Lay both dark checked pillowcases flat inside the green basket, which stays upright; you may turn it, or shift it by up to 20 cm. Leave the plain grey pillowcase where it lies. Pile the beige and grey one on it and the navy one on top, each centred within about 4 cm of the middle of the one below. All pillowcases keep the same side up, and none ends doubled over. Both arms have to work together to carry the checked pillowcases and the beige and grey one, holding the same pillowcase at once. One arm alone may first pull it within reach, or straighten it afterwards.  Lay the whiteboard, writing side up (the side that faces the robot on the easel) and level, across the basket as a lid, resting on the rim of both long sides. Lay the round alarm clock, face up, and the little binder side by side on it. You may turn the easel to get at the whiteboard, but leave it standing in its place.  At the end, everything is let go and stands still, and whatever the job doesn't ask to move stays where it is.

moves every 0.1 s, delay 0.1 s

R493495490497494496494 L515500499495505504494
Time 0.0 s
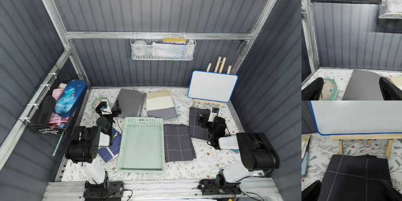C551 R585703379508534594599506489087 L436673393500487599600493499088

R485491479494487492494 L530500497490510507494
R479486470492481488489 L542497495486515511490
R475486466491478486493 L550495494485518513493
R474495464487477485490 L551500495483519514491
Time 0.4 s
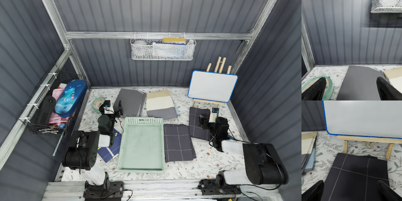C551 R583697374501534594600500499077 L443673391508496600600498492078

R472504461483476484493 L551505497481519515494
R471506460482475484489 L551507497480519515491
R471501461484475484493 L550506495480519515494
R472498462486475484491 L550506494481519515491
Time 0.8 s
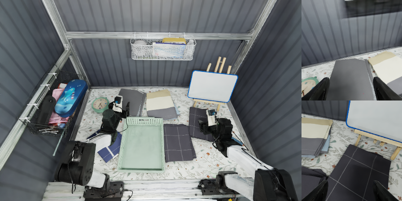C551 R576694361486546588596486523063 L461673390528517595595508471065

R472499461486475485494 L549507492481519515494
R473503460486475485493 L549509490482520514492
R474504460487475485500 L548509489482520514495
R482504470490481489500 L533508491487515510500
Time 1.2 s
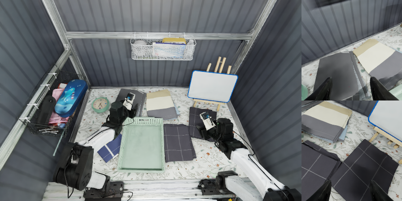C551 R571693351475556579587478543055 L474674389539534585588513454057

R483505471492481489500 L533513492487515510500
R482504470493480489500 L536518491486516511500
R483501475495483491500 L532512493489514508500
R483499474495482491494 L536509492490515508493
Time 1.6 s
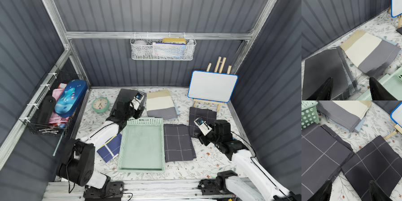C551 R567696341469566568575473560054 L484678387546550573579514440055

R483501473495481491494 L536511492489516508493
R485501477496484492500 L532508495491514507500
R485503475496483492500 L535511493490516507500
R484506474496482491500 L535515491489517507500
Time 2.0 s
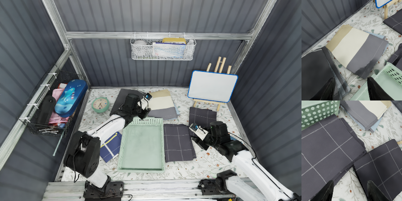C551 R563697334463572559562471573049 L494682386551561561569513429049

R487504478497484492500 L532511492491515506500
R487506477498484492500 L535515491491517506500
R488508477498483491500 L536517489490518506500
R489508478498484492500 L533514492491516505500
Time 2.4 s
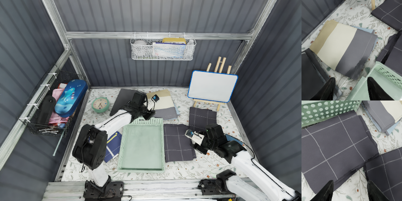C551 R560700327460577550546470584049 L504688384554570547558509419049

R490512476497484491500 L535517490491517505500
R490517474496484490500 L535519489490517506500
R490518475496485490500 L533516490491516505500
R491521474495484489500 L534519489490517505500
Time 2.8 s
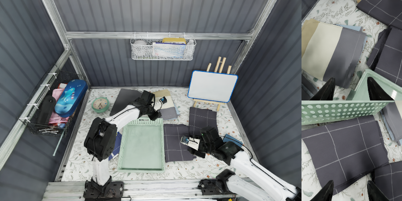C551 R556702321457580542529469590049 L514695383555577532546505411049

R492522474495484489500 L534522487489518505500
R493519476495485490500 L532519489490517504500
R493520474495485490500 L534522487489518505500
R493519476496485490500 L532521484488518505500
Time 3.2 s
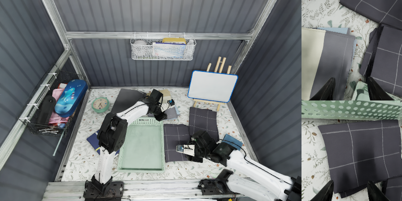C551 R553707314458585531511471595049 L524702382554583517532499405049

R493518476496485490500 L531519485489517505500
R498514483497490492500 L520513484490513503500
R502508491499495495500 L514512483491511503500
R504504496500498497500 L512510486491510503500
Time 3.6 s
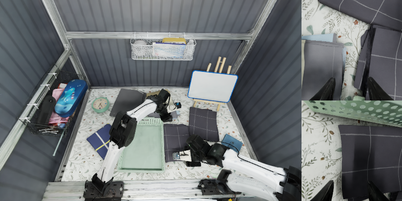C551 R551711309461589523496474596049 L533708381551586504520493402049

R504503496 L515508489493509502500
R503503496 L515509488493509502500
R503502495 L511510485492508502500
R503502496 L510507486493507501500
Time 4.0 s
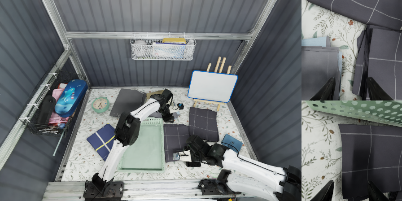C551 R551711309461589523496473596049 L536711381549587498514489402049

R503502497 L509506488494507501500
R503501497 L509506488494507501500
R502501498 L511506489494507501500
L508505487494506501500
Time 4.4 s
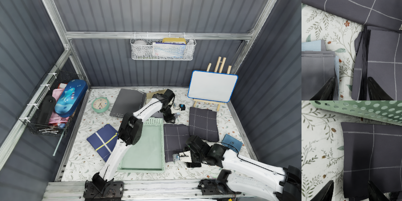C551 R552711308462590522494474596049 L539712380547588493510487401049

L505504487495505500500
L502502487495504500500
L502500490496503499500
L503500490496503499500
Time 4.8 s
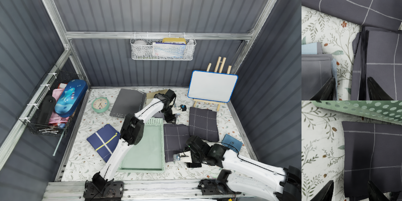C551 R552712308463590522494474596049 L540714379546588491508485401049

L503500491497503499500
L503500493497502499500
L503500495
L502500497
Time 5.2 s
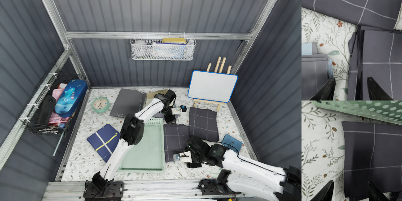C551 R552712308463590522494474596049 L540713377546588488507483402049

hold
hold
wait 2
R498508501 L502510501
R496517502499500501500 L505520500
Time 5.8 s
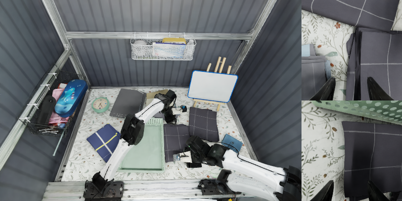C551 R552712308463590522494474596049 L540713377546588487506482402049

R495524503 L507528500
R492526505 L508534500
R490517506501500503500 L507528501
R490509507502500504500 L505520502
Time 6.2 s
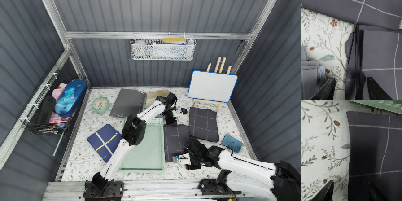C551 R553720307465592520493476597049 L542720376546588486505481402049

R490503507502500504500 L503512503
R492503506501500503500 L502513502
R494506504 L501515502
R495507502 L501518501501498502500
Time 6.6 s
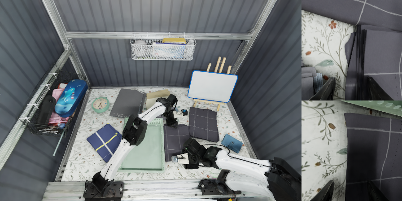C551 R551722309463590522494474596049 L544722376548586486504482402049

R496505501500500501460 L499518501501498503460
R497502501500500501460 L497518500500498504460
R497501501499500501471 L495518501500498505470
R501502501499500500491 L493518499499498505491
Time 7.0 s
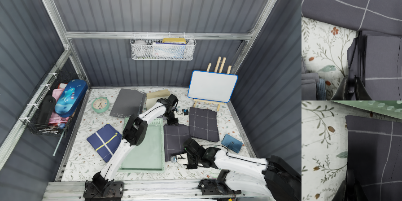C551 R550723309461590522494474596009 L546722377550586488503484401009

R501502501499500500493 L492518498498498506492
R500502500499500500493 L492518498498498506492
R500502500499500500493 L492518498498498506492
R500497500 L493511497501498505492
R500492501 L493504496504498505492
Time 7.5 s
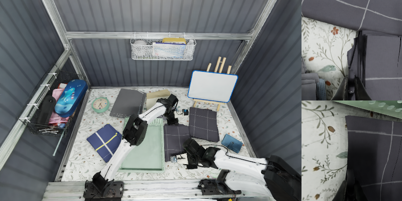C551 R550723309461590521494474596008 L546722377550586488503484401009

R500487501 L493497496507498505492
R499483502 L494491497509498506492
R499484502 L494491497506498505492
R498487502 L494492497504498504492
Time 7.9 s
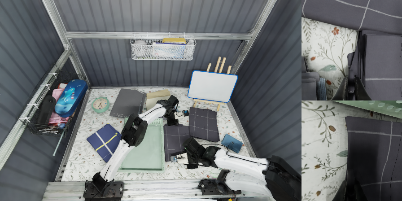C551 R550721309462590520493475597008 L546722377549587494503491400009

R498490502 L494492497502498504492
R498491502 L494492497501498503492
R497490503 L494492497500498503492
R497490503 L494492497500498503492
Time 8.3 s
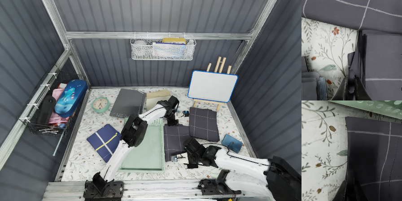C551 R550721309463591520493475597008 L546722377549587496504493400009

R497492502 L494492497500498503492
R498494502 L494492498
R498496502 L495493498
R498498503 L497494500
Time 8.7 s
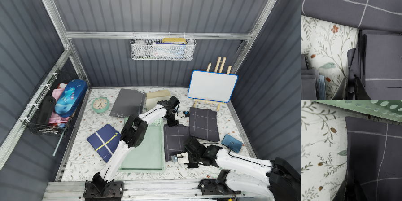C551 R550719309462590520492476597008 L545722377546589497505494400009

R499499503 L499494500
R500499503 L500494501
R500499503 L501495501
R500499503 L501495502
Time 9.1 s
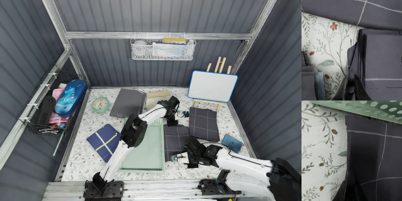C551 R550719308461590519492476597008 L544722376545589496506493400009

R500499503 L502495502
R500499503 L502495502
R500500503 L503495502
R500499503 L503495502
R500499503 L503495502
R500500503 L503495502
R506490503 L509486502509501499492
R512481503 L515477501518501499492
R518469502499500499493 L520464501525501499492
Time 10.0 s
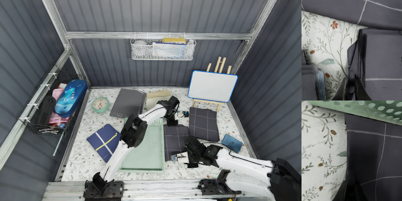C551 R550717309460589521493474596008 L544721376544590499506495400009

R523465498496500497493 L525453501529501499492
R522461492488499495493 L524443504525501498492
R519460484481497493493 L518438510522500497492
R513457478476495493493 L510433516519499496492
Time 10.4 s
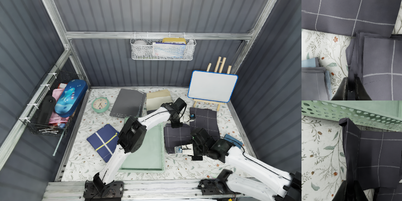C551 R553701316458587528499469595008 L549709371541590514502514401009

R510457473473494494493 L505425520518499496492
R498462467472494494493 L494423516514500496492
R486465464472495495493 L484426510511500496492
R473482463475496496493 L471448505505501497492
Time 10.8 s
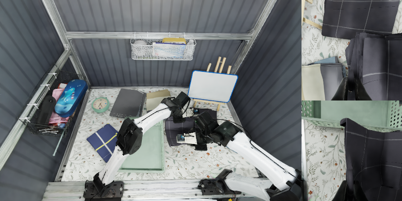C551 R551679318461591515497482598008 L548689373542588523502525403009

R465496463479498497493 L463467506501501497492
R461506465483499498493 L461483507498501496492
R470507473487500499493 L473494506497502496492
R469506480490502499493 L476496503497504496492
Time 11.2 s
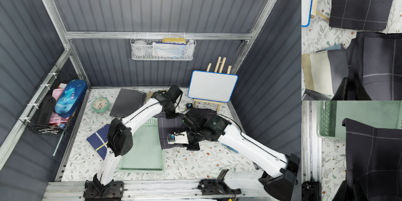C551 R538676311461592504493492599008 L533682373540589520505520402009

R466505483492503499493 L476493502497505495492
R460505484492503498493 L469491501496504494492
R469506484492502497493 L474488505499503494492
R469506486493503498493 L474487505499504494492
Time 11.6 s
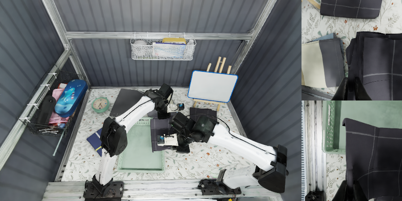C551 R526676309461592503495494600008 L522683371540591511504511401009

R467506485494503497493 L475490503498505494492
R461506483494503497493 L468493501496504494492
R468507484494502497493 L474493503498503495492
R469508486494502497493 L475493503498504494492
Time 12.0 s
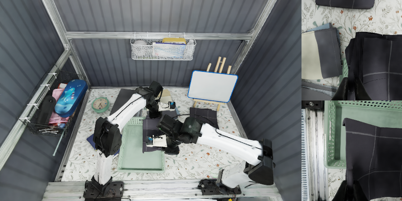C551 R516676308461592504497494600008 L513682369540591504503504400009

R468508486493502497493 L475493502498504494492
R461509485493502497493 L468495501496504494492
R470510483493501497493 L475495503498503494492
R474520483493501496493 L479503503499504494492
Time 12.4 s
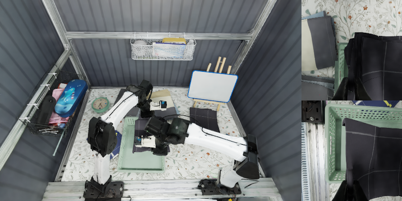C551 R504676307461592505499494600008 L501682368540591497502496400009

R476527485493501496493 L481513502500504494492
R477530486493501496493 L483515503501503494492
R482539487493500496493 L487523508504503494492
R490545488493500496493 L494527513508503493492
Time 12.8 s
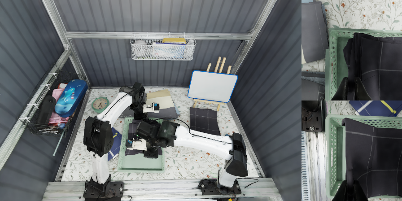C551 R495681305461592504500496600008 L493688364540591489501488401009

R497538489493500496493 L501520514509503493492
R499546487492499495493 L503522517511502493492
R499551486492499495493 L502525520512502493492
R498558486491498495493 L500534519512501493492
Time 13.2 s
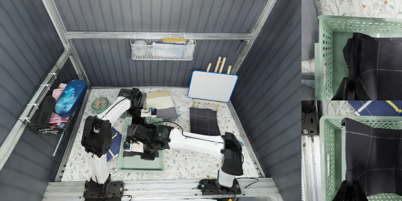C551 R491690306460592504502496600008 L490697363541591488500487401009

R497561486491498495493 L499538520512501494492
R499556485491498496493 L501533522512501494492
R502550484492498496493 L504528524512502494492
R504543484492498497493 L505526523510502494492
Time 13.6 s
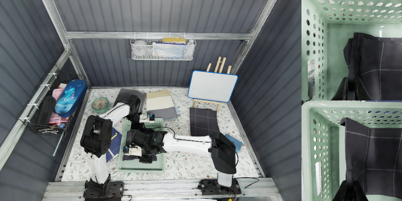C551 R489703306461592502502498600008 L488709362542591491499490400009

R504540486493499497493 L505529520508501495492
R504533486494499497523 L504525516505501496522
R504526487494498496523 L504518512503501496522
R504519489495498497518 L505512509503501497518
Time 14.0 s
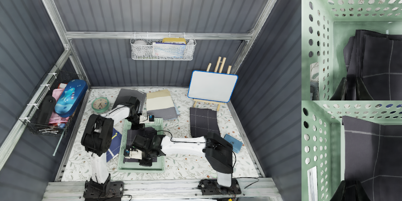C551 R489710304461592500502501600021 L488714366543590496499496400020

R507517488495497496500 L505509508503501497500
R508517487495496495500 L504509508503501497500
R509517487495496495500 L504509508502501497500
R510502488495496495500 L504494507502501497500
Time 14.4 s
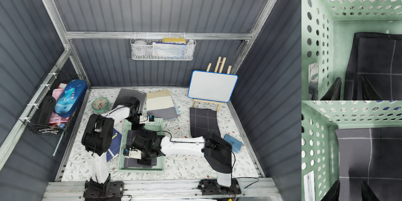C551 R488711304460592501503501600030 L489715367543590497499497400029

R509484490496497496500 L504478505501501497500
R505466493497497498500 L504461503502501497500
R500452496 L504449504502501497500
R499443497499498502500 L503443502502501497500
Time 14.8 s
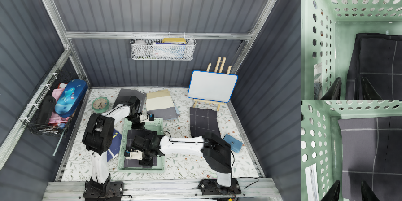C551 R490709303465594497503504600030 L489712368543590496499496400029

R502440496 L503439500502501497500
R504453495 L502453497502501498500
R506468495 L501469494
R507482494 L501482493
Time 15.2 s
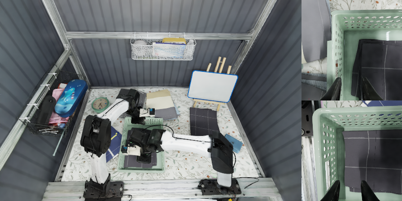C551 R489698303464593497503504600030 L489700370544590498499498400029

R505486495 L502486496
R502485495 L502485498502501498500
R500484496500498503500 L503485500502501497500
R499484497500498503500 L503485501503501497500
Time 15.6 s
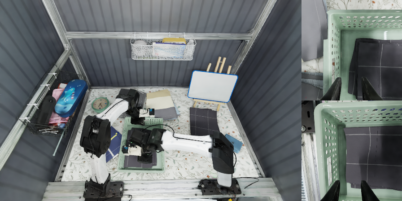C551 R490697303466594496503505600030 L489700368544590495499495400030

R498486498500498503500 L503487502503501498500
R498491499 L502492501
R499498499 L501497501
hold
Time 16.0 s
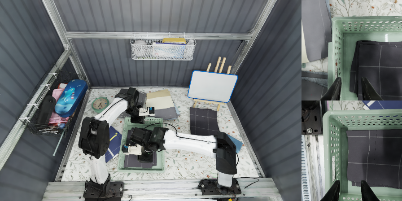C551 R490693302463593496501505600030 L489696368545589498499498400030

R500502500 L500502500
R500502500 L501502500
R500502500 L500502500
R500502500 L500502500
R500502500 L500502501
L500502500
L500502501
L500502501
hold
R514501505501501500500 L514501502498497499506
R528501511503502500500 L529500504497494497506
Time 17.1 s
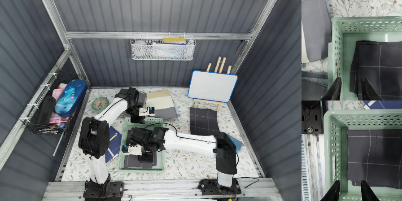C551 R491693302464593495501505600030 L490696368546589498498498400031

R540501515504503500500 L541499507495492496500
R544496520505504502507 L547502507493490496506
R542494524506504503507 L546504508492489496506
R541496523506504502500 L544505508492487496500
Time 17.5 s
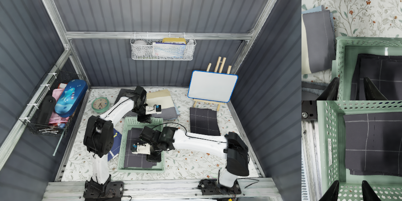C551 R502694304464593497503504600034 L501694370548587498502496400039

R541499522506503501500 L544507508492487495500
R542501521506503500500 L545510508491487495500
R543502520506503500500 L546512509491488495500
R544502520506503500506 L545516509491488495505
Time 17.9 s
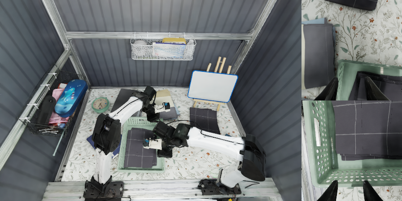C551 R515693310463593502507501600036 L515695371552585497511490401040

R544503520506503500506 L544518509491488495505
R544504520506502499500 L543520508492489496500
R543507519506502499500 L544522509492489495500
R543508517506501499500 L544524508492489495500
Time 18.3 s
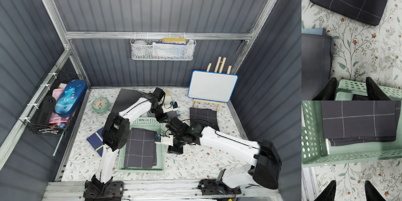C551 R529693316462592509512496599041 L528700373556583495519482404045

R543509516505501499500 L542525508492490495500
R543510516505501499500 L542526509492490495500
R542511516505501499500 L542526509493490495500
R541512514504500499500 L542526509493490495500
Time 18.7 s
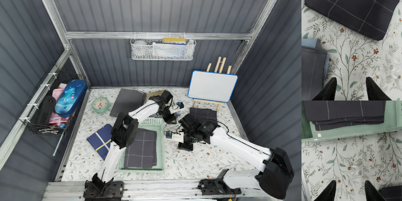C551 R543695321464592515517491598041 L541707374559580494525474407045

R540513513504500499505 L530519506494492496500
R539514513504499499505 L518512504496495497500
R539515512504499499500 L508506503498496499500
R538516513504499499500 L505503504500497499500
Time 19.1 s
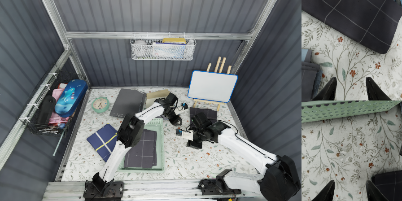C551 R556699327466592520521487597046 L548712374561579493529468410045

R538517513504499499500 L505504504
R537517513505499499500 L504506503
R537517512505498499500 L503506502
R537518512505498500500 L502506501
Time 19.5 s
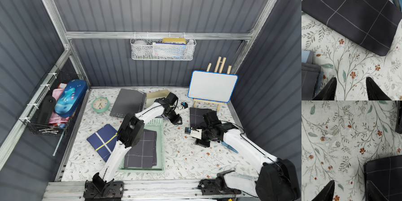C551 R569703331468591525525482595046 L549711375563578494531468410045

R534517512504498500500 L501504500
R523515508502497500500 L501503500
R517515505501497500500 L500502500
R515514503 L499502500
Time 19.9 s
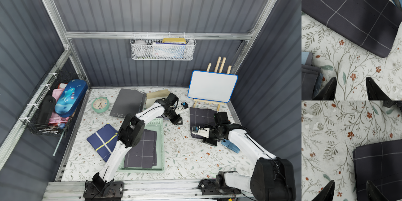C551 R580707336470590531526477594046 L550712375563577494531468410045

R515514502500499500500 L498502501
R515514502 L498501501
R511513500
R509512499499499501500
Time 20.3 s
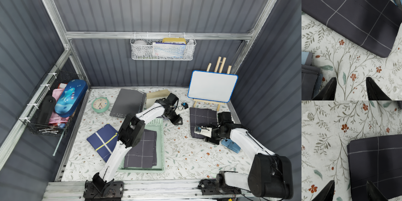C551 R585709338471590533525475593046 L550712375563578494531468410045

R508511498
R507511497
R507512497498500502500
R506512497
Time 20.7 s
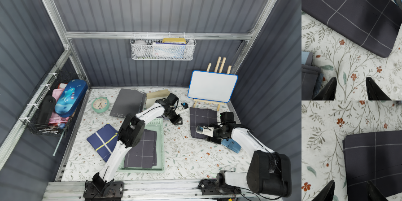C551 R589710340471589534525473593046 L550713376562578494531468410045

R503511496
R501510494497500501500
R499509493497501501500
R499509493497501502500
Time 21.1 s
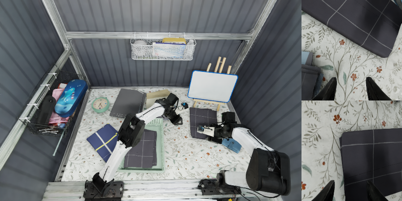C551 R590711341471589535525471593046 L550713376562578494531468410045

R499508493497501502500
R499508493497501502500
R499507494497501501500
R500505496
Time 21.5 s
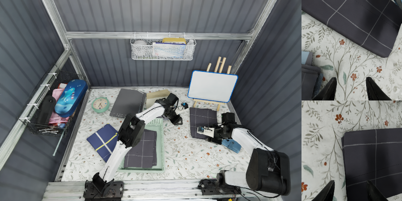C551 R590712340470589534525473593046 L550713376562578494531468411045

R500502498
hold
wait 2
R503509500499499501500
R506517500499498501500
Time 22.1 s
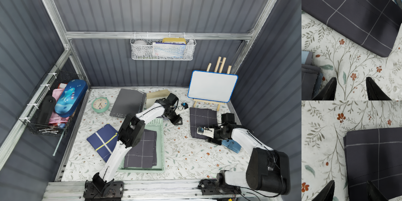C551 R590713339470589533526474593046 L550713375562578494531468411045

R508524500500496500500
R507524502502494499500
R504517505504494499500
R501511508504495499500
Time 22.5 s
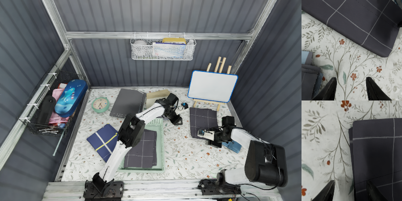C551 R592721337468590529525478594046 L550713375562578494531468411045

R499507509504496499500
R499506508504497499500
R499504505503498499460
R499502503502498499460
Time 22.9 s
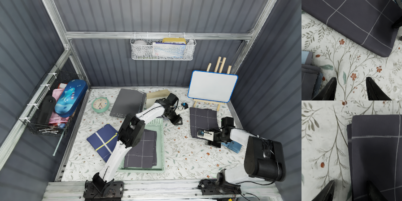C551 R593723340468589532524475594036 L550713375562578494531468411045

R498503498500498499474
R499504495498498499492
R499504495498498499493
R499504495498498499493
R497495492498498499493
R495486489498498499493
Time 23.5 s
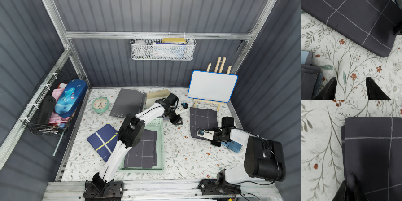C551 R593723341468588534524473593008 L550713375562578494531468411045

R486486478498496499493
R479487472499494499493
R475491467500493499493
R476495466499492499493
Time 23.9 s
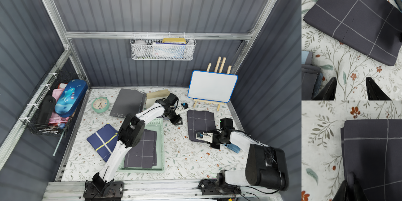C551 R588720335466589531518474595008 L550713375562578494531468411045

R479495467500489499493
R483495470501488499493
R489495478501489499493
R491495480501487500493
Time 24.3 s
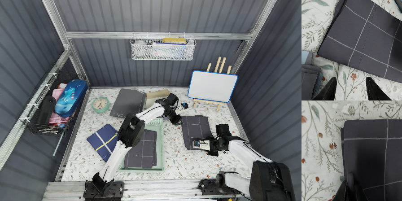C551 R582720324464590526507475597008 L550713375562578494531468411045

R492495483501485500493
R492495482502484501493
R493495487502486501493
R493495489502487501493
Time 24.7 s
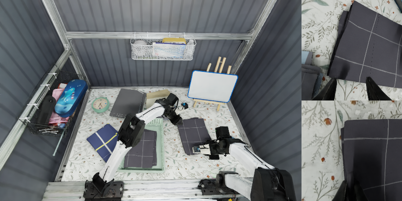C551 R581720319461590520496476597008 L550713375562578494531468411045

R494495491502489501493
R494495491502489501493
R494495491503489501493
R494495490502489502493
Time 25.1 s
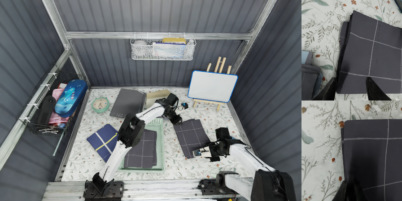C551 R581720316460590517486476596008 L550713375562578494531468411045

R494495490502489502493
R495495494502492502493
R496495497502495501493
R496495499502497501493
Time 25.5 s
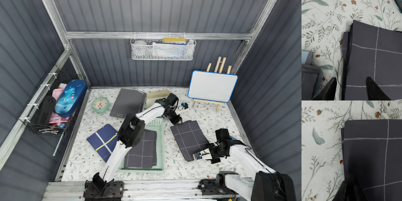C551 R581720314458590513479476595008 L550713375562578494531468411045

R497495500502498501493
R497495500502498501493
R497495501502498501493
R497495501
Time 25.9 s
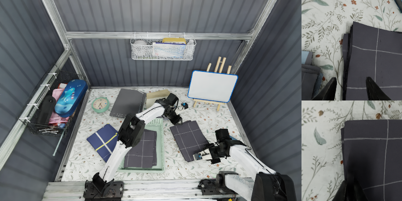C551 R580720314458590513478475594008 L550713375562578494531468411045

R498496501
R499497502
R499498502
R500498503
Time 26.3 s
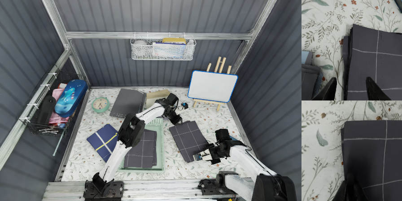C551 R580719313457589513476475594008 L550713375562578494531468411045

R500498503
R500498503
R500498503
R500498503
R500498503
R500499502
hold
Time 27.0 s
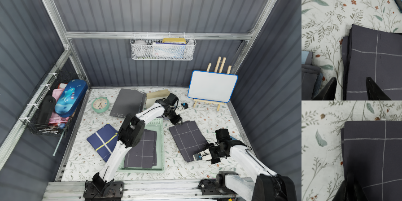C551 R580719314457589513476474594008 L550713375562578494531468411045

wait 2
L503507499
L505513499
L507520498499499499500
L509526497
L510527496
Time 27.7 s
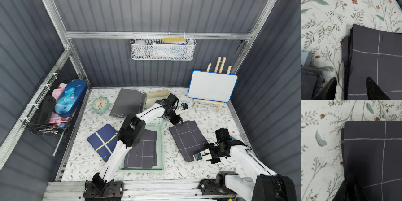C551 R580719314457589514476474594008 L550715376563578494531468410045

L512525496
L511518497
L509514498
L508511500
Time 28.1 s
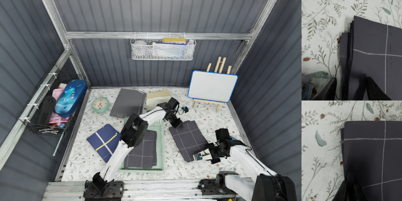C551 R580719314457589514476474594008 L552722375562578493531467411045

L507511500
L506512499
L506515498
L505515497498499501460
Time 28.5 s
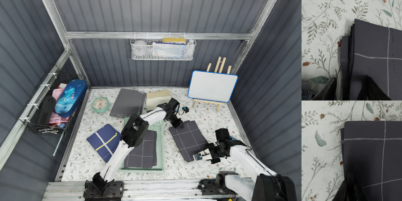C551 R580719314457589514476474594008 L554723376564577495531468410045

L503515496498499502460
L501515496498499503475
L498516499498498504492
L498516499498498504492
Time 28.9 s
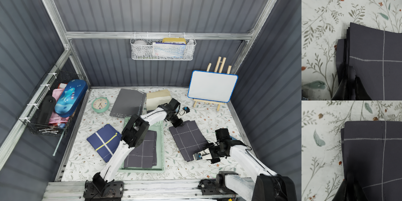C551 R580719315457589514477474594008 L556723375566575494529467410009

L497516499498498504492
R501501498 L497510497506498506492
R500500498 L498504495513498508492
R500500498 L497498495519498511492
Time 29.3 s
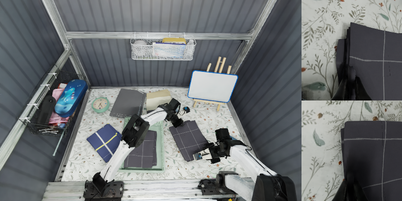C551 R580719315457589514477474594008 L556723375565576497530470409009

L497493494523498512492
R500501498 L497493494517499510492
L497494494510500507492
L496495495504501504492
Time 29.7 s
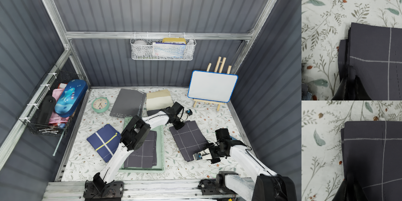C551 R580719314457589514477474594008 L556722375558580512534489406009

L497495495502501502492
L497494494
L497494494
L497495495
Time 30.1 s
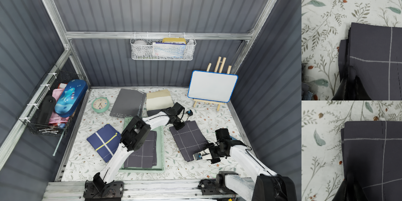C551 R580719314457589514477474594008 L556722375557581514534492406009

L497495495
L497495496
L497495497
L498495498
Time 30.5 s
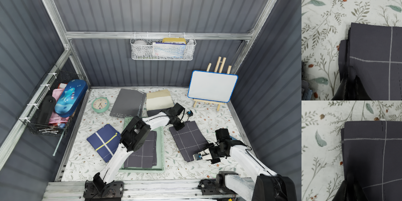C551 R580719314456589513476474594008 L555722375556581515534493406009

R501501501 L500496498
R502501502 L500496499
R502501502 L501496500
R502501502 L501495500
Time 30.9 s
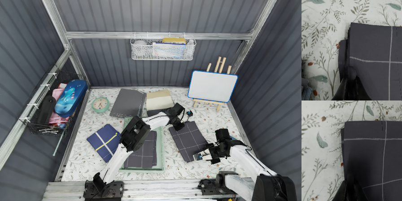C551 R579719314456589513476475594008 L555722374556582514534493406009

R502501502 L502495500
R502501502 L502495500
R502501502 L502496501
R502500503 L502496500
R502500503 L502497500
R502500503 L502497500
R502500502 L502497500
R502500501 L501497500
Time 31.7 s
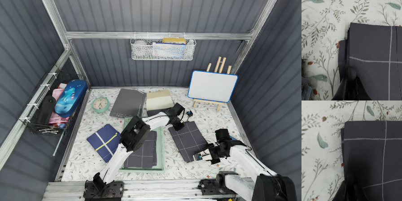C551 R579719313456589513476475594008 L554722374555582514534493406008

R502500501 L501497501
L501498500
hold
hold
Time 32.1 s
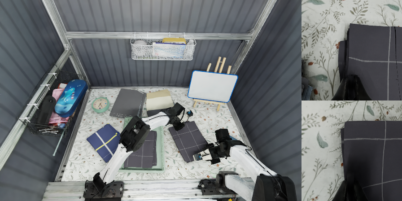C551 R579719313456589513476475594008 L555721374556582514534493406008

hold
hold
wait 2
R500483501 L501484500506500502492
R500467502 L501467500512500505492
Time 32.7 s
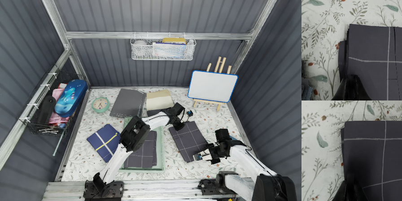C551 R579719314456589513476475594008 L555721374556582514534493406009

R500449503 L500451500514500506492
R500442499497500500493 L499441501515500507492
R500442492493500499493 L497439503512499507492
R501444485489501499493 L492440508510497507492
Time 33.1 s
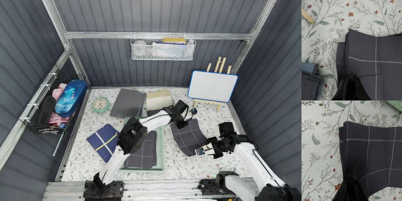C551 R579703319456588519476468591008 L558706372556580520531502405009

R498445481487501499493 L487441508507496507492
R494446479485502499493 L483440507506496506492
R480463477485504499493 L473456504504498506492
R468480475485506500493 L464472502502500505492
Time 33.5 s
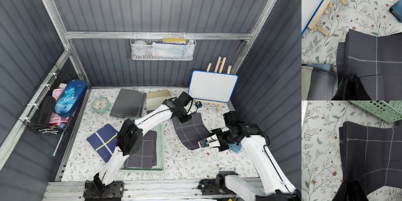C551 R578683320457589518475469592008 L557687373555580524529509405009

R460494474485508500493 L458485502500501504492
R472497480487509500493 L468493507
R472496487490510500493 L472495507501502500492
R468498488491510500493 L474497505502504499492
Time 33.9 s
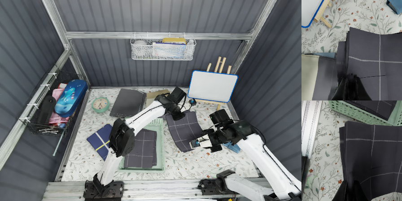C551 R566679315458590512477477595008 L546682371552583521527507404009

R461501488491510499493 L469497503501505499492
R470501490492510499493 L475492508503503498492
R470500492492511499493 L475489509503504497492
R467500491492510499493 L474491506503505498492
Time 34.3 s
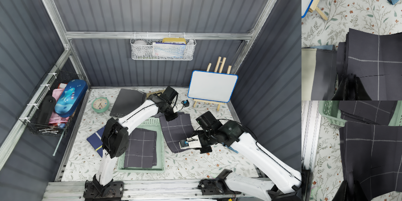C551 R554679313459590511482480596008 L537683369553583515522503403009

R461500489491510499493 L469495505501505498492
R470501490492509499493 L474495507502503499492
R470500490492509499493 L474495507502503499492
R468500489492509499493 L473496505502504499492
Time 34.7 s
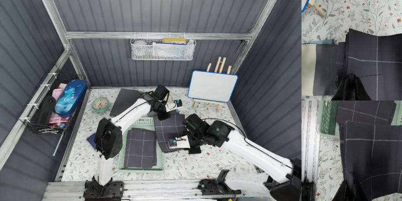C551 R541679311459591511489483598008 L527682369555583509515501401009

R461501488491509499493 L467498503500504499492
R469502489492507499493 L473496506
R469501489492508499493 L473496506501502499492
R467500488491508499493 L473497504501503499492
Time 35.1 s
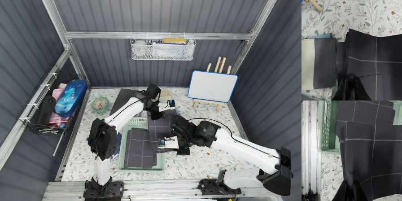C551 R529679310460591511494486599008 L519682368556582504511498401009

R460500487491508498493 L467498503500504500492
R468502488491507498493 L472498505
R468502488492507499493 L473497505500503500492
R467501487491507499493 L472498502500503499492
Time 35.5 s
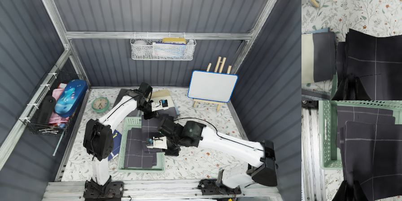C551 R517678308461592510500489599008 L510681367557582500505496400009

R460501486491507499493 L467499502499504500492
R468503486491506498493 L472499504
R470509485491506498493 L473503503500502500492
R468512485491506498493 L474509502500503499492
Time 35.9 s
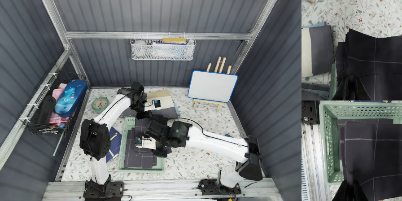C551 R505678307462592510506492599008 L501681365558582494500493400009

R466514486491505498493 L471512502500503500492
R471527487491504498493 L473523505
R478536488491503499493 L479532506503501501492
R488530489492502499493 L488527507504500501492
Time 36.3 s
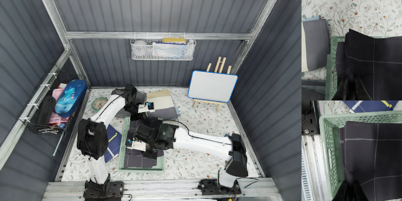C551 R493683305462592509511495599008 L492688363558581488495489401009

R492537489491501498493 L491530511506498500492
R493543488491501498493 L492531516508497500492
R493551487490500498493 L490540516508496500492
R493555487490500498493 L489543518508496501492
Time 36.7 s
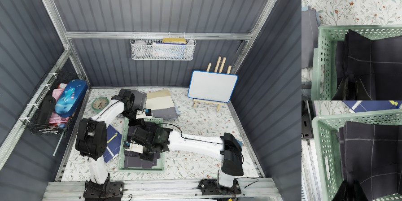C551 R490694305462592508512497599008 L490699360558580487493490401009

R494549488491500498493 L492539520508496501492
R496542488492500499493 L494535522507496501492
R499536489492500499493 L495534521505496502492
R501535489493500498493 L495537517502496502492
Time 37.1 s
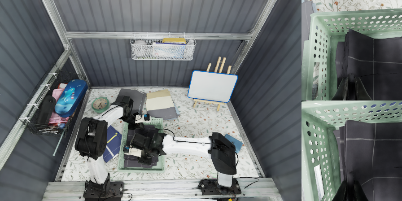C551 R489705304462592505513499599008 L489706363560580493492497400009

R501528490494500498523 L495532513500496503522
R502521491494499498523 L495525510499496503522
R502514492495499498517 L495519507498496503517
R501510492495499498500 L496516508498495503500
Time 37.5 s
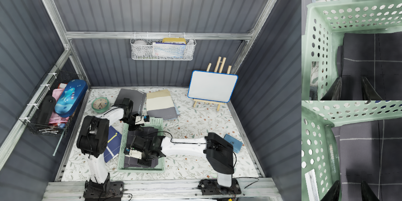C551 R489709304462592505513500599030 L489711364560580494491499400029

R502510492495499498500 L496515508497494503500
R502511492495499498500 L496515508497494503500
R502492492495499498500 L495495507497494503500
R502472493496499499500 L495473506498495503500
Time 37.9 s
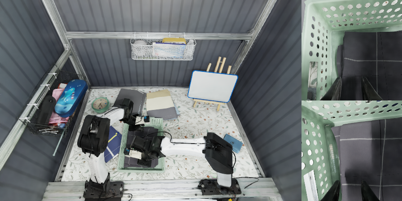C551 R489710303463593503513501599030 L488713364560580494492499400029

R501452495497500499500 L497452505499496502500
R499438497 L498438505501497501500
R502449496 L498450501
R507466494 L497468497
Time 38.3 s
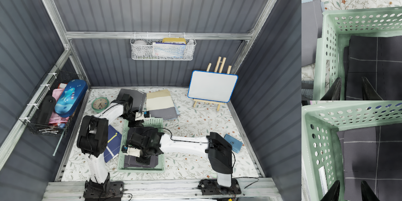C551 R487701304464593502512503599030 L488703367559580495494499400029

R509481493 L497486494498498502500
R507487494 L497492496498498502500
R502485496 L498491499
R500485496499500503500 L498491501
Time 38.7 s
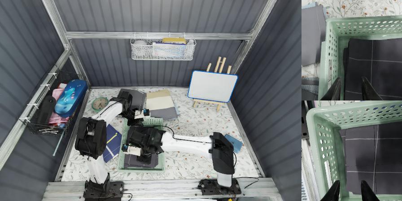C551 R489698303466594501513504599030 L488699366559581494495496400029

R499485497499500503500 L499491502
R498486498500500504500 L500491502
R497490499 L500492502
R498497499 L501495502
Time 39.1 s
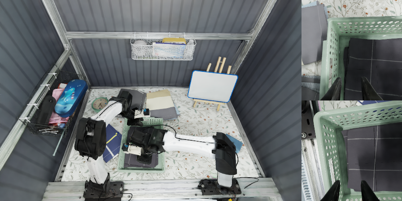C551 R489694302464593500513505599030 L487698366558581495496497400029

hold
R500503500
R500503501
R500503501
R500503501
R500503501
R500503501
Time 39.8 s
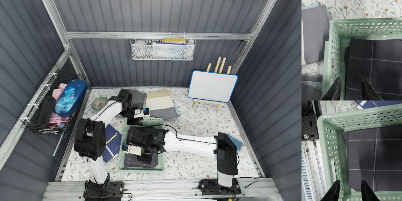C551 R489693302463593500513505599030 L487696366558581496497497400029

R500503501
R501503500
R501503500
R501503500 L503501511498493499500
R501503500 L506500522497485498500
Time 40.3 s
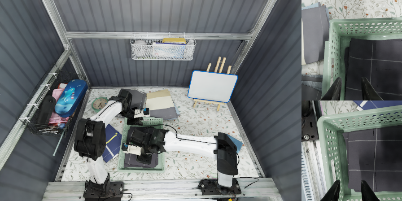C551 R488693302463593500513505599030 L487696366558581496497497400029

R501503500 L509500532497478497506
R501503500 L511502538496474496506
R509503513500504500500 L511505535496475497506
R516502526499509502500 L511505533496477497500
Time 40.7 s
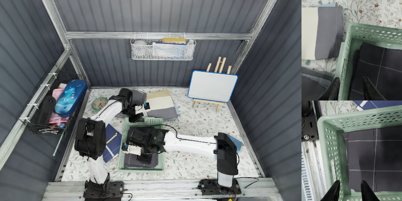C551 R489693302463593500513505599030 L489695373560580505516495401035

R522501536499512504500 L510504531497479497500
R516492532500511505500 L507503525498485498500
R512485531501510508506 L507504524498485498500
R511484531501511509506 L508504524498485498500
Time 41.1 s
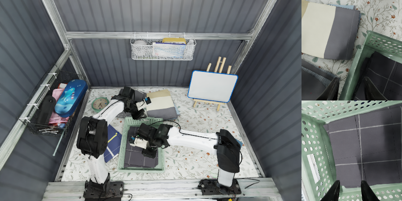C551 R495697312464593503524506597031 L490695380560579514534491406037

R517488534501512509500 L509505526498483498500
R513489529501510507500 L508505522499487498500
R513489530501510507500 L507505522499486498505
R512488531501511508500 L506505523499485498505
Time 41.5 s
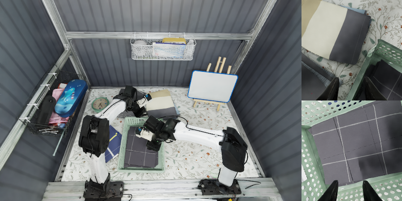C551 R500696321460591508535507593035 L492696385559578520546487412038

R517489535501513508500 L507505526499483498500
R514489529501510507500 L507505522500487499500
R513489530501510508506 L506505521500486499500
R513490531501510508506 L505506521499484498500
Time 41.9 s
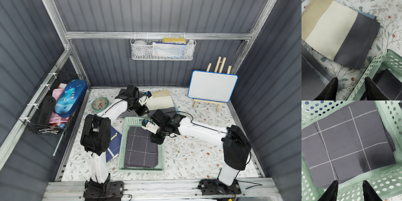C551 R504696331458590513546509589036 L493696389557578526558485420041

R517490535501512509500 L505506524499482498500
R513489528502510507500 L505506521500486498500
R513490530502510507500 L505507521500486498500
R513491531502510508500 L504507520500485498500
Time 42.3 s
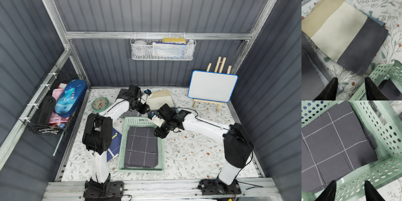C551 R509697341456588518555511583040 L494697393554578532568482429041

R517493537502512508500 L505508522500483498500
R514494529502510507500 L505507519501486499500
R513496530502510507500 L504507519501486499500
R513499531502510507500 L503507519501484498500
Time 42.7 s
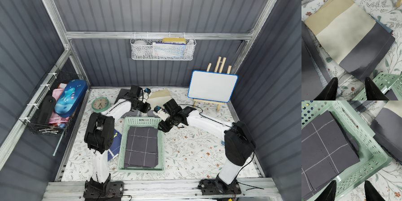C551 R514696351454585524564513576040 L495699396550578537577479439041

R516501537502512507500 L503509520500482498500
R513502531501510505500 L503508517501486498500
R514507531501510505505 L502509517501485498500
R513509532500510505505 L501509517501484498500
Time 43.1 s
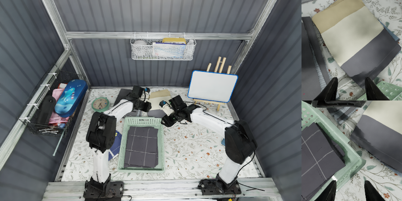C551 R519696360453583531571515568041 L495700398546578542584477451041

R516509538501512507500 L501511517501482498500
R513508531501510505500 L502511514501486499505
R513507533502510505500 L501512514501486499505
R513507535502510506500 L500513514500484499500
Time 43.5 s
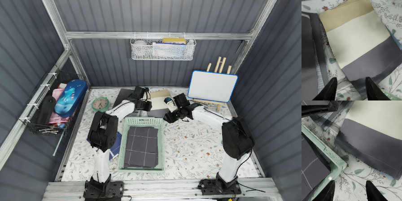C551 R524699369454581536578518560045 L495702400541578547589475463044

R515509541502512507500 L499515514500482498500
R512506534502509506500 L500512512501486499500
R513502537504510506500 L500511512501485499500
R511499540505510507500 L499512513501484499500
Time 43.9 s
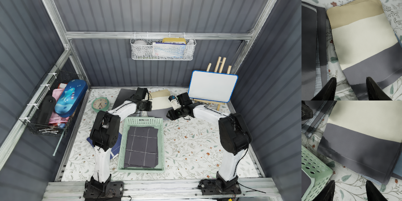C551 R530705379456580541584521550045 L495705402535579551594473478046

R514501546505512507500 L499515513500482499500
R510501537504509506500 L500513512501486499500
R513503538504510506500 L499512512501485499500
R514503540505511506500 L499511513502483499500
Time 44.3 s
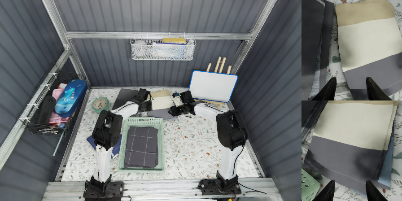C551 R533707388457578546587523542045 L494709403530580552595471490046

R515503544505512506500 L499512513501482499500
R513502537505510505500 L499512511501485499500
R512501534504509505500 L498511510501487499500
R509499530505508504500 L497511509501488500500
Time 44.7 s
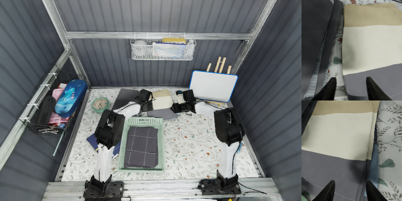C551 R537711398459575552591527533045 L494711404523580555595469504046

R508499530505507504500 L498510509501489500500
R510500527504507503500 L499510508501490501500
R509499524503506503500 L499510506501491501500
R507498522503505502500 L499510505501493501500
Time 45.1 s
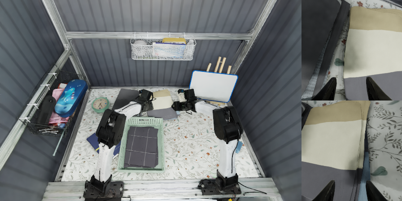C551 R539712403460573555592528529045 L494712406520580557594468512046

R506498520504505502500 L499510504501494502500
R506499519504504502500 L498510505500494502500
R507500518503505502500 L499510505500494502500
R508500519503505501500 L499511504500494502500
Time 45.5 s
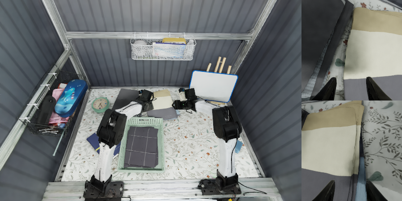C551 R540712406461572557592530526045 L494712406518580558593467516046

R506498517503504501500 L499510503500496502500
R504496514503503501500 L499510502500497503500
R503496512503502500500 L499509502501498503500
R503497511503502500500 L499509503501498503500
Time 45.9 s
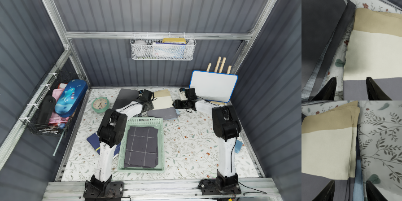C551 R541713408461572557592531524045 L494713406517580558592467519046

R503497511503502500500 L499509503501498503500
R503498510503502500500 L500508503
R503498509503502500500 L500503503
R503498506 L501498503
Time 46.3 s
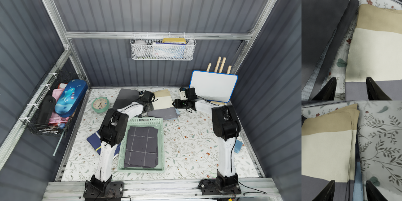C551 R541713410461571559592530524045 L494716406514581557593470521046

R502498504 L501495504
R501499502 L501496503
L501497501
hold
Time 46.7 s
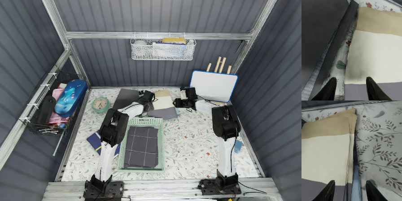C551 R542712411462570561593530523045 L494715407513580559593469521046

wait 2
R498509502
R496517505
R494523508
R492524509499499499500
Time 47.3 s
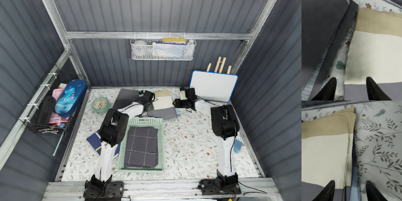C551 R541715412462570560593530523045 L494715407513580559593469520046

R492516508
R494507507
R496509502
R495511500
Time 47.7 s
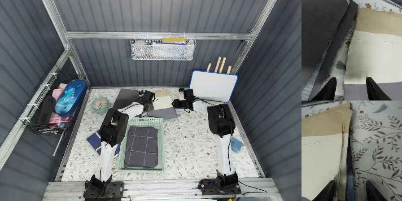C551 R541720416463570561593530523045 L494715407513580559593469520046

R495514499
R495516497
R496516495497499499460
R496516492496499499460
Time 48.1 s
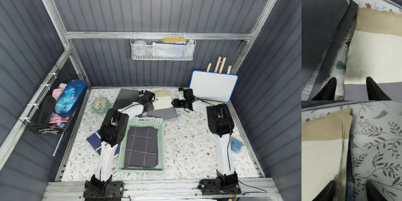C551 R540720418462568563592530524035 L494715407513580559593469520046

R498518490495499498475
R500521488494500498492
R500520488494500498492
R500520488494499498492
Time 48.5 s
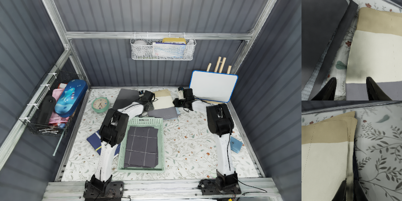C551 R539719419461566564592530525009 L494715407513580559593469521046

R501511489494500498492
R502502489494500498492
R505501490494500498492
R508500492494499498492
R511499493494500498492
R512499493495499498492
R513499494496499498492
R515498494496499498492
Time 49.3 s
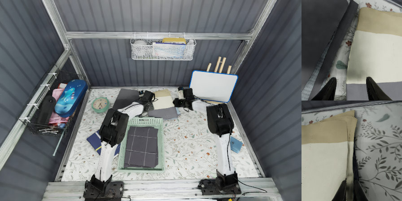C551 R540719419461567563592530525009 L494715407513580559593469521046

R514498494496500498492
R512498494496500498492
R511498494496501498492
R511498495496501498492
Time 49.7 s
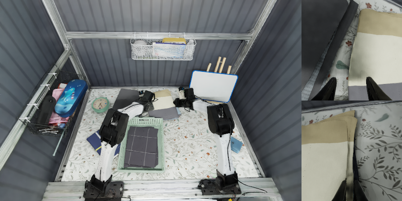C551 R540719418460567562592531526009 L494715407513580559593469521046

R510498495496501498492
R511498495496501498492
R510498495497501498492
R508498495497501498492
R505498496
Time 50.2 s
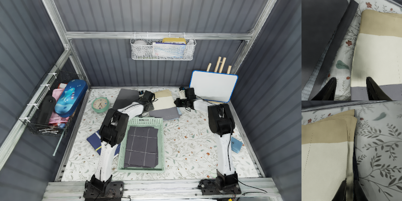C551 R542719418460569561592531525009 L494715407513580558593469521046

R502498497
R499499498
R499499499
R498499500
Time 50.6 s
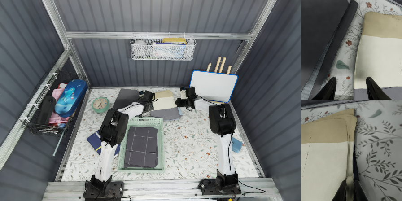C551 R544719417462570560592530524009 L494715407513580558593469521046

R498499500
R498499500
R498499500
R498499500
R498499500
R498499501
hold
L505507502
L511515504
L516522505
L519529508
L513531510
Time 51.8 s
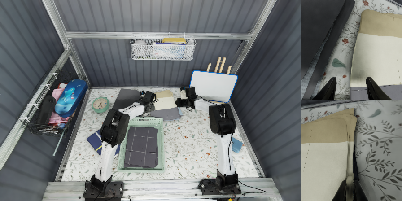C551 R544719417462571560592530523009 L497716406515580558593468520046

L506528511
L501522511
L500517513
L500518513
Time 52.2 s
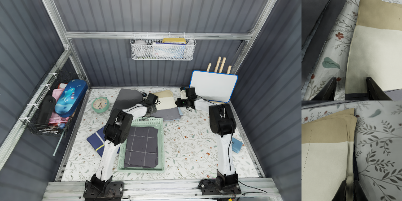C551 R544719417462571560592530523009 L500721407515580557593469519046

L499520512
L498519510501499501460
L498517509501499501460
L496519507499499502474
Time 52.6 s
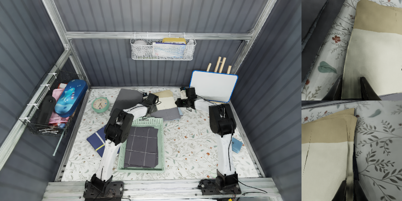C551 R544719417462571560593530523009 L501721409516579560592467519018

L497521504498499502491
L496521504498500502492
L497520504498500502492
L501514503
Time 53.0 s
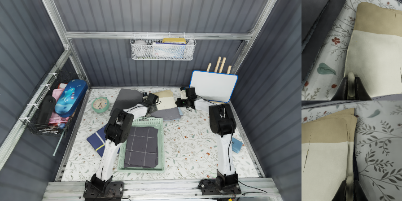C551 R544719417463571560593529523009 L501721410516578560592466519009

L505507502498500502492
R497500499 L507501500497500503492
R496499499 L508496499497500503492
R495500498 L506496499
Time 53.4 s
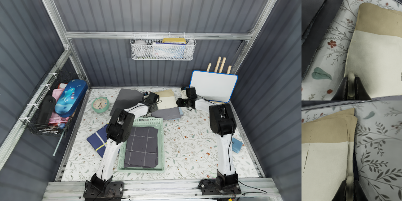C551 R546719418465571561594528521009 L502722411515579559593468519009

R494500498500497501492 L504497498
R494499498500497501492 L504497498
R494500498500497501492 L504497498
R494499498 L504497498
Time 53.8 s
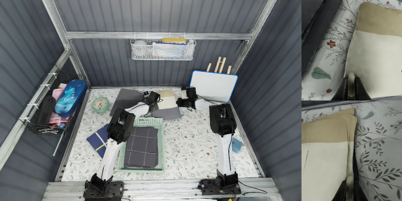C551 R546719418465571561594528521009 L502721411514580558593469520009

R494499498 L504497498
R495499498 L504497499
R495499499 L504498499
R496500499 L504497500
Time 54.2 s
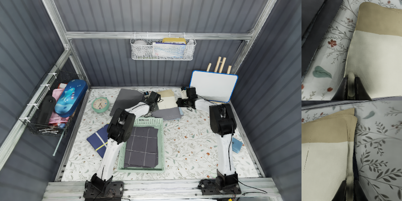C551 R546719418464571561593529521009 L502721411513580558593470520009

R496499499 L504498500
R496499499 L504498501
R496500499 L504498501
R496500499 L504498501
R496500499 L503498501
R497500499 L503498501
R497500499 L503498501
R497500499 L503497501
R497500499 L503498501
R497500499 L503498501
R497500499 L503498501
R497500499 L503498501
R497500499 L503498501
R497500499 L503498501
R498500499 L502498501
R496485501 L504483504
R494471503499499501492 L505469506501500498492
R494451504499500504492 L506449507502500495492
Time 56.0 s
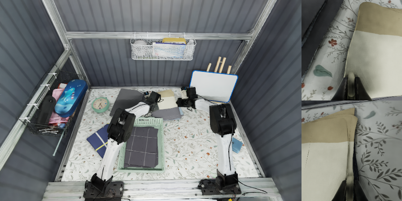C551 R545717418464572560593529522009 L502720411512581557593471521009

R495435503500500506492 L505436507504501491492
R497426499499501508492 L502427503504501489492
R501418498498502509492 L497418500504501488492
R506416498498503508492 L491412499504501489492
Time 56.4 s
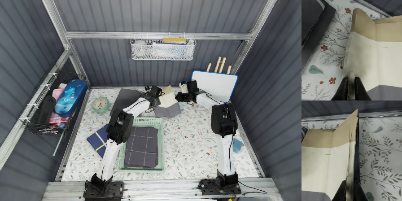C551 R542703419456570557590536524009 L507707413520578559590461520009

R513417500499505507492 L485414498503500491492
R506428499500509506492 L467431499501502498492
R498437498501513505492 L451446501500505504492
R488455497501517503492 L434470504498507512492
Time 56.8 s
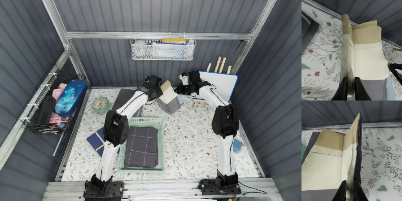C551 R537683418448567553585547524009 L512683414534571561583447516009

R479468498502519502492 L426483507499509518492
R483475500504519500492 L430488508501509519492
R485478503505520500492 L431489511503510519492
R487479504506522500492 L430490514504511520492
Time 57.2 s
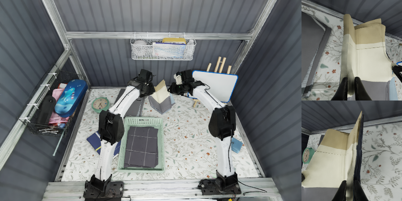C551 R523680415449567554584552515009 L499681414533577554588454511009

R487478506507522500492 L430490517506511520492
R483479506507522501492 L429495519506512521492
R480482505507522501492 L430503520506512521492
R478486506506522502492 L430506522506512521492
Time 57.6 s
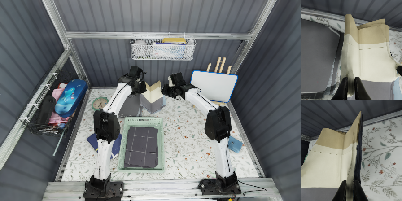C551 R512680414455566560585553505009 L484679416530581551594465500009

R489488508506518501492 L444505520506509517492
R486493510505517501492 L445505521507509517492
R482499510505517501492 L444504522508510517492
R473502509505518501492 L438505523508511518492
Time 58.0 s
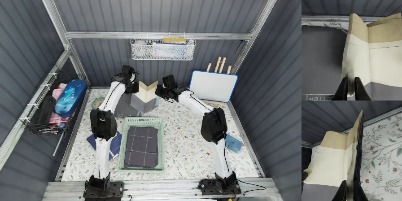C551 R502679413461565565584555496009 L472683418526584548597476490009

R481499509506516500492 L446504520507508515492
R481500510506514500492 L446507518506505513492
R482501511505512500492 L450507516507504510492
R479502512506511500492 L450509516507504509492
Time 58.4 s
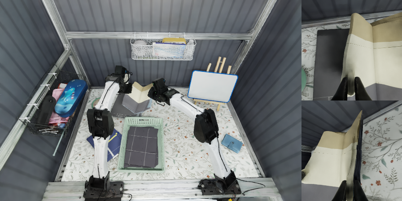C551 R492684413466565568583555489009 L460686421521585548597485483009

R486500510506510500492 L456509513506503507492
R491500510505509499492 L460507511505502506492
R494496511506509499492 L466504511506502505492
R493493513507508499492 L468504512506501504492
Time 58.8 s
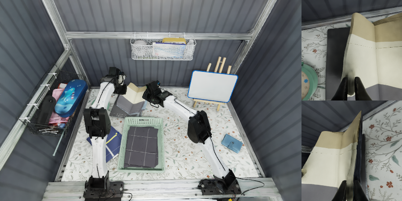C551 R484688414467565568582556487009 L450689423519586548597489481009

R494495511506508499492 L469505509505501504492
R496495510506507499492 L470504508505500504492
R498495510506507499492 L472504508505500504492
R500495510506507498492 L474502508505500503492
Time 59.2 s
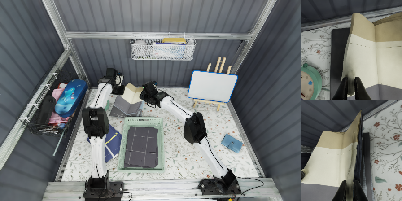C551 R480690414467565569582556486009 L446692423519586548597490480009

R499493511506507499492 L475500508505500503492
R498492511506507499492 L474500508505500503492
R500492509506507499492 L475501507504500503492
R503492509506507499492 L478500506504500503492
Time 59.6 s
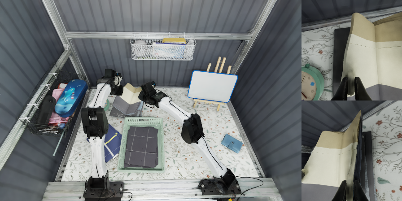C551 R477691415467565569582556486009 L444693424519585549597490480009

R506492508506507498492 L481500506504500503492
R506492509506507498492 L482500506504500503492
R506492509506507499492 L482500505504500503492
R506491509506507499492 L482500505504500504492
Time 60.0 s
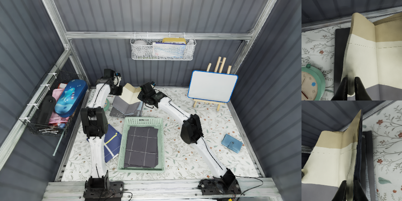C551 R477691415468565569582556486009 L443693424520585549597490479009

R506491509506506499492 L483499504503499503492
R506491509505506499492 L488495503503499502492
R507493509504505500492 L495495502
R506494508503504500492 L499496499
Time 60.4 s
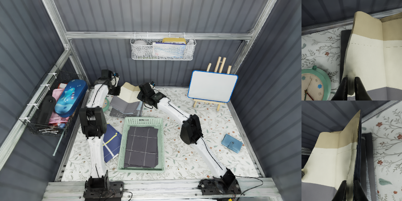C551 R477690415470563572582555486009 L439694426518584552597492479009

R507497506502503500492 L500498497
R506498505 L500499496
R505499504 L500498495
R505497504 L500499495
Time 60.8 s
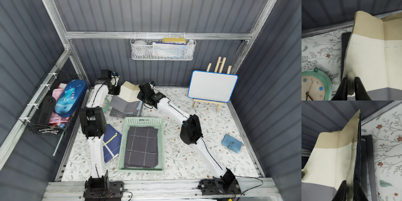C551 R477690416471562573582555486009 L439693427518583553597493478009

R505497504 L500499495
R505496504 L500499495
R504496503 L500499495
R504495503 L499499495
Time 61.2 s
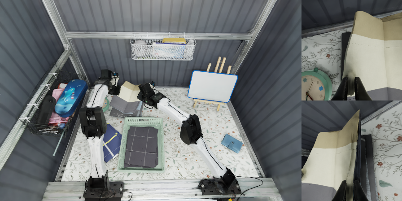C551 R477691416471562573582555485009 L439693427518583553597493478009

R504493503 L499499496
R503492504 L500500496
R503491503 L500502497
R503490504 L500502497
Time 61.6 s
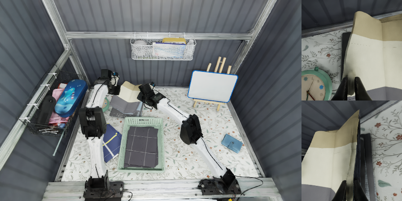C551 R477692416471563572582555485009 L439692426518583553597493479009

R503490503 L500502497
R502490503 L500502498
R501490502 L500502498
R501490502 L500502498
R501490502 L500502498
R501491501 L500502498
R501493501 L500501499
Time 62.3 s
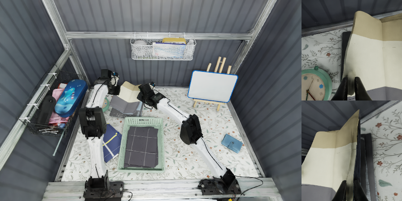C551 R476691415471563572582555486009 L439693426518583553598492480009

R501495501
R501499501
R501502502
R501502502
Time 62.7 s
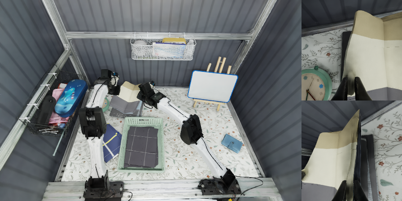C551 R476689415470562573582556486009 L439693426518583553598492480009

R501502502
R501503502
R501504502
R501505502
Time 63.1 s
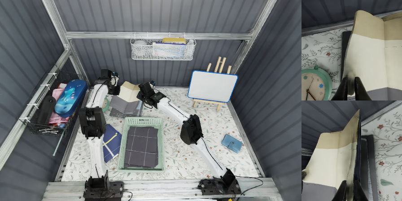C551 R476688415470562573582556486009 L439693426518583552598492480009

R501504502
R501504502
R501504502 L500502500
R501504502 L500502500
R501504502 L500502500
R498519502 L496517500
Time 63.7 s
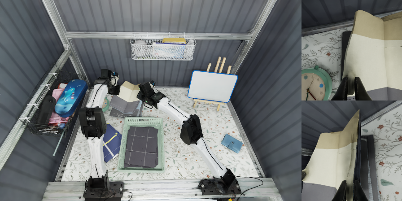C551 R476688415470561573582556486009 L439692426517583552598492480009

R495535502 L493531501
R495537502 L493533501
R498543500 L490536500
R499543502 L488536503
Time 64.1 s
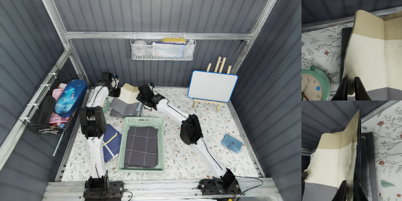C551 R475693415470561573582556486009 L438698426517584552598492480009

R503548501 L489542503
R505541501 L490544503
R505534502 L492544504
R505530502 L494547504
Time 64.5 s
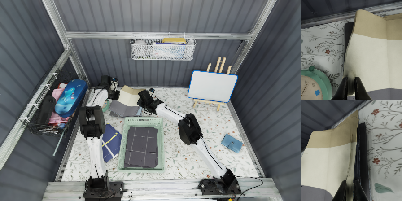C551 R476707415471563572582555485009 L435705426516583553598494480009

R503519502501500501522 L497541503499501499522
R503512502501500501522 L500532502499501499522
R503511500499500500518 L501524501499501498517
R501517494496498498500 L501517504
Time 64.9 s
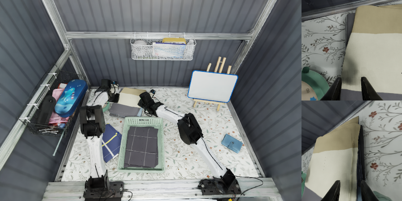C551 R477708418472557577580558486029 L433712425515584552598495479029

R499521488494496497500 L501517504
R497521487494496497500 L501517504
R505513482494496498500 L502507501
R513501480495496498500 L503494498
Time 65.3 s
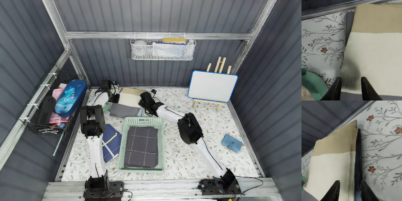C551 R478710418473558577581557485030 L434714426516584551598494479029

R519484480497497499500 L503479497
R516457485502497503500 L504469496
R509454494504498504500 L504469497
R503464500504498504500 L504468499
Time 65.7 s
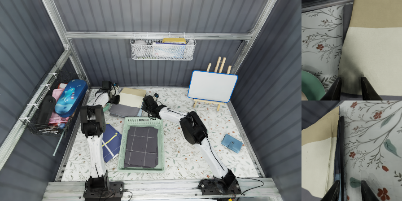C551 R485713410475565572583552482030 L434716424517586549597493479029

R497478503503498503500 L503466502505500500500
R497490499501497502500 L502467504505499500500
R498491499 L502468504505499500500
R498491499 L502469505505499500500
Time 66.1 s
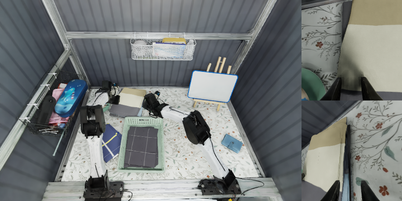C551 R485708411473562573582555484030 L434716423517586548597492479029

R499490500 L500471505505499500500
R499489500 L500478505505499500500
R500490500 L501491502
R500493500 L501503500
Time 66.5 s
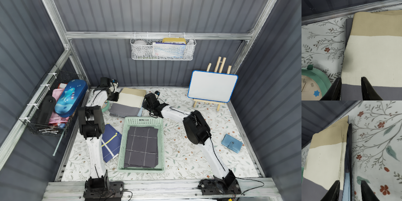C551 R485706410471562573582556486030 L434706425517583553598494479029

R500497500 L501508499
L501508499
R500503500 L501508499
R500503500 L501508499
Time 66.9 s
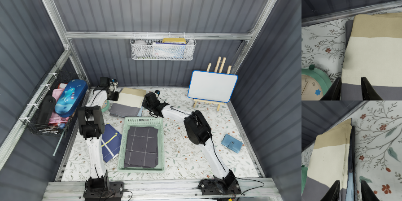C551 R485705410470561573581556486030 L434706425517583553598493480029

R500503500 L501508499
R500503500 L500508499
R501503500 L500508499
R500503500 L500506499
R500503500 L500506500
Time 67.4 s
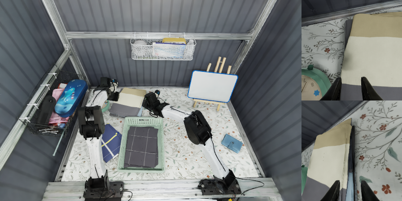C551 R485705410470561573581556486030 L435706425517583553598493479029

R501502500 L500505500
R500502500 L499505500
R500502500 L499505500
R500502500 L500504500
R500502500 L500503500
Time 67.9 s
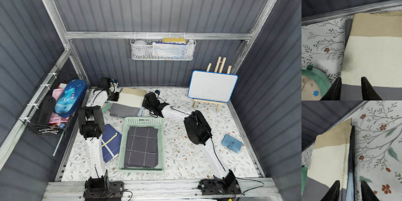C551 R485705410470561573581556486030 L435707425517583553598493479029

R500502500
R500502500
R500502500
R500502500
R515503499501501498500 L496497490496502502505
R530504497502501496500 L492495481493504505505
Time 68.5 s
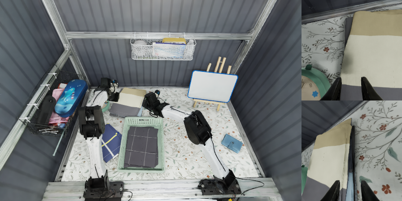C551 R485705410470561573582556486030 L434708424517584552598493480030

R544504496503501494500 L488493472489505507500
R536490501505501497500 L488490476491504507500
R532475505509500499508 L487483474492505508500
R530472504511499499508 L484477473492505508500
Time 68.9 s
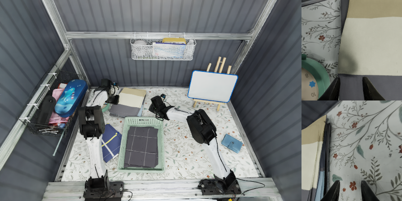C551 R499713408477565572585549483033 L433712417514590540597496476034

R537478500510499497500 L482472470492506509500
R528482500508498498500 L483469475495505507500
R531484502508499498500 L481468474495505508508
R533485501508498498500 L481470472494505508508
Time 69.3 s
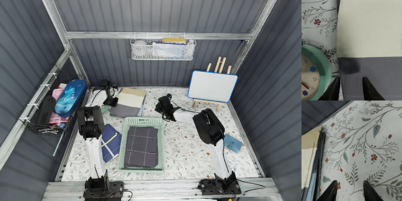C551 R510712407480563575587546485037 L430711409510595531596499471037

R538486498508498497500 L480473468492506509505
R528484500508498498500 L483474473493505507500
R528483501508498498507 L482476472493506507500
R529484500508497497507 L482478470492506507500
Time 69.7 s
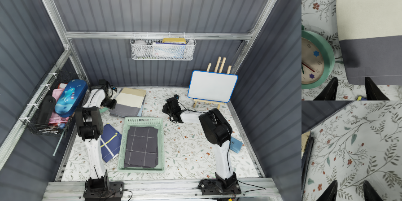C551 R522713406483562577589543485039 L427709403506597522594502467041

R536486497508497496500 L481478467491507507500
R528486499507497497500 L483478471493506506500
R530486501508498497500 L483482469492506506500
R530486500508497497500 L483486466490506506500
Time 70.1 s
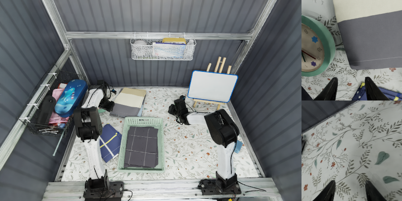C551 R534713404487560579591539486043 L423708396501599514592504461041

R536488497508497496500 L483489461488507506500
R528488499507497497500 L485489466490506504500
R529487500508497496505 L484490466490506504500
R529487499508497496505 L484491465489507504500
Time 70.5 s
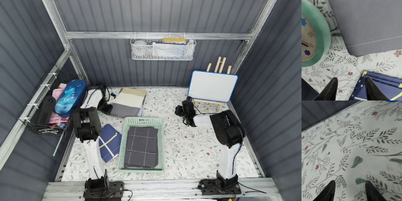C551 R546715403490558581593535486044 L420709389497600504589504455041

R535488497508497495500 L483493462488508505500
R528488499507497496500 L486492467490507504500
R529487500507497495500 L486493466490507504500
R530488499507497495500 L485493466489507504500
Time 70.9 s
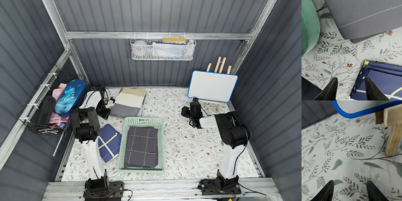C551 R560715402494556582595529487048 L416712381493599493586503449041

R535489497507497494500 L484494462488508504500
R528489498507497495500 L486492468490506503500
R529489499507497494500 L486493467489507503500
R529489499507496494500 L485493466489507503500
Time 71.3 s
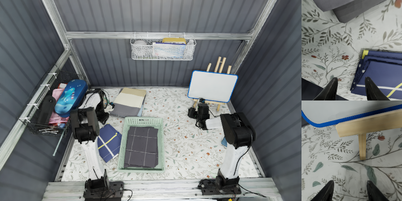C551 R571717401498555583596524486048 L413715375489598484583500444041

R535490498507496493500 L484496462487508503500
R528490498507496494500 L486493466488507503500
R528489498507496494500 L490488476492505502500
R528489498507496493500 L494485484496503501500
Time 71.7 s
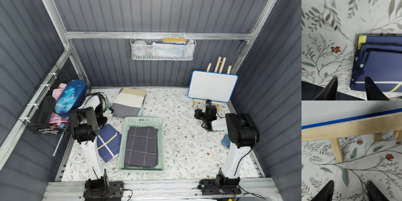C551 R583718399502553585597519486048 L410717368485596476579497439041

R533490498507496492500 L496485486497502500500
R527490499507496494500 L496486486497501500500
R528491499507496493500 L496485487
R528494498506496493500 L497485487
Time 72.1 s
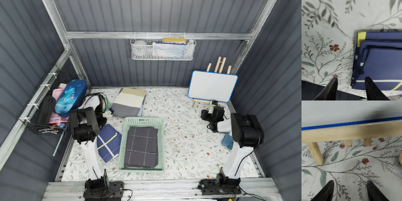C551 R595718398506550586598513486048 L409717367484595475578497438041

R532497496505496492500 L497486489
R527499496504496494500 L498491492
R522503496503496494500 L499497494
R515506496502495495500 L499500497
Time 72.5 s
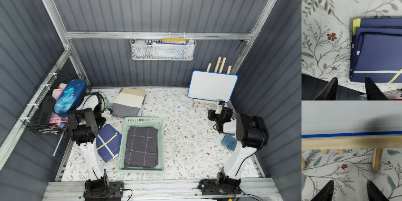C551 R607716398510545589599506486048 L409714365484595474578496437041

R513508496501496496500
R511508497501496497500
R510507497501496498500
R506506498501496498500
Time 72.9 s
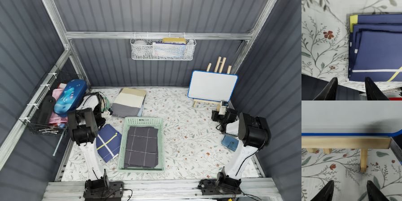C551 R614717397511543589599502487048 L409714364484595472578495437041

R504505499501496498500
R503504500502497498500
R504504500501497499500
R505504500501497499500
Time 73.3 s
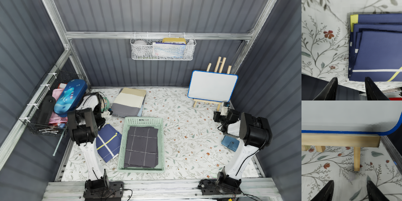C551 R616718396512543590599500487048 L409714364484595472578495437041

R503503500501497499500
R500503501501497500500
R497503502501497500500
R496503502501497500500
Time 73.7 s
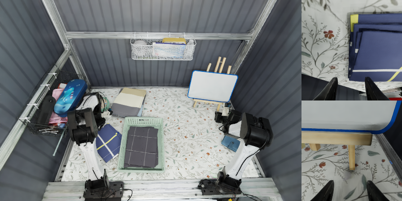C551 R618718396512543590599499487048 L409714364484595472578495437041

R496503502
R496503502
R497502502
R498500502
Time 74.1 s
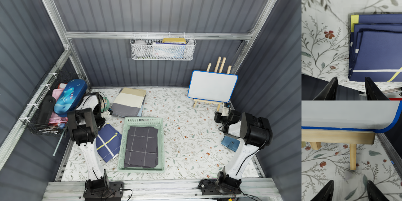C551 R618719396511543590599499489048 L409714364484595473578495437041

R499498502
R500498501
hold
hold
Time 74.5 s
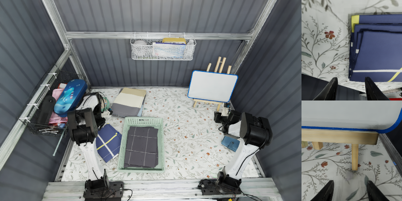C551 R617719396510542590599499490048 L409714364484595473578495437041

hold
L501507499
L501514497500502500500
L502521495500503500500
L502525494500504500500
L501521497500503500500
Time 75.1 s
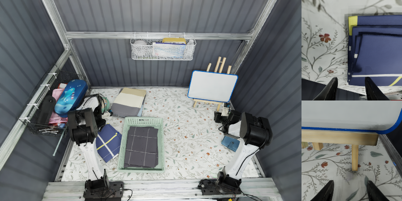C551 R617719396510542590599499490048 L409717363484595473577495437041

L500516500
L499513501
L500515498
L501514496498502500460
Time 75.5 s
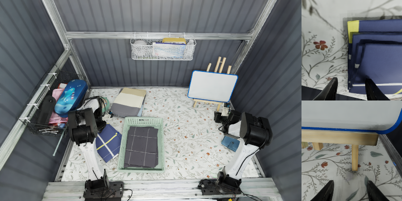C551 R617719396510542590599499490048 L408721363483595475577497436041

L502512496498502500460
L501511497498502500479
L501510498498502500492
L501510498498502500492
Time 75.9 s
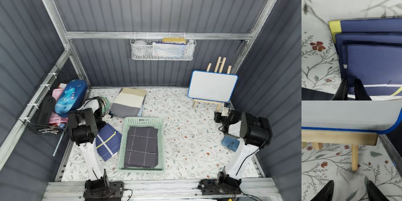C551 R617719396510542590599499490048 L408722363483595475577497436008

L501510498498502500492
L501504498
L501497497
L502491498
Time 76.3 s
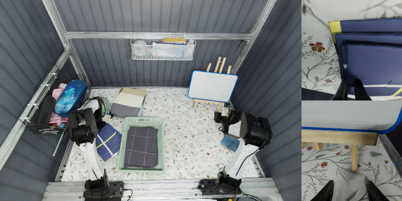C551 R617719396510542590599499490048 L408722363483595475576497435008

L502485498
L501485498
L502486498
L502487498
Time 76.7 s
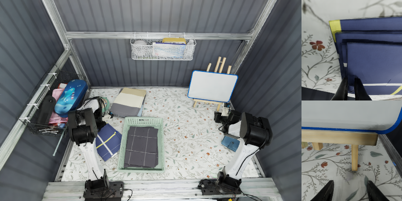C551 R617719396510542590599499490048 L408721363483595474576496435008

L502488498
L502488498
L501488499
L501489499
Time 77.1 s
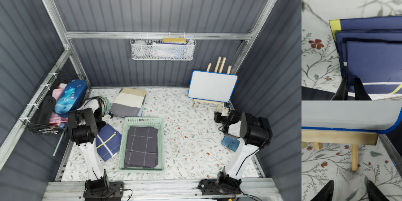C551 R617719396510542590599499490048 L408720362483595473576495435008

L501492500
L501495500
hold
hold
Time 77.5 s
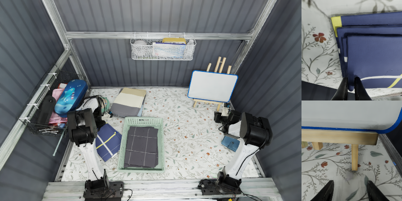C551 R617719396510542590599499490048 L408718362483595473576495435008

hold
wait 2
L503483498503500502492
L506465496505500505492
L509449496509506507492
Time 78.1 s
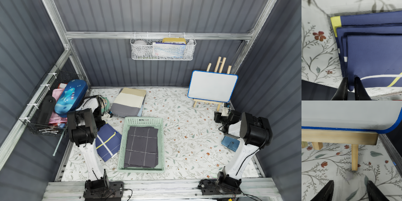C551 R617719396510542590599499490048 L408714362481595475575497434008

L513443496511512508492
L513450496511517508492
L511458496509520508492
L510466499508523507492
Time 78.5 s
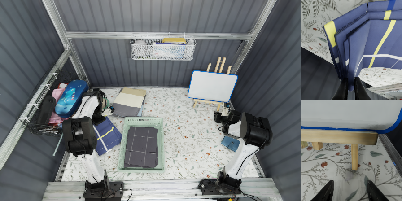C551 R617719396510542590599499490048 L412696363472596491567513427008

L510469503508524507492
L510471510509525507492
L511472516511525508492
L512476527513525507492
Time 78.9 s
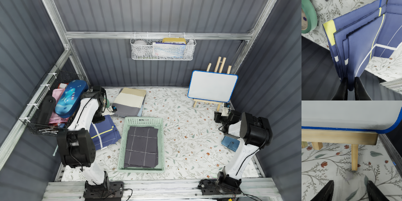C551 R617719396510542590599499490048 L416682363465593509544525414008

L513480534513525506492
L513487545513524505492
L514492552514522503492
L513494550513518502492
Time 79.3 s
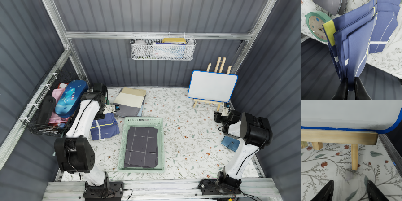C551 R617719396510542590599499490048 L418676370464590524524534409008

L514497555513517500492
L515500560513517499492
L516502560513517498492
L520502561514517498492
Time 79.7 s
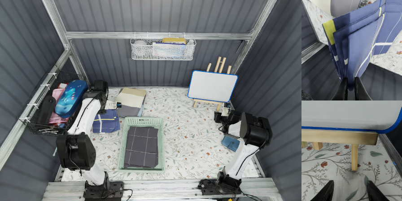C551 R617719396510542590599499490048 L421675382466587537509542410008

L524500561514517498492
L524498556514515498492
L530499553514513497492
L535500550514512497492
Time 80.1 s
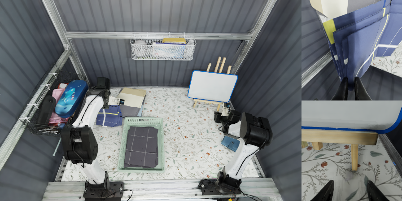C551 R617719396510542590599499490048 L426676394472584547496548412008

L532499544512510496492
L536500542512509496492
L539500541512508496492
L533500535511507496492
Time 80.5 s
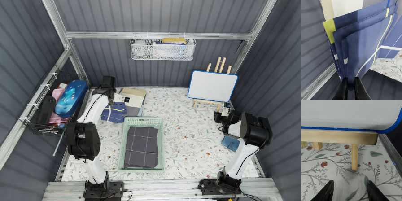C551 R617719396510542590599499490048 L434677403478581555489553416008

L537502536511507496492
L537502537511507495492
L532500535511505495492
L536504537511506495492
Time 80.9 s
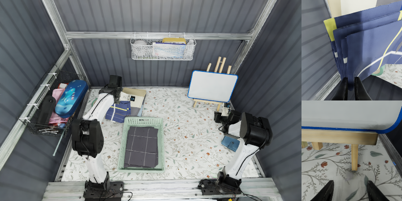C551 R617719396510542590599499490048 L444678409482578560484558420008

L537506539511505495492
L531505535510504495492
L528513537509503495492
L523520539508502495492
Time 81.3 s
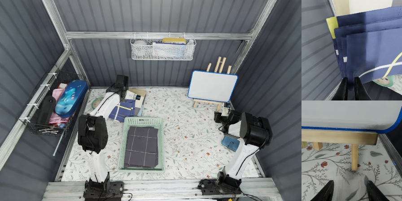C551 R617719396510542590599499490048 L452680416486576563480561423008

L521527544508501495492
L521533545507501495492
L517523534507501495492
L517520534507500495492
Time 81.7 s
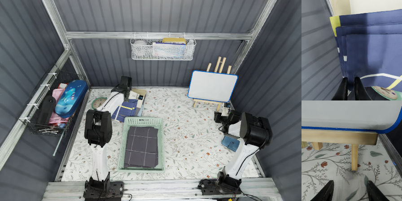C551 R617719396510542590599499490048 L456691425487576563479560423008

L518519536508500495492
L520523543508500495492
L520532543507500495492
L519532540506500495492
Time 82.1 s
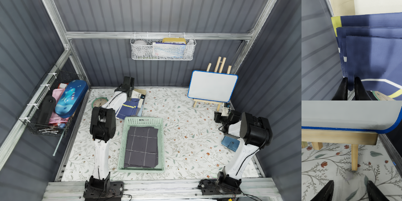C551 R617719396510542590599499490048 L459696432487575565479562425008

L518529538506500495492
L517522534505500495492
L516519531505500496492
L515518526503500496492
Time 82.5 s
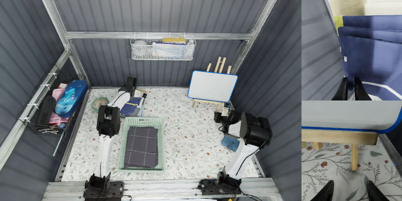C551 R617719396510542590599499490048 L461703441488573567479564426008

L514520522502500496492
L512519515501500496522
L510519508500500497522
L509518504500500497518
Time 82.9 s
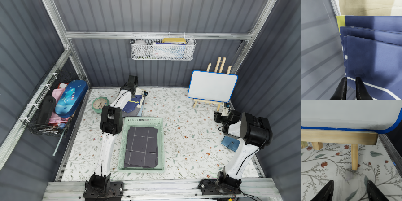C551 R617719396510542590599499490048 L463704447488572568480566427020

L509516505501500497500
L509516505501500496500
L509516505501500496500
L508503496502500497500
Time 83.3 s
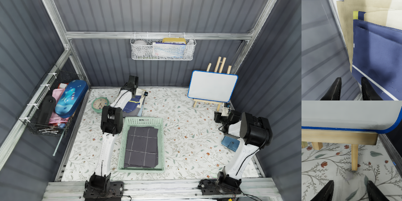C551 R617719396510542590599499490048 L464706447488573567480565426029

L506486486
L504474474
L502455467504500498500
L502454472505500498500
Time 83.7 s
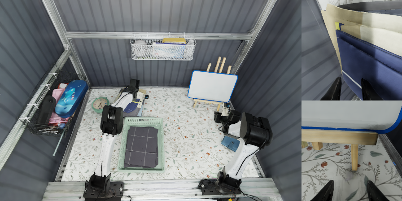C551 R617719396510542590599499490048 L465709441489575565480562424029

L501456483507500498500
L501465490507500498500
L499476491504499499500
L498480490503499499500
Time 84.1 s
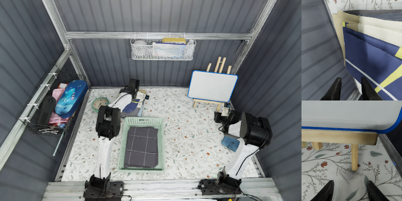C551 R617719396510542590599499490048 L466702435490574566481564426029

L499478491504499499500
L498475489504499499500
L498472491505499499500
L499473494505500499500
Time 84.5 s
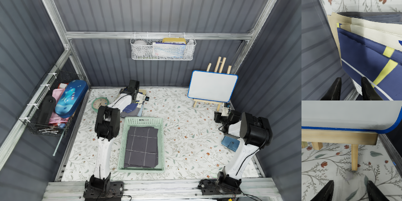C551 R617719396510542590599499490048 L466702432490575565481563425029

L498475497505500499500
L498479498505500499500
L498481498504500499500
L498480498504500499500
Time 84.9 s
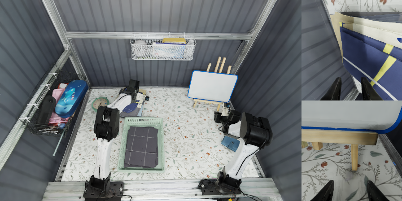C551 R617719396510542590599499490048 L466701431490575566481564425029

L499479499504500499500
L499480499504499499500
L499487500503500500500
L499497500
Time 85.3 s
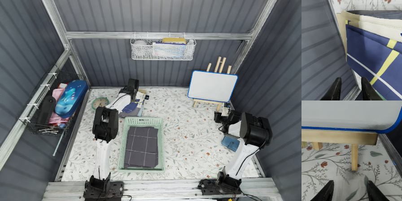C551 R617719396510542590599499490048 L466695431491572568481566427029

L499504499
L499506499
L499505500
L499504500
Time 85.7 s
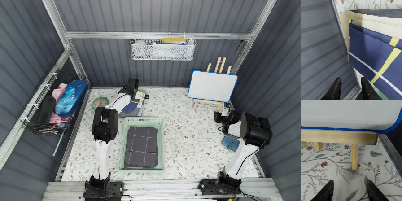C551 R617719396510542590599499490048 L466694431491572569482567428029

L500504500
L500504500
L500504500
L500504500
L500504500
R502502513 L500503500
R505504525501500501500 L500503500
R507507535 L500503500
R506517534499499502500 L500503500
R502523524496500503500 L500503500
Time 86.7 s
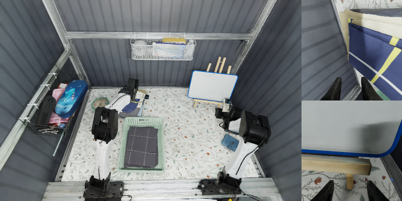C551 R621716405511537592599497489048 L466694431491572569481567428029

R498522517495499503500 L500503500
R495518508496499503460 L500503500
R494516504496499502460 L500503500
R494517500496500502471 L500503500
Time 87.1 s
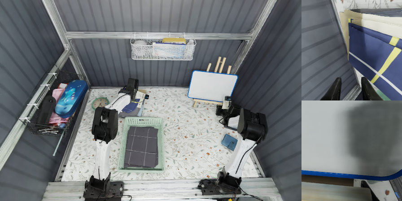C551 R623717411511538592599497490012 L466694431491572569481567428029

R495517499496500503489 L500503500
R494517499497499503490 L500503500
R494517499497499503490
R491517494497507503490
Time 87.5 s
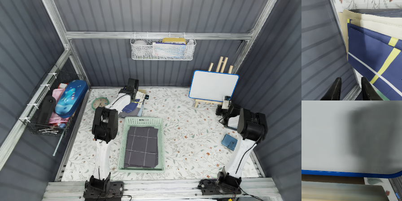C551 R623717411511537592599497489011 L466695431490572569481567428029

R487516489496515503490
R485516483496521504490
R483517479495524505490
R483517476495525506490
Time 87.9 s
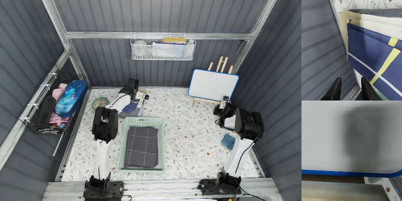C551 R620717412526535590596495474011 L466695431490572569481566428029

R486517475495527507490
R488516475495528507490
R490516474495529506490
R489516474495529506490
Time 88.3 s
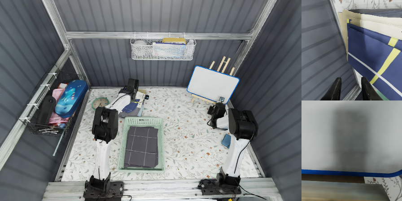C551 R615717411547535581587497451011 L466695431490572569481566428029

R489516475494529505490
R488516476494529505490
R487515476494529504490
R485515476495528503490
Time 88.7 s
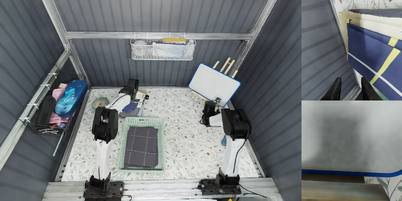C551 R611717410563536569574498433011 L466695431490572569481566428029

R486515476496528502490
R489515475495528501490
R490514475494528500490
R490514474494528499517
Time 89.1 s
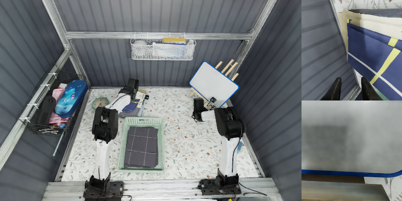C551 R604717411575539554557503418011 L466695431490572569481566428029

R489514472493528498517
R497514471492521497537
R504509471492514495524
R510504473493509494512
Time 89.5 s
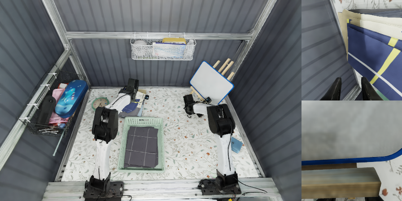C551 R598719411583543537539504408043 L466695431490572569481566428029

R509500481495506494500
R508499488496504494500
R507498491497503494500
R499497491497495495500
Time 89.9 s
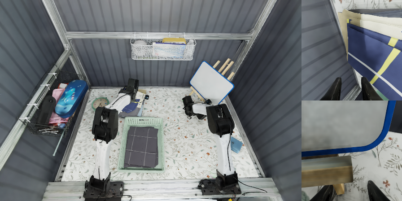C551 R600720407585542531534500406050 L466695431490572569481566428029

R491496490498489496500
R487495490498486498500
R486485499501488500500
R484478508505488502500
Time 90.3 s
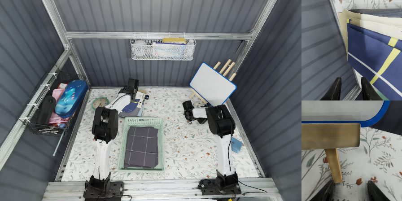C551 R599725400585540534540492409050 L466695431490572569481566428029

R485480508505489502500
R485485505504488503500
R484486505503488503500
R483486506503488504500
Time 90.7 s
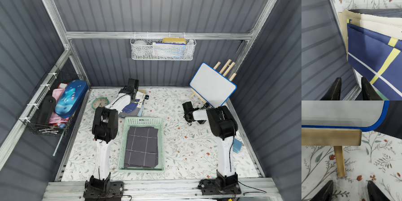C551 R596723399582539541548492412050 L466695431490572569481566428029

R483485506504488504500
R485485507504490504500
R488487507504492504500
R490487508504494504500
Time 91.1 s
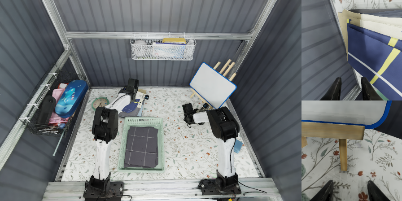C551 R594722398580539546553492415050 L466695431490572569481566428029

R491488507503495504500
R492488506503495503500
R492488505503495503500
R493490505503496503500
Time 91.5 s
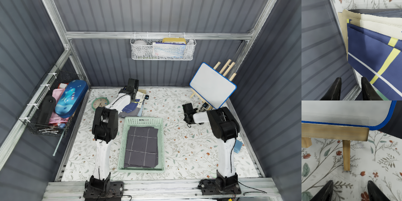C551 R593721399578539548555493417050 L466695431490572569481566428029

R495494504502497502500
R498499502
R500502500
R501502499
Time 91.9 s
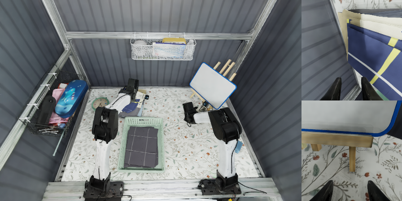C551 R591718400576540552558497418050 L466695431490572569481566428029

hold
hold
R503497492502498503500 L489491494501497498507
R505493486503495507500 L478482488502495497507
R506489482505492510500 L470473483503494496500
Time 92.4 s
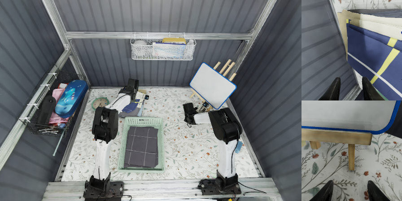C551 R591719397574542553560497420050 L465698429490574567481565426036

R503486492506493509500 L471462488506494496500
R504487495507492510500 L468451490508493495507
R504490493507491510500 L469452488508494494507
R505491487506490511500 L467457482507493494500
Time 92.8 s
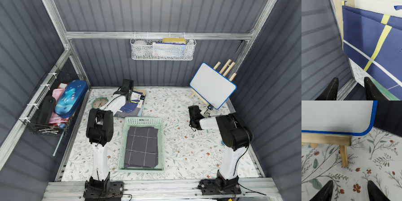C551 R592714391565546561566507425050 L455690425487572568487567427042

R503490493506492509500 L473465485506495494500
R501487496507491510500 L471471484506494494507
R501488493507490511500 L469477483507494494507
R503489486506489511500 L463481479507493494500
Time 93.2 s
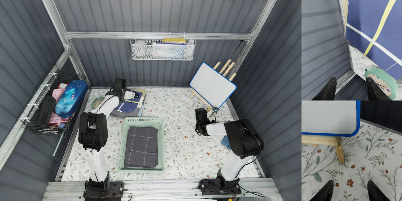C551 R593711386557548567570516430050 L446685420485571569494569428047

R502490492506491509500 L470480485507494494500
R500489495506490509500 L472484488508495494500
R500490495506489510500 L473492488509495494500
R503489490506488510500 L469503483509495494500
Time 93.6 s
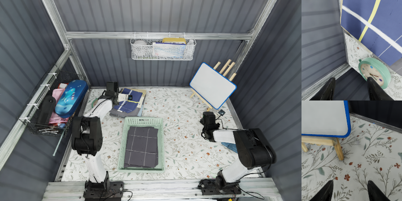C551 R594707380546550573573526437050 L436686414483570569501570429049

R502489494506489508500 L474499488508495495500
R500489498506488508500 L477498493510496496500
R499489499506486508500 L480498496511497496500
R502488496507485508500 L477506492511496496500
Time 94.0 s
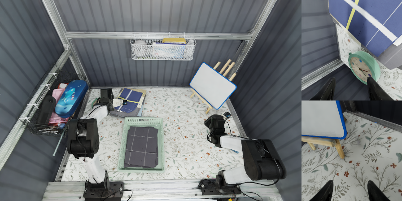C551 R596703375534549580576536445050 L426695408481570569508571430049

R500489498507487507500 L479502494510496497500
R498488501508486506500 L480502496511496497500
R498487504508485505500 L481504498511497497500
R502485503509484505500 L477513495511496496500
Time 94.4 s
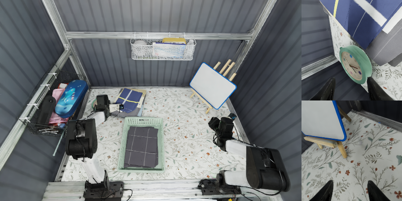C551 R598700373524547585577543454050 L420701404479568570512573433049

R501485504508486504500 L480511496509497497500
R499484506509484503500 L481516497508497497500
R498484508510483502500 L481519497508497497500
R501483509511482502500 L478525494507497497500
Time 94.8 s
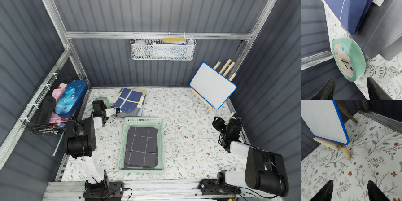C551 R601696372512542590580550466050 L412709400477565573516576437049

R501486509509485502500 L481520495506497497500
R502484514511482501500 L489507500506499498500
R505479521514479500500 L497494505507501498500
R512472529517476498500 L500490506506501499500
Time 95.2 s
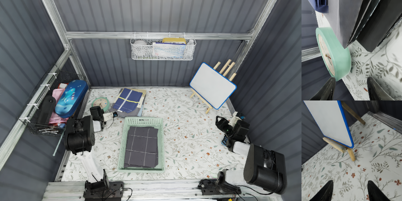C551 R604694372500535593581555479050 L408716398476564573519577439049

R513468533520474495500 L500493503504501499500
R511466535522473494500 L499496501
R509469533522473493500 L499497500
R503477522516479494500 L499498500
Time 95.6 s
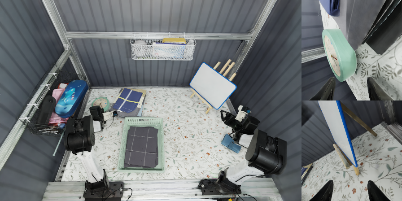C551 R612687381481520596584554505050 L408715399477562575519579441049

R503479519515481494500
R503481516514482495500
R508485519513483495500
R507491512509487497500
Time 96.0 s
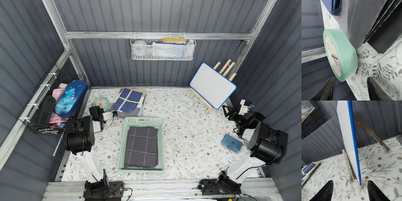C551 R614683386467509594584549525050 L408714399477561576519579442049

R504492509508489497500
R503494508507490498500
R506496510506491498500
R507498509505492499500
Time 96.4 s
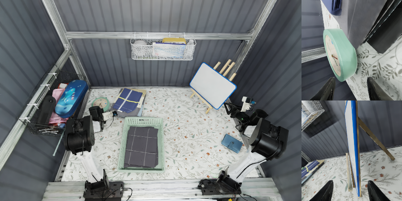C551 R615680388460503592583544535050 L408714399477561576520579442049

R507498508505493499500
R507498507504493499500
R507499507504493500500
R507500506503494500500
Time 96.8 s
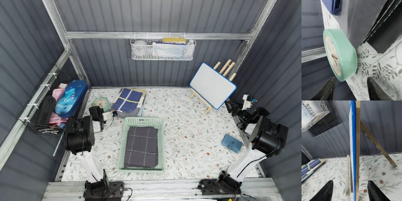C551 R617679390455500589582540542050 L408714399477561576520579442049

R505503504501496501500
R504505502500497502500
R504505501
R504505502
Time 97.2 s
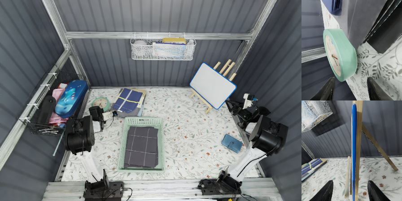C551 R618678390452498588581538545050 L408714399477561576520579442049

R505506502
R504506502
R503503501
hold
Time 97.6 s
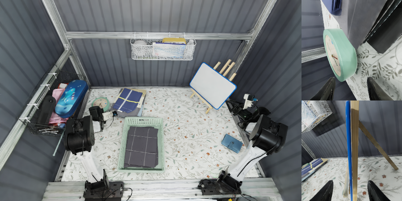C551 R619679391451498587579540546050 L408714399477561576520579442049

hold
hold
hold
hold
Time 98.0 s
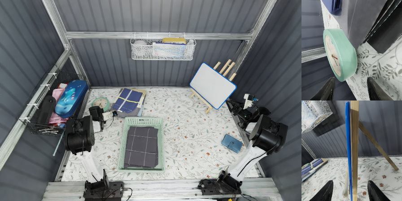C551 R619679391451497587579540546050 L408714399477561576520579442049

R495502507
R489503514
R486503519
R485503520499501499500
R488502518
R493502515
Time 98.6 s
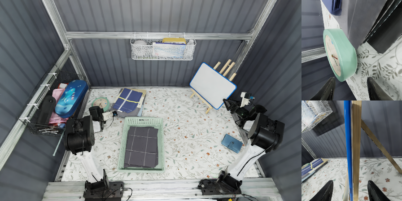C551 R615680395449497586579540547050 L408714399477561576520579442049

R497503510499502500460
R498505506499502500460
R498504504499502500469
R498503503499502500490
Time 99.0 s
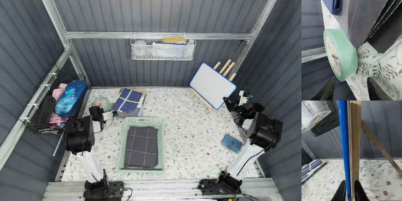C551 R615680397450497587579539547007 L408714399477561576520579442049

R497503503
R497503502
R497503502
R497498500
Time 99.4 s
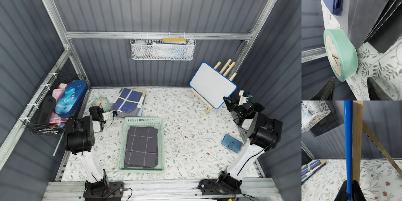C551 R615680398451497587580539546004 L408714399477561576520579442049

R497492498
R496487497
R496481496
R495476495
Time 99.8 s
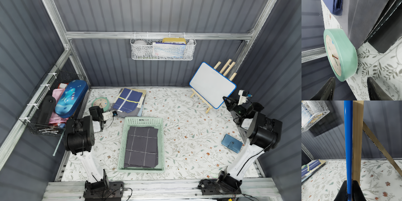C551 R614679399452498588580540545004 L408714399477561576520579442049

R495473493
R496474494
R497477494503499499496
R497479494504498498496
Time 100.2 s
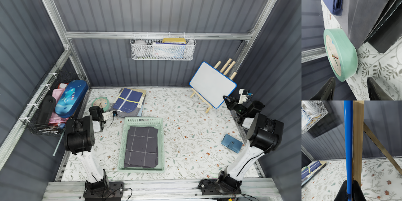C551 R614677398453501588580543542004 L408714399477561576520579442049

R497480495504498498496
R497480495504498498496
R497480495504498498496
R497481495504498498496
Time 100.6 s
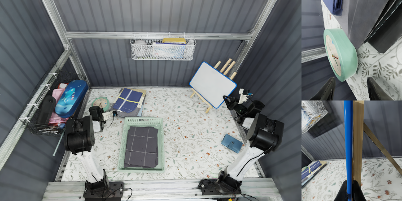C551 R613676398453501588580543542004 L408714399477561576520579442049

R498484496505498498496
R499490498504499498496
R500497499
hold
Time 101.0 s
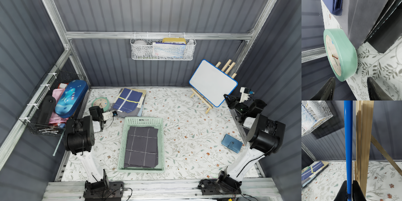C551 R612672397451499587579541545004 L408714399477561576520579442049

hold
hold
hold
R500502500
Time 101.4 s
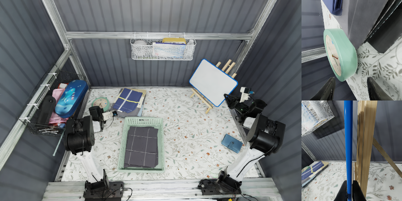C551 R612672397451498587580540546004 L408714399477561576520579442049

R500503500
R501503500
R501502501
hold
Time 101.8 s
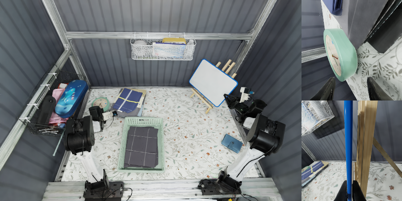C551 R612672397451498587580540546004 L408714399477561576520579442049

hold
R488499493
R476496485
R477494486
R471485485500498500496
R470483484500496501496
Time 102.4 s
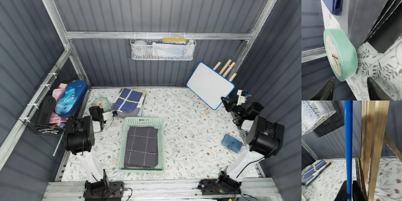C551 R606673393450500587579542545004 L408714399477561576520579442049

R470489481498496502496
R466495479495493505496
R464498478492491507496
R462500475490489508496
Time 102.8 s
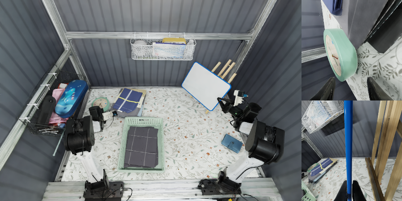C551 R597670387446500584576544548004 L408714399477561576520579442049

R459500473489487509496
R458500472489486509496
R458501472489486510496
R458502471488486510496
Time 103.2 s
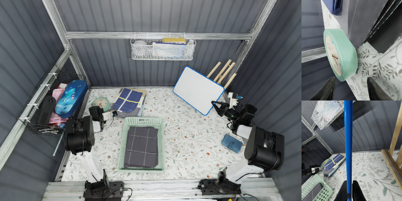C551 R586668379437502578567553552004 L408714399477561576520579442049

R458502471488486510496
R459501471488486509496
R459501471487486509496
R459502471487485508496
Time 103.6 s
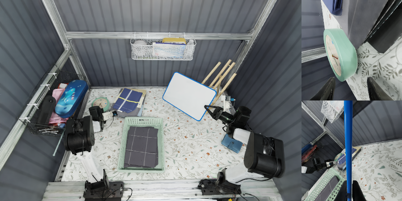C551 R574668370427504569555563555004 L408714399477561576520579442049

R460502471486486508496
R460503470486486508496
R460504469485486508496
R460503470485486507496
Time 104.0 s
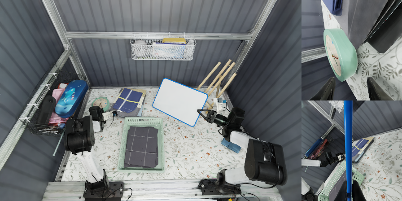C551 R561667360417505556541574554004 L408714399477561576520579442049

R460503470485486506496
R461502470485486506496
R462503470484487506496
R462504471484487505496
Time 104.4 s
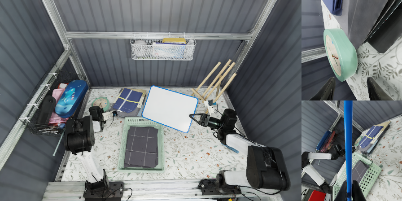C551 R550666353411506545531581551004 L408714399477561576520579442049

R462504471484487504496
R463503473484488503496
R464503473484489503496
R465503474484490503496
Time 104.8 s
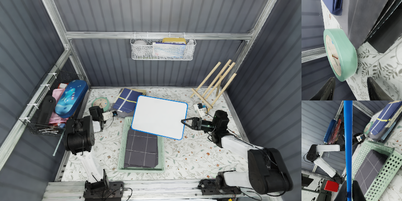C551 R539665344405507529520588543004 L408714399477561576520579442049

R465504474484490503496
R465501475486490503496
R464500477486490503496
R464502478486490502496
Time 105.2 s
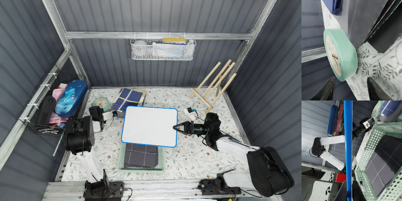C551 R527665335401508515512594533004 L408714399477561576520579442049

R476516488483495500496
R488527497482499499496
R497535504481503497496
R500540504480504496496
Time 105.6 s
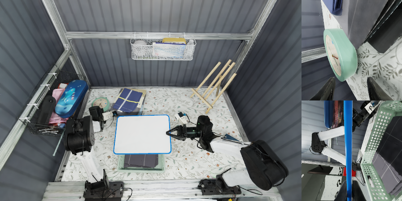C551 R520669330401509505510598517004 L408714399477561576520579442049

R500534503485503497496
R500529502489502499496
R499523502494501500496
R499518501
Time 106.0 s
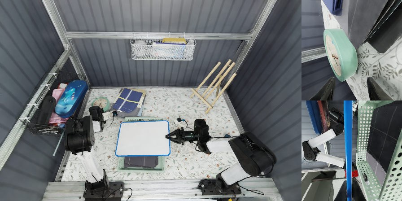C551 R520680332401515506515599499004 L408714399477561576520579442049

R499513502
R500512501
R500513501
R500514500
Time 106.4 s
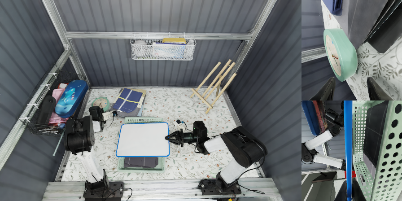C551 R520685332401514507514599498004 L408714399477561576520579442049

R500511499500500500514
R500508498499500500508
R501507498498500499506
R501508499497500499500
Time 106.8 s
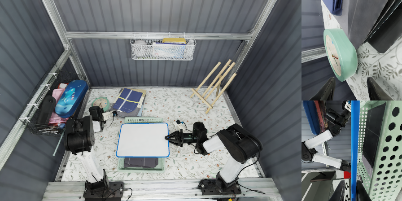C551 R520686333401513507513599501014 L408714399477561576520579442049

R501509499496500499500
R501509498496500498500
R501508498497499498500
R501511498
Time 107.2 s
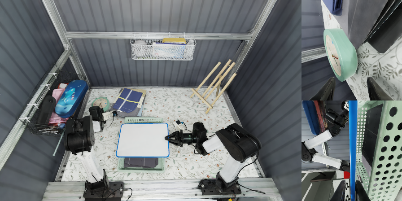C551 R520687333401513507513599500013 L408714399477561576520579442049

R501516498
R502519498499499500506
R502517498501499500506
R502512500503499501519
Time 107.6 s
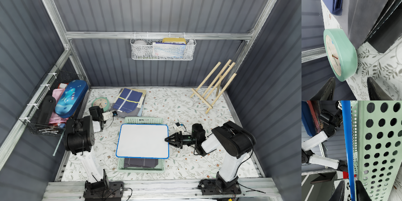C551 R520692332401516507515599495016 L408714399477561576520579442049

R503508501504499502516
R511505503504505498509
R520503505503511494500
R525499508503515491500
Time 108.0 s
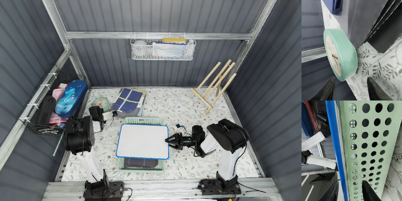C551 R522696332402516508516599495033 L408714399477561576520579442049

R524497512503517490500
R517501511501513491500
R515506509498513490500
R514508509496512490500
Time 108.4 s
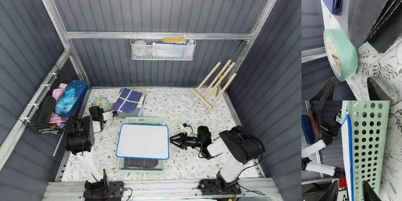C551 R527693334405522522521598496033 L408714399477561576520579442049

R514506509497512490500
R511505508498509492500
R510507506497509492500
R510506506497509492500
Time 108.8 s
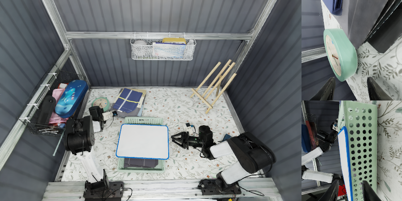C551 R529694337409528531527596492033 L408714399477561576520579442049

R510503507498510492500
R510502507498510492500
R509503506498508493500
R507505504498506495500
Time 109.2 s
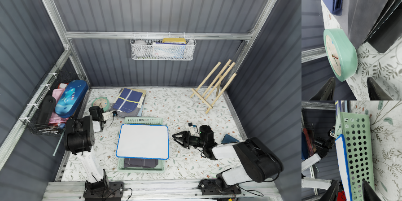C551 R531693339414534538532594487033 L408714399477561576520579442049

R505504503498503496500
R503502502499502497500
R502501502
R501498503
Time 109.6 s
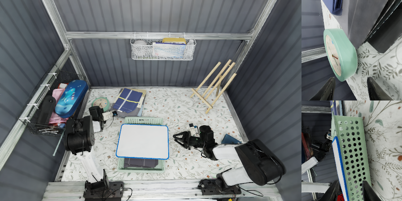C551 R531695339416538539534593483033 L408714399477561576520579442049

R501497503
R501496503
R500496503
R499497503
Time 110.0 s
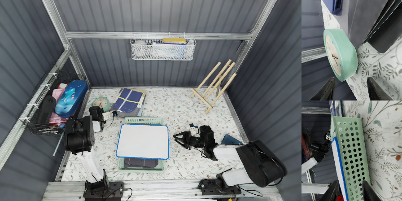C551 R532695340417539540535592483033 L408714399477561576520579442049

R499498502
hold
hold
hold
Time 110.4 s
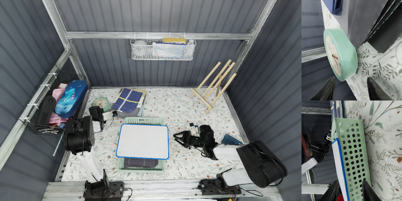C551 R532695340417539540535592484033 L408714399477561576520579442049

L498503505
L497508510
L495511516
L493515519499499499500
L493515518
L494513516
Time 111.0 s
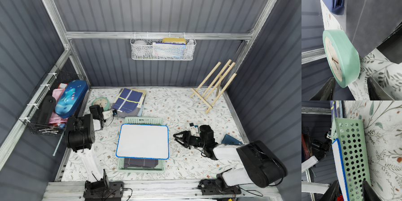C551 R532695340417539540535592484033 L407716403477561576520579442049

L495511514
L496511513
L497511509498500499460
L498511505498500499460
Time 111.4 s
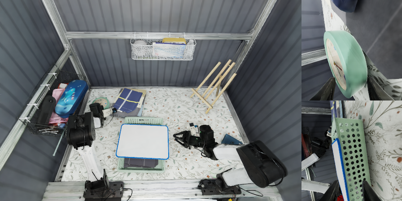C551 R532695340417539540535592484033 L405716407477560576519580443042

L498511502499500499466
L499511501498500499466
L499511501498500499466
L499502499
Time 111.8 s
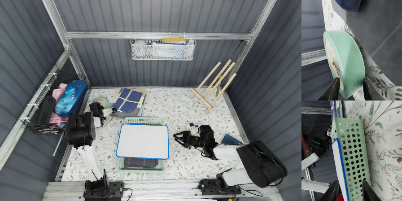C551 R532695340417539540535592484033 L405716408477560576519580443034

L501492495
L502483492
L503474489
L503466489
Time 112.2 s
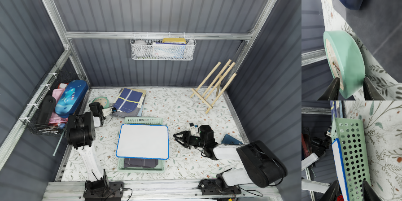C551 R532695340417539540535592484033 L405716407477562575520578441034

L503460490
L502464495504500500490
L501472499505500501490
L501481501505500501490
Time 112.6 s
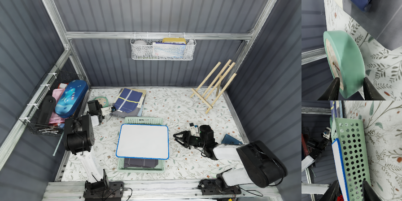C551 R532695340417539540535592484033 L406710404477565573521576438034

L501485501504500501490
L500483502505500501490
L500482503506500501490
L500481504506500501490
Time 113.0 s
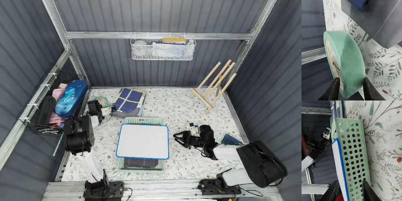C551 R532695340417539540535592484033 L406710403478566572521575437034

L500482505506500501490
L500486505505500501490
L500492504503500500490
L500498502
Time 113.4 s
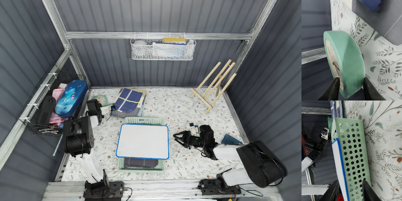C551 R532695340417539540535592484033 L406706404477563575520578441034

hold
hold
R512502500504499493507
R523503500507499486507
R529504498508498482511 L509489495
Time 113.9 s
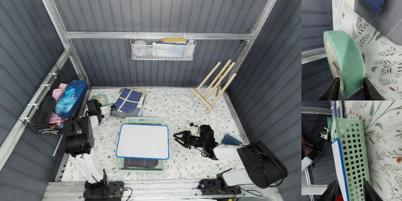C551 R533694340418539541537592486038 L406705404477562575520578441034

R529510495506497481508 L517478490498501499490
R527518491503497480505 L524468484497501499490
R520522489499497484500 L521476486496501499490
R520519489500497484507 L522483483494501498490
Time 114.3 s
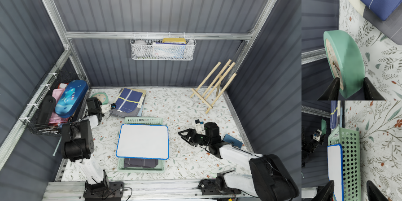C551 R540693341424546546550587496047 L409696403478560577520580443034

R521515492502497483507 L522490480491500498490
R525511494504498482500 L525486477489501498490
R519509495503498486500 L520487482492501499490
R520511493502498485507 L519481483493500499490
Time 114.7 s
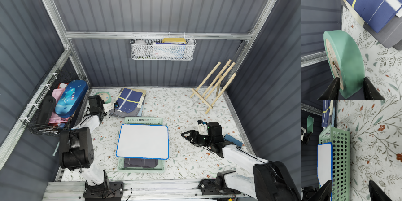C551 R545696340430554547561579501054 L417689398481563575520578440034

R522513493502498484507 L519479483493500499490
R526512494504498482500 L525474481492500499490
R520509495503498486500 L519479485494500499490
R520510494502497486507 L519480482495500499490
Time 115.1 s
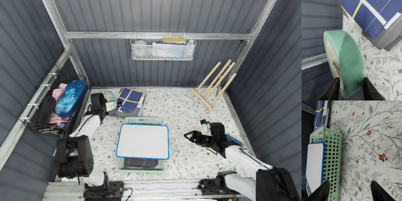C551 R550698339437560549571571505060 L424681394483566574520575437034

R522510493502497485507 L519485477494500500490
R526509494503497483500 L525483472492500500490
R520508494502497486500 L520486479494500500490
R520508493502496486507 L519487477495500500490
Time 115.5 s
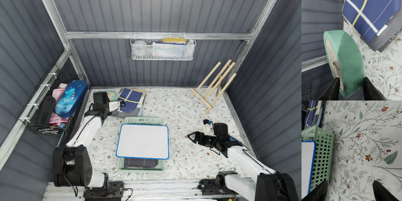C551 R556700339444565552579561509066 L431675388486567573520574435034

R523509492502496485507 L519491472495499501490
R527509493502495483500 L523492466495500502490
R520507493501496486500 L519495473496501502490
R520508493500494486505 L516504470495500502490
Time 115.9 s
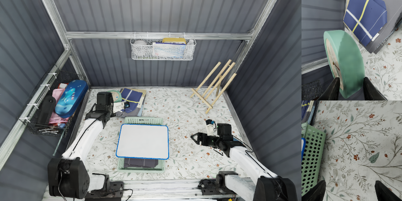C551 R562702339452569554586550514073 L439668382489567574519574436034

R522509492500494485505 L516514466494499502490
R527508492500494483500 L521518459493500503490
R520508492499494487500 L516514469494500503490
R520508491498493487505 L512513470496499503490
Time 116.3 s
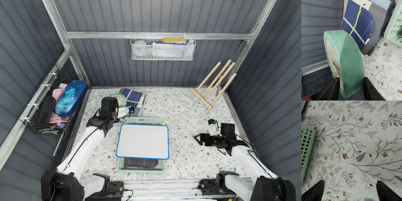C551 R569703338459573555591537518077 L447667372492567574517574435034

R522508491498492486505 L511517469497498504490
R526509491498491484500 L515522461497499505490
R519510490497493488500 L511517470497499504490
R518511489495492488500 L507516472498498504490
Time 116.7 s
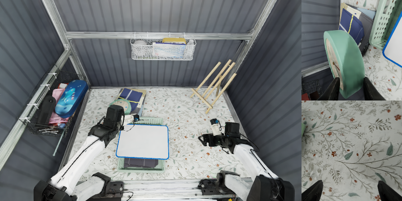C551 R576704338466576555594525524081 L454669363495566575514575435034

R520511489494491487500 L507519471499497505490
R525510490494490485500 L512524463499498506490
R518509490495492489500 L508519472499498505490
R518510488494491489505 L504518474499496506490
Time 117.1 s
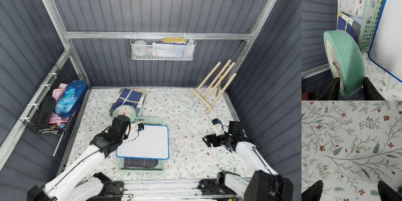C551 R585706338473580553595511530081 L462673352499565576511576436034

R519510488492490488505 L503518472500495506490
R524510489492489487500 L508522465501497507490
R517509489492491490500 L502519473500496507490
R516510487492490490500 L498518474501494508490
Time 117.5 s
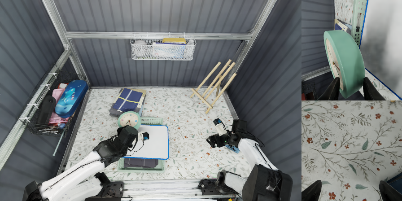C551 R591707337479584550593502536086 L468677344502563577510577437034

R517511486490489490500 L499518473502494508490
R522510487489489489500 L505521466503496509490
R516509488490491492500 L498519475502495510490
R519510487489489490500 L486521489502492510490
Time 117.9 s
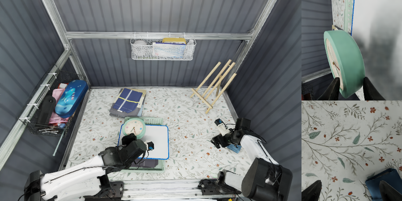C551 R599708337484588546590493544086 L475680334505563578508577437034

R524511485487486487500 L479522500503491510490
R532511485485484484500 L480525502503493510490
R534511484484483483500 L484525502503495509490
R535511484484482482500 L488519503503495508490
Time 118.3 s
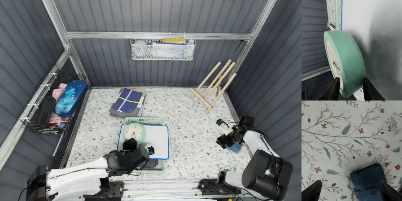C551 R609709336493592539583484554086 L474687332501563577509577437034

R535512482483482482500 L489515504503496508490
R535512482482481482500 L489512504504496508490
R534511482482482483500 L488511504504496508490
R523510483485486488500 L487509503503496509490
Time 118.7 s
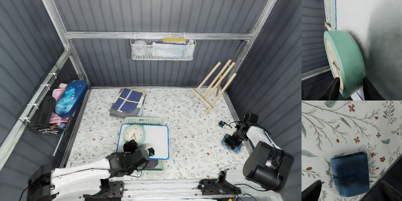C551 R622710335506595530569474568086 L474692332501563577510577437034

R512509484488491494500 L487505503503496509521
R502508486491495498500 L487503503503496509521
R499507488493497500500 L486503503503497510519
R498507489493498501500 L486506501501497510500
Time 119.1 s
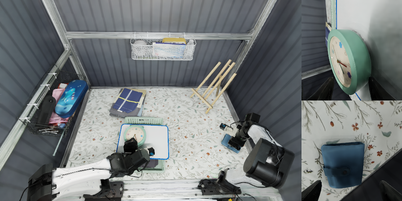C551 R628710333513596525560473575086 L474692332501562579512578439053

R497507489493499502500 L486507500501498511500
R496507489494500502500 L486508500500498510500
R496505491496500502500 L489501493499499509500
R497503494497500502500 L492494488499500507500
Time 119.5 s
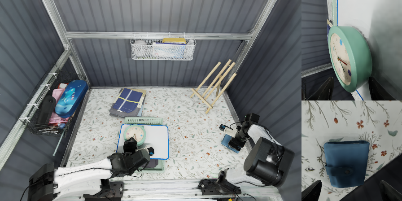C551 R628711332512597521559476577086 L472692333497560580510580441054

R498502496 L497488485499500504500
R498502498 L501486489
L501487491
L499489491
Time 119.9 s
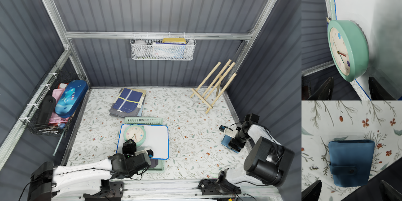C551 R628712330511598519560478577086 L470690330494560580506580440054

L501489490
L502488491
L502489492
L501490492
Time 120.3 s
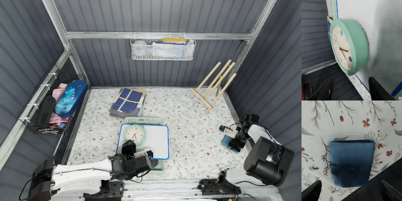C551 R628712330511598519560479577086 L470688327493560580506580440054

L501490492
L501492494
L502494496
L502495498
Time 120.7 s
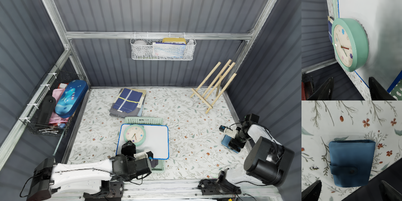C551 R628712330511598519560479577086 L470686326493560580506580440054

L503495498
L504495498
L504494498
L503496499
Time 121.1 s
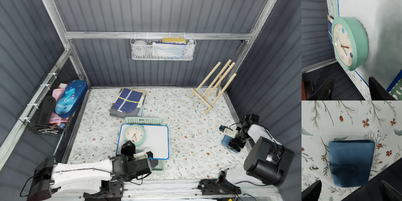C551 R628712330511598519560479577086 L470686326492560580506580440054

L501498499
hold
hold
hold
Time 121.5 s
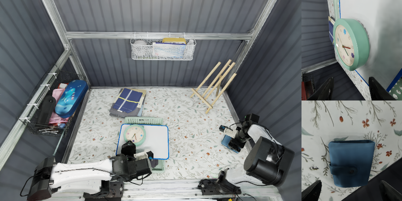C551 R628712330511598519560479577086 L470685325493560580506580440054

hold
R500506500501500499500
R499513499502501499500
R499520498
R498526496
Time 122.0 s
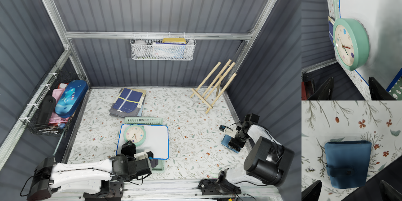C551 R628714331512597521559476577086 L470685325493560580506580440054

R502520502
R505513507
R506507506
R505505506497500503500
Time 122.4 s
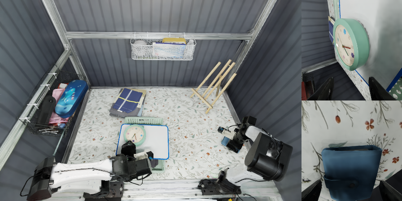C551 R628719332511597520560478577086 L470685325493560580506580440054

R505505505494500505500
R504506503492500507500
R500509498490500508500
R498509494488500509500
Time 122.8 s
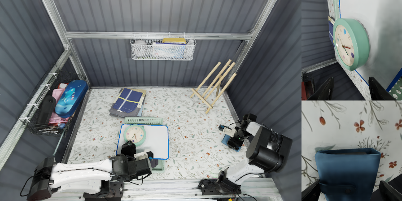C551 R631720335506599515561485578086 L470685325493560580506580440054

R497510494486500510500
R497507493490500508500
R496504491493499505500
R495501489496499503500
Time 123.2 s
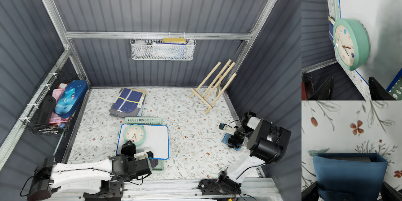C551 R631721336500600506562495578086 L470685325493560580506580440054

R495501490496499503500
R496501491497499502500
R496501492497499502500
R497501493497500502500
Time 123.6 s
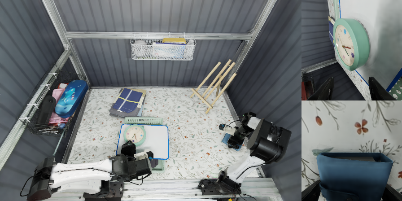C551 R631721335499600505562497579086 L470685325493560580506580440054

R497500495
R498500496
R498500497
hold
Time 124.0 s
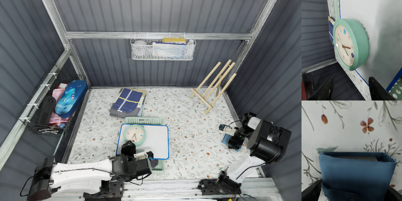C551 R630721334497600503562499579086 L470685325493560580506580440054

hold
hold
hold
hold
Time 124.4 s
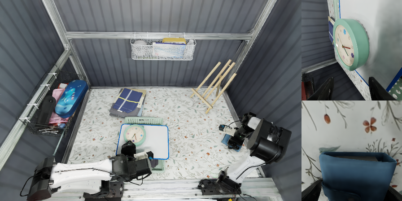C551 R630721334497600503562500579086 L471685325493560580506580440054

R501500501501500500460
R501500501501500500460
R501500501501500500460
R501500501500500499460
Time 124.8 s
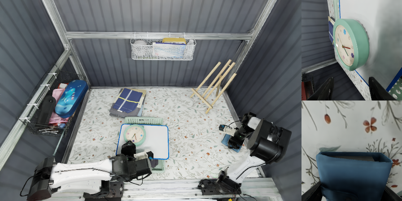C551 R630721334497600503562500579077 L471685325493560580506580440054

R501500501500500499460
R501489501
R500478500
R501467501
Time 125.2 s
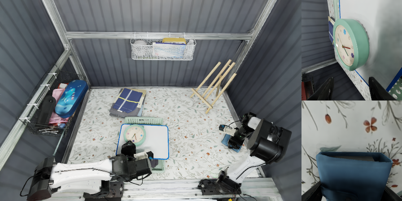C551 R630721333496600502562501579077 L471685325493560580506580440054

R501460501
R500467500
R499479498
R498490496
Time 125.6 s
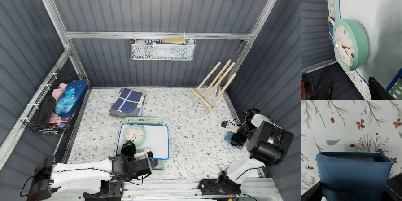C551 R630712335497600503562500579077 L471685325493560580506580440054

R499494498
R500494500
R501494501
R501494502
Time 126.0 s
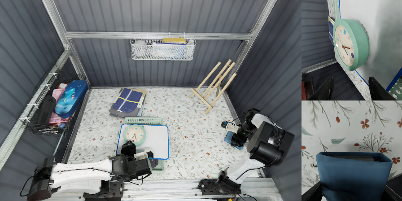C551 R630711333496600501562502579077 L471685325493560580506580440054

R501495502
R501496501
R502498501
hold
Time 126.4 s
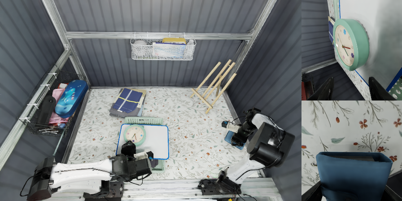C551 R630710334497600503562500579077 L471685325493560580506580440054

hold
hold
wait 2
R485498499500498500490 L496497503498496497500
R470495498500496500490 L491494506496492494500
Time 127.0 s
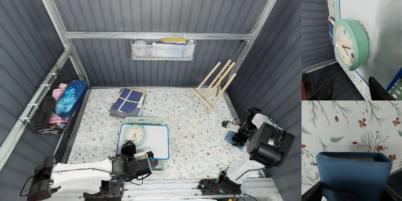C551 R630710334498600503562499579077 L471685325493560579507580440054

R457493496500494501490 L487491508494489491500
R466497493499496502490 L488494506495491494500
R467499491498497502490 L488496504494491494500
R463501491497497502490 L487497504492491494500
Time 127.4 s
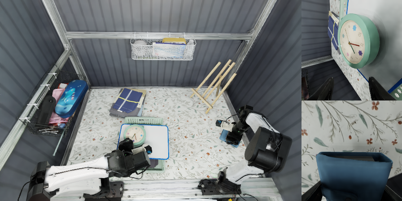C551 R621706335499600505556496583077 L468682327492564577519577438054

R455499490497495502490 L483495507491488492500
R464499491498496502490 L488496504494491494500
R467499490498498502490 L489497503493492494500
R465500490497498502490 L488498503492491494500
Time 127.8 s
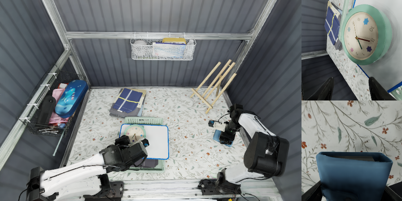C551 R610704335499600505551496586077 L464679330490568572531571437054

R457499489497496502490 L484496506491488492500
R466501490497497501490 L489497504494491494500
R468501489497499501490 L490498503493492494500
R466500490496498501490 L489499503493491493500
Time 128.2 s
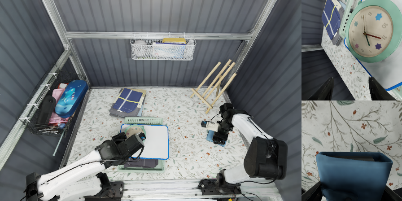C551 R599702334498600505545496589077 L461678331487573567543565437054

R459499490497497501490 L485496506492488491500
R469500491497498501490 L490499503494492493500
R470497493498499501490 L491500503494492492500
R467495494499499500490 L490502504494492492500
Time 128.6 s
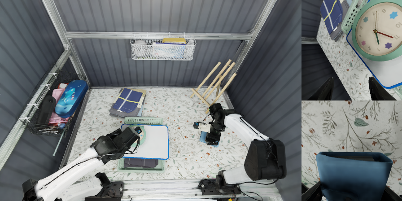C551 R588701332498600503540498592077 L457676333487577562554558439054

R459493495499497500490 L486499507494489490500
R469495497 L491499505495493492500
R472495498499499500490 L493500504495493491500
R469496497498499500490 L492502505495493490500
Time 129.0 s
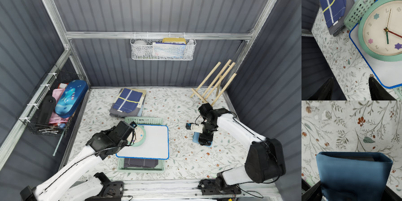C551 R578699331497600503535498594077 L453675335487581557566550444054

R460495497498496500490 L489501508496490489500
R469500497498497500490 L494501506497493491500
R471501496497499500490 L496501507498494490500
R468501495497498499490 L494502510498493489500
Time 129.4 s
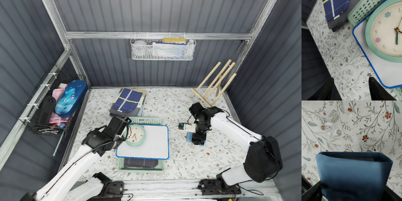C551 R567696331497600504530497595077 L449675336489584553575543449054

R459498497497497499490 L490502512499490487500
R468501497498497499490 L495501510500493490500
R471501497497498499490 L497503511501494489500
R469501496497498499490 L495504512501493488500
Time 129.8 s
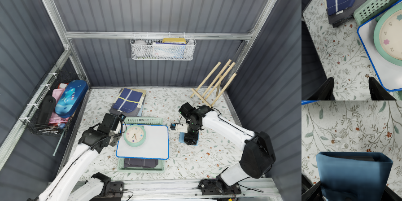C551 R556694330497600504525497597077 L445676338491585551583534457054

R460499498497496499490 L490505514502490487500
R469501497498497499490 L495506511501493490500
R470502496498497499490 L496508511501494489500
R469501495497497498490 L494511511500492488500
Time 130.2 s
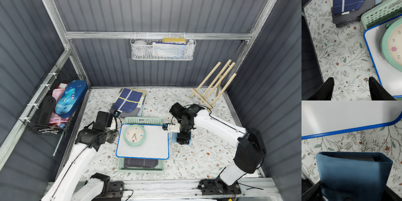C551 R545691330496600504520497598077 L442676341495585553590526466054

R459500497497496498490 L489513512500489486500
R468503497498497498490 L494512509500492489500
R471503496497497498490 L495512510501493488500
R470502495497497497490 L494512511501492487500
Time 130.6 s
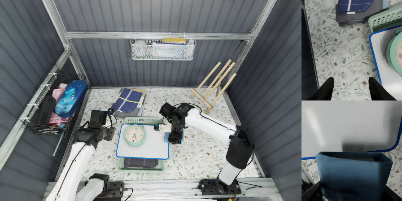C551 R535689330496600504515497599077 L438677343497585553595519475054

R460500497498495498490 L489513513501489485500
R469504496498496498490 L494512510501492489500
R472505494497496497490 L500509507500496492500
R471504495497496497490 L504508504500499495500
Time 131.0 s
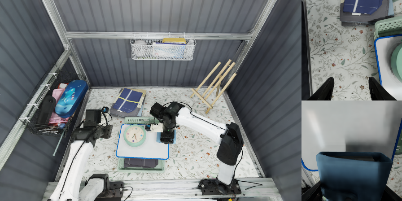C551 R524687330495600504509497600077 L435679345500584554598510484054

R463502496497495497490 L503507503500499496500
R470505495498496497490 L502507503500499497500
R486517494497497496490 L502507502499499497500
R499527496497500496490 L501506502
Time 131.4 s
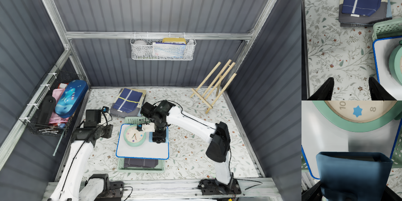C551 R514685330494600504505496600077 L436679346502584555599508485054

R502527498497500496490 L500504501
R500529499498500497490 L499503500
R497526502
R497528502
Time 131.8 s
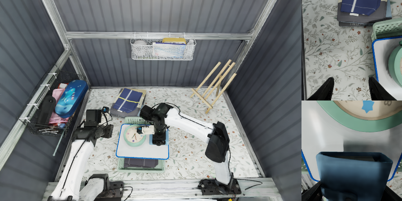C551 R515689328497600502504498600077 L436681346503584554599506485054

R497524502
R497522502
R497521502
R498520502
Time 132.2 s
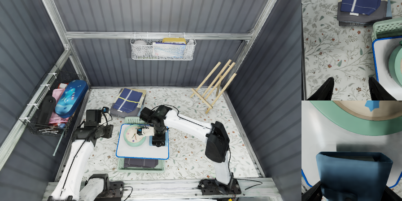C551 R515693328497600502504498600077 L436681346503584554599506485054

R498520502
R498521502
R499520501
R499518501499500499514
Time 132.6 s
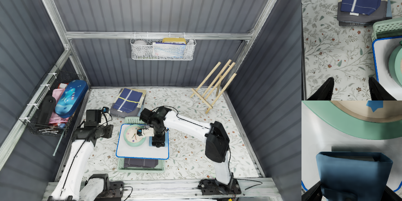C551 R514696328497600502504498600077 L436681346503584554599505485054

R499515501499500499512
R499514500499500499511
R500514500
R500514500
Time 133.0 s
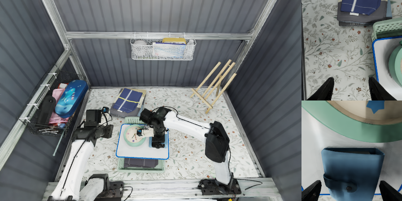C551 R514696329496600502504498600087 L436681346503584554599505485054

R500512500
R499510500
R500507500
R500504499
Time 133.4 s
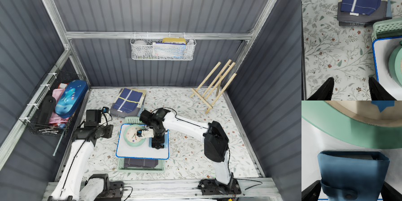C551 R514699329497600502504498600087 L436681346503584554599506485054

hold
hold
hold
R500482499
R501465499
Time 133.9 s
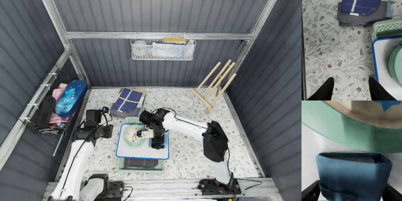C551 R514699329498600502504499600087 L436681346503584554599506485054

R508451503503502504500
R517446505506505508500
R531458506509508512500
R538464510513510517500
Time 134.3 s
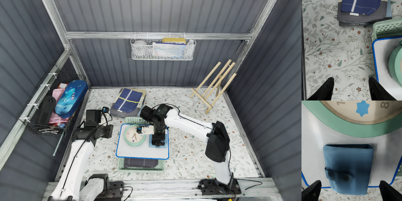C551 R515690330494600504506496600087 L436681346503584554599506485054

R537472514517511520500
R528476520520511523500
R511480519517507518500
R507481521517507517500
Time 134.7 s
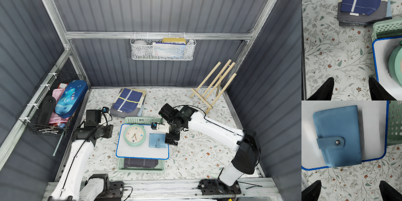C551 R531686331481597518520486597087 L436681346503584554599506485054

R506481521517507516500
R512483517516507515500
R508480515514505513500
R503478516513504512500
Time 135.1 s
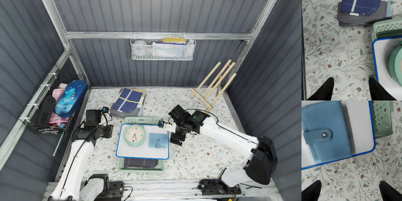C551 R534687333474593527526480594087 L436681346503584554599506485054

R502481515512504511500
R505484513511504510500
R506483511511503509500
R504481510511503509500
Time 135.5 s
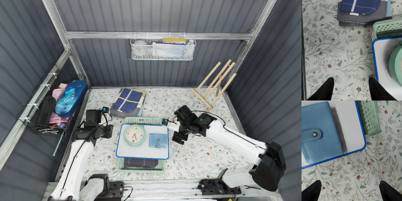C551 R536687336469589535532475592087 L436681346503584554599506485054

R503482510511502509500
R504483510510502509500
R503483510509502508500
R499483508508501507500
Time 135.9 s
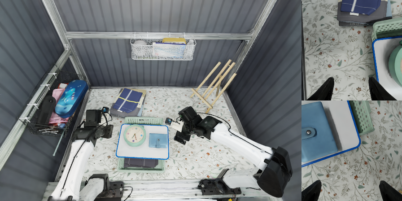C551 R539687337467585540536472589087 L436681346503584554599506485054

R496483506507500506500
R496485505506499505500
R496485504506499505500
R496485504505499504500
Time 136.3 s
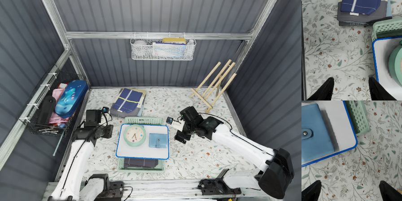C551 R539686338466584542537471588087 L436681346503584554599506485054

R497487503505499504500
R498492502503499502500
R498495502
R499498501
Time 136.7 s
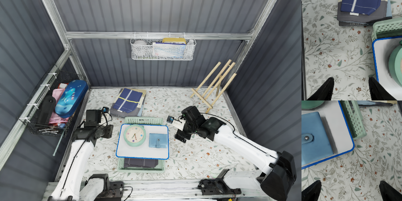C551 R538683339463581545538469587087 L436681346503584554599506485054

hold
hold
hold
hold
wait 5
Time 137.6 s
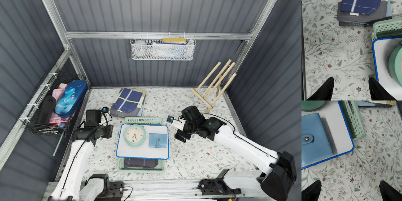C551 R538683339462581546538468587087 L436681346503584554599506485054

hold
R500502500
R500502500
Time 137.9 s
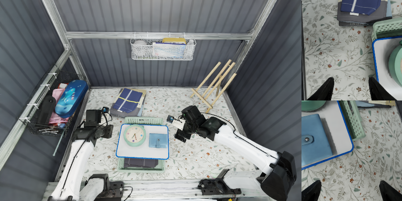C551 R538682339462580546538468587087 L436681346503584554599506485054

done
